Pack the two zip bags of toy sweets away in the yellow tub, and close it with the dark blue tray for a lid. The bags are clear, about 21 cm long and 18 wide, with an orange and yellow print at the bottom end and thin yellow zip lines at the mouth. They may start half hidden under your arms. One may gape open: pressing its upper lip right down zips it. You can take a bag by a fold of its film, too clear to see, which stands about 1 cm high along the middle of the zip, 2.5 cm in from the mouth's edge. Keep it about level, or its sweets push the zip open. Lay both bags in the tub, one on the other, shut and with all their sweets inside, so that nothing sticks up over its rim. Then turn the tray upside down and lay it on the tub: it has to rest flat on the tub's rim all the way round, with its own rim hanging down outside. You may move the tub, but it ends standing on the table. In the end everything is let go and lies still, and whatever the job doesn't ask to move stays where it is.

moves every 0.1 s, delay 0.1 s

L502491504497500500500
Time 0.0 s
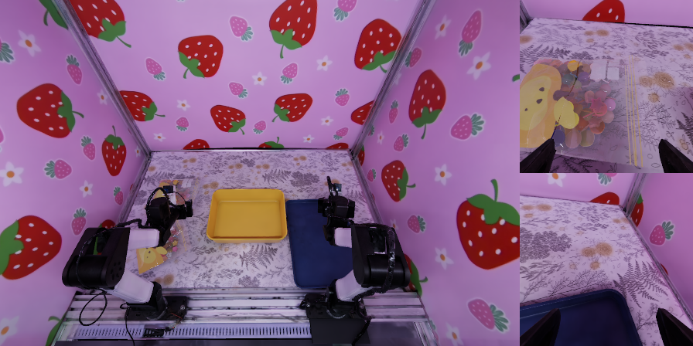C551 R580703374533544583594478474094 L409709376499552585600496504094

L504482508494501500500
L507478519487502501480
L511475527482503501480
L514489528473503502467
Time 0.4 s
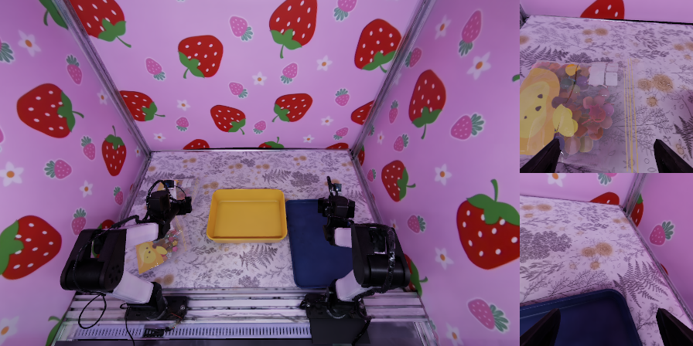C551 R580703374533544583594478474094 L410704381500558582600496503080

L515510522464503502477
L514529514458503503466
L513533508456503503477
L509526499463502503479
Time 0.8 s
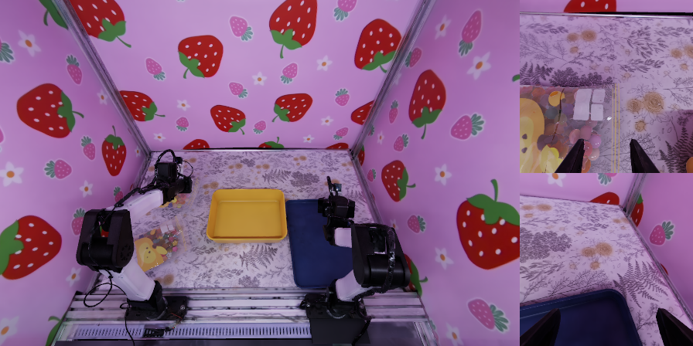C551 R580703374533544583594478474094 L415700395502576565600498499036

L507519493470502502490
L504515483479501502495
L503511483486501501500
L502508486491501501500
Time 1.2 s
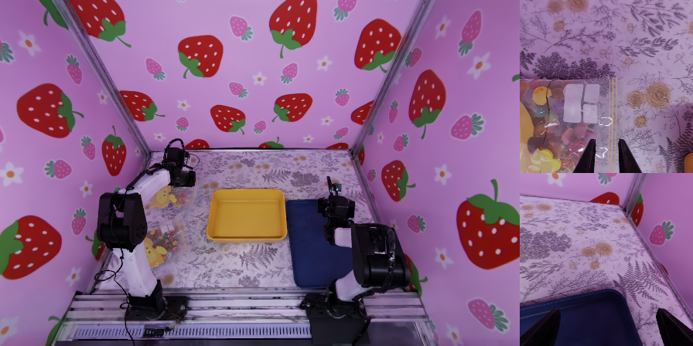C551 R580703374533544583594478474094 L416703397501589545600500498021

L503504492495501500500
L503502496497501500500
L503501498
L502500499
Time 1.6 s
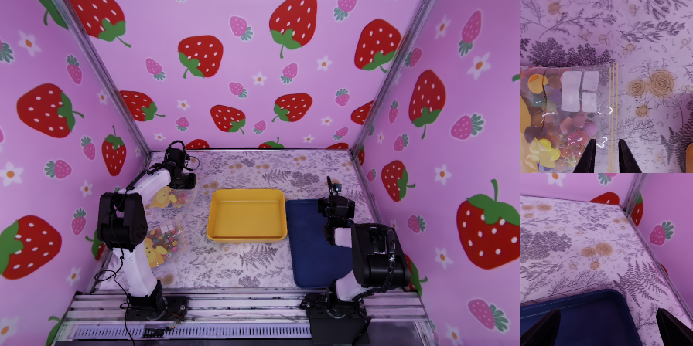C551 R580703374533544583594478474094 L416705394500592540600501498021

hold
hold
hold
hold
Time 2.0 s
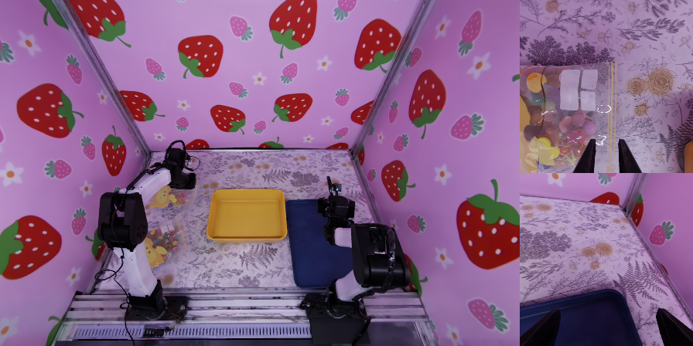C551 R580703374533544583594478474094 L417705394500592539600501498021

L502509501
L504517501
L506531501
L507543500
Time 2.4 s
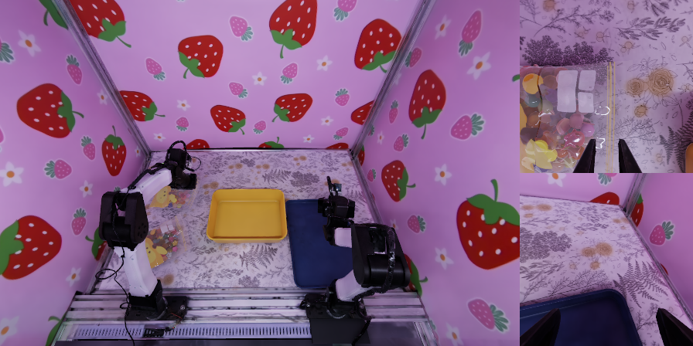C551 R580703374533544583594478474094 L417706394501592539600501497021

L504544499
L501537501
L499526504503499500500
L499521504503499500500
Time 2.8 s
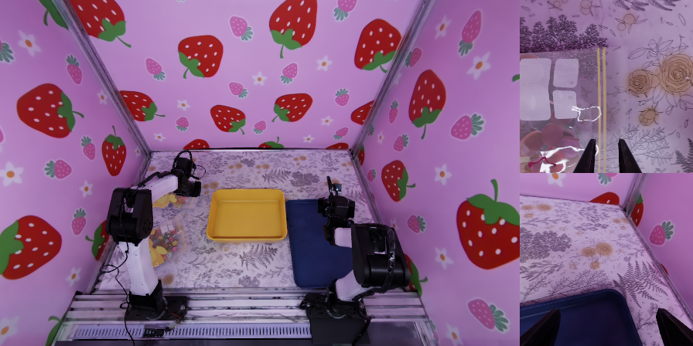C551 R580703374533544583594478474094 L419719393501593537600501495021

L498515503
L497513500
L496512496
L496512495
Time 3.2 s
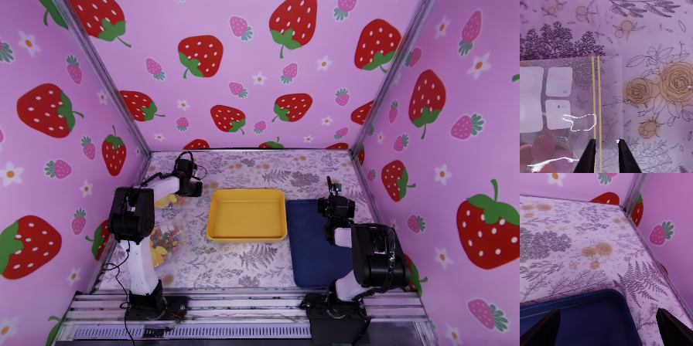C551 R580703374533544583594478474094 L420721395502592540600500495021

L496512495499498500480
L496511494499499500480
L499511492497500499494
L500511491496500499500
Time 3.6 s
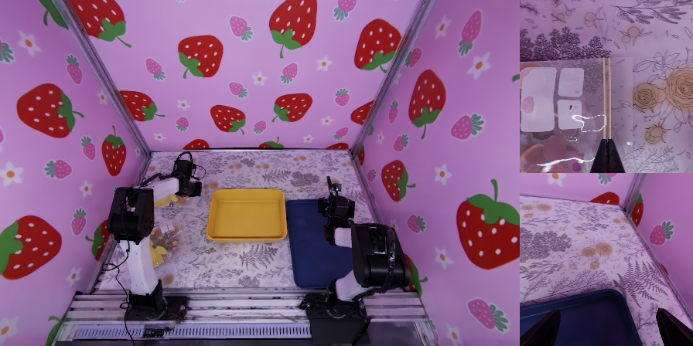C551 R580703374533544583594478474094 L419721396500591542600501497002

L500511491496500500500
L501511491496500500500
L500505492496500500499
L500500492496500500499
L500486493496500500499
L500471493496500500499
L501446494496500499499
L501422495
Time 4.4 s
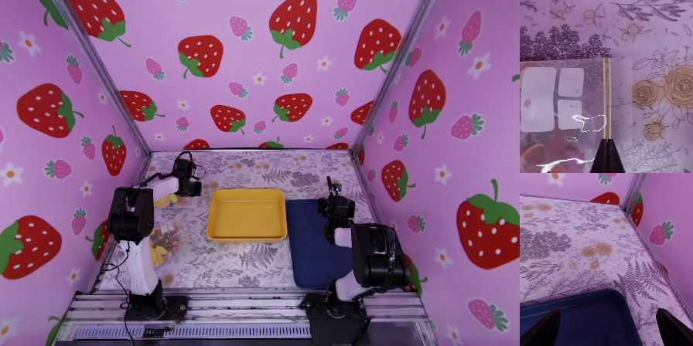C551 R580703374533544583594478474094 L419721396500591541600501497001

L505406497
L509396499506500500499
L522406491507500501499
L534422483506499501499
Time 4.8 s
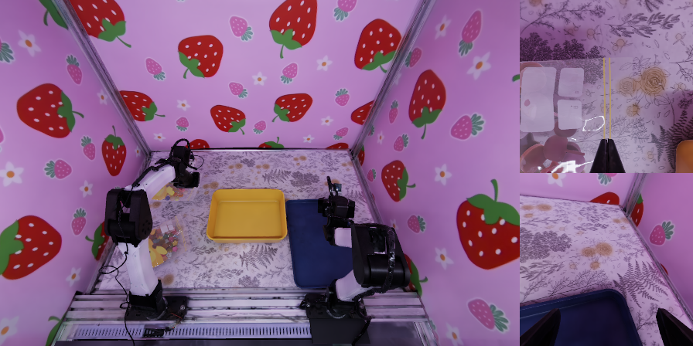C551 R580703374533544583594478474094 L420706395502594534600499497001

L549445473504499502499
L556458470504497502499
L559464470505496502499
L560464472508494501499
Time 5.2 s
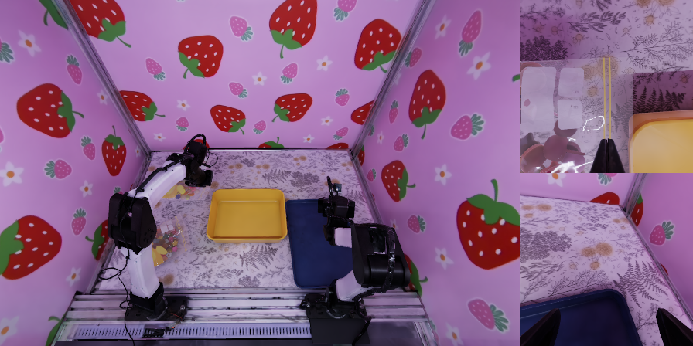C551 R580703374533544583594478474094 L440695387503595532600500493001

L559464474509493501499
L558464476510492500499
L559465478510492500499
L559470480509492500499
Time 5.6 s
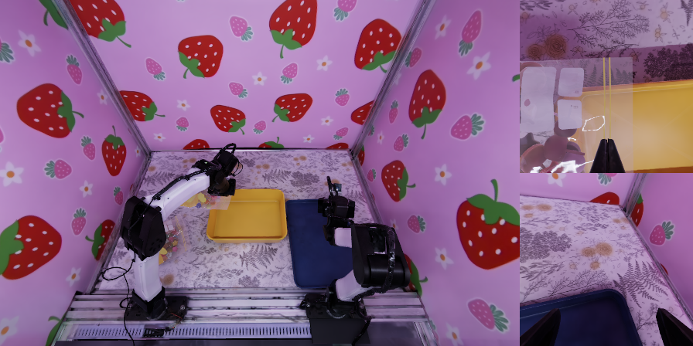C551 R580703374533544583594478474094 L461694376502595532600500491001

L559479480507492502499
L558486477505492503499
L556490476505492503499
L555490475505492502499
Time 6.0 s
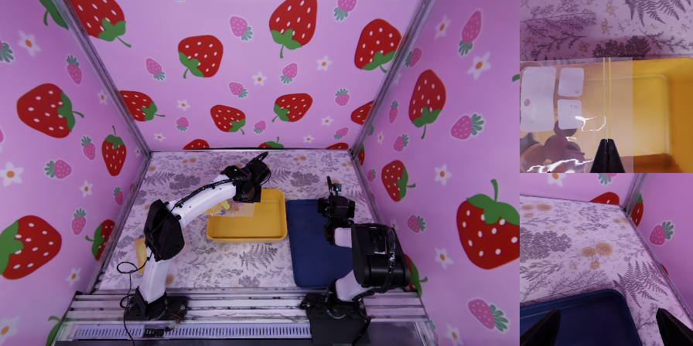C551 R580703374533544583594478474094 L489692367503593536600499493001

L539488481505492502499
L525487488505492503499
L503484496505493504499
L490481502505494504499
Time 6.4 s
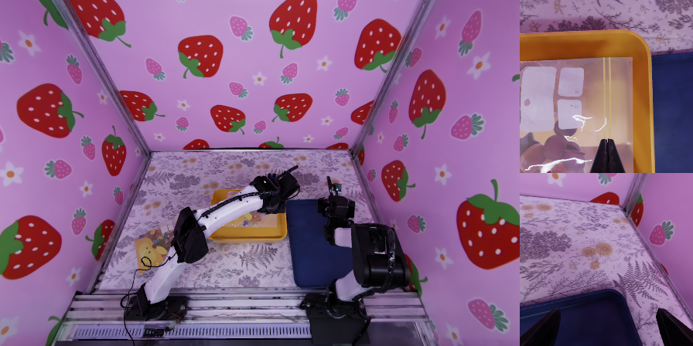C551 R580703374533544583594478474094 L509695358504593536600498494001

L483479505505495504499
L485478506505497503499
L487478506505497503499
L488478507506498502499
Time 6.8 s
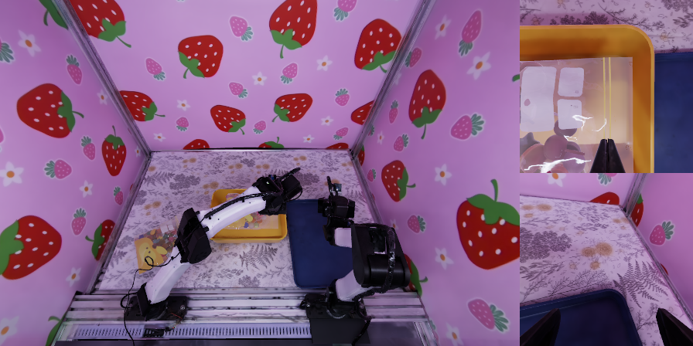C551 R580703374533544583594478474094 L508696357501593536600500497001

L490480507505498502499
L492485505504499501499
L495486502
L498489500
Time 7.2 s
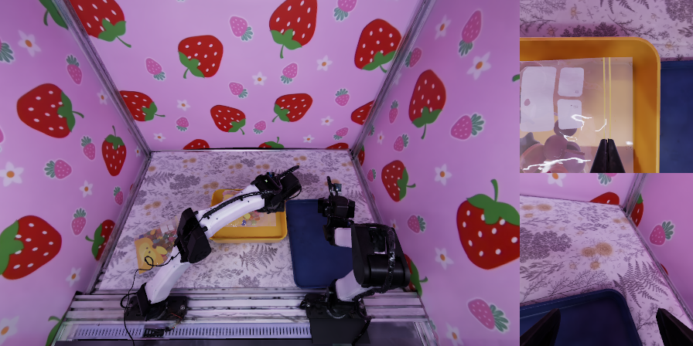C551 R580703374533544583594478474094 L505693359498592539600503499001

L500490499
L500492498
L501495498
L501499499
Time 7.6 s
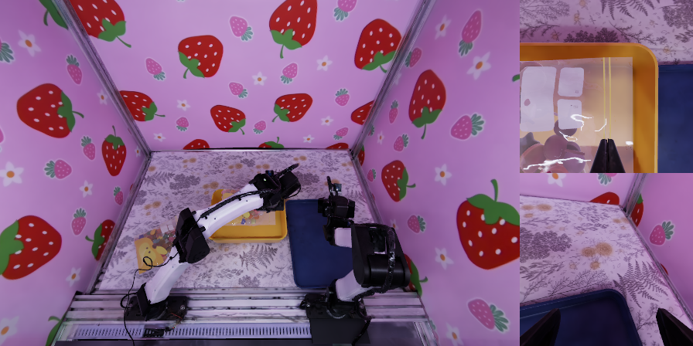C551 R580703374533544583594478474094 L505690360499591541600501500001

L501503499
L501504499
L501504499
L501504499
L500504499
L500504499
L500504499
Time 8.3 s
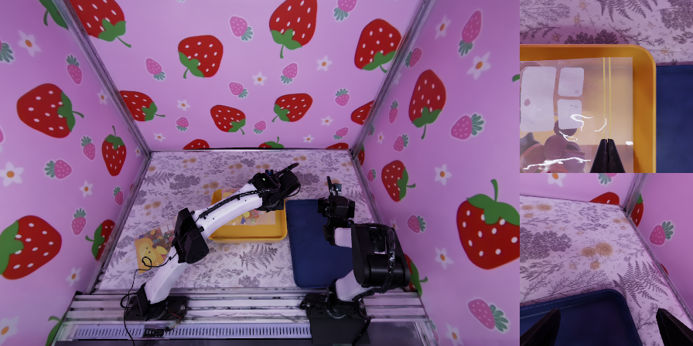C551 R580703374533544583594478474094 L505689360499591541600501499001

L501502500
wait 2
L500513502
L499524504500502500499
L499540504
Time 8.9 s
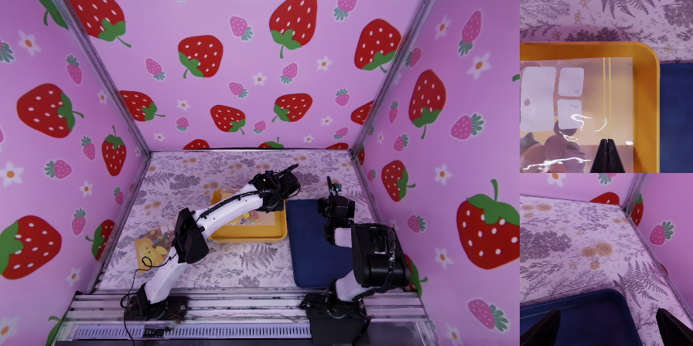C551 R580703374533544583594478474094 L504693359497592539600503499001

L501545507501503497499
L506541510503502494499
L510538512504501492499
L514526511505501491499
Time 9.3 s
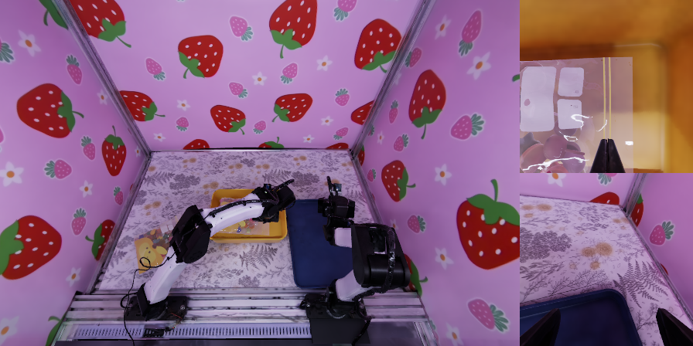C551 R580703374533544583594478474094 L500711358492593536599510496001

L514521509504500491499
L512511507503500493499
L510505506502500494499
L508502505501500496517
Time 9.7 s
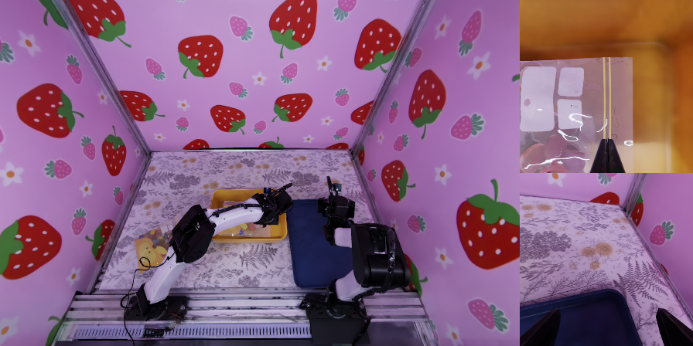C551 R580703374533544583594478474094 L502718359497592539600505496001

L505502503500500497517
L504503502500500498513
L504503502
L503503501
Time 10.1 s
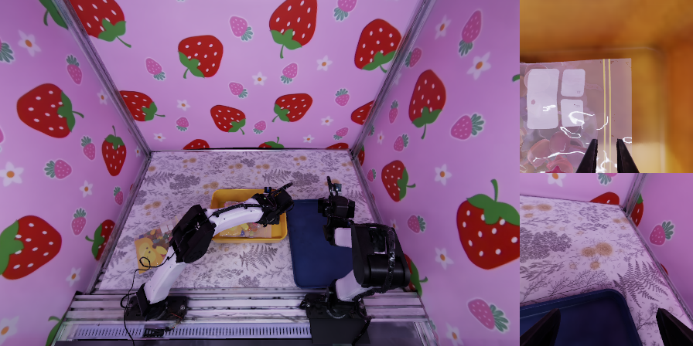C551 R580703374533544583594478474094 L503718360499592540600504495018

L500500500500500500500
L500500500
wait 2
L500487500
L499474500
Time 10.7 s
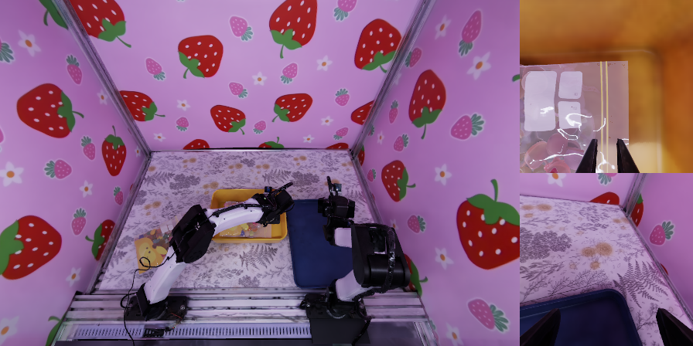C551 R580703374533544583594478474094 L503717360499591541600503495018

L496453499500498500500
L491438497
L471442493500494500500
L452450489499492500500
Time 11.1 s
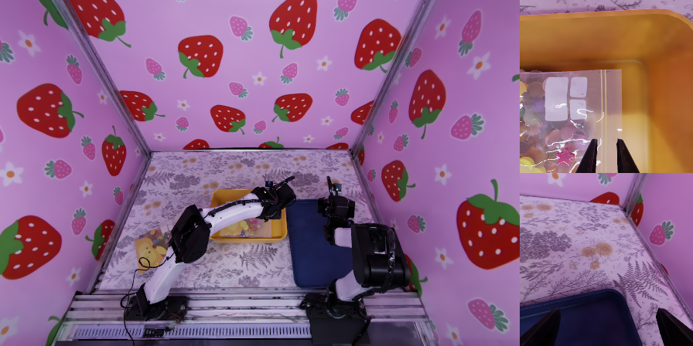C551 R580703374533544583594478474094 L504706361500591541600502496018

L431470485499488501500
L420488483498486502500
L418499483499485502500
L423500486500486499500
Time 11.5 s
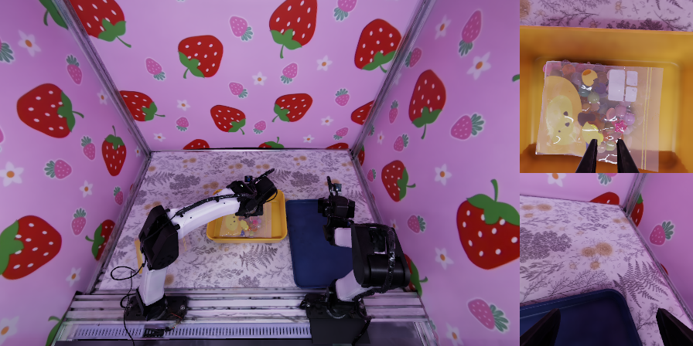C551 R580703374533544583594478474094 L482696356494592539600504506018

L427497488502486497500
L428494489503486497500
L429495489503486497500
L429497488502487498500
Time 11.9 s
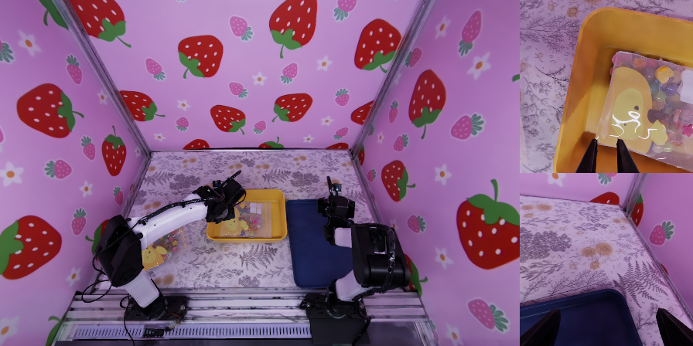C551 R580703374533544583594478474094 L455696351488592537598504522018

L429501487501488498500
L429502486501489499500
L434513486500491499500
L438523486500492498500
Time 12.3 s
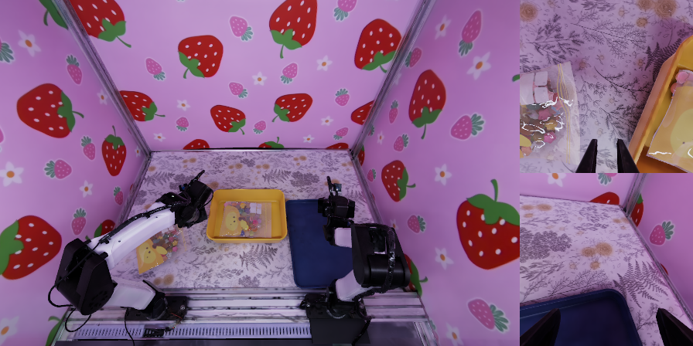C551 R580703374533544583594478474094 L429695347482591537592503539018

L456528490499495498500
L472525495499498498500
L492513502501501497500
L502506504502503497500
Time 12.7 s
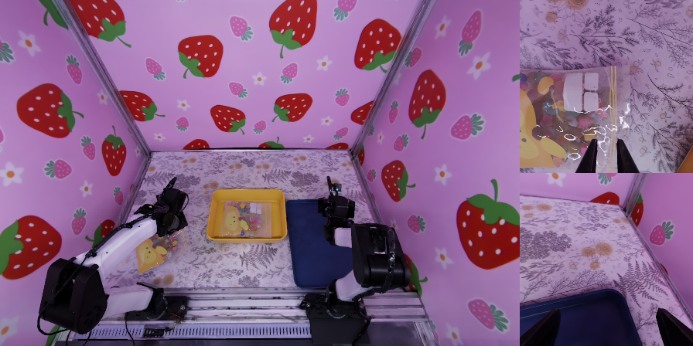C551 R580703374533544583594478474094 L412703343477592533587504549018

L505502504502502497500
L505502502501502498500
L504502500
L504503499
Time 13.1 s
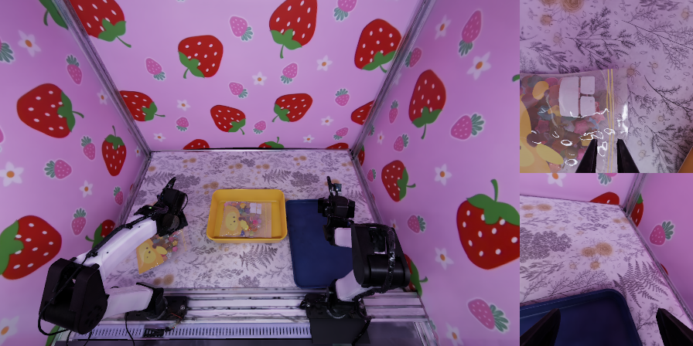C551 R580703374533544583594478474094 L413703344479591535588503547018

L503503499
L502502499
hold
hold
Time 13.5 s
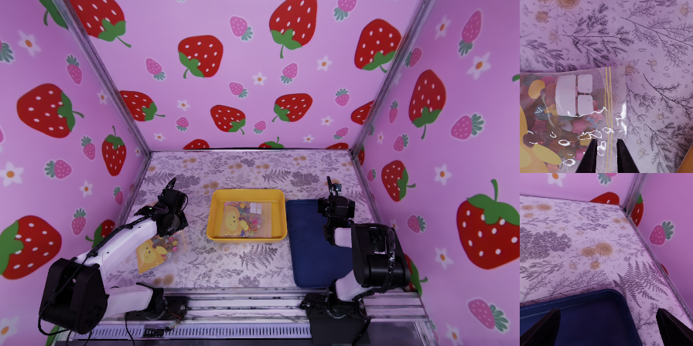C551 R580703374533544583594478474094 L413704344480592534589502546018

hold
hold
L500509499
L501518498
L502532498
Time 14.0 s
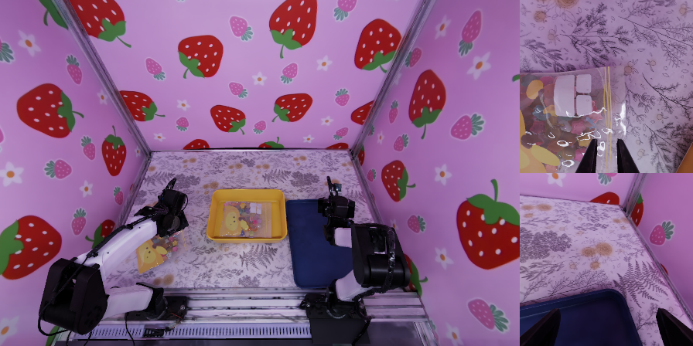C551 R580703374533544583594478474094 L413705343480592534589502546018

L502541500501499500500
L502540503
L503534506
L503523510505499499500
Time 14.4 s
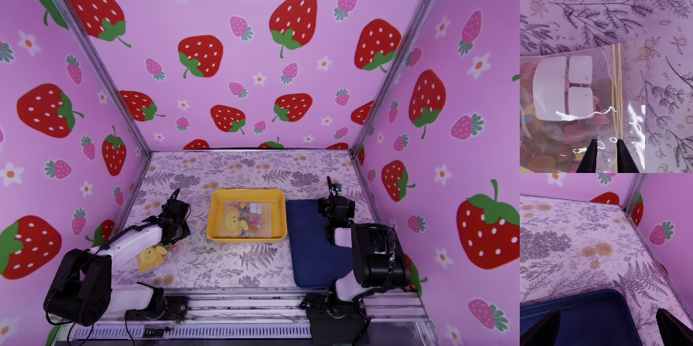C551 R580703374533544583594478474094 L413717340480593532589504546018

L503521510504499499500
L502521503
L502521497497500499500
L501521490494500499500
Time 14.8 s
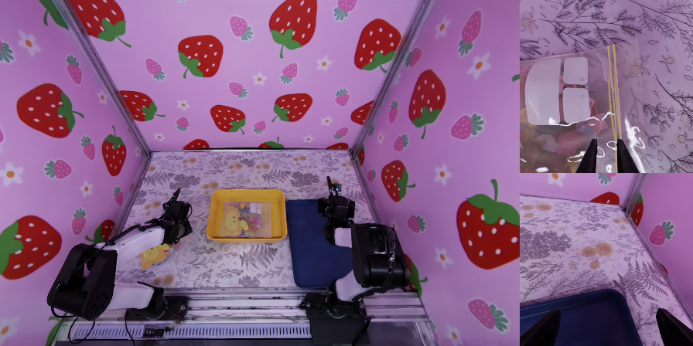C551 R580703374533544583594478474094 L413719346479589541588499547018

L501521487492500499500
L501521486491500499482
L501521485491500500482
L498521483490499501495
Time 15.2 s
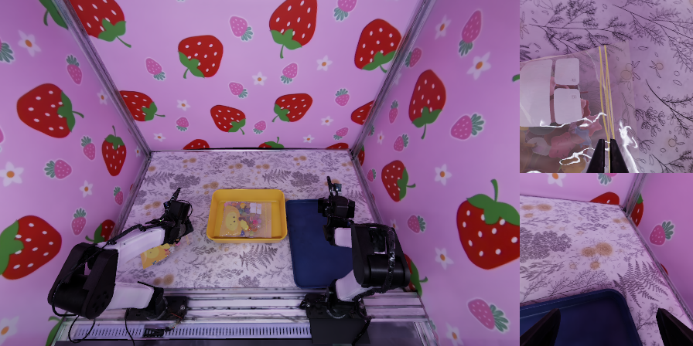C551 R580703374533544583594478474094 L415719348482588544589495546003

L497522480489499502500
L495522480489499502500
L495522480489499502500
L495516481489499502500
L496511481489499502500
L496498482489499502500
L496484483489499501500
L496461484490501501500
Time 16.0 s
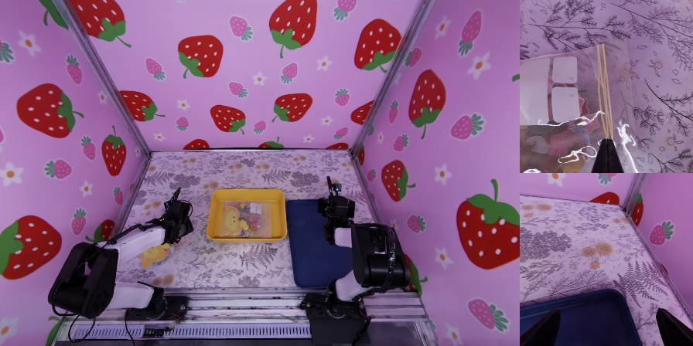C551 R580703374533544583594478474094 L414718346482589541589497546000

L498437493495502500500
L503428496497503501500
L505433493495504502500
L517453489492506503500
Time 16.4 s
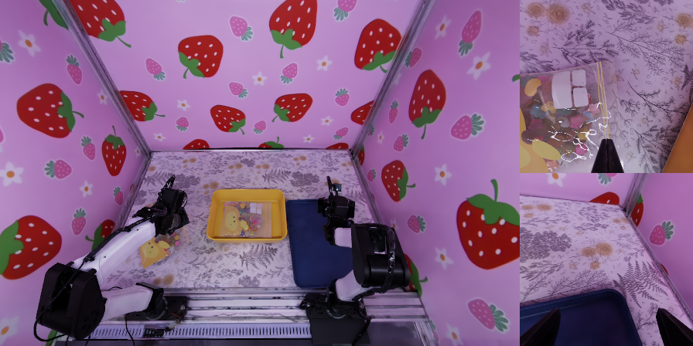C551 R580703374533544583594478474094 L415698347484589543590495544000

L527466489491508503500
L543481494492508503500
L551491500493507503500
L559499505495506503500
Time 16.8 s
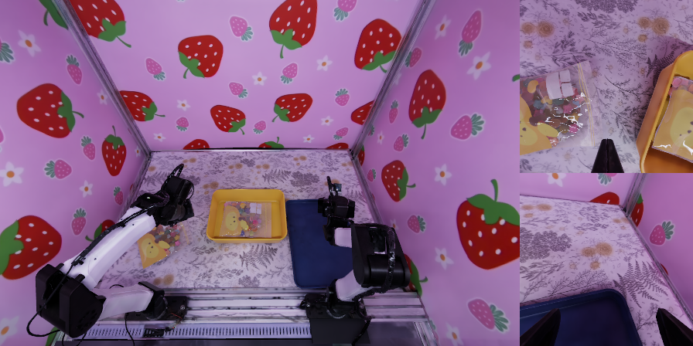C551 R580703374533544583594478474094 L427686347489590541595497532000

L562502509497505503500
L565501513499505503500
L566501516500505502500
L567501516501505502500
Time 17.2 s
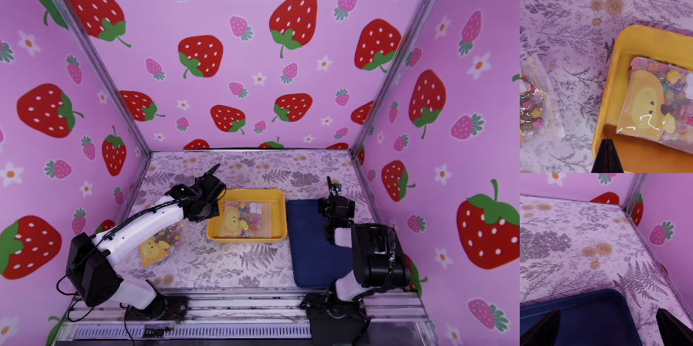C551 R580703374533544583594478474094 L447686349492592539598499521000

L566501516501505502500
L567502515501506503500
L567504515500506503500
L566508514500506504500
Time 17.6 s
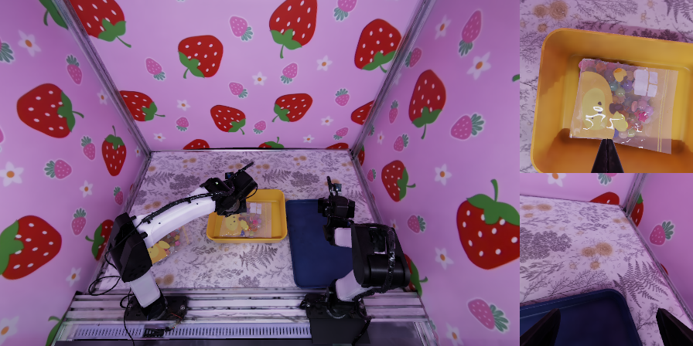C551 R580703374533544583594478474094 L475686355498591540600498509000

L565512514500506504500
L549514510499504505500
L534513506499503505500
L513510502499501505500
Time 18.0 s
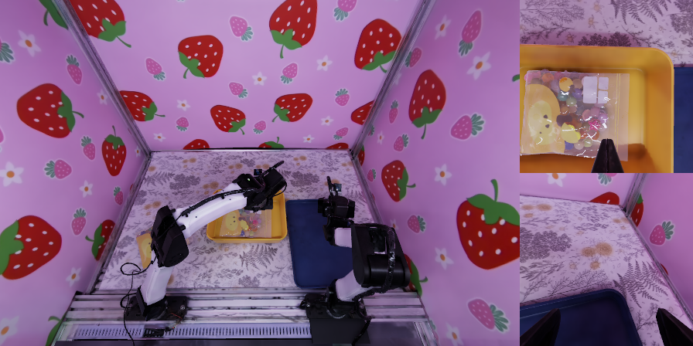C551 R580703374533544583594478474094 L498689360503591542600497500000

L501507500499499505500
L497507499499499505500
L498506500499499504500
L499506501500499504500
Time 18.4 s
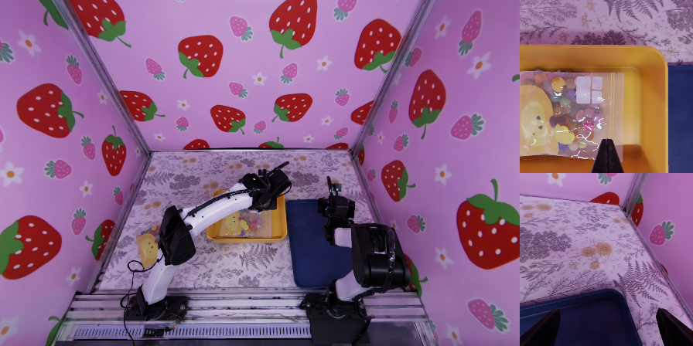C551 R580703374533544583594478474094 L499689360502591541600498499000

L499507501500499504500
L499507501500499503500
L498506500500499503500
L499502500
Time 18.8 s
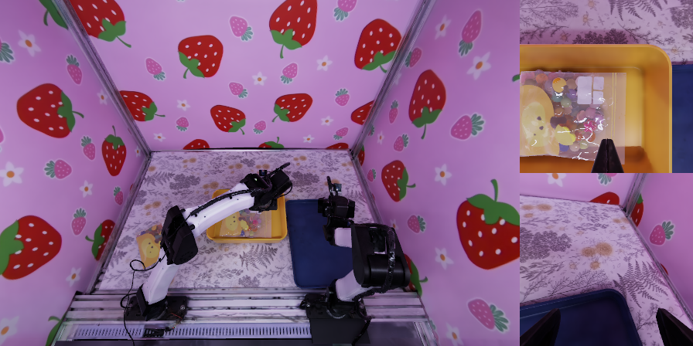C551 R580703374533544583594478474094 L499691360500592540600501499000

hold
hold
hold
hold
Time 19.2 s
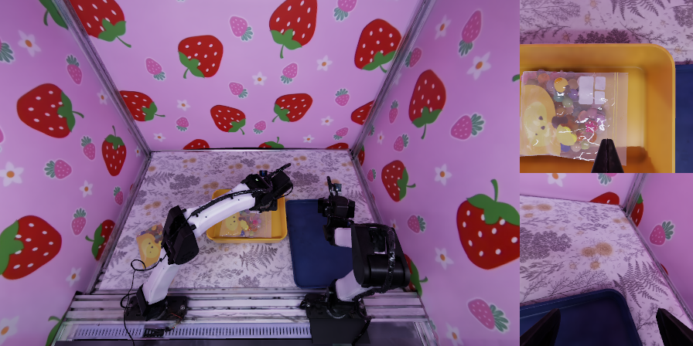C551 R580703374533544583594478474094 L499691360498591541600502499000

hold
L487501499499497499514
L474502497498495499506
L449503494497491499505
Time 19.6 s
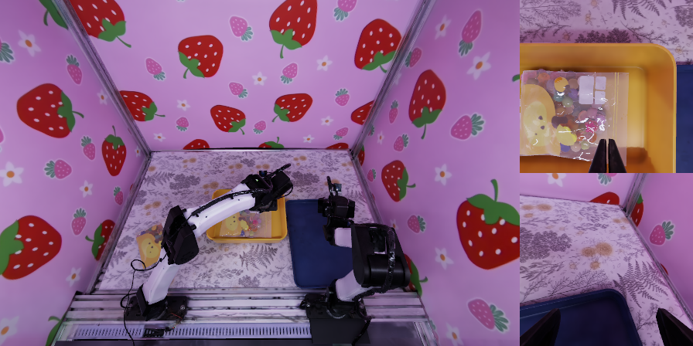C551 R580703374533544583594478474094 L499691360498591541600502500003

L433493494499488496500
L424484497501485492506
L425482498502484490500
L429488496501485491506
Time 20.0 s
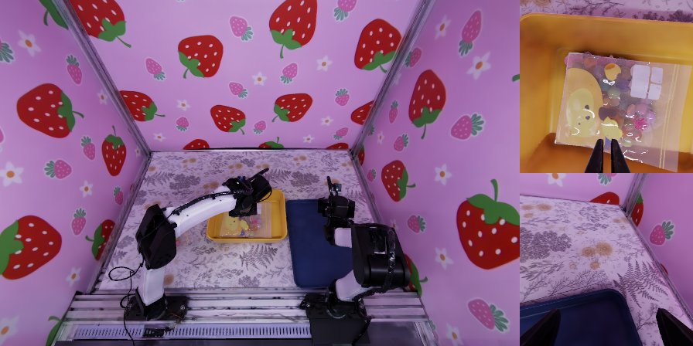C551 R580703374533544583594478474094 L475695356488593534599508513009

L430496493499486492500
L430500492498487493506
L429501491498487494500
L429501491498488494506
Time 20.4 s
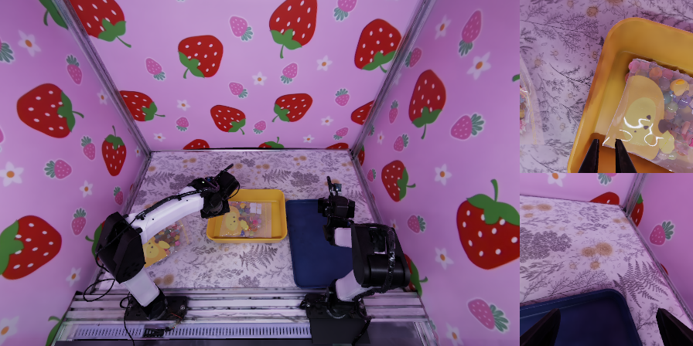C551 R580703374533544583594478474094 L450695354485594530595505531016

L430503490498489494500
L434514490498491495500
L438524490498492495500
L456526492499495495500
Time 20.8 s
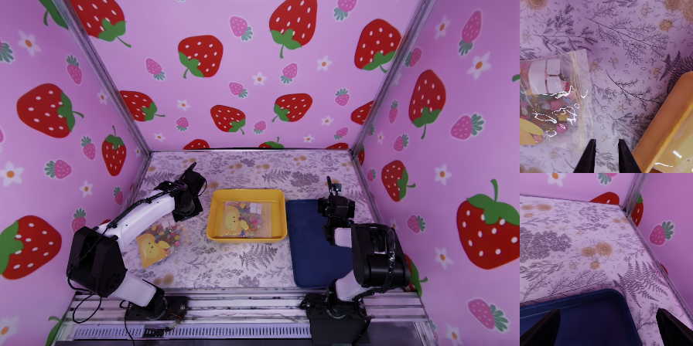C551 R580703374533544583594478474094 L424698351482595524587505549021

L472523496501498495500
L491510502504502495500
L501502504505504496500
L504497504504504496500
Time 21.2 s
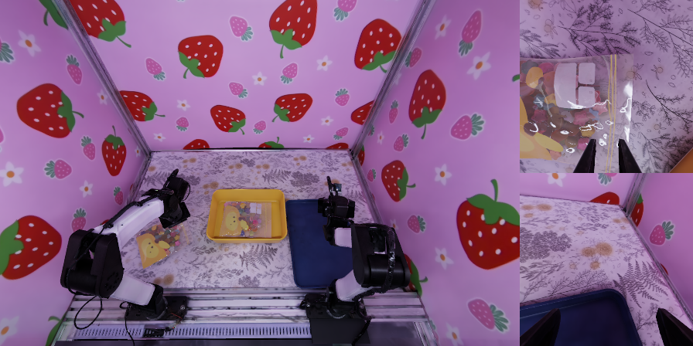C551 R580703374533544583594478474094 L414705348481596518584506554021

L503496501503503497500
L503497499503502497500
L503497499503502497500
L502498499502502497500
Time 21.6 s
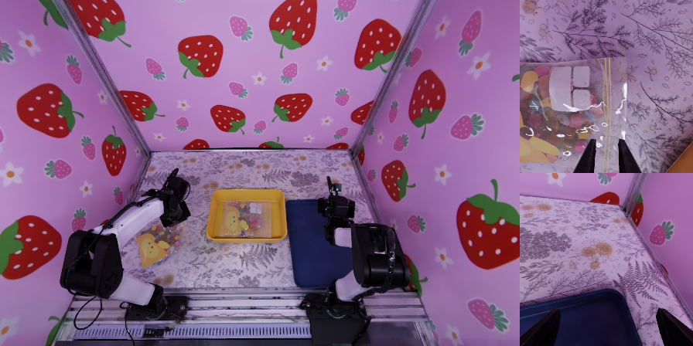C551 R580703374533544583594478474094 L414705350483596521585503553021

hold
hold
hold
hold
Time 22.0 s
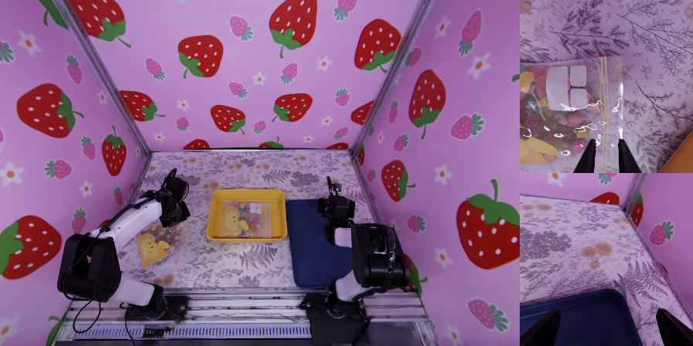C551 R580703374533544583594478474094 L415705349485596523586501551021

hold
hold
L499507499
L500514498
L500525497
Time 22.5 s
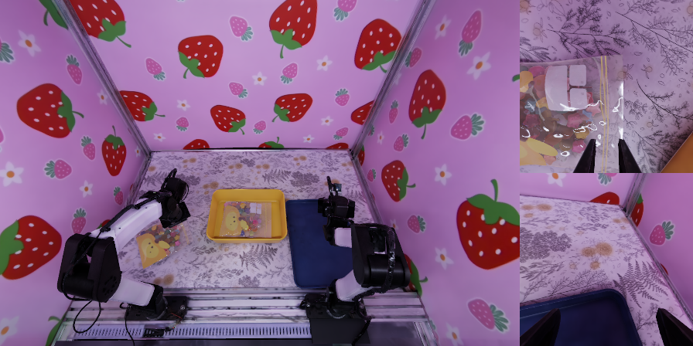C551 R580703374533544583594478474094 L415705349486596523586501551021

L500533499
L501533502
L501531505
L502524507
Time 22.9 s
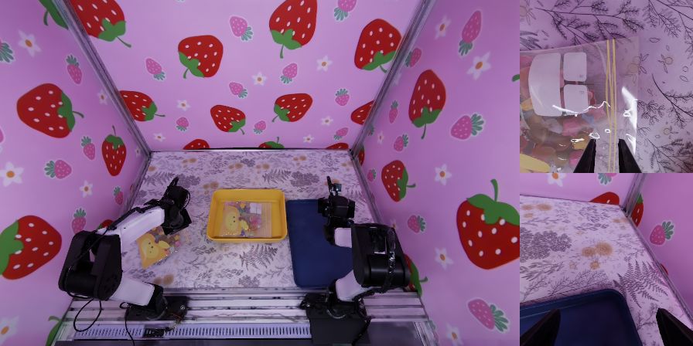C551 R580703374533544583594478474094 L414714346486597522586501551021

L501520507
L501513506
L501509504
L500507502
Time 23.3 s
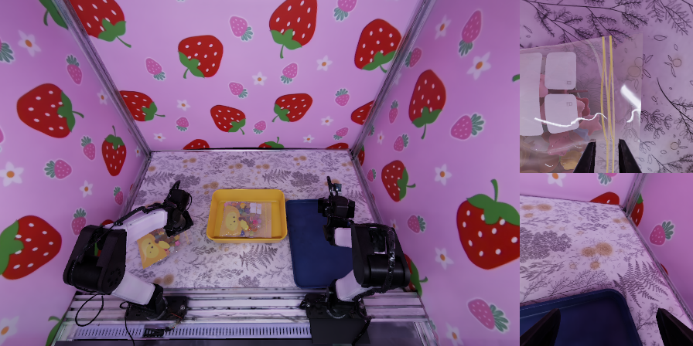C551 R580703374533544583594478474094 L415719348486596524586500551021

L500507500
L500507499
L500507498
L500506498
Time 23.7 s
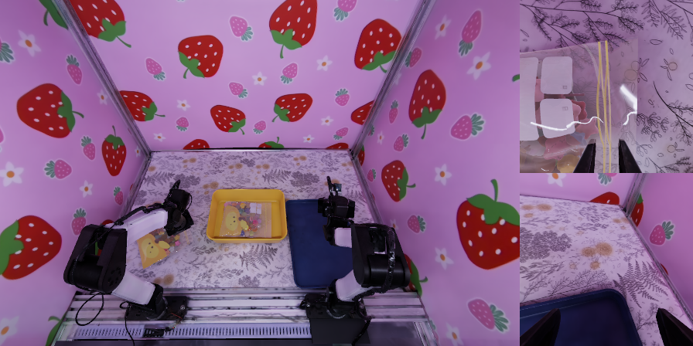C551 R580703374533544583594478474094 L415720349486596525586499551021

L500506498
L499505498
L499505498
L500505498
L500505498
L500505498
L500505498
L499505498
L499505498
L500505498498500501480
L500505498498500501480
L500504498498501501493
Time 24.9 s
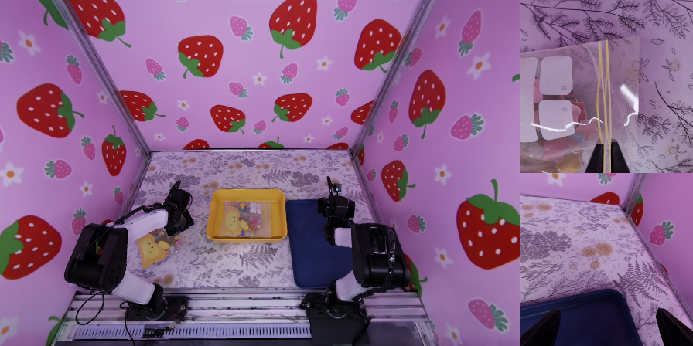C551 R580703374533544583594478474094 L415720349486596524586500551007

L500503498
L499503498
L500503498
L500503498
L500503498
L499503498
L499503498
L500503498
L500503498
L500503498
L500503498
L500503498
L500503498
L500503498
L500503498
L499503498
L499499499
L499495499
L500479499
L500463500
L500440501500503500497
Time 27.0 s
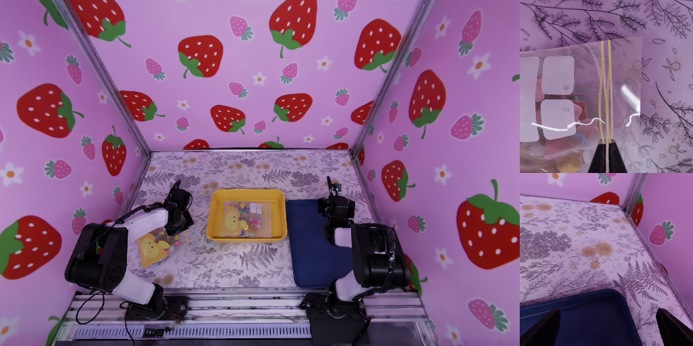C551 R580703374533544583594478474094 L415719348486596522586501552004

L499421502502504501497
L504414502504506501497
L508419498503507502497
L520438493500508502497
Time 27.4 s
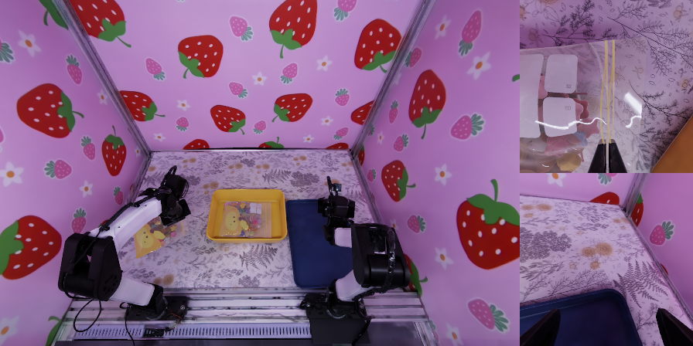C551 R580703374533544583594478474094 L416700352488596524587498549004

L532452491498510503497
L546466494498511502497
L553476499499509502497
L559486503501508502497
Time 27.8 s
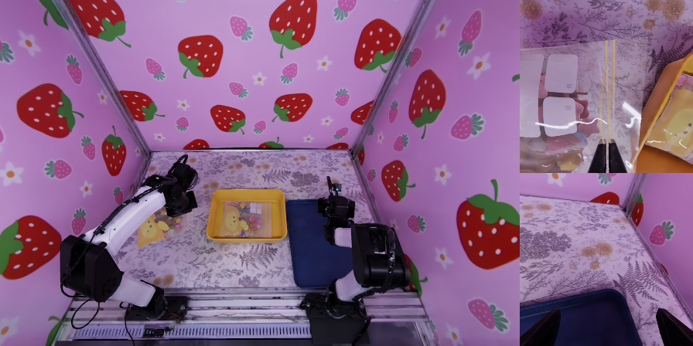C551 R580703374533544583594478474094 L429688351491597524593500536004

L562488505502508502497
L563487508504507502497
L563486511505507502497
L563485512506507502497
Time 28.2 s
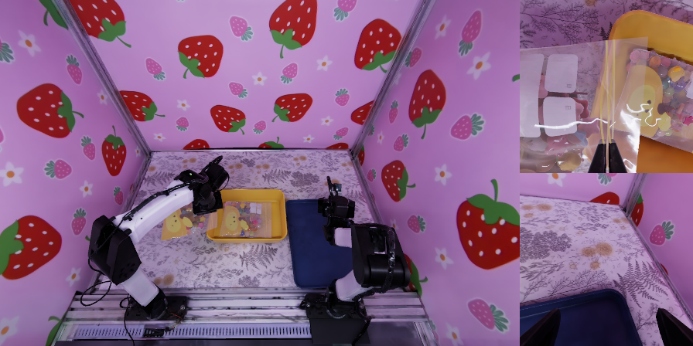C551 R580703374533544583594478474094 L453689353495597522597500522004

L562485511506507502497
L562486510505507502497
L561487510505508502497
L561490509505508502497
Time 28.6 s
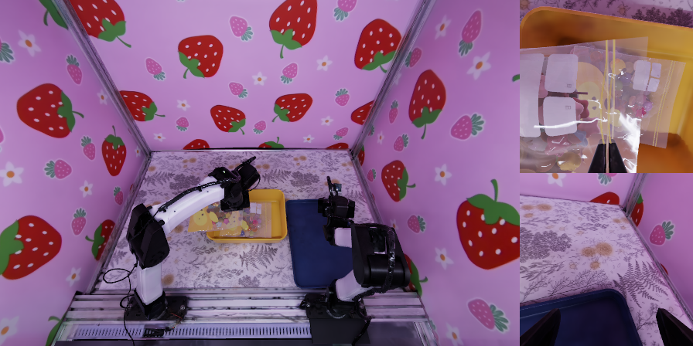C551 R580703374533544583594478474094 L477690356498597524599499510004

L559493508504508503497
L545492506504506503497
L530491503503504503497
L506487499503501504497
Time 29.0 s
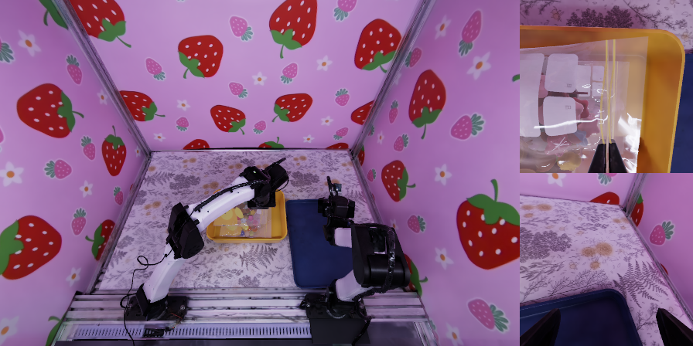C551 R580703374533544583594478474094 L500693359503597525600498500004

L494483499503499504497
L489482499503499504497
L490481501504498502497
L493482503505498501497
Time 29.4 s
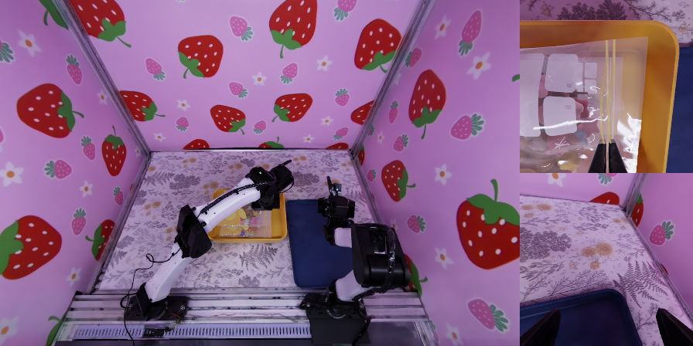C551 R580703374533544583594478474094 L502694358501597524600500498004

L493484503504498502497
L493484503504499501497
L495486503504499500497
L497493501
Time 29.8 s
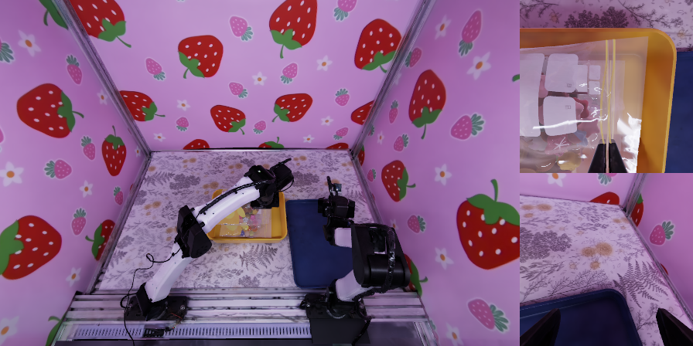C551 R580703374533544583594478474094 L501691359499597526600501499004

L498494500
L499493500
L499494499
L500494499
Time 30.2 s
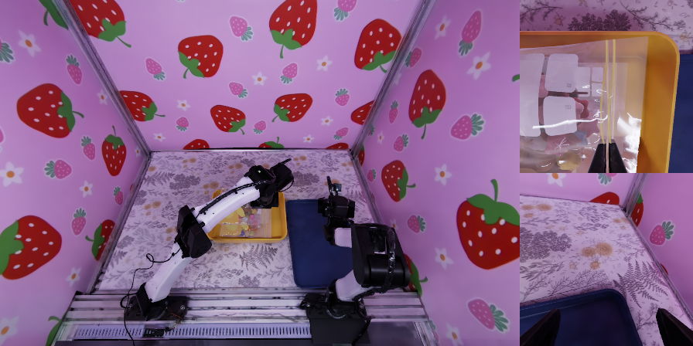C551 R580703374533544583594478474094 L500691359498596527600502499004

L501494500
L502495501
L502497501
L502498501
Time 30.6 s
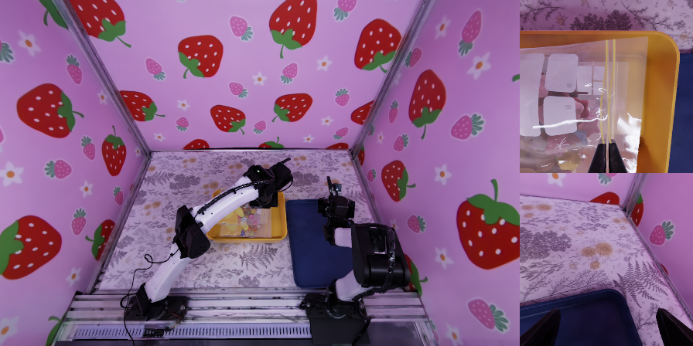C551 R580703374533544583594478474094 L500690359498596527600502499004

hold
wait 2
L501513500500499500497
L500525500500497500497
L499544500500496500497
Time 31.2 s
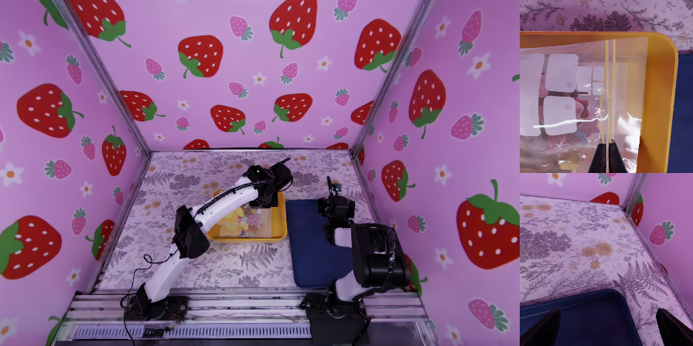C551 R580703374533544583594478474094 L499691359498596527600502500004

L501555501500496499497
L505547504502497498497
L509534506503498496497
L510515508504499496497
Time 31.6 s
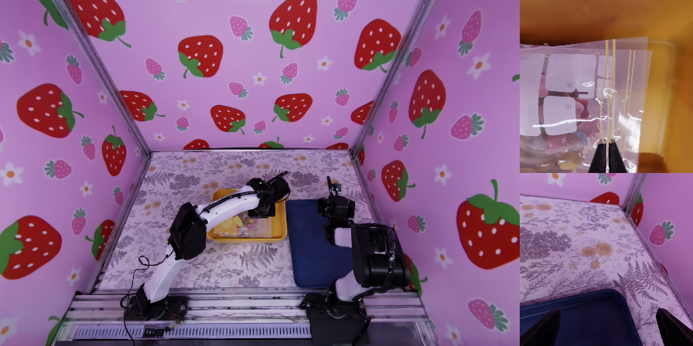C551 R580703374533544583594478474094 L497707357495597524600505503004

L507507506503499497497
L505505502501500498515
L503506500500500499515
L502506499499500500512
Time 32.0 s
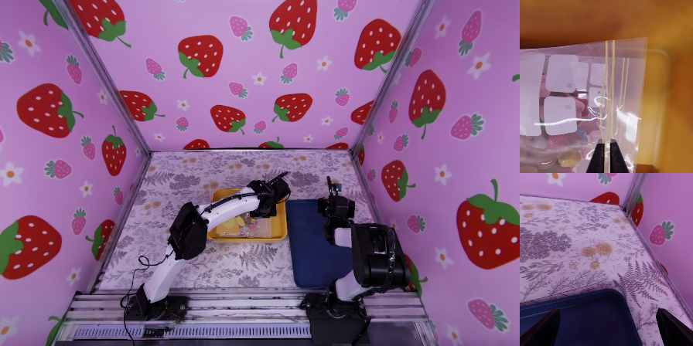C551 R580703374533544583594478474094 L499708359497596528600502504012

L501508497
L501510496
L501510496
R502500496495499501494 L501497496
R503500492491499503494 L501483496
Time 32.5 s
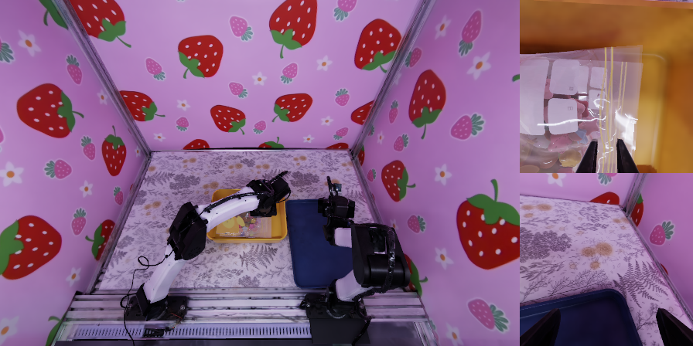C551 R580703374533545583594478474092 L499707360498596529600501504018

R506498485483498505486 L497461497
R507494480478497507489 L492445497
R507498474472495509483 L469453494498501502500
R505507467466494510488 L448467491497501504500
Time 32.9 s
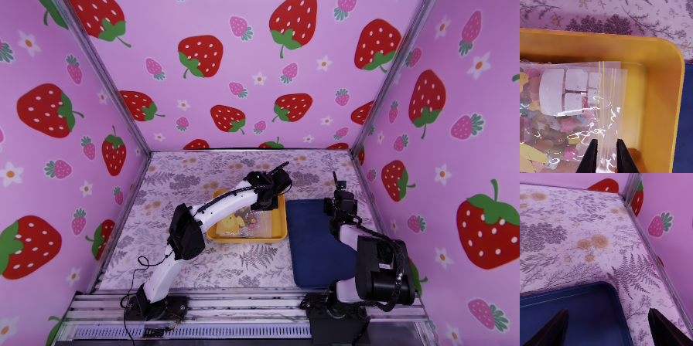C551 R584699372532555577595479476075 L500694361502595532600497504018

R502516461462493511483 L425482490497502506508
R500517457460492512489 L419482498500502502508
R499516454460492512484 L422482502502503499509
R500516452459492513489 L429482505504504497505
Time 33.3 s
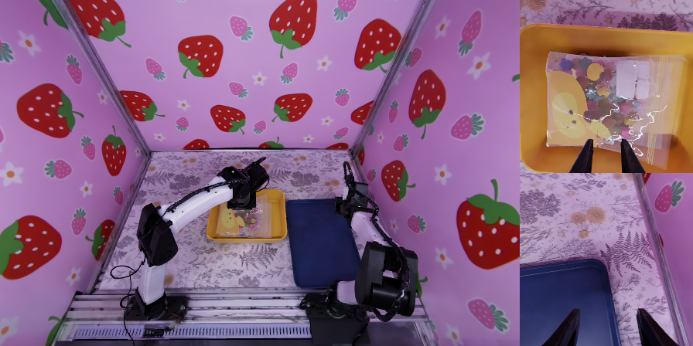C551 R588698366525575562597482483056 L479688357495596528600504506025

R499519448459492514483 L433484506505505497507
R499518446459492514488 L433487505504506498505
R499520444462492513490 L432488504504507499507
R500522443465493513500 L431487504504507499500
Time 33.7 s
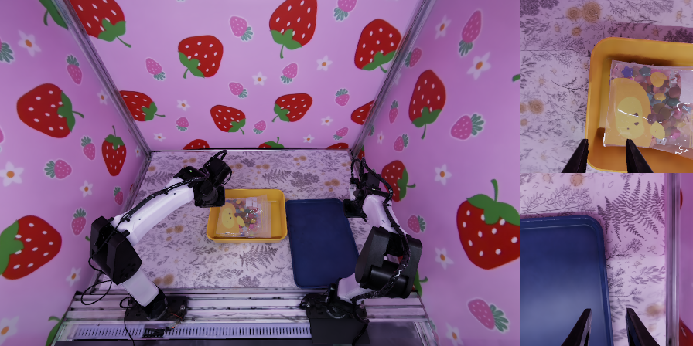C551 R592700356513595530599488494033 L449682357495595531600502508035

R500522446471494511500 L447490503503508499500
R500520452477494510500 L463493503502509499500
R497511467485495507500 L486497504501509499500
R495506479490496505500 L500501503500508499500
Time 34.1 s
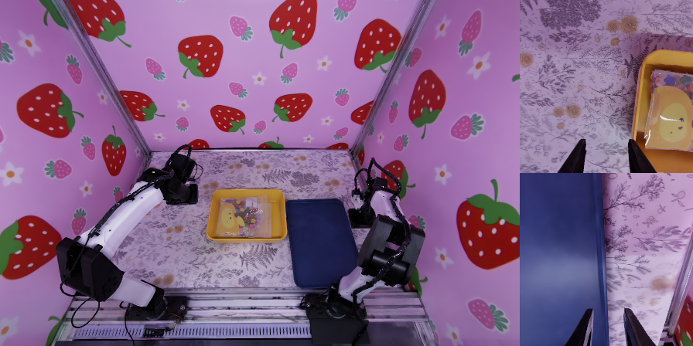C551 R595706344504600506600496499030 L429678358495594534600502508038

R492504485492497504500 L505501503501506498500
R493504487493498504500 L505501503501504498500
R493503488494498504500 L504501502501503498500
R494503489494498503500 L504499502501503498500
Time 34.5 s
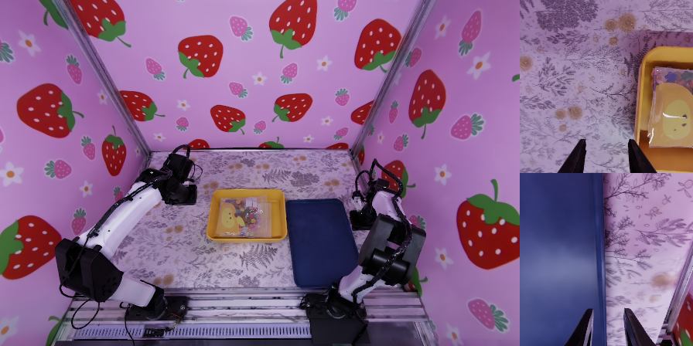C551 R595707342503600504600497501030 L429679358497594534600502504038

R494502491495499503500 L503499502
R496502494497499502500 L502499501
R498500496
hold
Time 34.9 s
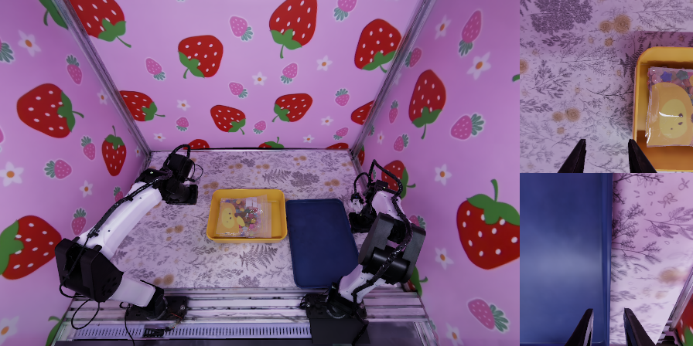C551 R594707339501600499600499502030 L430679359499594535600500501038

hold
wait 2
R493492506 L511503500
R486484510 L523505500499500501500
R472470519 L543510501498499501500
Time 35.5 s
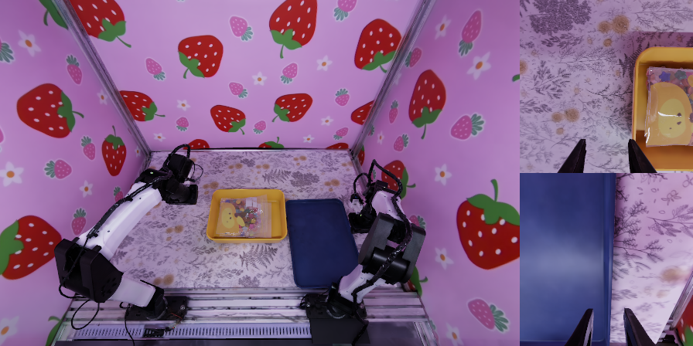C551 R593707339500600498600500503030 L432679358500594535600500500038

R462459526 L558515504497498501500
R451461527504505500500 L565518507497496501494
R446468522505507501500 L565517508498494501494
R440480517506509502494 L563515507498493501493
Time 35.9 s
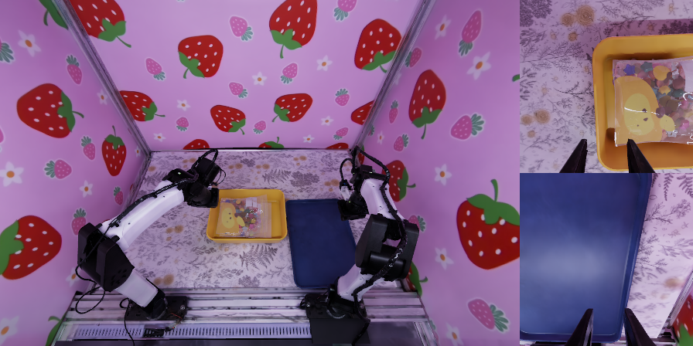C551 R583697348501600502600498508030 L449683357502595532600500495036

R438483518509510501494 L563515507498493501500
R436482523513511501494 L562517505498493502495
R437481527517512501500 L561519503497494503500
R451482527516512500500 L561521502496494504494
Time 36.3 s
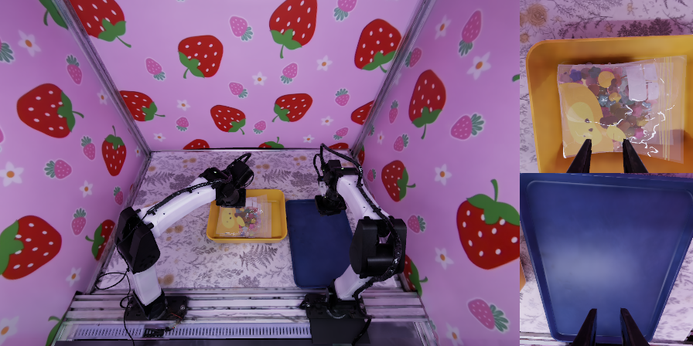C551 R558694352500600505600500507023 L475687359504595531600498494027

R466484526515512500500 L560521501496494504500
R485486522512511500500 L545520500496494505500
R497489517510509499500 L528518497496494506500
R501491514508507499500 L507514496497495507500
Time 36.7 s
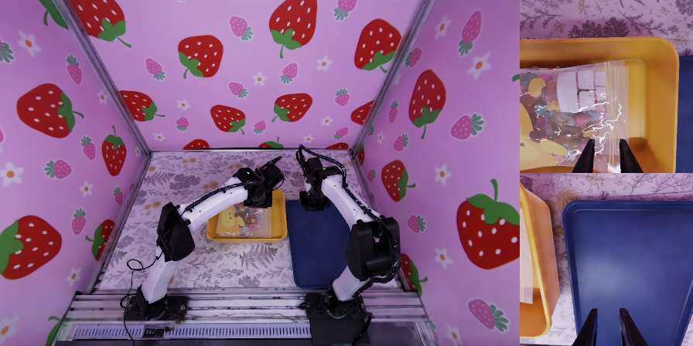C551 R547692356499599513600501502022 L498691360506595530600495495023

R501492512507505499500 L496511497497495507500
R501492511507504499500 L491510498498496507500
R501492511506503499500 L493510500499496506500
R500492509506502499500 L494511500499497505500
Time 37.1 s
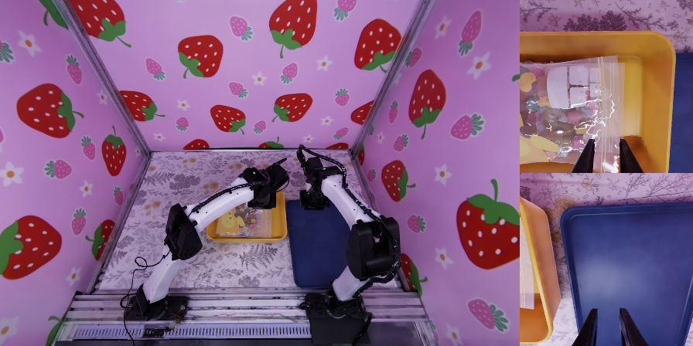C551 R547692357500599515600500498022 L499692359504596528600497497023

R500493507504501499500 L494511500499497505500
R500495504503500500500 L496510500499498504500
R500496502 L497508500499499503500
R500498500 L499503500
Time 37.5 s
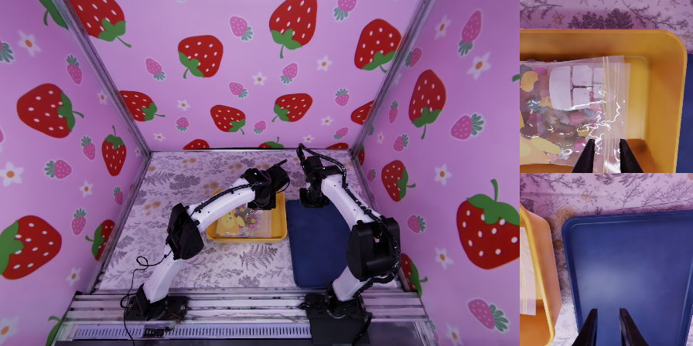C551 R547690360501598518600499497022 L498694359500596527600500499023

hold
L501497501
hold
hold
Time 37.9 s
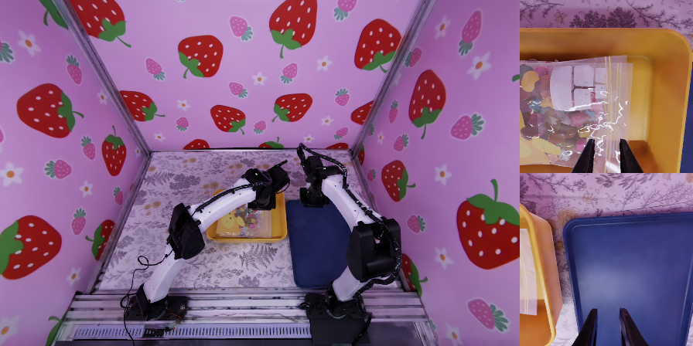C551 R547690360501598519600499497022 L498694360499596528600501499023

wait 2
L500508499
L501517498
L500529497
L502534498
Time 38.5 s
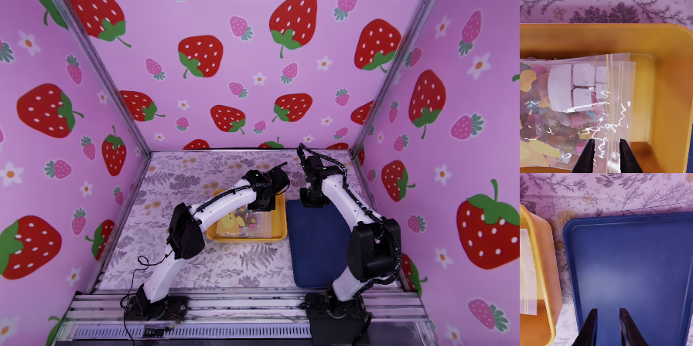C551 R547690360501598519600499497022 L497698359497597526600503499023

L505526501502499497500
L507517503504499496500
L508510505504499495500
L506510504503500496500
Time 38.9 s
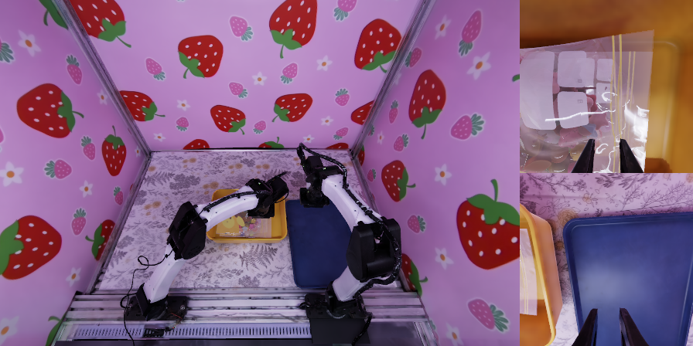C551 R547690360501598519600499497022 L497708358495597525600505499023

L504505503503500497500
L502503502502500497500
hold
hold
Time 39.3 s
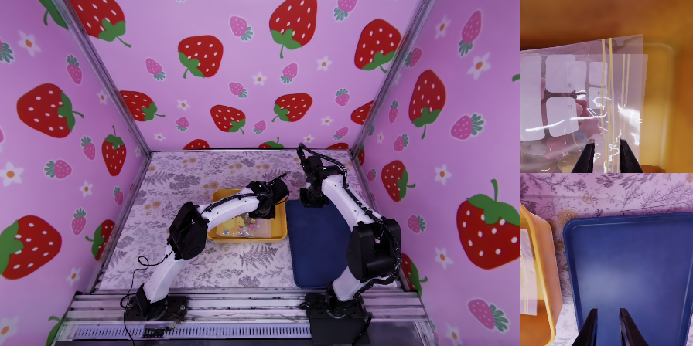C551 R547690360501598519600499497022 L498710359497596526600503499023

hold
hold
hold
hold
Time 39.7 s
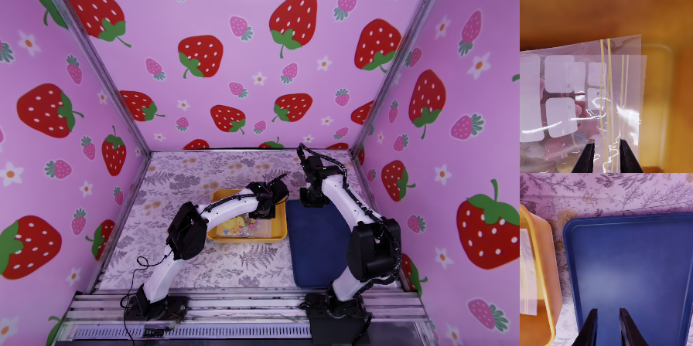C551 R547690360501598519600499497022 L498711359498596527600502499023

hold
hold
hold
L500500498499500500478
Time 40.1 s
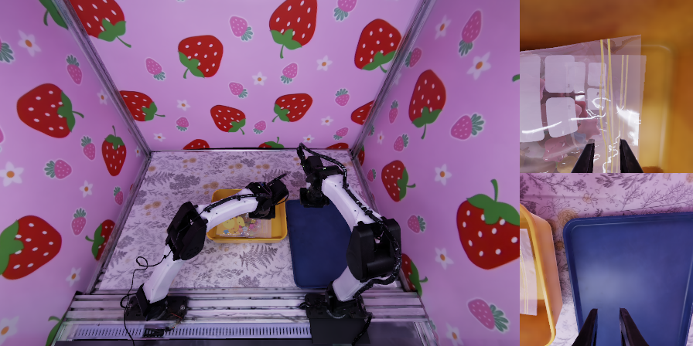C551 R547690360501598519600499497022 L498711359499596528600501499023

L500501498499500500478
L500497499500500500493
L500492499
L500479500
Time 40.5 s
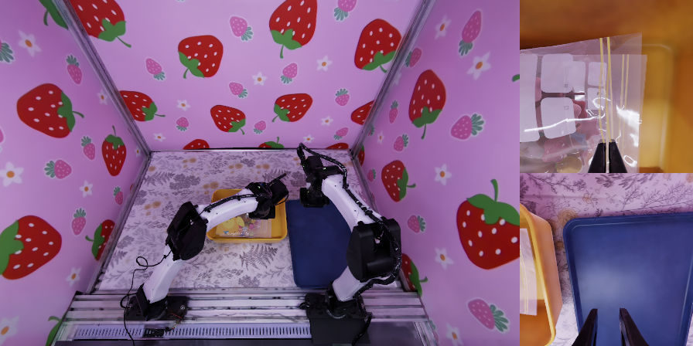C551 R547690360501598519600499497022 L498711359499596527600501499004

L500466500
L498446500
L497431501
L494436501
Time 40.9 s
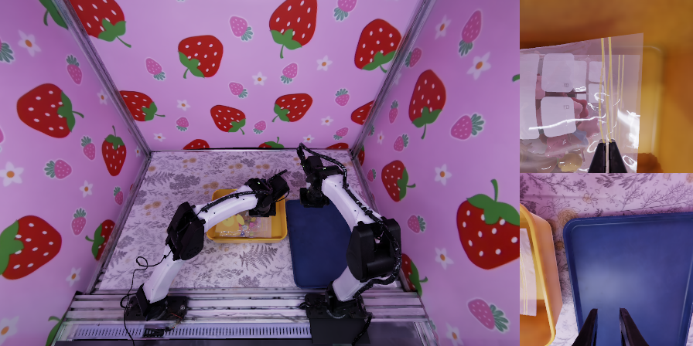C551 R547690360501598519600499497022 L499702358500596527600500499004

L491451499
L488480496498500506497
L489496495497500507497
L492504498498500506497
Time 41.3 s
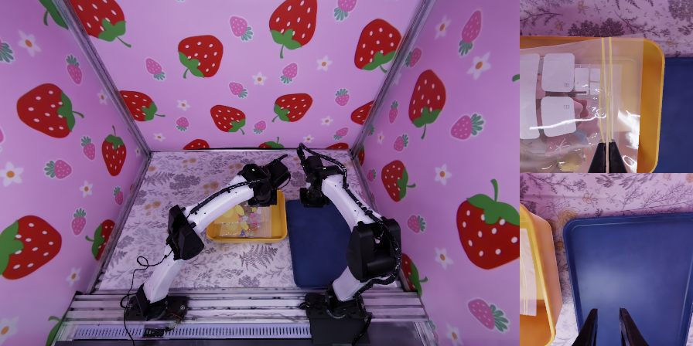C551 R547690360501598519600499497022 L500686359503596529600497499004

L495503500499500504497
L498499502
L499498503
L499498504
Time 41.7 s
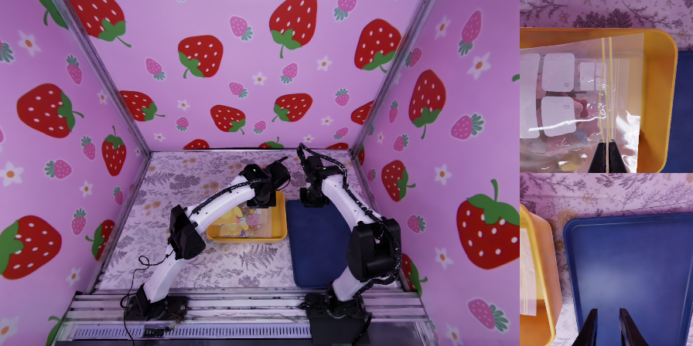C551 R547690360501598519600499497022 L498688357500597526600500499004

L499498504
L498498503
L498499502
L498499502
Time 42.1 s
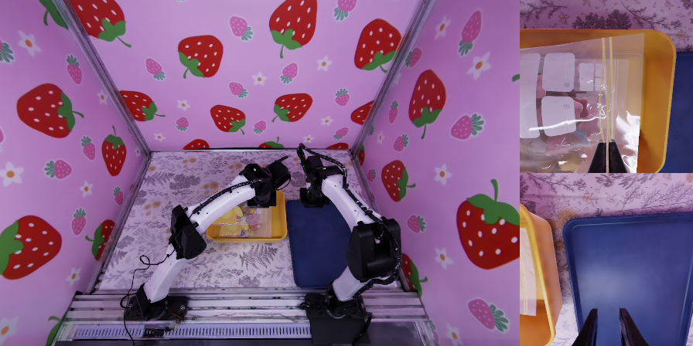C551 R547690360501598519600499497022 L498687358500597526600500499004

L498499502
L499499502
hold
hold
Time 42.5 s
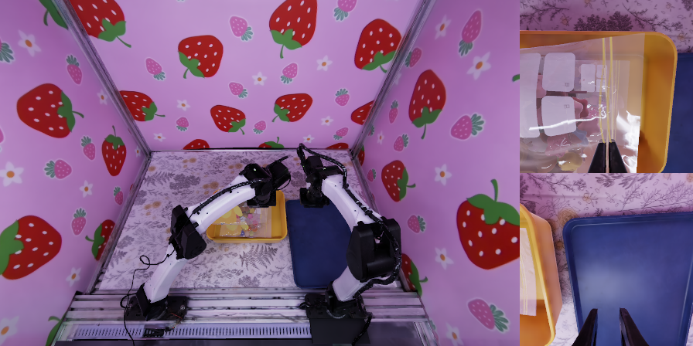C551 R547690360501598519600499497022 L498687358499596527600501500004

hold
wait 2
L489500500
L477500500
R490500500 L456498499
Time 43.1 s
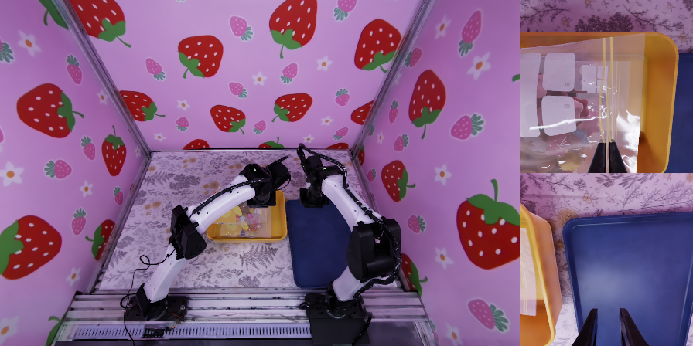C551 R547690360501598519600499497022 L496689358498596526600503499004

R480501500 L443484501503500496497
R461501501 L438472503506500493497
R448502502 L441469504507501491497
R441503505500503500500 L444476503506503492497
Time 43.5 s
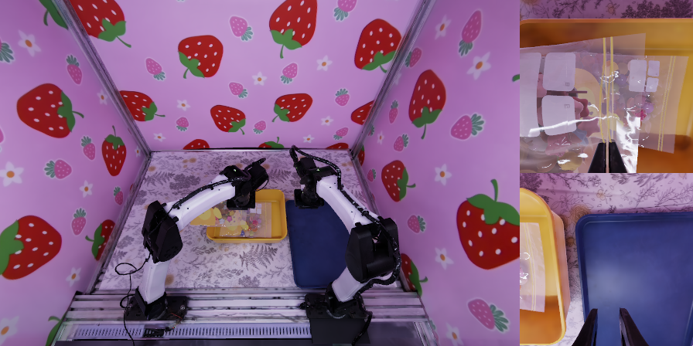C551 R539690358500598519600500501022 L475690358492597523600508502004

R441504506500505499500 L444486500504504493497
R442504506500506499500 L444491498502505494497
R443504506500507499500 L444491499503505494497
R450512505500507499500 L445489499504505494497
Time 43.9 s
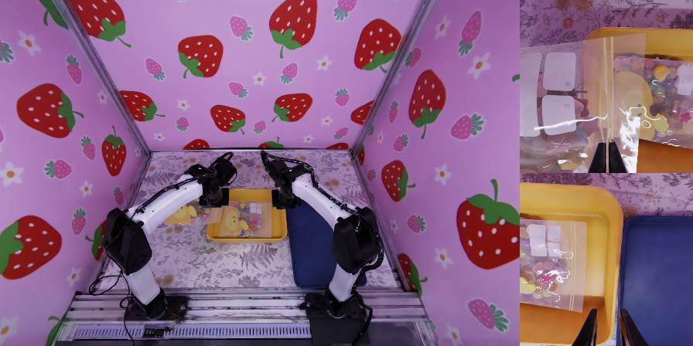C551 R519690359499598519600500503022 L452688358492597523600507504004

R457521504500507498500 L445489499504506494497
R473527504500507498500 L459490499504506494497
R482526507501506499500 L473491500504507494497
R490516510503505500500 L494493501504507494497
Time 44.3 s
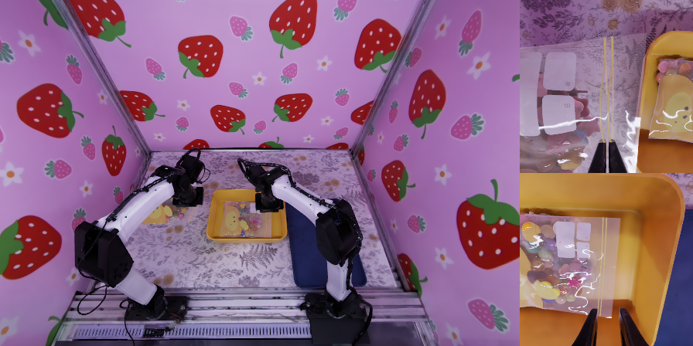C551 R506696358501599517600499501022 L430686358493597523600506506004

R495511508503504500500 L507494501504507494497
R497510506502503499500 L511494501505505494497
R498509504501502498500 L510494501505503494497
R498508504 L509494501505502494497
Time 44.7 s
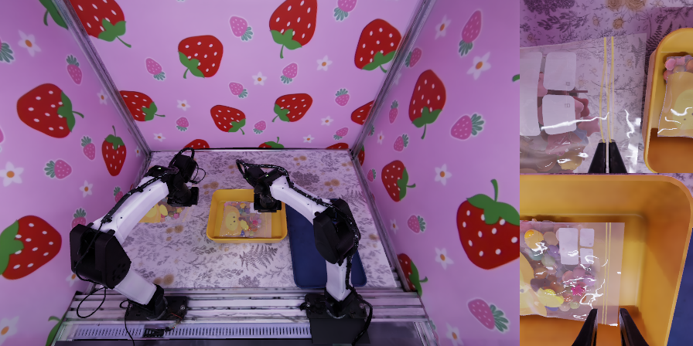C551 R505697359500598519600500499022 L428686358494597522600506502004

R498508504 L509493501505502494497
R497507503 L508493501504502495497
R498505503 L506495502504501497497
R499501502 L504498502
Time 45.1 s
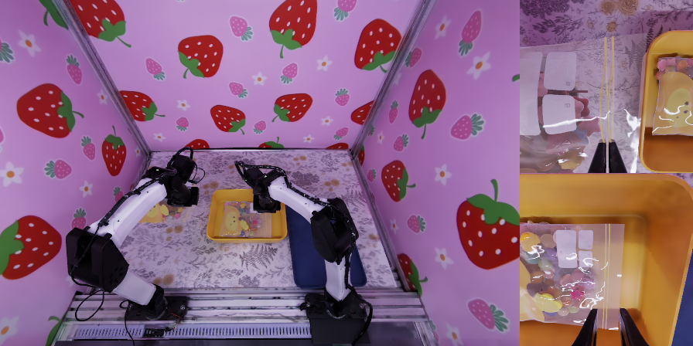C551 R504699360502598519600498498022 L429685358498597525600502500004

R499499502 L502501501
R499498501
R499498501
R499498501
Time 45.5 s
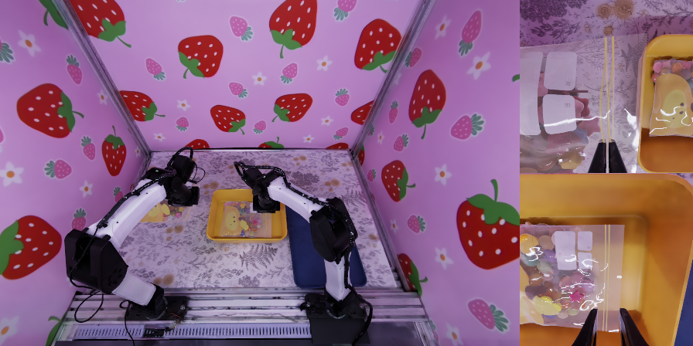C551 R504700360503598519600498498022 L430685359499596527600501500004

R499498501
R499498501
hold
hold
hold
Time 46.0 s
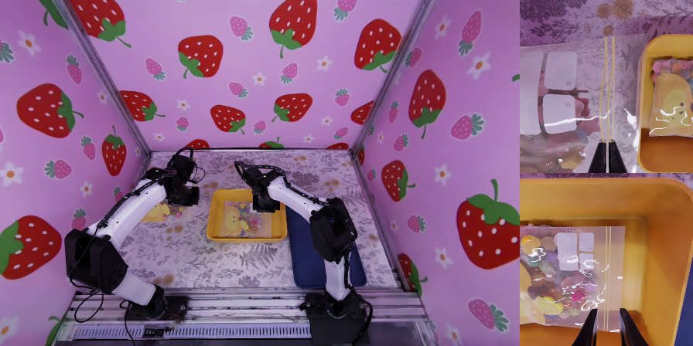C551 R504699360502598520600498497022 L430685359499596527600501500004

hold
R501509499
R501518498499501500500
R501534497
R502549495499502500500
R501549496
R498542500
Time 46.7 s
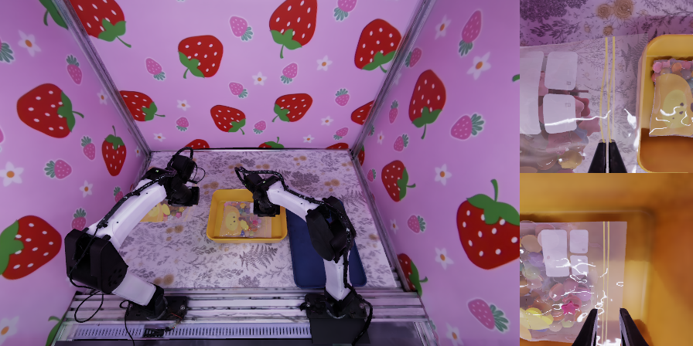C551 R505709359504598518600497497022 L430685359499596527600501500004

R495529504502501502500
R496523504503501503500
R498516501
R498513499
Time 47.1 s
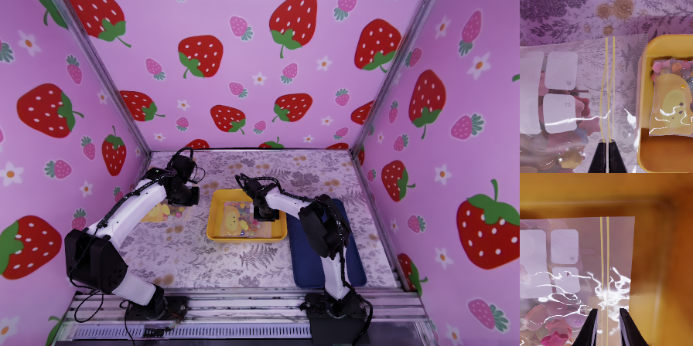C551 R505717359504598518600497496022 L430685359499596527600501500004

R497511499
R496510498
R496510498500500503478
R496510498500500503478
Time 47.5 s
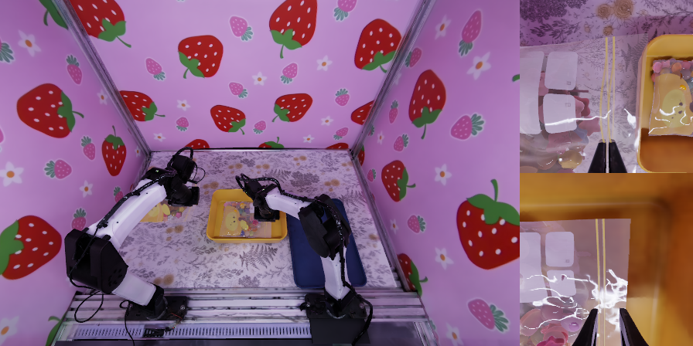C551 R505717360505598520600496496014 L430685359499596527600501500004

R497509497499500502494
R500509496
R499509496
R500509496
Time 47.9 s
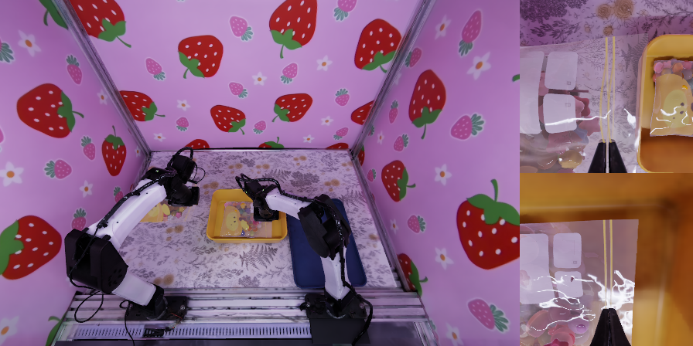C551 R505718360503598520600497496001 L430685359499596527600501500004

R499503496
R499498497
R499482497
R498466498
R498441498498499501499
R498422498499498502499
R505415497500497502499
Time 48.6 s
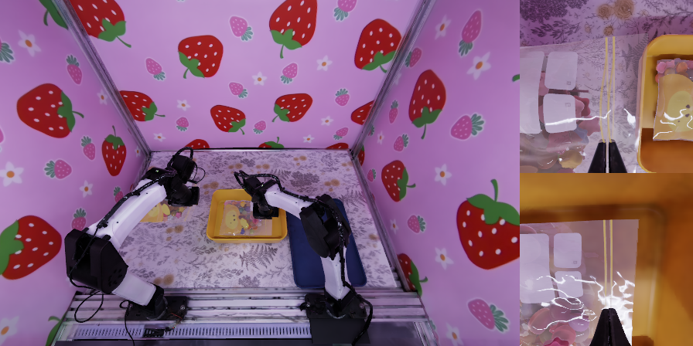C551 R504711361505598518600496496002 L430685359499596527600501500004

R515416494501497502499
R536431490500497501499
R551446490
R569463492 L513500500
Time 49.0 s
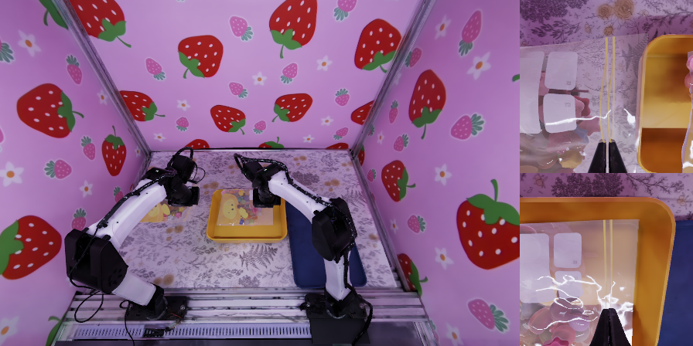C551 R507691362503598520600497497002 L430685359499596527600501500004

R577476493 L526501500
R579485492500496502499 L549501501
R575487494501495503499 L564501504
R571486496502493504499 L572500507
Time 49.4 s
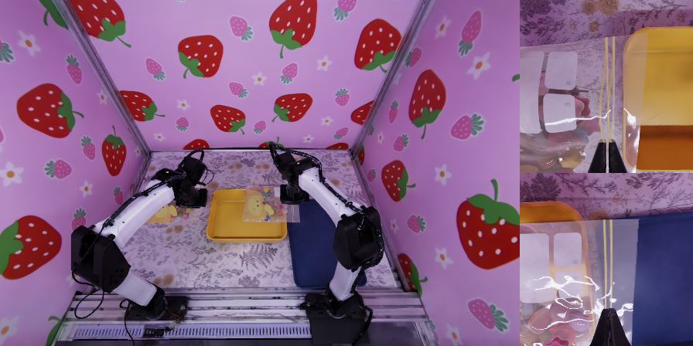C551 R534687360507598516600495493001 L440686357499596526600502497004

R568485499504492504499 L573499507501495499497
R567486501505492504499 L569500506500494500497
R566487500505491504499 L567500505500493501497
R551488500505491504499 L566502504499494501497
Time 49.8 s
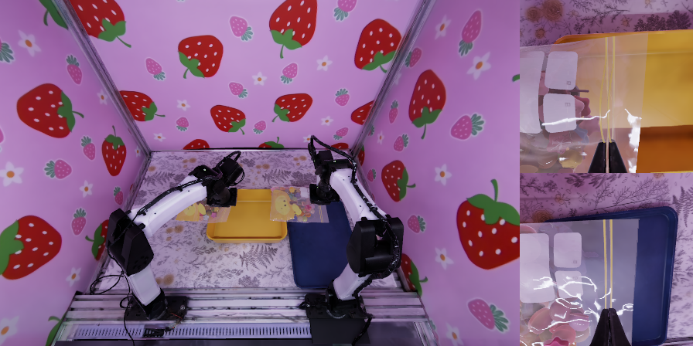C551 R560686360506599514599495491001 L467686359502596528600500494004

R535488500505490504499 L565503502499494502497
R512488500505490504499 L559510500498494503497
R498488500505491505499 L552518499498495504497
R493488501505494505499 L534521497497495505497
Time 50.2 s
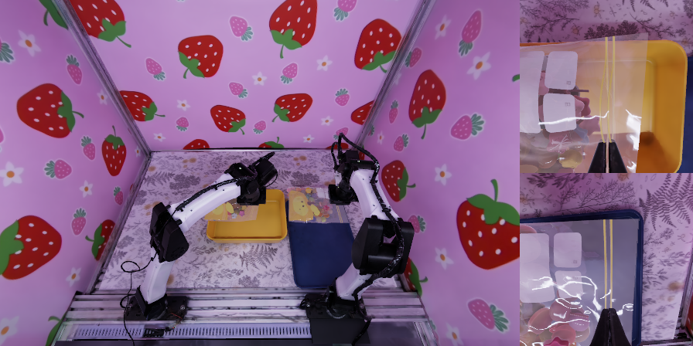C551 R574686360506599514600495493001 L490686360504596529600497496004

R493488501505496504499 L518520496497496506497
R494488501505497504499 L501513497497496506497
R495488501505498504499 L494506499498497505497
R496488500505498503499 L491502500499497504497
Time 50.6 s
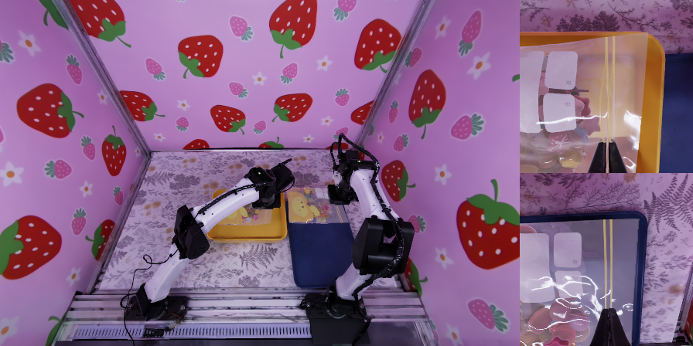C551 R573686360504599514600496497001 L503692359503596528600497497004

R497489500504499502499 L492503501499498504497
R499493500503500501499 L493503501499498504497
L493503502499499504497
L494503501499499503497
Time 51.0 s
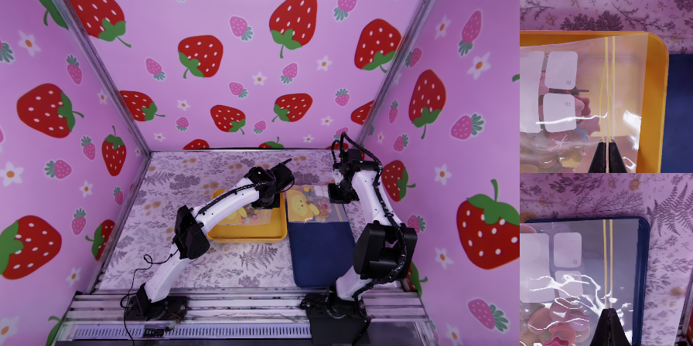C551 R571683360501598519600499499001 L502691359502596528600499499004

L495505500
L497504499
L498504500
L499503500
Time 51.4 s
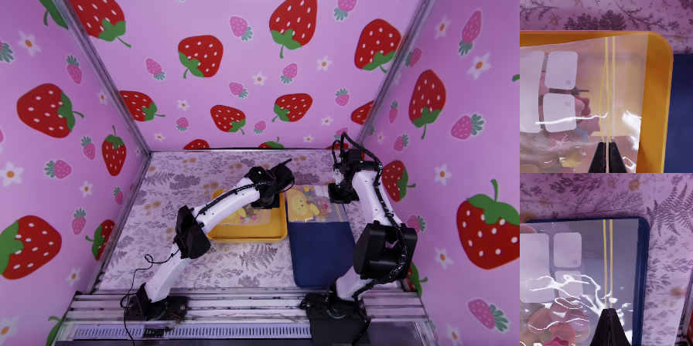C551 R572683360501598519600499499001 L501691359500596528600500499004

L500502500
hold
hold
hold
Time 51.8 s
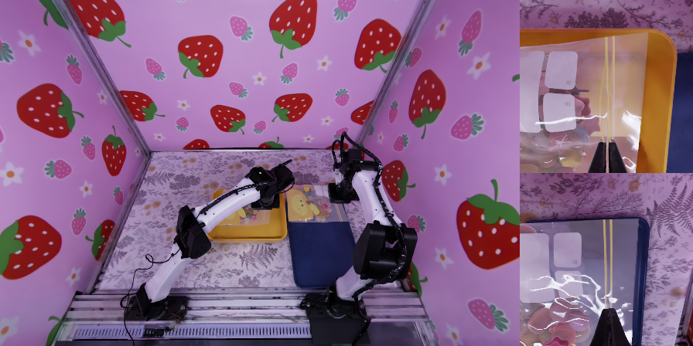C551 R572683360501598519600499499001 L501692359499596527600501499004

hold
L500511500500499501497
L500522499500499503497
L501540499500498504497
L503550500501497504497
L504551503502497502497
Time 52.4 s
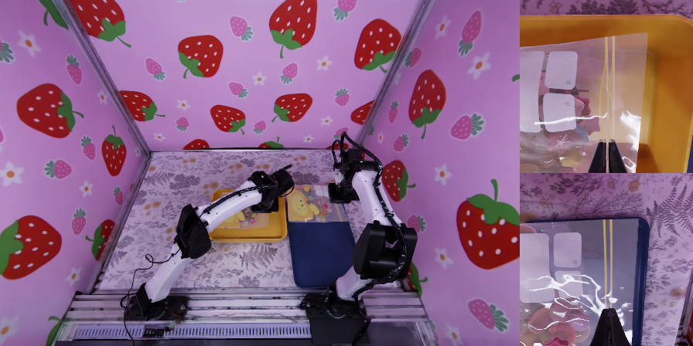C551 R572683360501598519600499499001 L499700358494597525600506501004

L507549504503498500497
L509538503504499498497
L509527503504500497497
L510514503504501497497
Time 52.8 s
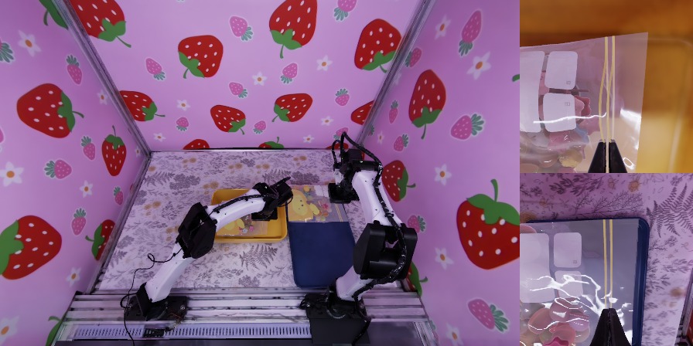C551 R572683360501598519600499499001 L498715358490596524599510503004

L508505502503501498497
L506502501502501499515
L505502499501501499515
L505502499501501499512
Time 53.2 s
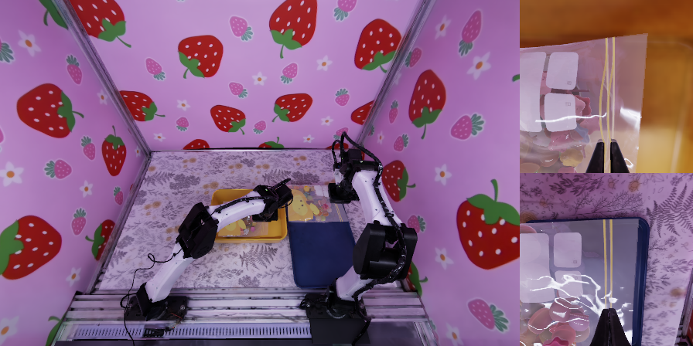C551 R572683360501598519600499499001 L499718359491596527600508504006

L506503497
L506503496
L504503496
L502491496
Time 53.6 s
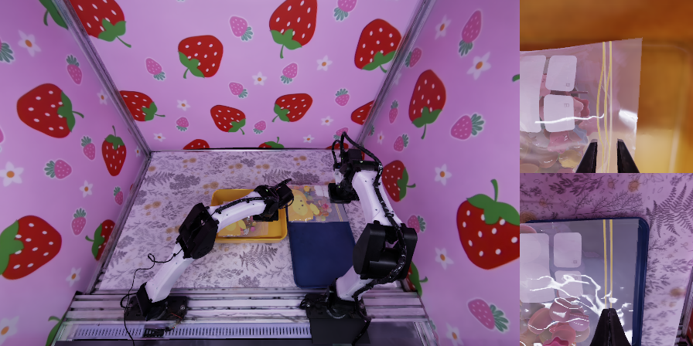C551 R572683360501598519600499499001 L500717360491595529600509504018

L500478496
L501453497
L501431498
L490427496
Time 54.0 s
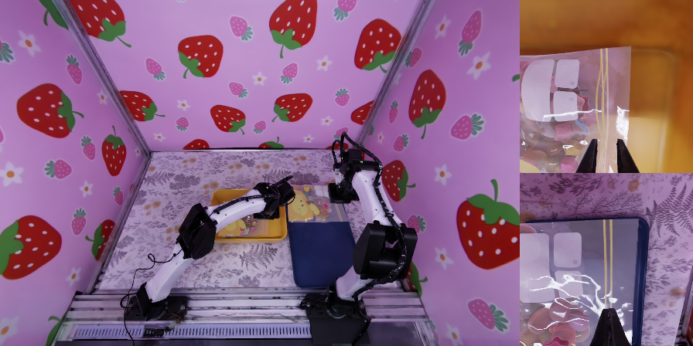C551 R572683360501598519600499499001 L502709361493595530600506503018

L475439491496500502500
L447466486494500506505
L432471487495501505505
R487501500 L420467493499501500507
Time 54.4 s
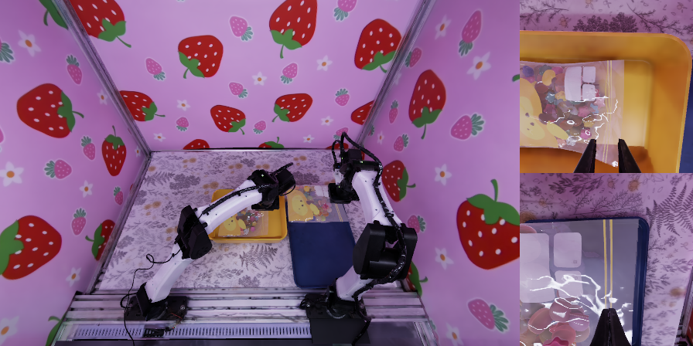C551 R572683360501598519600499499001 L496695359491595529600509503021

R475501500 L425461504505501494500
R453501500 L430467507507502492506
R436500501 L433475506507504493500
R428499501 L434480505506505493506
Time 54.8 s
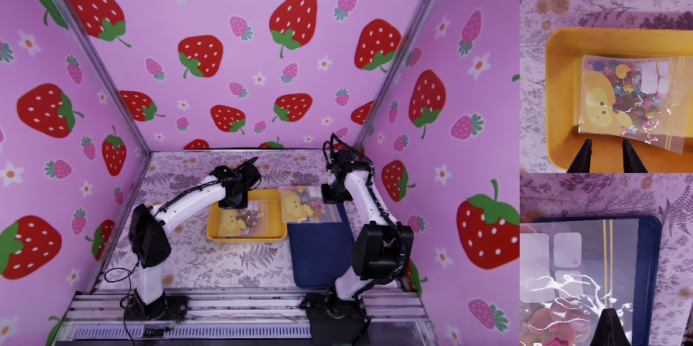C551 R566684360501598518600499500001 L471687357488595528599511505028

R428499501501504501499 L434480505506505494505
R430500503501506500499 L434478505506505494507
R431499506501506500499 L434478504506506494505
R430498506501507500499 L448482503505507495500
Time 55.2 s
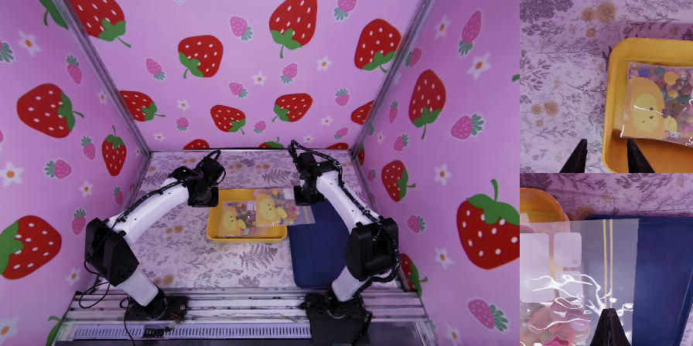C551 R538685359500598518600499504001 L443683358491595531600507507037

R431497505501507500499 L463486502504507496500
R431501503501507500499 L486490502503508497500
R432506502501506499499 L499493501503507497500
R447508501501505499499 L504494500503505497500
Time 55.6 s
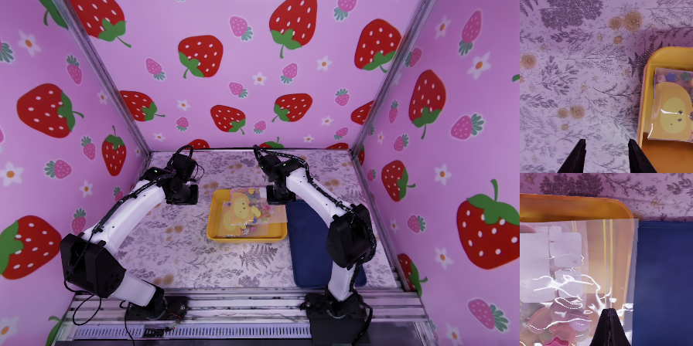C551 R513686360500598518600500503001 L429680359493594532600506505038

R462508502501505499499 L503493500503503496500
R482503503501505499499 L503492500503503496500
R494497506502504499499 L502491500503502496500
R498495506503503499499 L503492500503502497500
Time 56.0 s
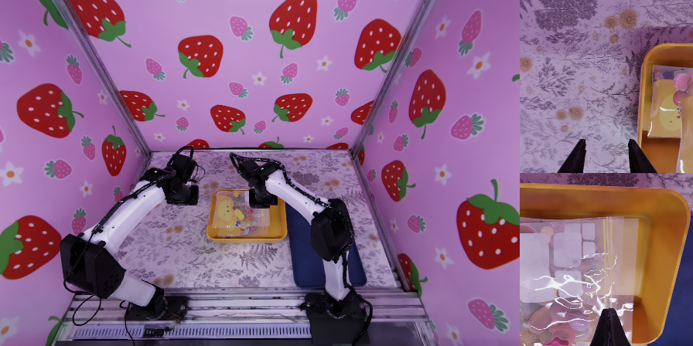C551 R501690359500599517600500501001 L430680358495594533600505502038

R499495505502502499499 L501496501
R499496504 L500500501
R499496504
R499497504
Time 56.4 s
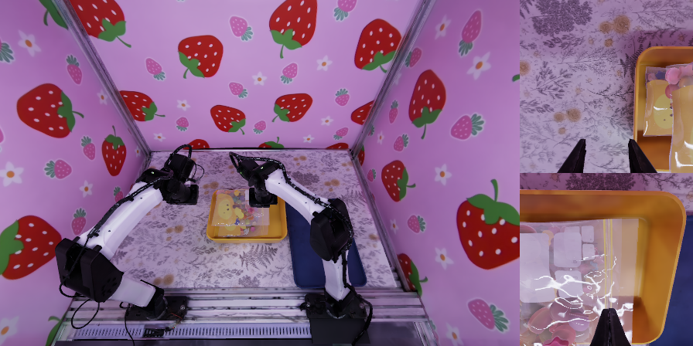C551 R501689360501598518600499499001 L431679359498594535600502500038

R500500502
hold
hold
hold
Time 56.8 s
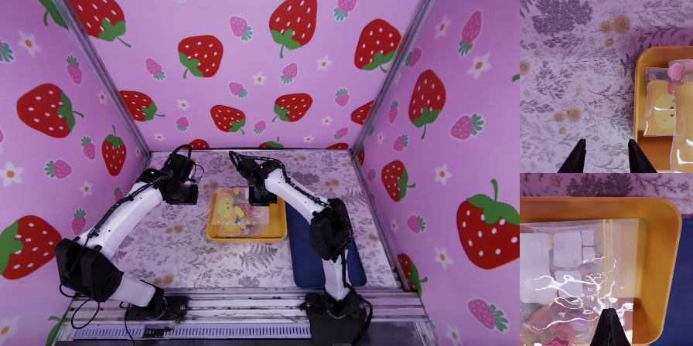C551 R501688361501598519600499499001 L430679359498594535600502501038

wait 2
R499512500
R498524499
R498543499
R497555500500501500499
R495548503
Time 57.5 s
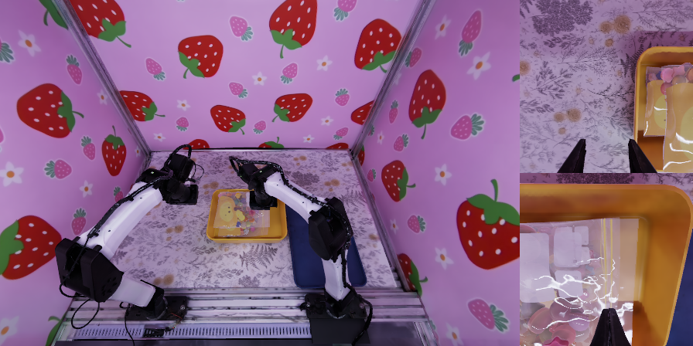C551 R502694360503598517600497498001 L430679359498594535600502501038

R492537506504500502499
R491519507505500503499
R492508506504500503499
R495505503502500502517
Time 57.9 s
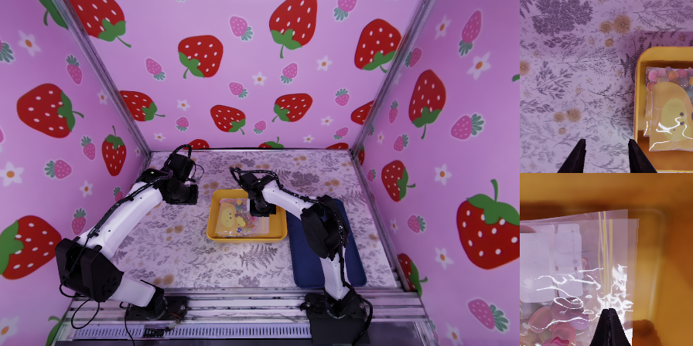C551 R501707360503598517600497498001 L430679359498594535600502501038

R498505501501499501517
R499505499501499500512
R501505497
R502505495
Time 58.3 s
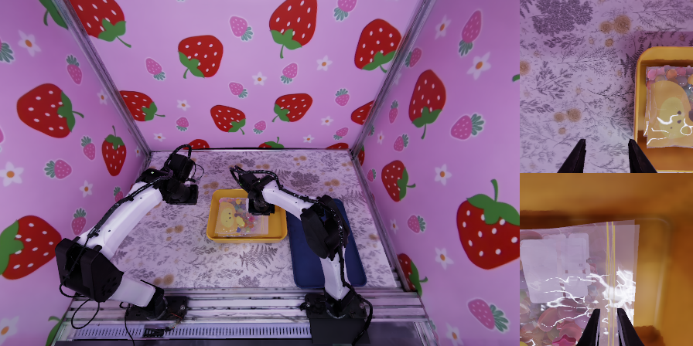C551 R500707362501598520600499497017 L430679359498594535600502501038

R503504495
R502490495
R502475496
R512460495498499500500
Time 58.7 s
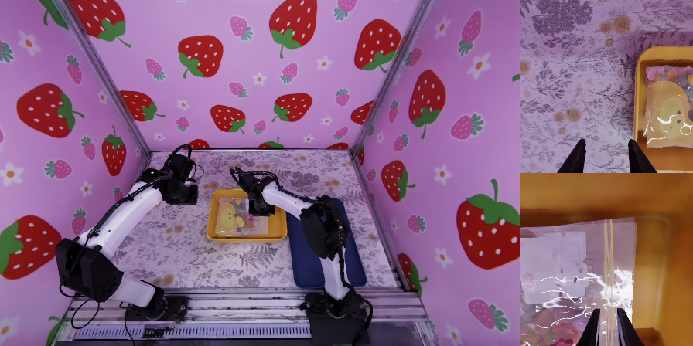C551 R500708361502598520600498497017 L430679359498594535600502501038

R522448494498499501500
R546455489497499501500
R566465485496499501500
R579479481495498500505
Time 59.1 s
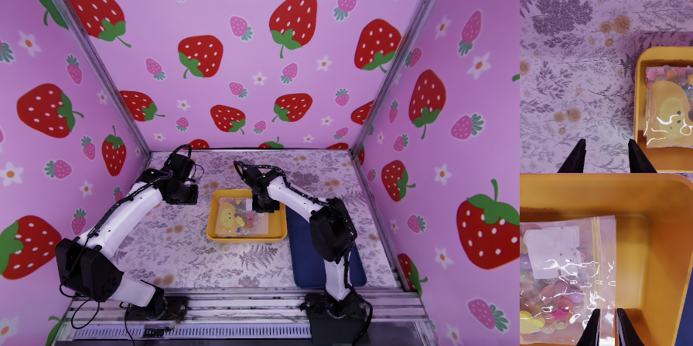C551 R507698359501598519600499497017 L430679359498594535600502501038

R581490477493497499505
R577494477493495500505
R574494479494493501500
R574493479495493502500
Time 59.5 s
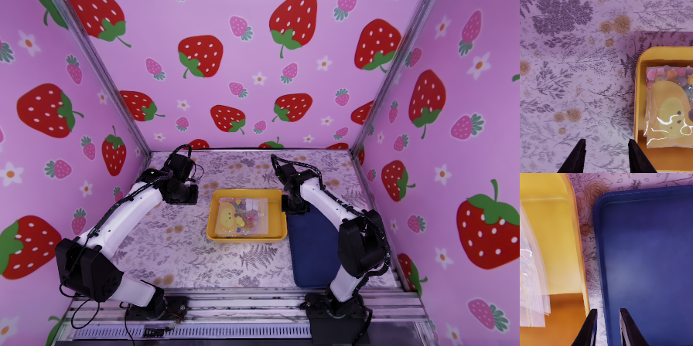C551 R534695353503599512600497493023 L430679359498594535600502501038

R573492479495492502500
R572493477495491502500
R571494477495490502500
R569499476495490502506
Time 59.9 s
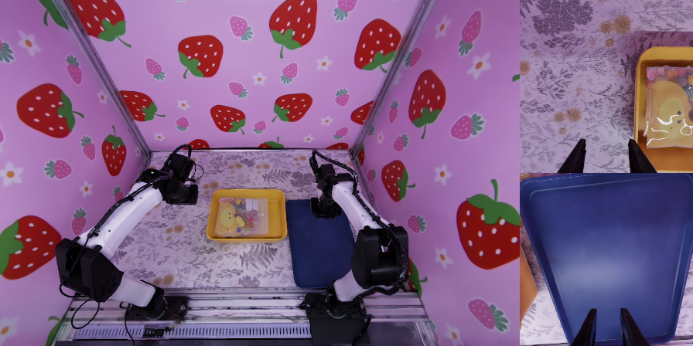C551 R557695349503600508600498492024 L430679359498594535600502501038

R567502476495490502506
R559517478495489502500
R552531481495489502500
R536537487495490502500
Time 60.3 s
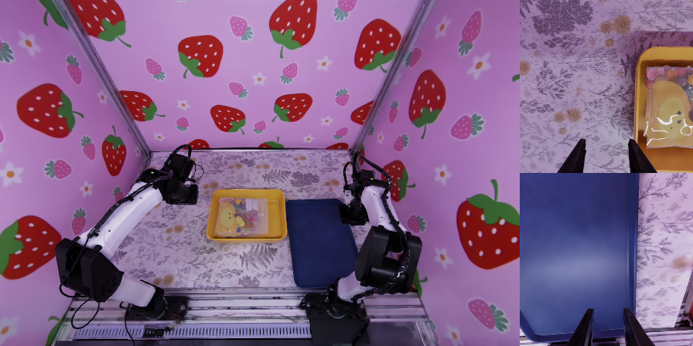C551 R584697341502600502600498493029 L430679359498594535600502501038

R526533494497491502500
R514517501501492501500
R508506504502494501500
R504501502502496501500
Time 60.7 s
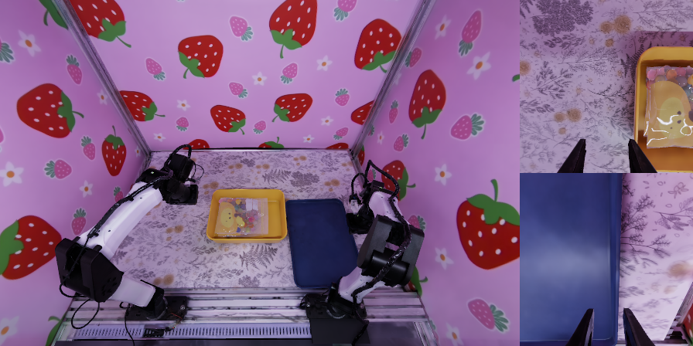C551 R591707338501600498600499499029 L430679359498594535600502501038

hold
hold
hold
hold
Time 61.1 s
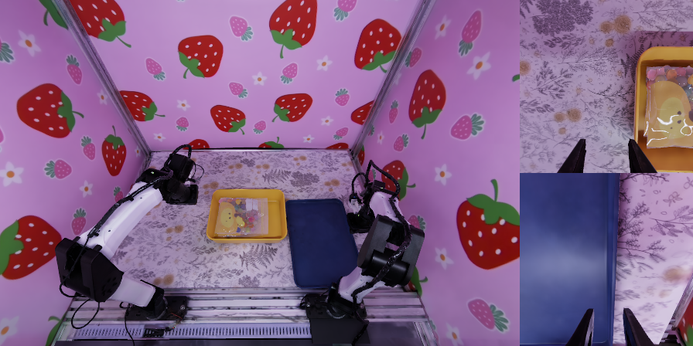C551 R592707339502600500600498502029 L430679359498594535600502501038

hold
R498500499
hold
hold
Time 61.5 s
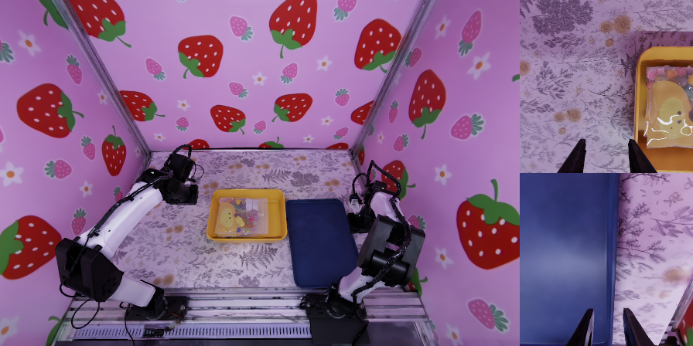C551 R592707339501600500600499502029 L430679359498594535600502501038

hold
hold
hold
hold
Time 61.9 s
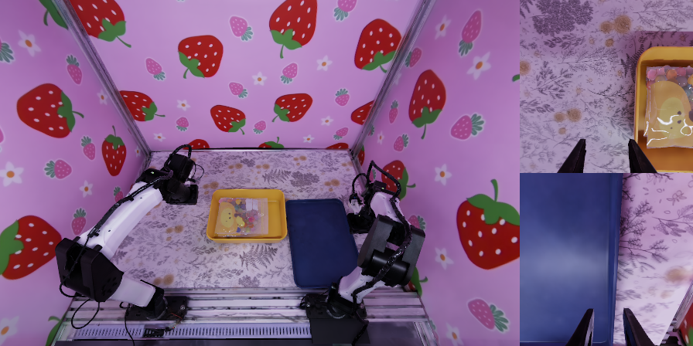C551 R592707339500600500600500502029 L430679359498594535600502501038

hold
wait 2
L512503500498500500500
L524507500
L546512501495500500489
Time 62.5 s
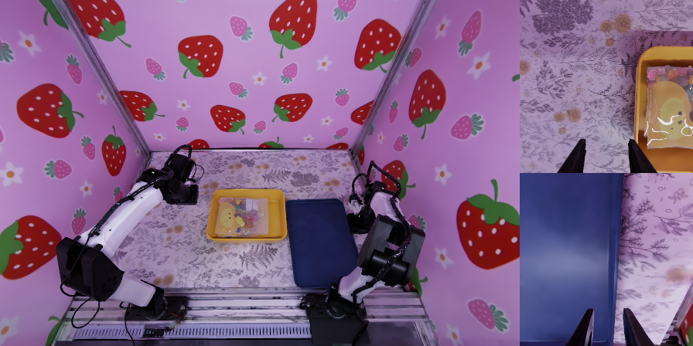C551 R592707339500600499600500502029 L431680359497594534600503501038

L564512501494500499489
L572512503494499498486
L571514501493497498491
L568514499492496498487
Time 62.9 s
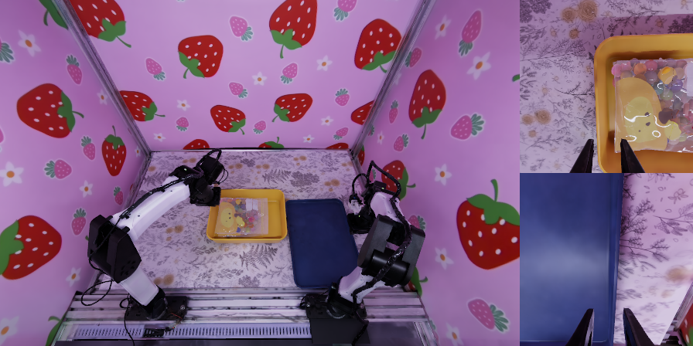C551 R592707339500600499600500502029 L448686359498596528600503496024

L568514498492495498491
L566516496491496498491
L564518493490496498495
L548524491491497499500
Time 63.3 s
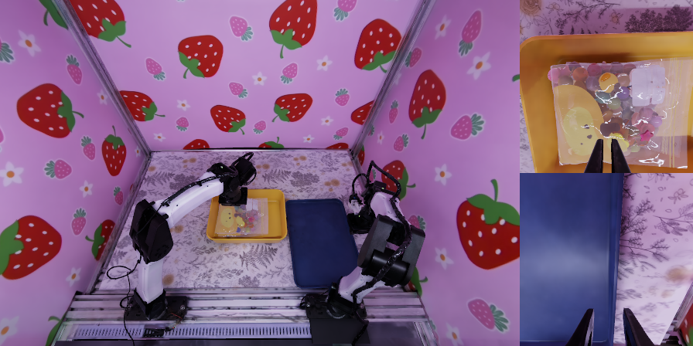C551 R592707339500600499600500502029 L475693362499598521600502497006

L532530489493497500500
L515529488494497500500
L509525492496498499500
L506522494497499499500
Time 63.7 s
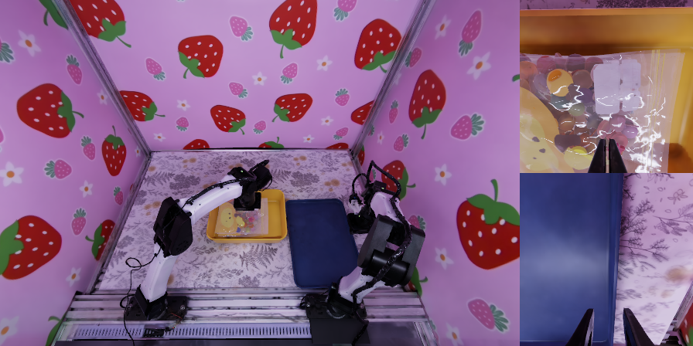C551 R592707339500600499600500502029 L484702360498599515600503499004

L506521495
L506515496
L505511495
L505510495
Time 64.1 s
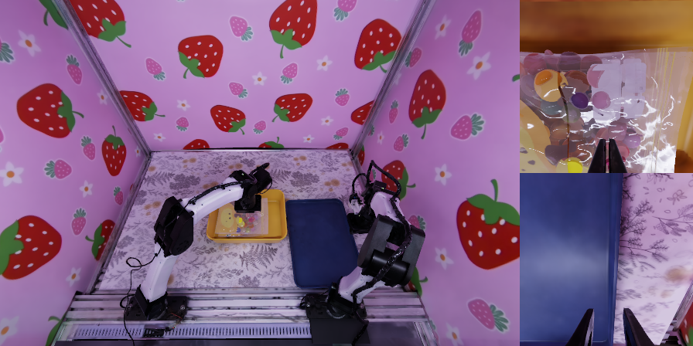C551 R592707339500600500600500502029 L485705360498599515600502499004

L503510493
L502509492497500501500
L501509491497500501500
L501508491497500501500
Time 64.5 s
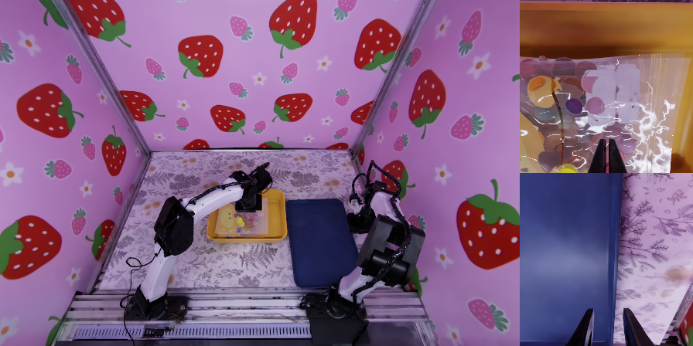C551 R592707339500600500600500502029 L486706361500599517600500500004

L500508491496500501500
L499507492496500502500
L498506492496500502500
L498506493497501502500
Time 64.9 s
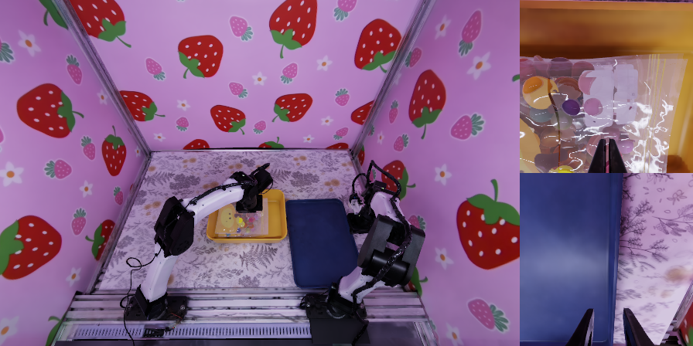C551 R592707339500600500600500502029 L487706361500598518600500500004

L497506493497501502500
L497506493497501502500
L497505494497501502500
L497505494497500502500
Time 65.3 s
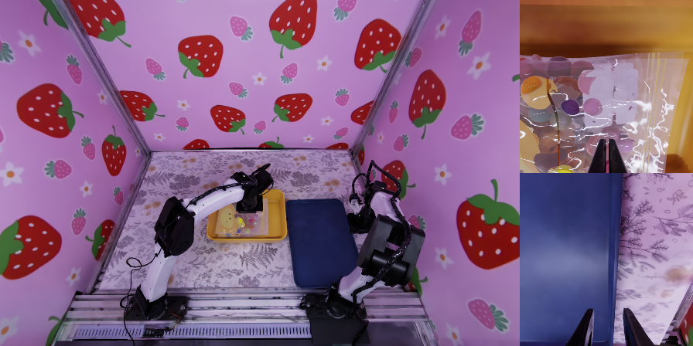C551 R592707339500600500600500502029 L487706361500598517600500500004

L497505494497500502500
L497504495497500502500
L497504495497500502500
L497504495497500502500
L497504495497500502500
L497504496497500502500
L497504496497500502500
L497504496497500501500
L497504496497500501500
L497504496497500502500
L497504496497500502500
L497504496497500501500
L497504496497500501500
L495491496499500502500
L493477496500500501500
L481459496502500501500
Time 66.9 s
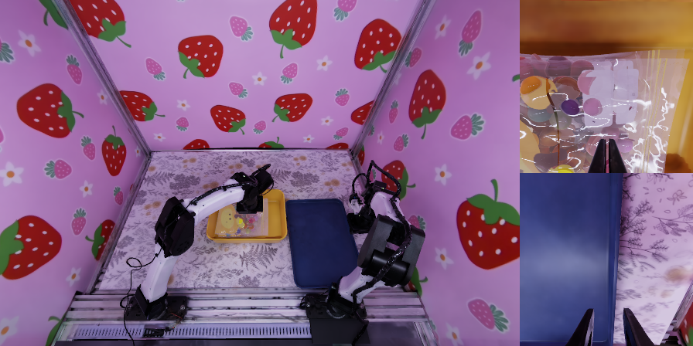C551 R592707339500600500600500502029 L487707360500599516600500500004

L471441500506500500500
L450437504510500499507
L434435509514500496507
L422437517518500494511
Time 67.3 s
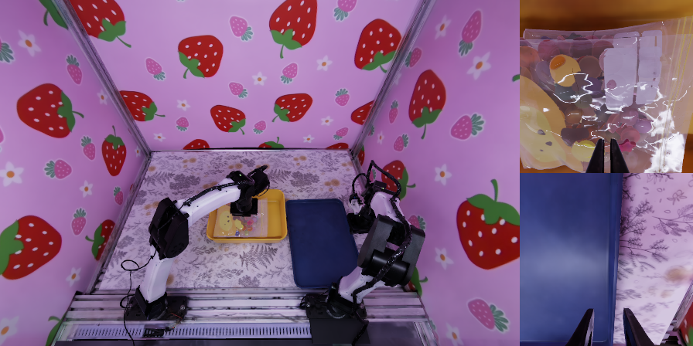C551 R592707339500600500600500502029 L477702353494599509600507498008

L423441524521500493507
L444450527521502493507
L462457527521504494500
L483463527519504495500
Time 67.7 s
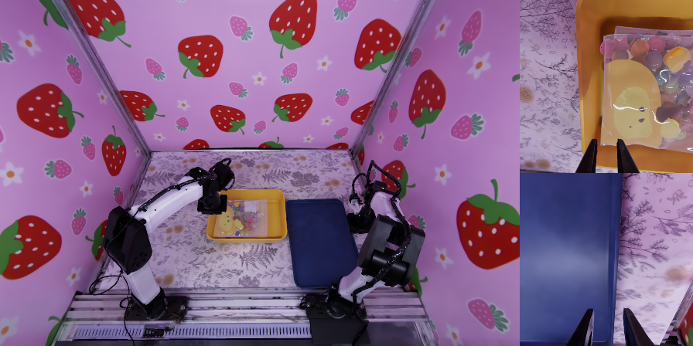C551 R592707339500600500600500502029 L453694352494599510600506503018

L495467525518504495500
L501467525518502494500
L502467524518501494500
L502466524518501494500
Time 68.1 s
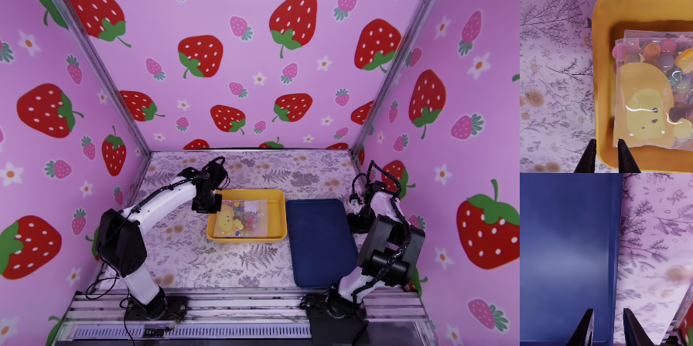C551 R592707339500600500600500502029 L448693353494599512600506499020

L502465524518500494500
L502467522516500495500
L500475518513499497500
L500484514509499498500
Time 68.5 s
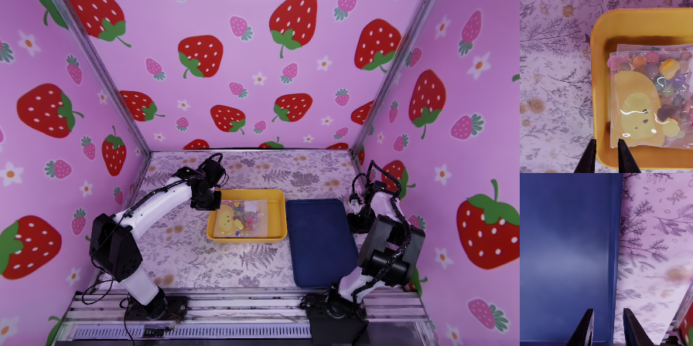C551 R592707339500600500600500502029 L449688356498598521600502498020

L500493509505499499500
L500497504
L500498502
hold
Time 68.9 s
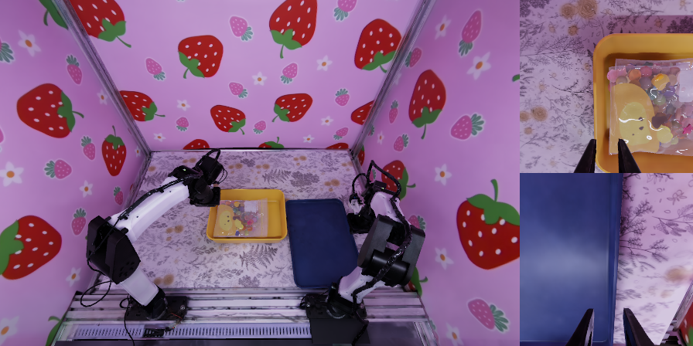C551 R592707339500600500600500502029 L449685359499596527600501499020

hold
hold
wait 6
R492493505
R483487510
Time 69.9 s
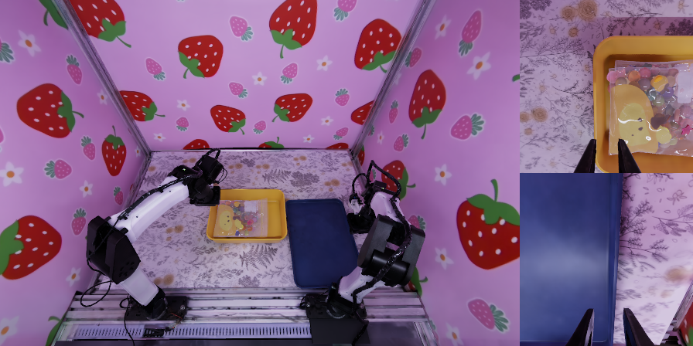C551 R592707339500600500600500502029 L449685359500596528600501499020

R467475519
R453467524
R445466524498503501500
R443470521497505502500
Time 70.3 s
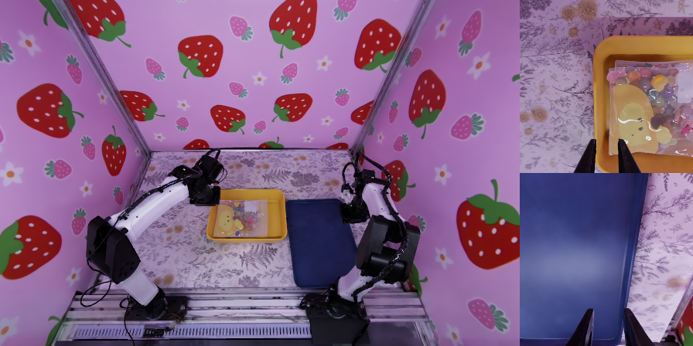C551 R582699348501600504600498506029 L449685359500596528600501499020

R441481517496507504495
R439488516497507505495
R436495517498507506491
R433498519500507507493
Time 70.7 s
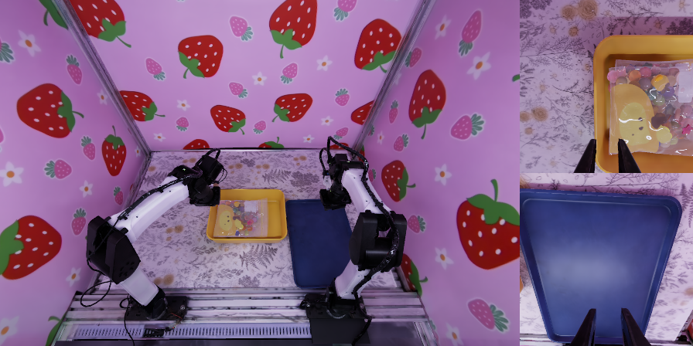C551 R566692357500600504600499506025 L449685359499596527600501499020

R431500523501507507491
R431501525503507508494
R431501527504507508493
R431501527504507508495
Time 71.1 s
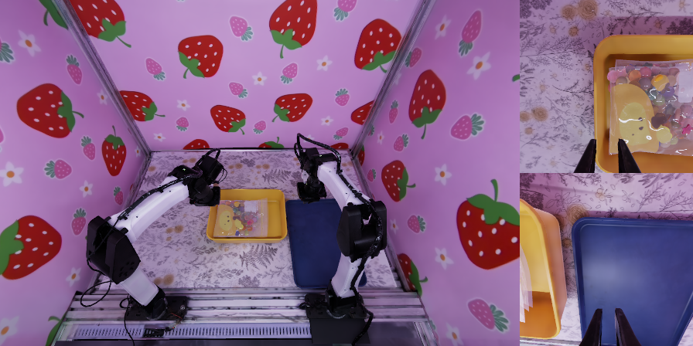C551 R542691365495600506600505505012 L449685359499596527600501499020

R431502530505507508495
R430504531505506508500
R433512529503506507500
R434519528502505505500
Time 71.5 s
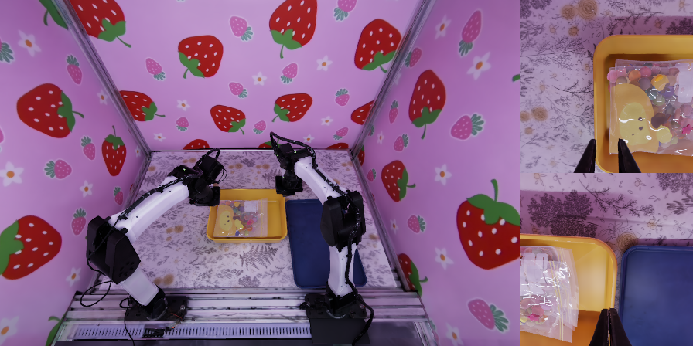C551 R523692373490599510600510503002 L449685359499596527600501499020

R448521521501505504500
R460518514501504503500
R479509507501503502500
R489501506501503502500
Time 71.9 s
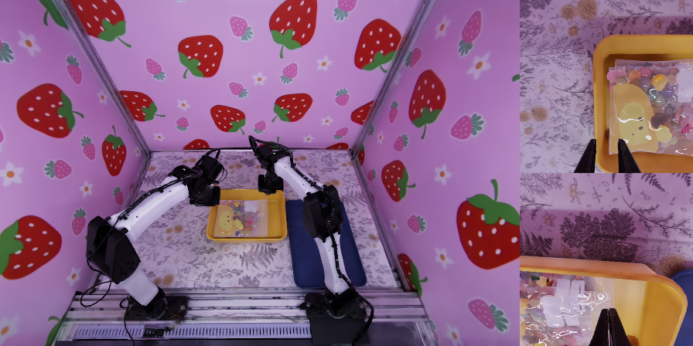C551 R506699381488599511599512501002 L449685359500596527600501499020

R493498505
R494500503
R496503500
R497504499
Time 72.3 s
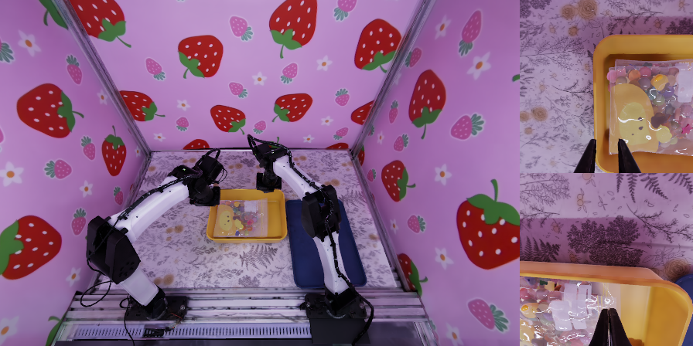C551 R504698383486598513599514499002 L449685359500596527600501499020

R497504499
R497503499
R497501499
R497500499
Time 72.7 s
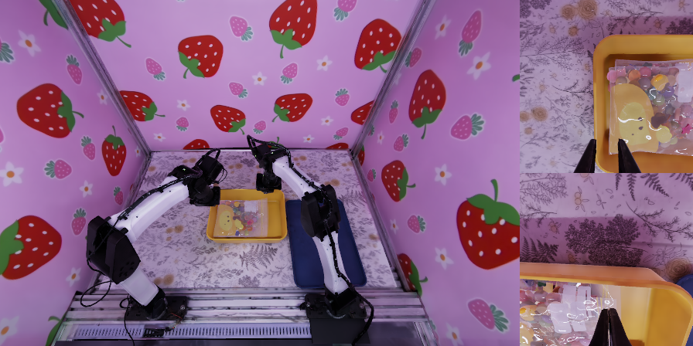C551 R504699382487598512599514498002 L449685359500596527600501499020

hold
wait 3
R499506500498499500500
R498511499495499500500
R497521498491498500500
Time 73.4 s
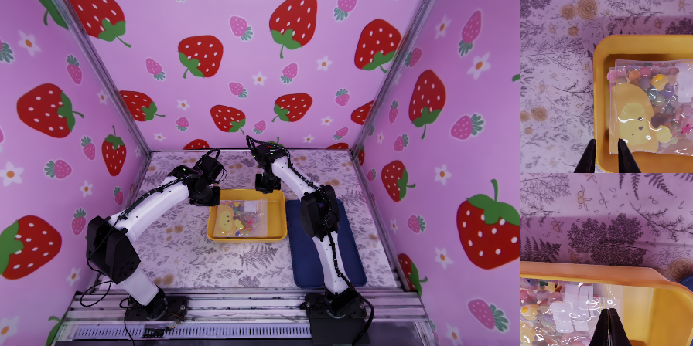C551 R503700382486598512599514498002 L449685359500596527600501499020

R497528495487498500500
R499530494489498499500
R502529493491498499500
R503522494495498500500
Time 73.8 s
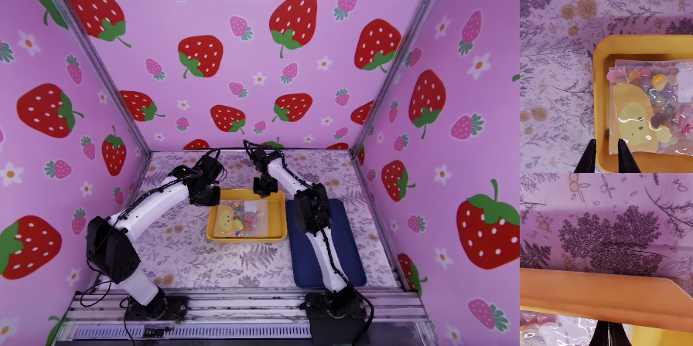C551 R500710382486599502599514497002 L449685359500596527600501499020

R504520496
R504520498
R504523498
R504522498
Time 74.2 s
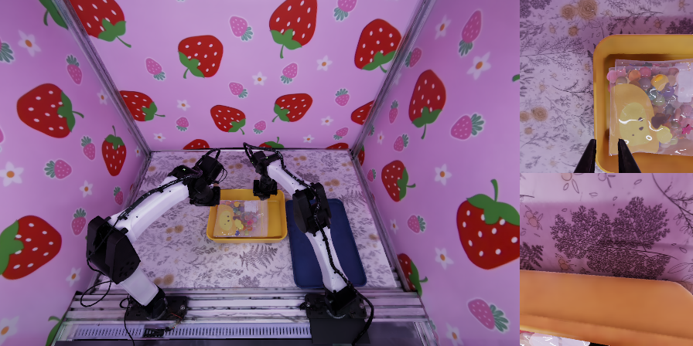C551 R500712381485599500599515497002 L449685359500596527600501499020

R504521498498498499500
R504521498498498498500
R505521498498498498500
R505521498497498498500
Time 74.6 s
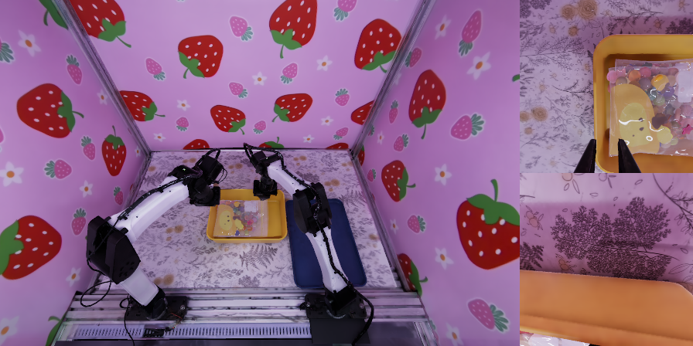C551 R500712381485599501599515497002 L449685359500596527600501499020

R506521498497499498500
R505521498497498498500
R505521498497498498500
R505521498497498498500
R505521498497498498500
R505521498497498498500
R505521498498498498500
R504521498498498498500
R500500500500500500500
R500500500
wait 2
R501494500
R501487499
R502475496
R504465492
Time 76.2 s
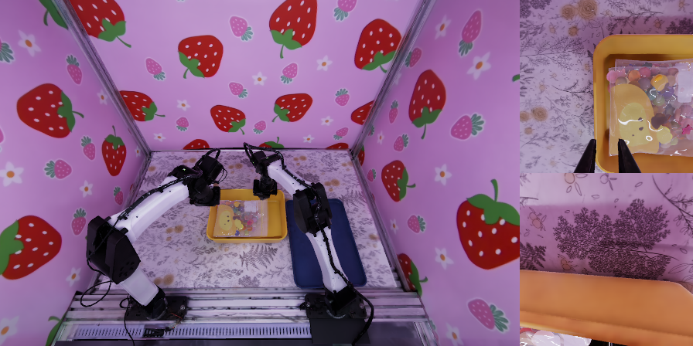C551 R500711382484599502599516497002 L449685359500596527600501499020

R513470475501499501500
R521475459502499503500
R525480448504499504500
R520480456509500507500
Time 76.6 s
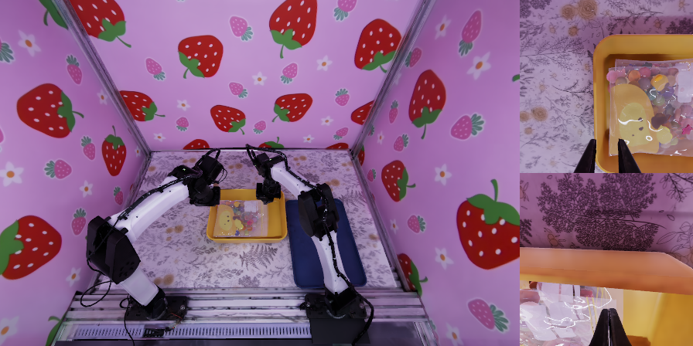C551 R505708371486599497599514497002 L449685359500596527600501499020

R508486476511500508500
R500493487509500506500
R494495500507499505500
R494494502505500504500
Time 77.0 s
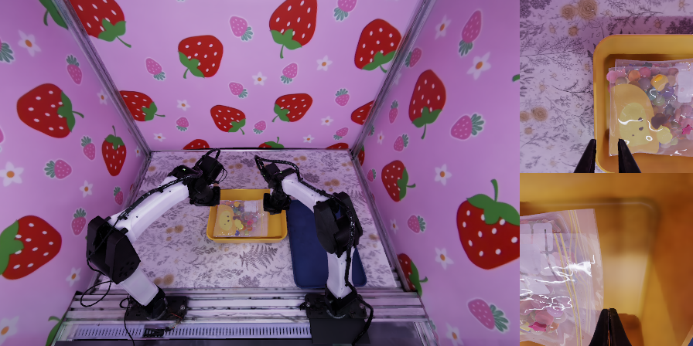C551 R510707361483598502598517497002 L449685359500596527600501499020

R497490502504500503500
R499490501503500502500
R500490499
R500490498
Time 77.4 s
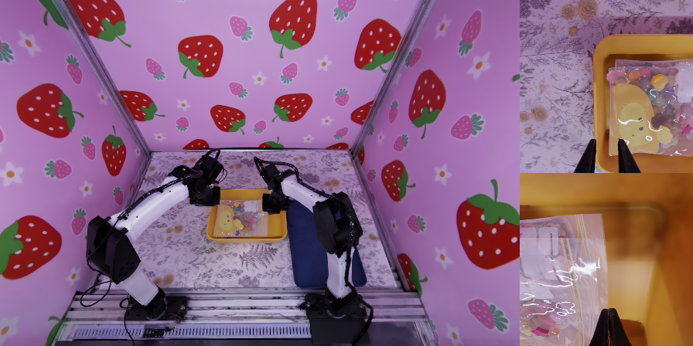C551 R508708361481598504598519498002 L449685359500596527600501499020

R500490498
R500492499
R500496499
hold
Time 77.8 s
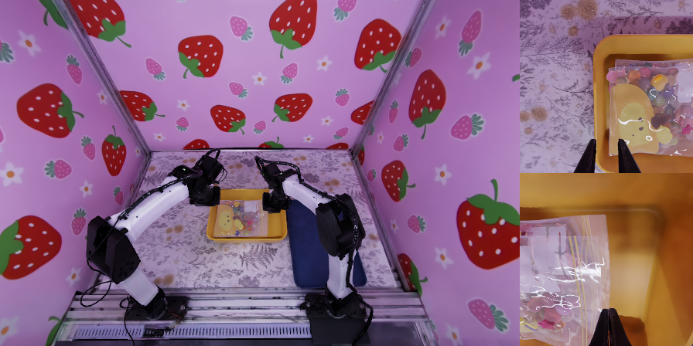C551 R508705361479598506598521499002 L449685359500596527600501499020

R501502498
R500502498
R500501499
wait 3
R501504496
R501507491
R501515489
R499518492
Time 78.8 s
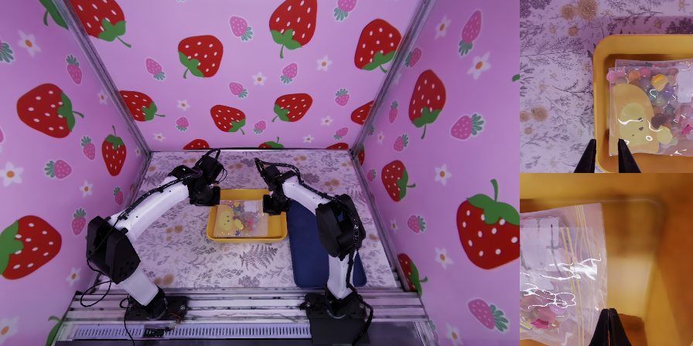C551 R509707358481598503598519498002 L449685359500596527600501499020

R497516500503501502500
R496514506504501502500
R494507508504501503500
R492503508504501502500
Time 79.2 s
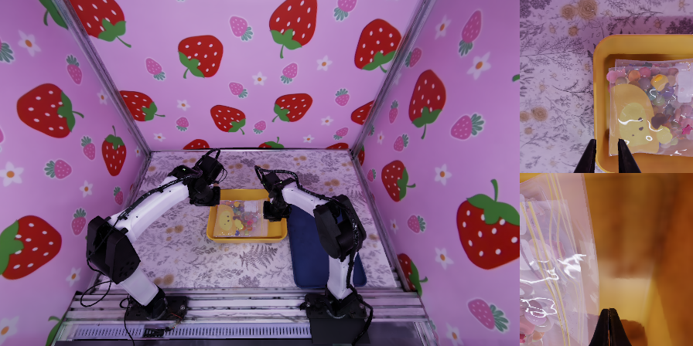C551 R509713355481598502598519498002 L449685359500596527600501499020

R490503506503500501500
R488503504
R490508504
R494512506
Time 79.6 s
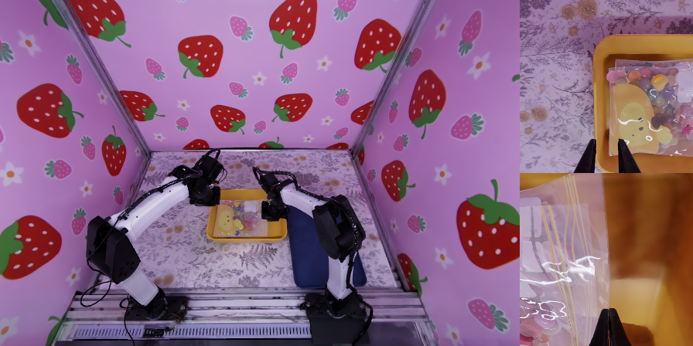C551 R507713356480598505598521499002 L449685359500596527600501499020

R497516507
R498520506
R499520505
R499516504
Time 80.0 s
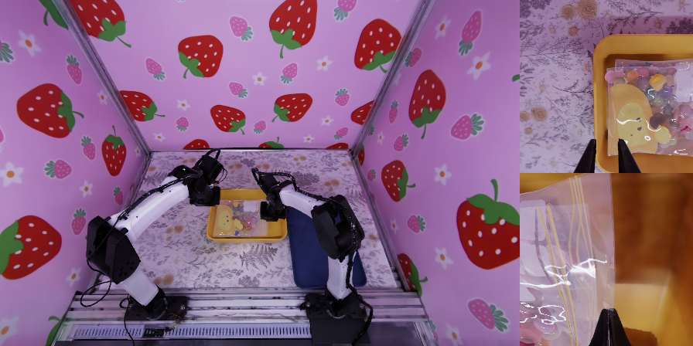C551 R506714356479598506598521499002 L449685359500596527600501499020

R499512504
R499511504
R499511504
R499511504
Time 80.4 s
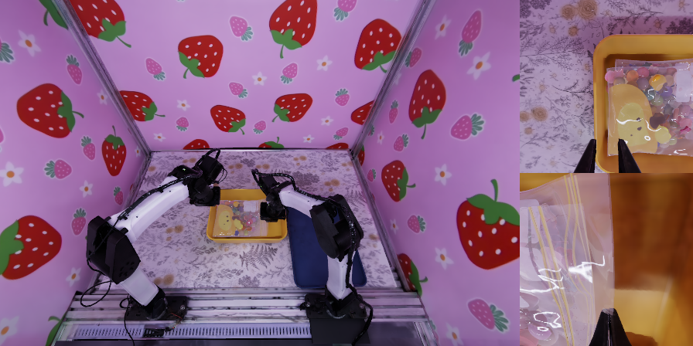C551 R506715356479598506598521499002 L449685359500596527600501499020

R500509503
R500505502
R500502501
hold
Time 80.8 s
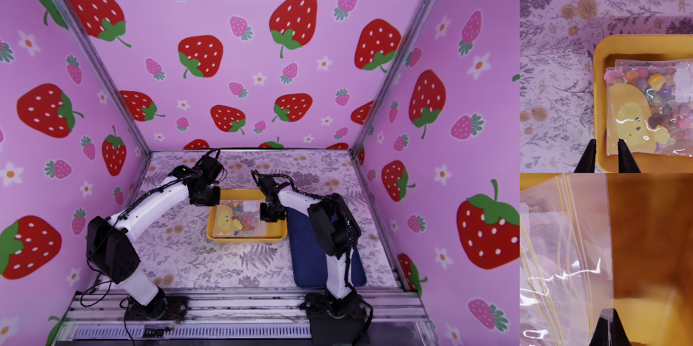C551 R505718357479598506598521499002 L449685359500596527600501499020

hold
hold
hold
R500502499
R501503499
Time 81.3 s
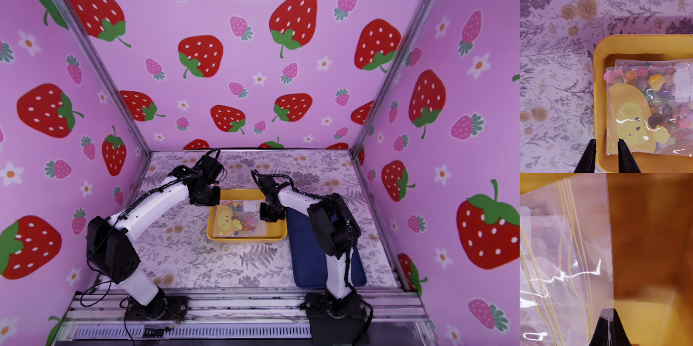C551 R505718358479598506598521499002 L449685359500596527600501499020

R501504499
R500504499
R501504499
R501504499
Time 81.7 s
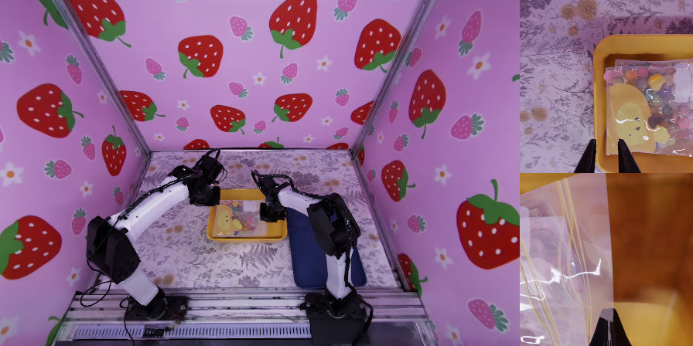C551 R505718358479598507598521499002 L449685359500596527600501499020

R500504499
R500504499
R501504499
R501504499
R500503499
R500503499
R500503499
R501503499
R501503499
R501503499
R501503499
R502501499
R503498499
R507488499
R510478499
R515461499
R518445498
R528427498500499498500
R534414498501498497500
R552429490501497496506
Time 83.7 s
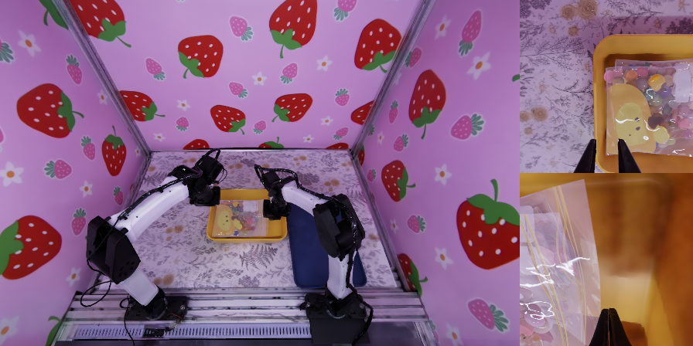C551 R510709358482598504598518497002 L449685359500596527600501499020

R569451479499497494506
R583473470496497492508
R586484468496496491506
R583487470497494492509
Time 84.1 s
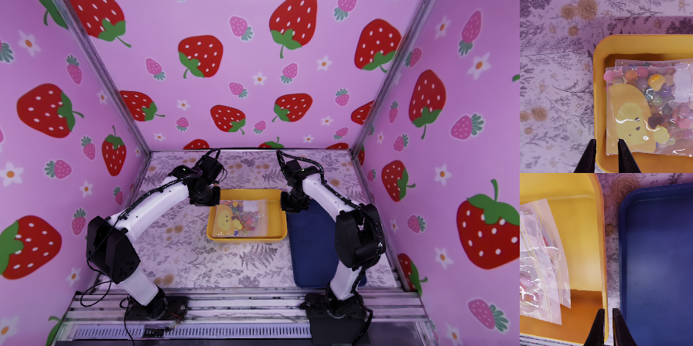C551 R529698355485599504599515494010 L449685359500596527600501499020

R581486472499493493506
R580485473500492494509
R580486473500491494506
R577489473500490494509
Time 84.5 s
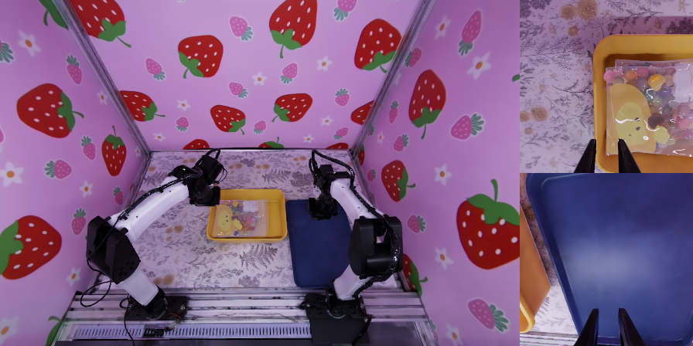C551 R556699349492600500599508493021 L449685359500596527600501499020

R575492473500490493506
R569505475500490494500
R564516479500490495500
R548518486501491496500
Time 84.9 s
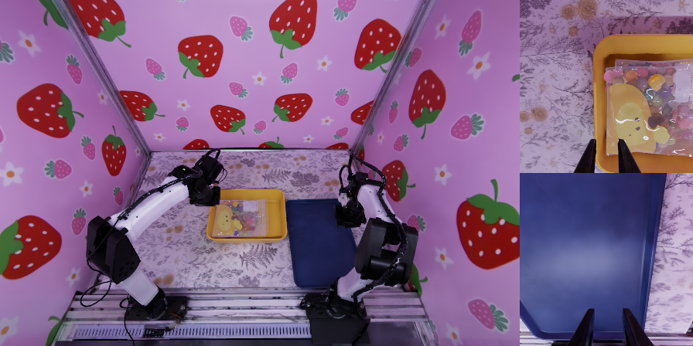C551 R581702341497600498600503494028 L449685359500596527600501499020

R536516494502491497500
R519506499503492498500
R510498501503493499500
R505492501503496499500
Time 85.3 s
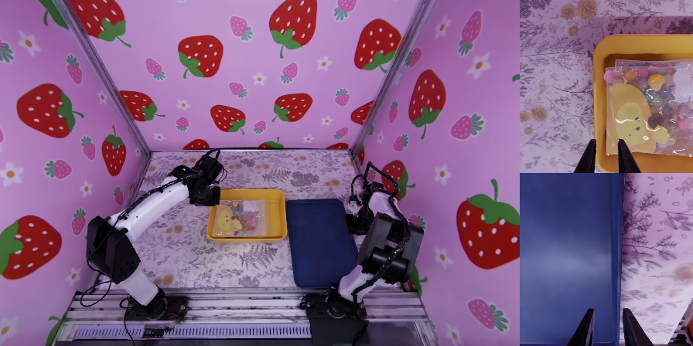C551 R591709338499600497600501498028 L449685359500596527600501499020

R503491499502497499500
R502491497
R501491496
R501491496
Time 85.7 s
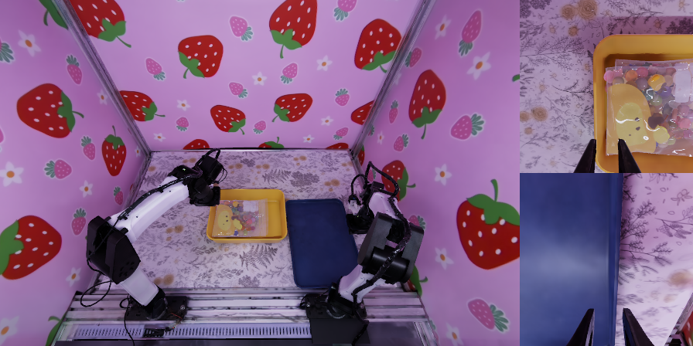C551 R592710339500600499600500501028 L449685359500596527600501499020

R500491497
R500492498
R500494499
R501496501
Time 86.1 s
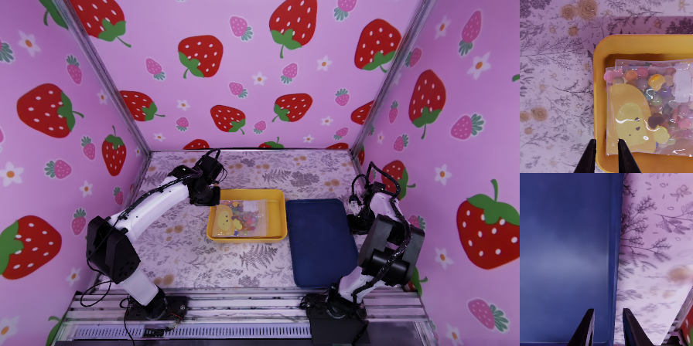C551 R592708338500600499600500502028 L449685359500596527600501499020

R501498502
R501498502
R501498503
R501499503
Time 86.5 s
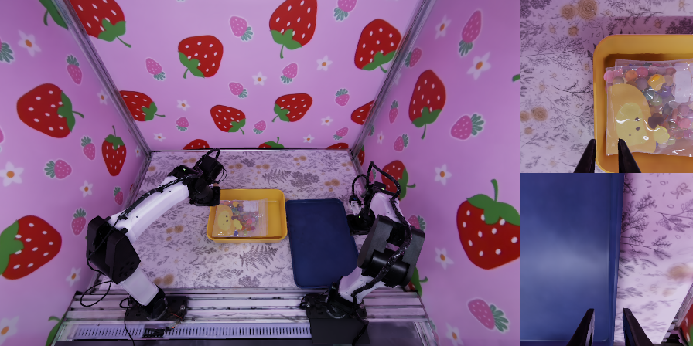C551 R592708338500600499600500502028 L449685359500596527600501499020

R501499502
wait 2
R501509500
R503518499
R504532499
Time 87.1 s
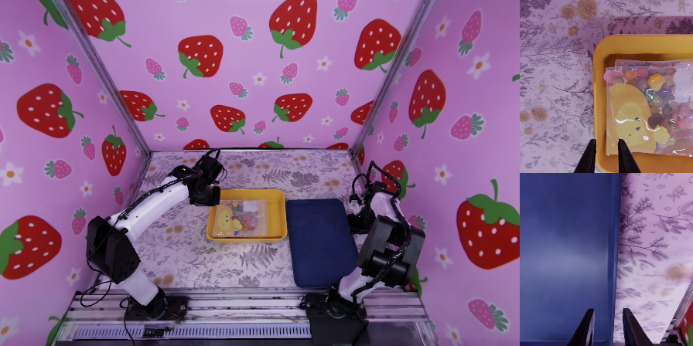C551 R592707338501600499600499502028 L449685359500596527600501499020

R504544496
R502545498
R501540500
R501531502
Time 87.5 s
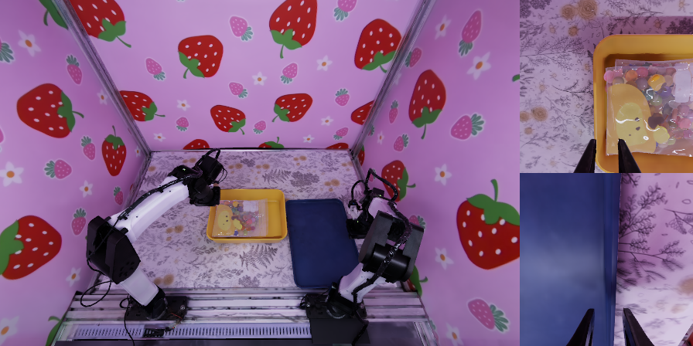C551 R593717337500600499600500501028 L449685359500596527600501499020

R501528502
R500522500
R499517498
R498513496
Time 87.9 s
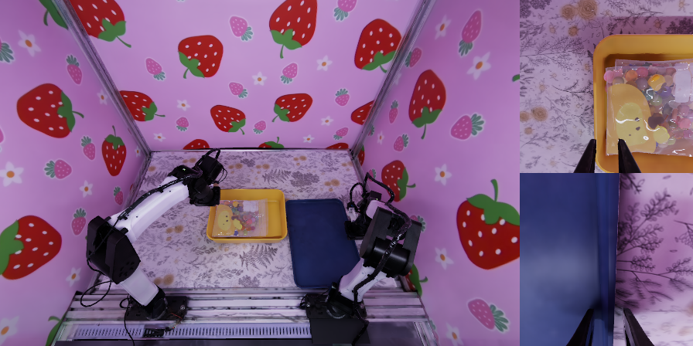C551 R594722339501600501600499501028 L449685359500596527600501499020

R497513495497500502500
R497513495497500502472
R497513495497500502472
R498510495497500501490
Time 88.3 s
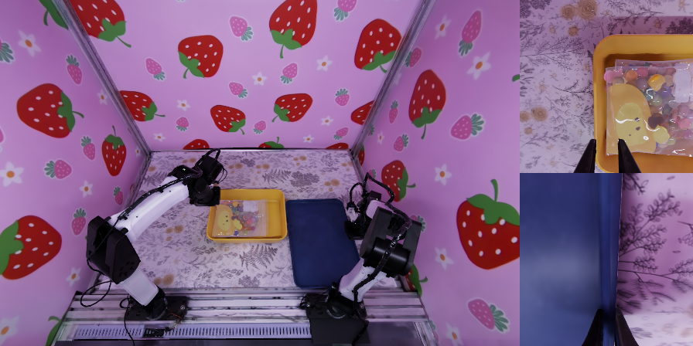C551 R593722339500600501600500502011 L449685359500596527600501499020

R499510495497500500490
R499511494497500500490
R497498494497500500490
R495485494497500500490
R492460494
R490436495
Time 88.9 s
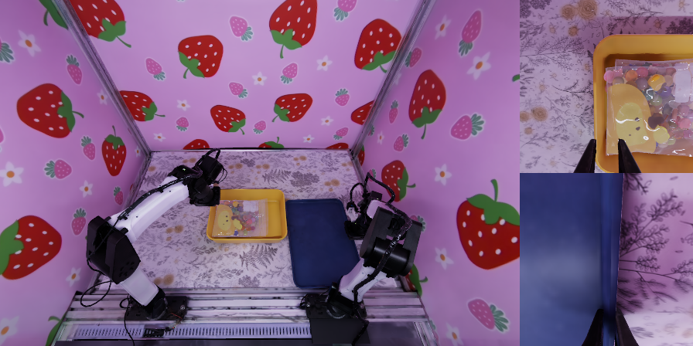C551 R593720338499600501600501502010 L449685359500596527600501499020

R487420495
R485417493497500499493
R487420492499502499494
R488423491500503498500
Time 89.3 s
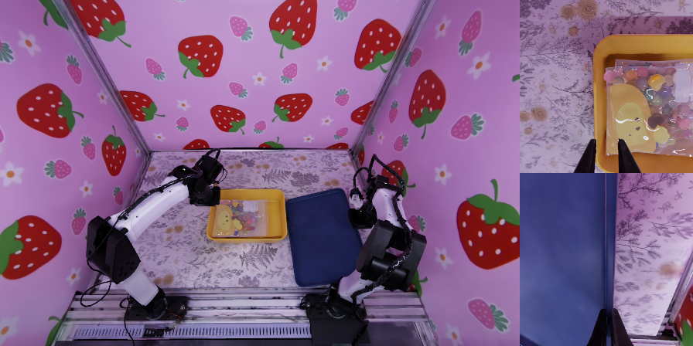C551 R590697340499600503600501504004 L449685359500596527600501499020

R494423497508505496500
R499422504515505493500
R497424511521503493500
R493426515524500493500
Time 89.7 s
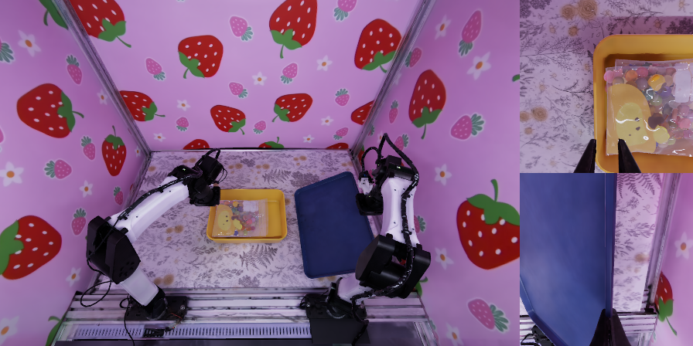C551 R591673343508599513600492501002 L449685359500596527600501499020

R488432520526496492499
R486435525527493491499
R483438530528489489499
R482438537529486487499
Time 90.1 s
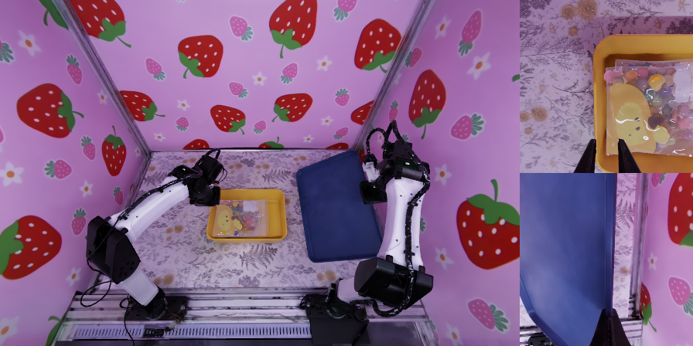C551 R589654347516593534598482503002 L449685359500596527600501499020

R480438542531484486499 L498494501500498496500
R479436545532483485499 L496488502500496492500
R476435547534482484499 L493475503500492485500
R473433549535482484499 L492462504500488478500
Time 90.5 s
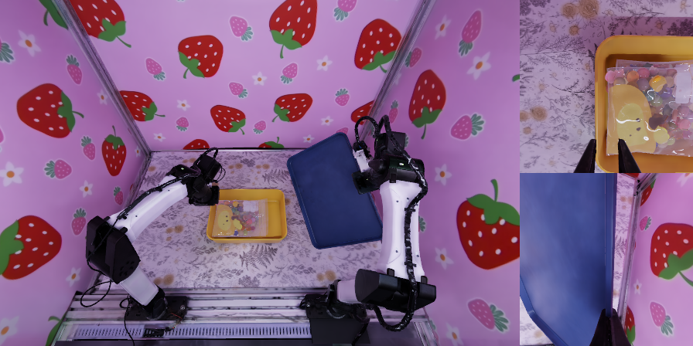C551 R583645354518584550595471514002 L448685359501596526600499500020

R469430550536482484499 L492450504502486473507
R466429549537482484499 L493445502502486471507
R461429548538482484499 L495447499501487471507
R456429546539482485499 L497450498500488470500
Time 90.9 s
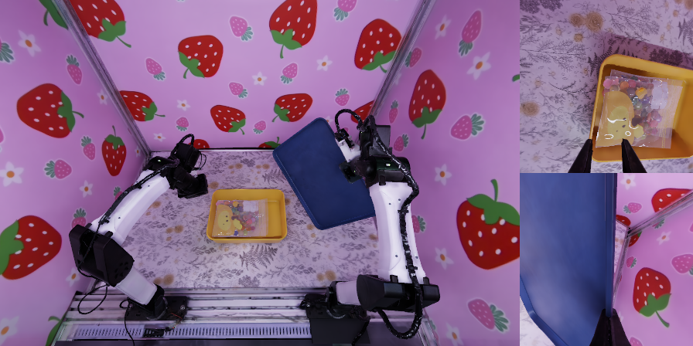C551 R572634367516568571583451528002 L443673363519594529595475517027

R451430543540483486499 L498452498500488470505
R449428541541484487499 L497451498500487470500
R443425537543485488499 L498448498501487470500
R439422533545486489499 L498446499501488469500
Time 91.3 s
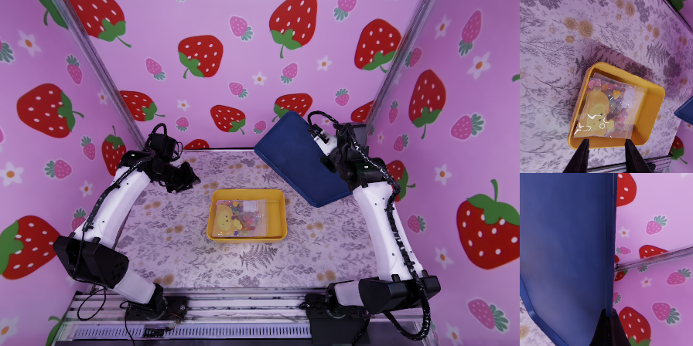C551 R558629377509553584568435534002 L440663364536587533584454531032

R433424526546487491499 L498446499501488469506
R430426521546489493499 L498446499501488469506
R428431514546491495499 L498446498502488469506
R428433508546493498499 L498444498502488469500
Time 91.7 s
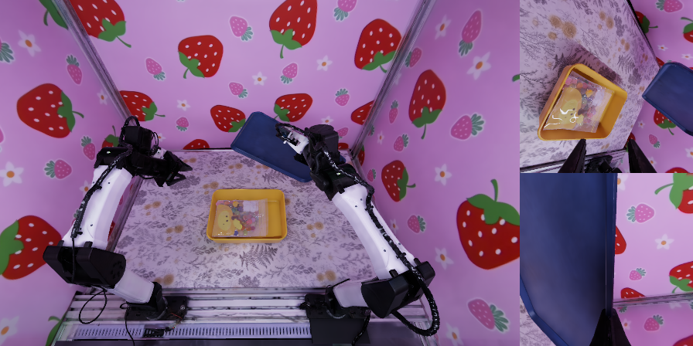C551 R532621385494528596547416527002 L436649367554574541559432545039

R432440495545496502499 L497441500504488469500
R437443485544498506499 L497439503505488469500
R445447474542501510499 L497439503506488469506
R452449467541502513499 L496438504506488469506
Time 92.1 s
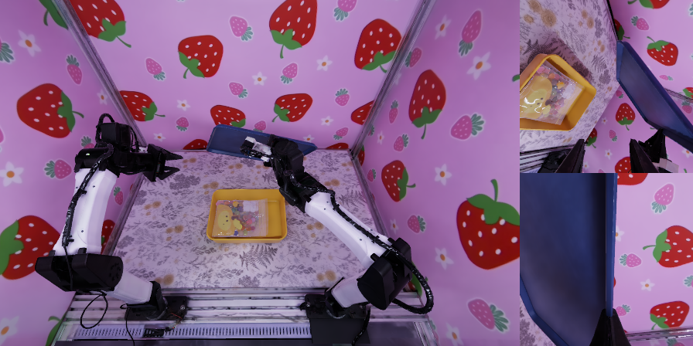C551 R506623385483505598532406511002 L433637368564558550529421554042

R464457460537505517499 L495437504506488469506
R474465454534507521499 L494438503506488469500
R487465457529508522499 L496448502505490474500
R498464463526507523499 L499458501504493480500
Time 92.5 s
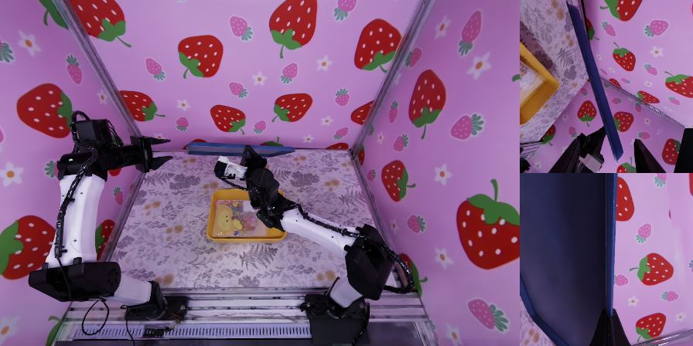C551 R487627376480486597528404491002 L430622371568538563497416554049

R511458474521506523499 L502471500504497487500
R519454482518504522499 L503480499504500492500
R520454486515503521499 L503485497504501495500
R516460488513501519499 L503488496505502497500
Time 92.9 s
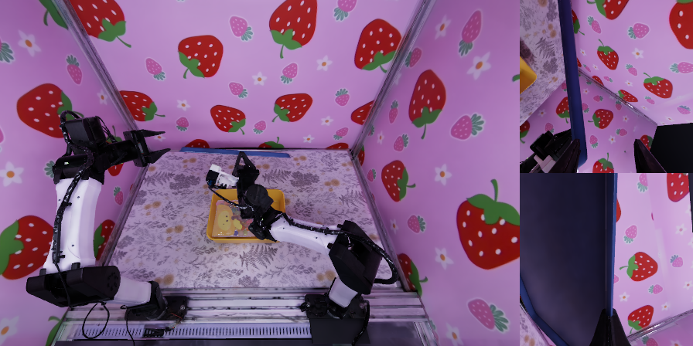C551 R484627371486475596531407480002 L429616372568530567483417554049

R513465489511500517499 L503489496505502498500
R511467489511498515499 L503489495505502499500
R509469490510498514499 L503489495505502500500
R508472490509498513499 L502492496504501500500
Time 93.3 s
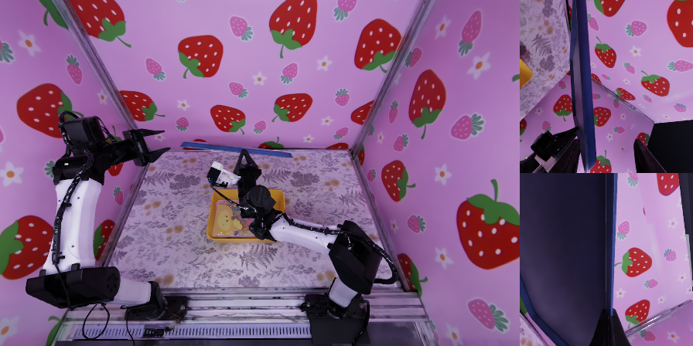C551 R486624371489471595535409476002 L430615372569527567482417553049

R507475491508498511499 L501496499
R505479492507498509499
R504482494505498507499 L500502502
R502486495504498505499 L500503502
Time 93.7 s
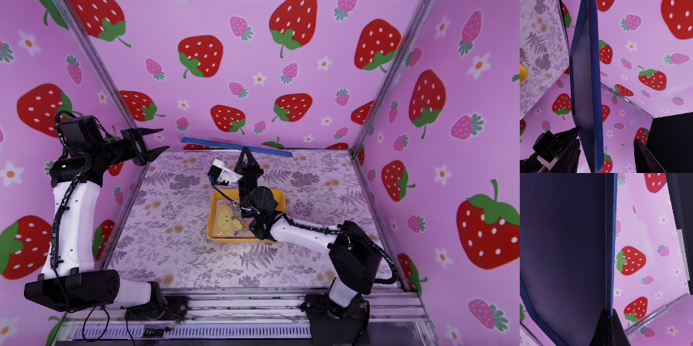C551 R487621370491466594540413472002 L430612371570525567482415549049

R501490496503498503499 L499504502
R500492497502499502499 L500503501
R500494498 L500503501
R501495499 L499502501
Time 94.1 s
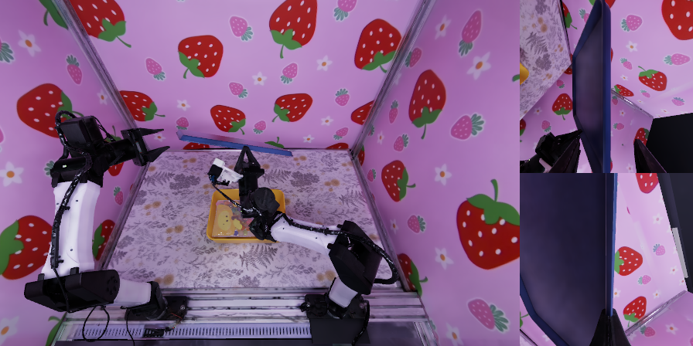C551 R487619369491463593543415470002 L430613371570525567482415550049

R501497500 L500502501
R501498500
hold
hold
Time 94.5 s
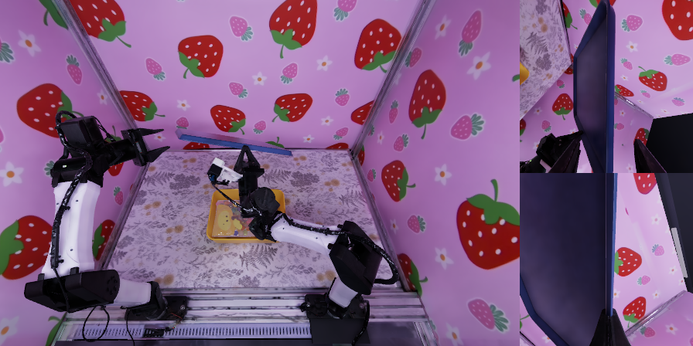C551 R487618369491463592544415470002 L430613371570525567482415550049

hold
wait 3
R500502501 L503502506499501500500
L507503512499503500500
L513505523498504500500
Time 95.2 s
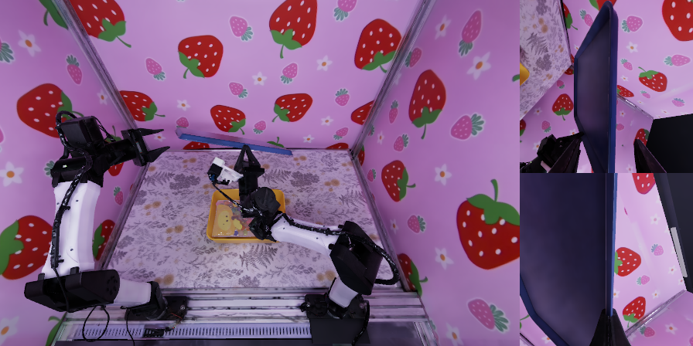C551 R487617368491462592544416470002 L430614372569525567482416551049

L520504530499506500500
L523502529501505501500
L523500525503503501500
L521497521503500501496
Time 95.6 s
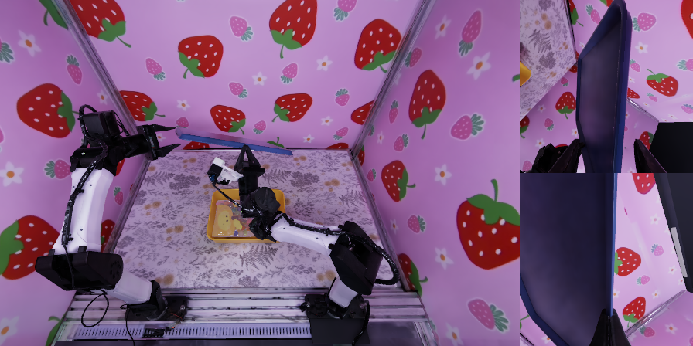C551 R487617368491462592544416470002 L436619380573529562485418556049

L521495520504499500500
L513493516504499500500
L505492511504499500500
L500491507503499500460
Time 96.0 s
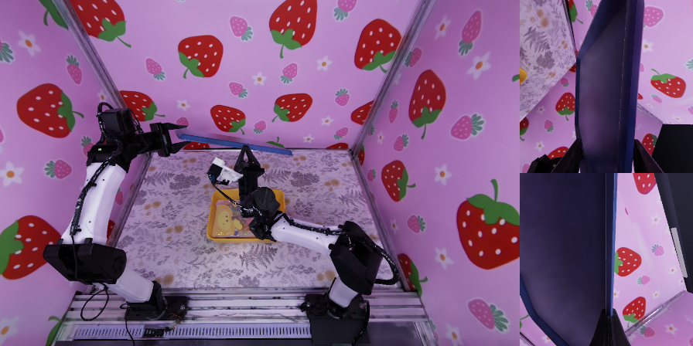C551 R487618368491463592544415470002 L442620385574529561486418555045

L500490504503499500460
L501490502503500500476
L503493499501501498490
L503494499501501498490
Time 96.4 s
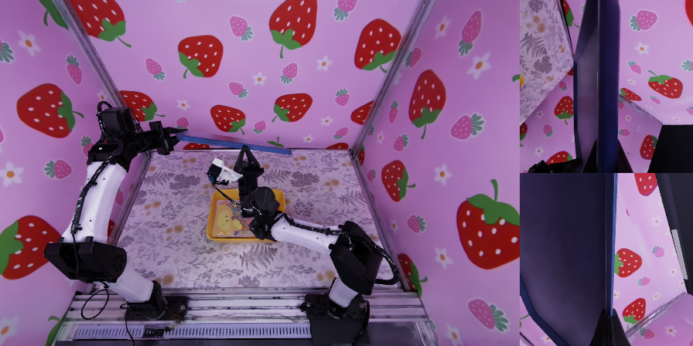C551 R487618369490463592543415470002 L441620386572528563487416553011

L503494499500501498490
L503494499
L502494499
L501496499
L500497499
L500497499
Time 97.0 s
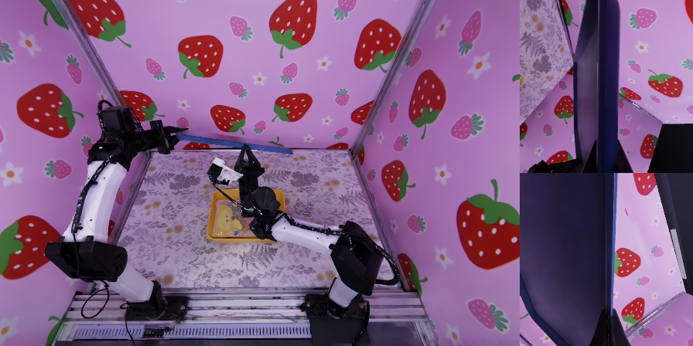C551 R487617369491463592543415470002 L442619387573528563487416553011

L500497499
L500497499
L500497499
L501497499
L501497498
L501498499
L501498499
L501498499
R500502500499500501535 L501498499
R500502500499500501535 L501498499
R498506502498500497522 L501497499
R494512505496501491500 L499497500506500505490
R493514505496501489500 L498498501507500506490
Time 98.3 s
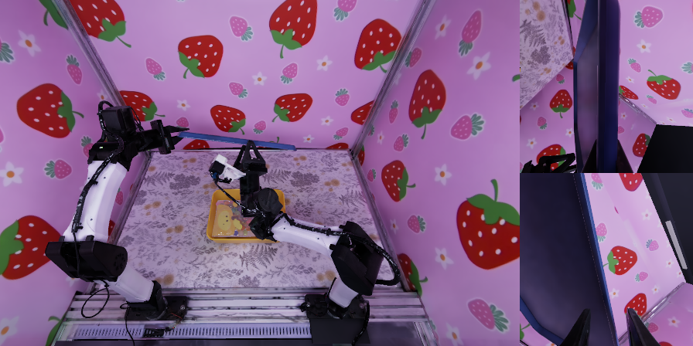C551 R489614367494458591553421468035 L443619386575527561482420558011

R493514505496501489500 L497498501507500506490
R495518493496501490500 L497498501506499505490
R497521480497501491500 L498498501505499504490
R516521476498506494500 L498498501503499503490
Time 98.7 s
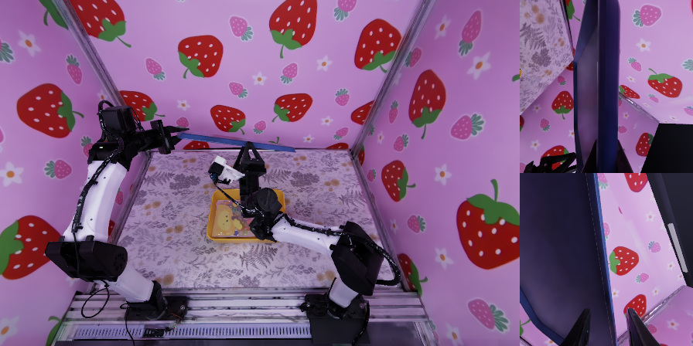C551 R488616366492461592548418469036 L443619386574527561484418555011

R536515478499511497500 L498498500502499502490
R563505494500519499500 L500504497504502502490
R578497504501523501500 L503511494507505502490
R586494513501526501500 L506524487512511502490
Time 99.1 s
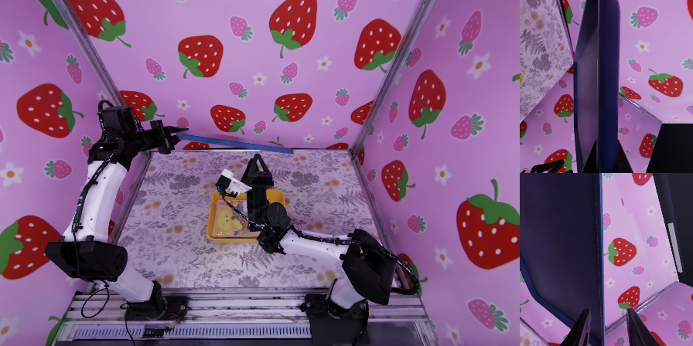C551 R498620360499463593542415467036 L442620387573528562487416553011

R585497516500526500500 L509532478516517502490
R581501516498525498500 L512532470520521502490
R578503516498524497500 L513527466524523502490
R576504516497523497500 L516521461528523501490
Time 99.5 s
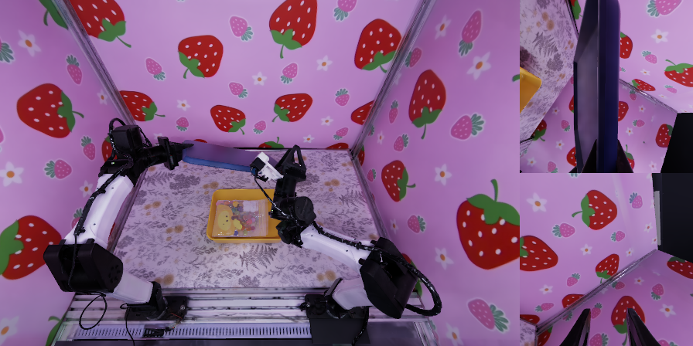C551 R527616365526460588533418453036 L444635381580525555496412547011

R575505518496523497500 L518519457529524501490
R557508516495518496500 L519518453529523500490
R541509513495513497500 L520519451529523500490
R518509509496505498500 L517514458525519500490
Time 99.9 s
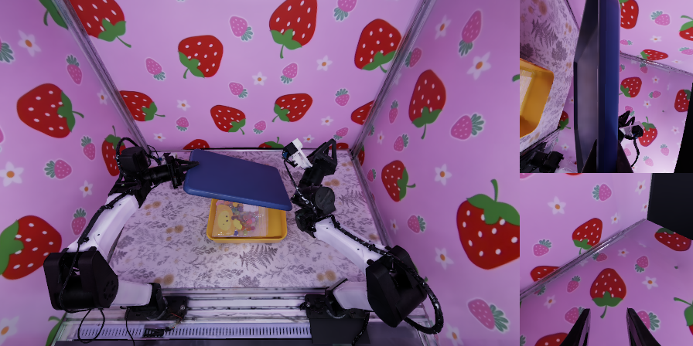C551 R552614369548461578520418446036 L448646370589515543504403525011

R505507507497501498500 L514508465521515500490
R500506506 L508500478514510500490
R499505505 L506498485509507500490
R499505505 L505500490504505500490
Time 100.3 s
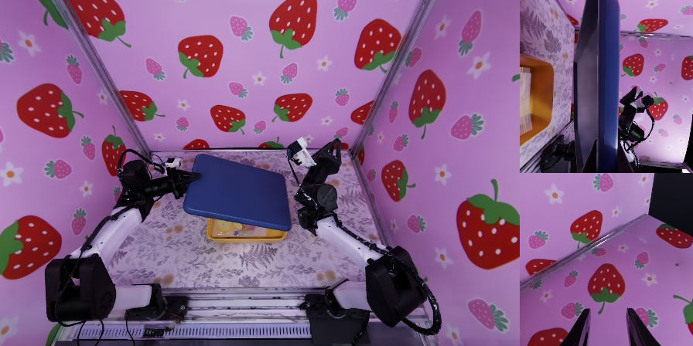C551 R555615370550462577517417447036 L450649362594508534506400506011

R499505504 L504504492500504500490
R499504504 L503505493498503500490
R498504503 L503506494498502499490
R498504503 L503506495497502499490
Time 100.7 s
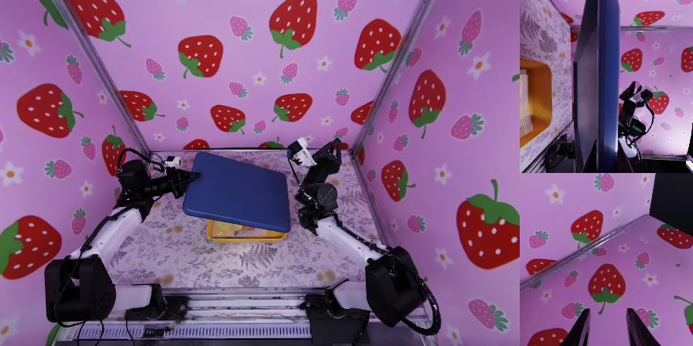C551 R555615370550462578517416448036 L450648361594506532506400501011

R499504502 L502506496497501499490
R499504501 L501502498
R499504501
R499503501
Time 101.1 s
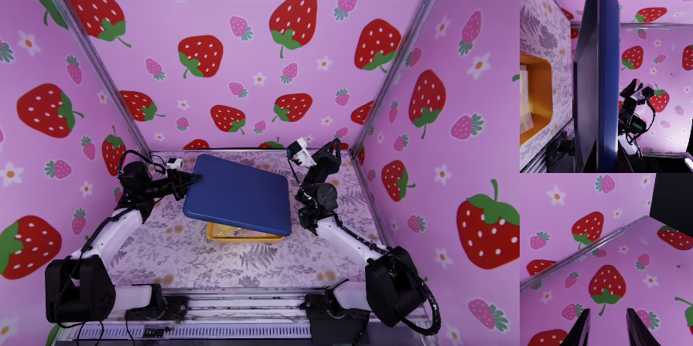C551 R555615371549462578517416448036 L451649360595506531506400502011

hold
hold
hold
hold
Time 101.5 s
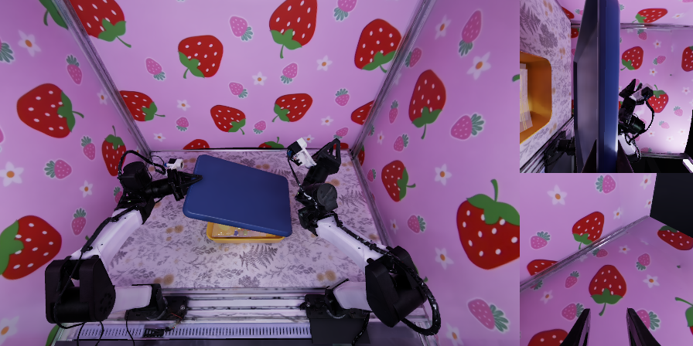C551 R555616371549462578517416448036 L451649360595506531505400504011

hold
L501507502
L502514504501500501490
L505527507
L507537511502500501490
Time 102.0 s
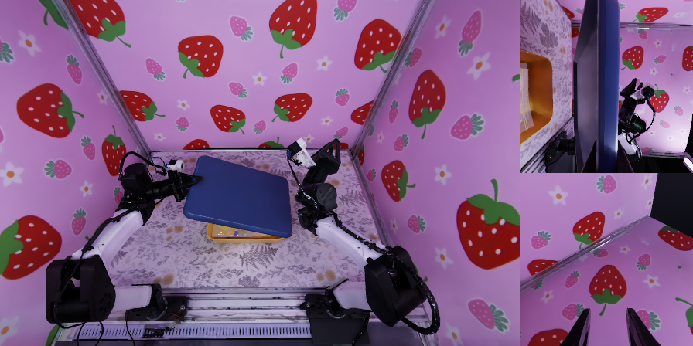C551 R555616371549462578517416449036 L451650359595506531505400503011

L507545514
L505546516502498502490
L502539513504498502490
L500533511506498501490
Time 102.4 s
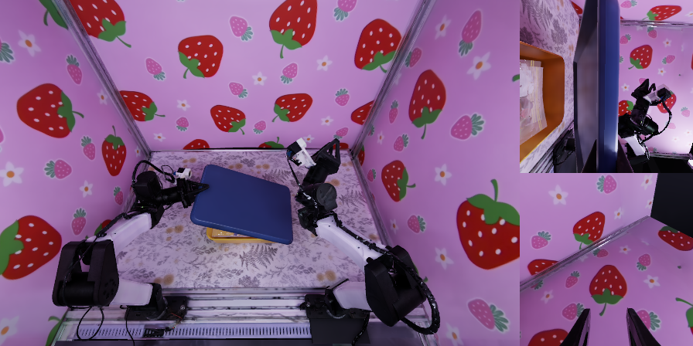C551 R555616371549462578517416449036 L454664361596507529506400506011

L498529508506498501490
L497528507505498501490
L494526507504498501490
L491526507504498501490
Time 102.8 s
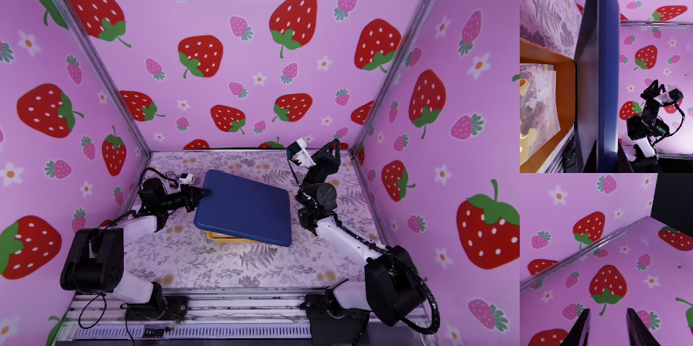C551 R555616371549462578517416449036 L454673361595507529506400504011

L488529506503499502514
L485532505502499503500
L483540505502498505505
L483544504501498506494
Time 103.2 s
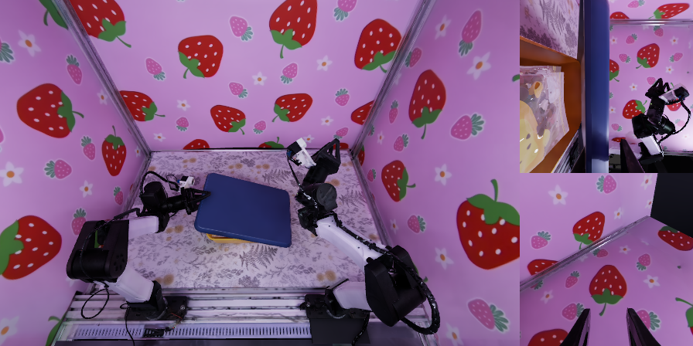C551 R555616371549462578517416449036 L452679362596506528506400502023

L485546501501497507500
L486548498500497508500
L488550496499496508500
L488551496498496508500
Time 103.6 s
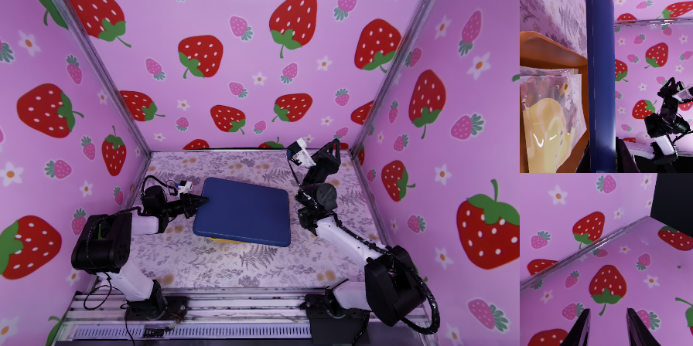C551 R555616371549462578517416449036 L449688362595510529511401498018

L490549497497496507505
L491546498497497506505
L493542500497497505500
L493540500498497504500
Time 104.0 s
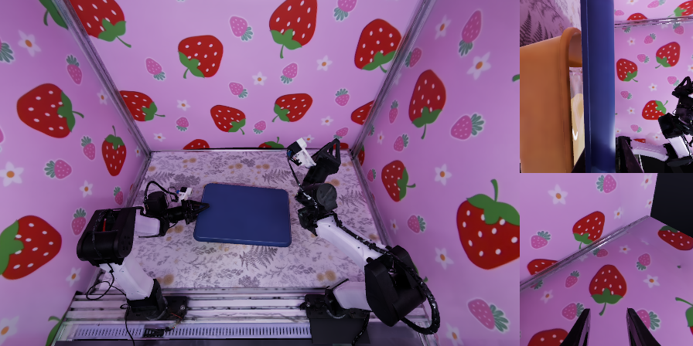C551 R555616371549462578517416449036 L447698360594514530515401499023

L494531500498497504500
L494522500499497503500
L495515501500497503500
L495515501499498503500
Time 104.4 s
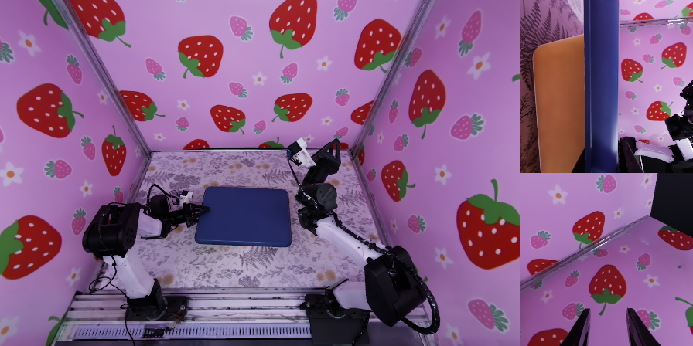C551 R555616371549462578517416449036 L447703360594516530517401499023

L495515501498497502500
L495515501498497502500
L495514501497498502500
L496510500498498502500
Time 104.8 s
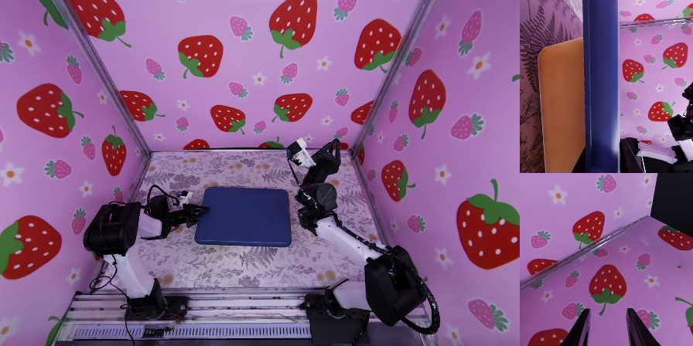C551 R555616371549462578517416449036 L446705360594517531518402499023

L498505500
L500503500
L501502499
hold
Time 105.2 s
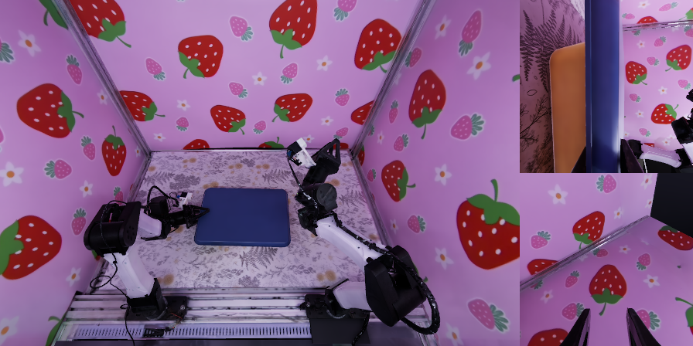C551 R555616371549462578517416449036 L446707360593518533519402500023

hold
L501502499499500499517
L501502499499501499517
L494502502499498499509
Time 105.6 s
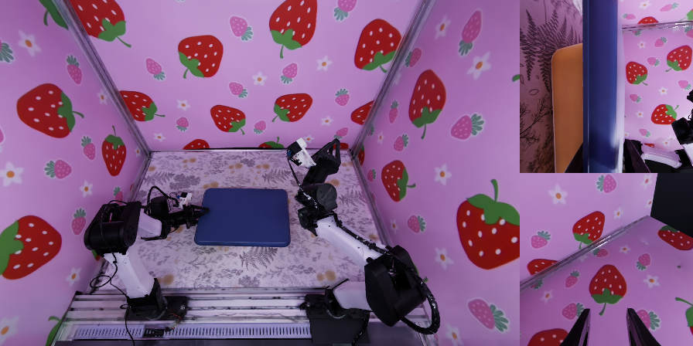C551 R555616371549462578517416449036 L446707360593518533520402500035

L487500504499496499500
L475499507500492499500
L467499510499489499500
L465492509499488499500
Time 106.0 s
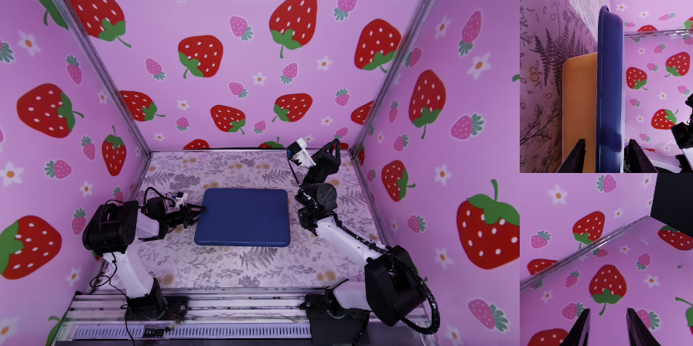C551 R555616371549462578517416449036 L440708363590518538519402501039

L467484508499487499500
L472465506499485499500
L476447505500483500500
L482448504500485500500
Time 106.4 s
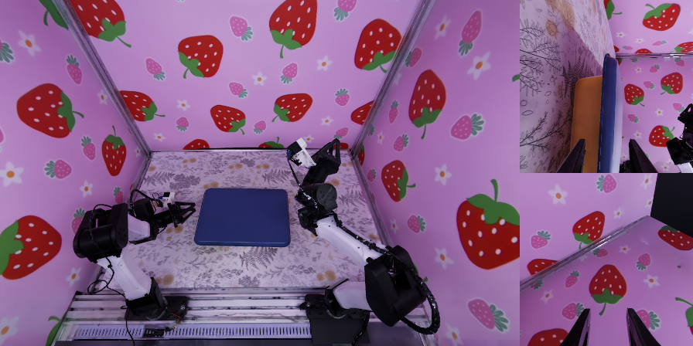C551 R555616371549462578517416449036 L430705365585519550519402505039

L486461503498488499500
L492486501494492497500
L495498500492495497500
L498500500494497497500
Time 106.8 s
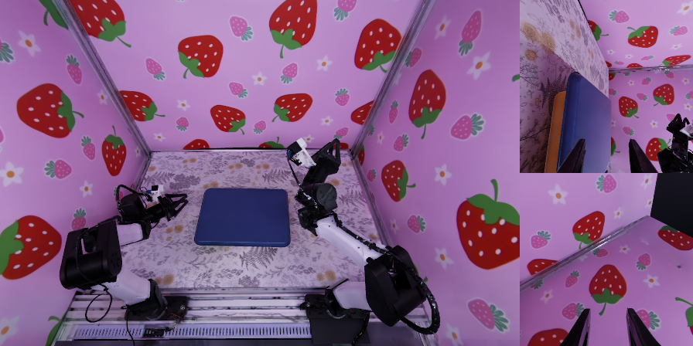C551 R555616371549462578517416449036 L426690367578517561520402503039

L499498499497498498500
L499495500
L499495500
L499495500
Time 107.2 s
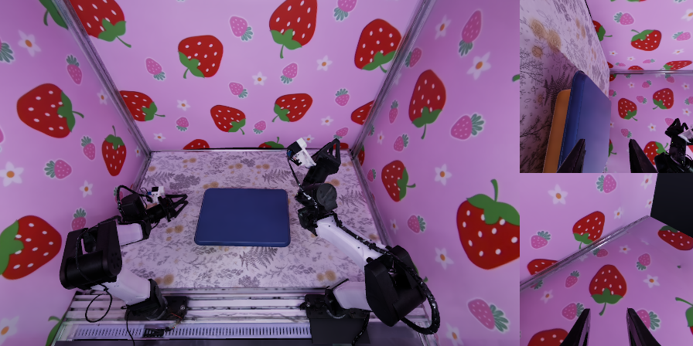C551 R555616371549462578517416449036 L426691367577519561518402507039

L499496499
hold
hold
hold
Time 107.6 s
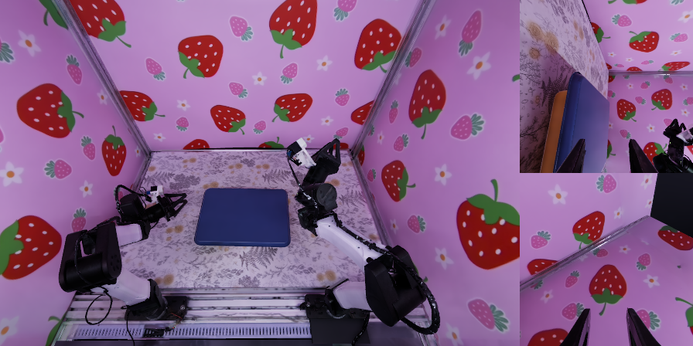C551 R555616371549462578517416449036 L425690367576518562518402506039

hold
hold
hold
hold
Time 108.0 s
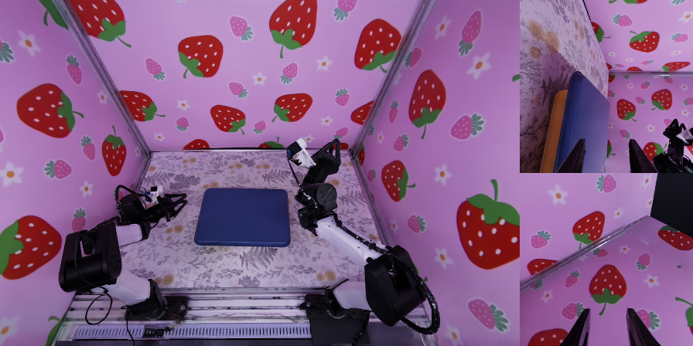C551 R555616371549462578517416449036 L425690367576518562518402507039

hold
hold
hold
hold
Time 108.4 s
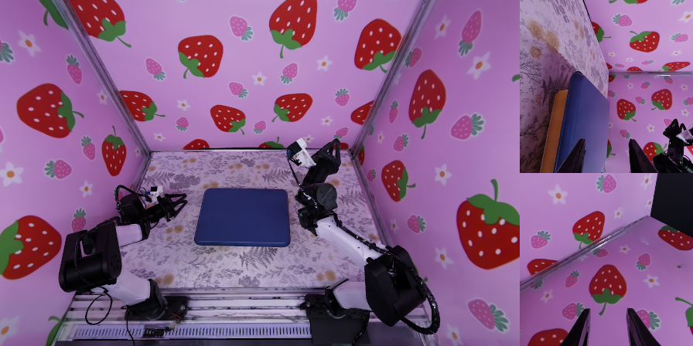C551 R555616371549462578517416449036 L425690367576518562518402507039

hold
hold
hold
hold
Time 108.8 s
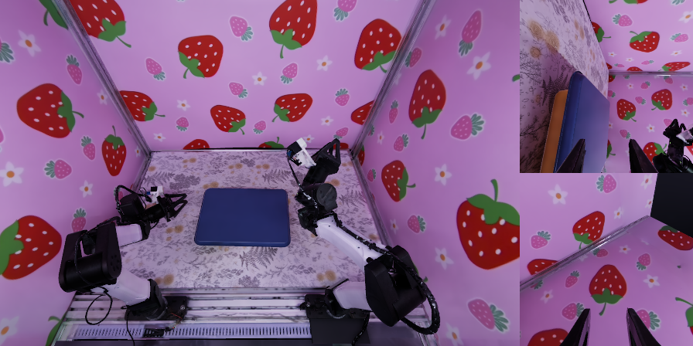C551 R555616371549462578517416449036 L425690367576518562518402507039

done
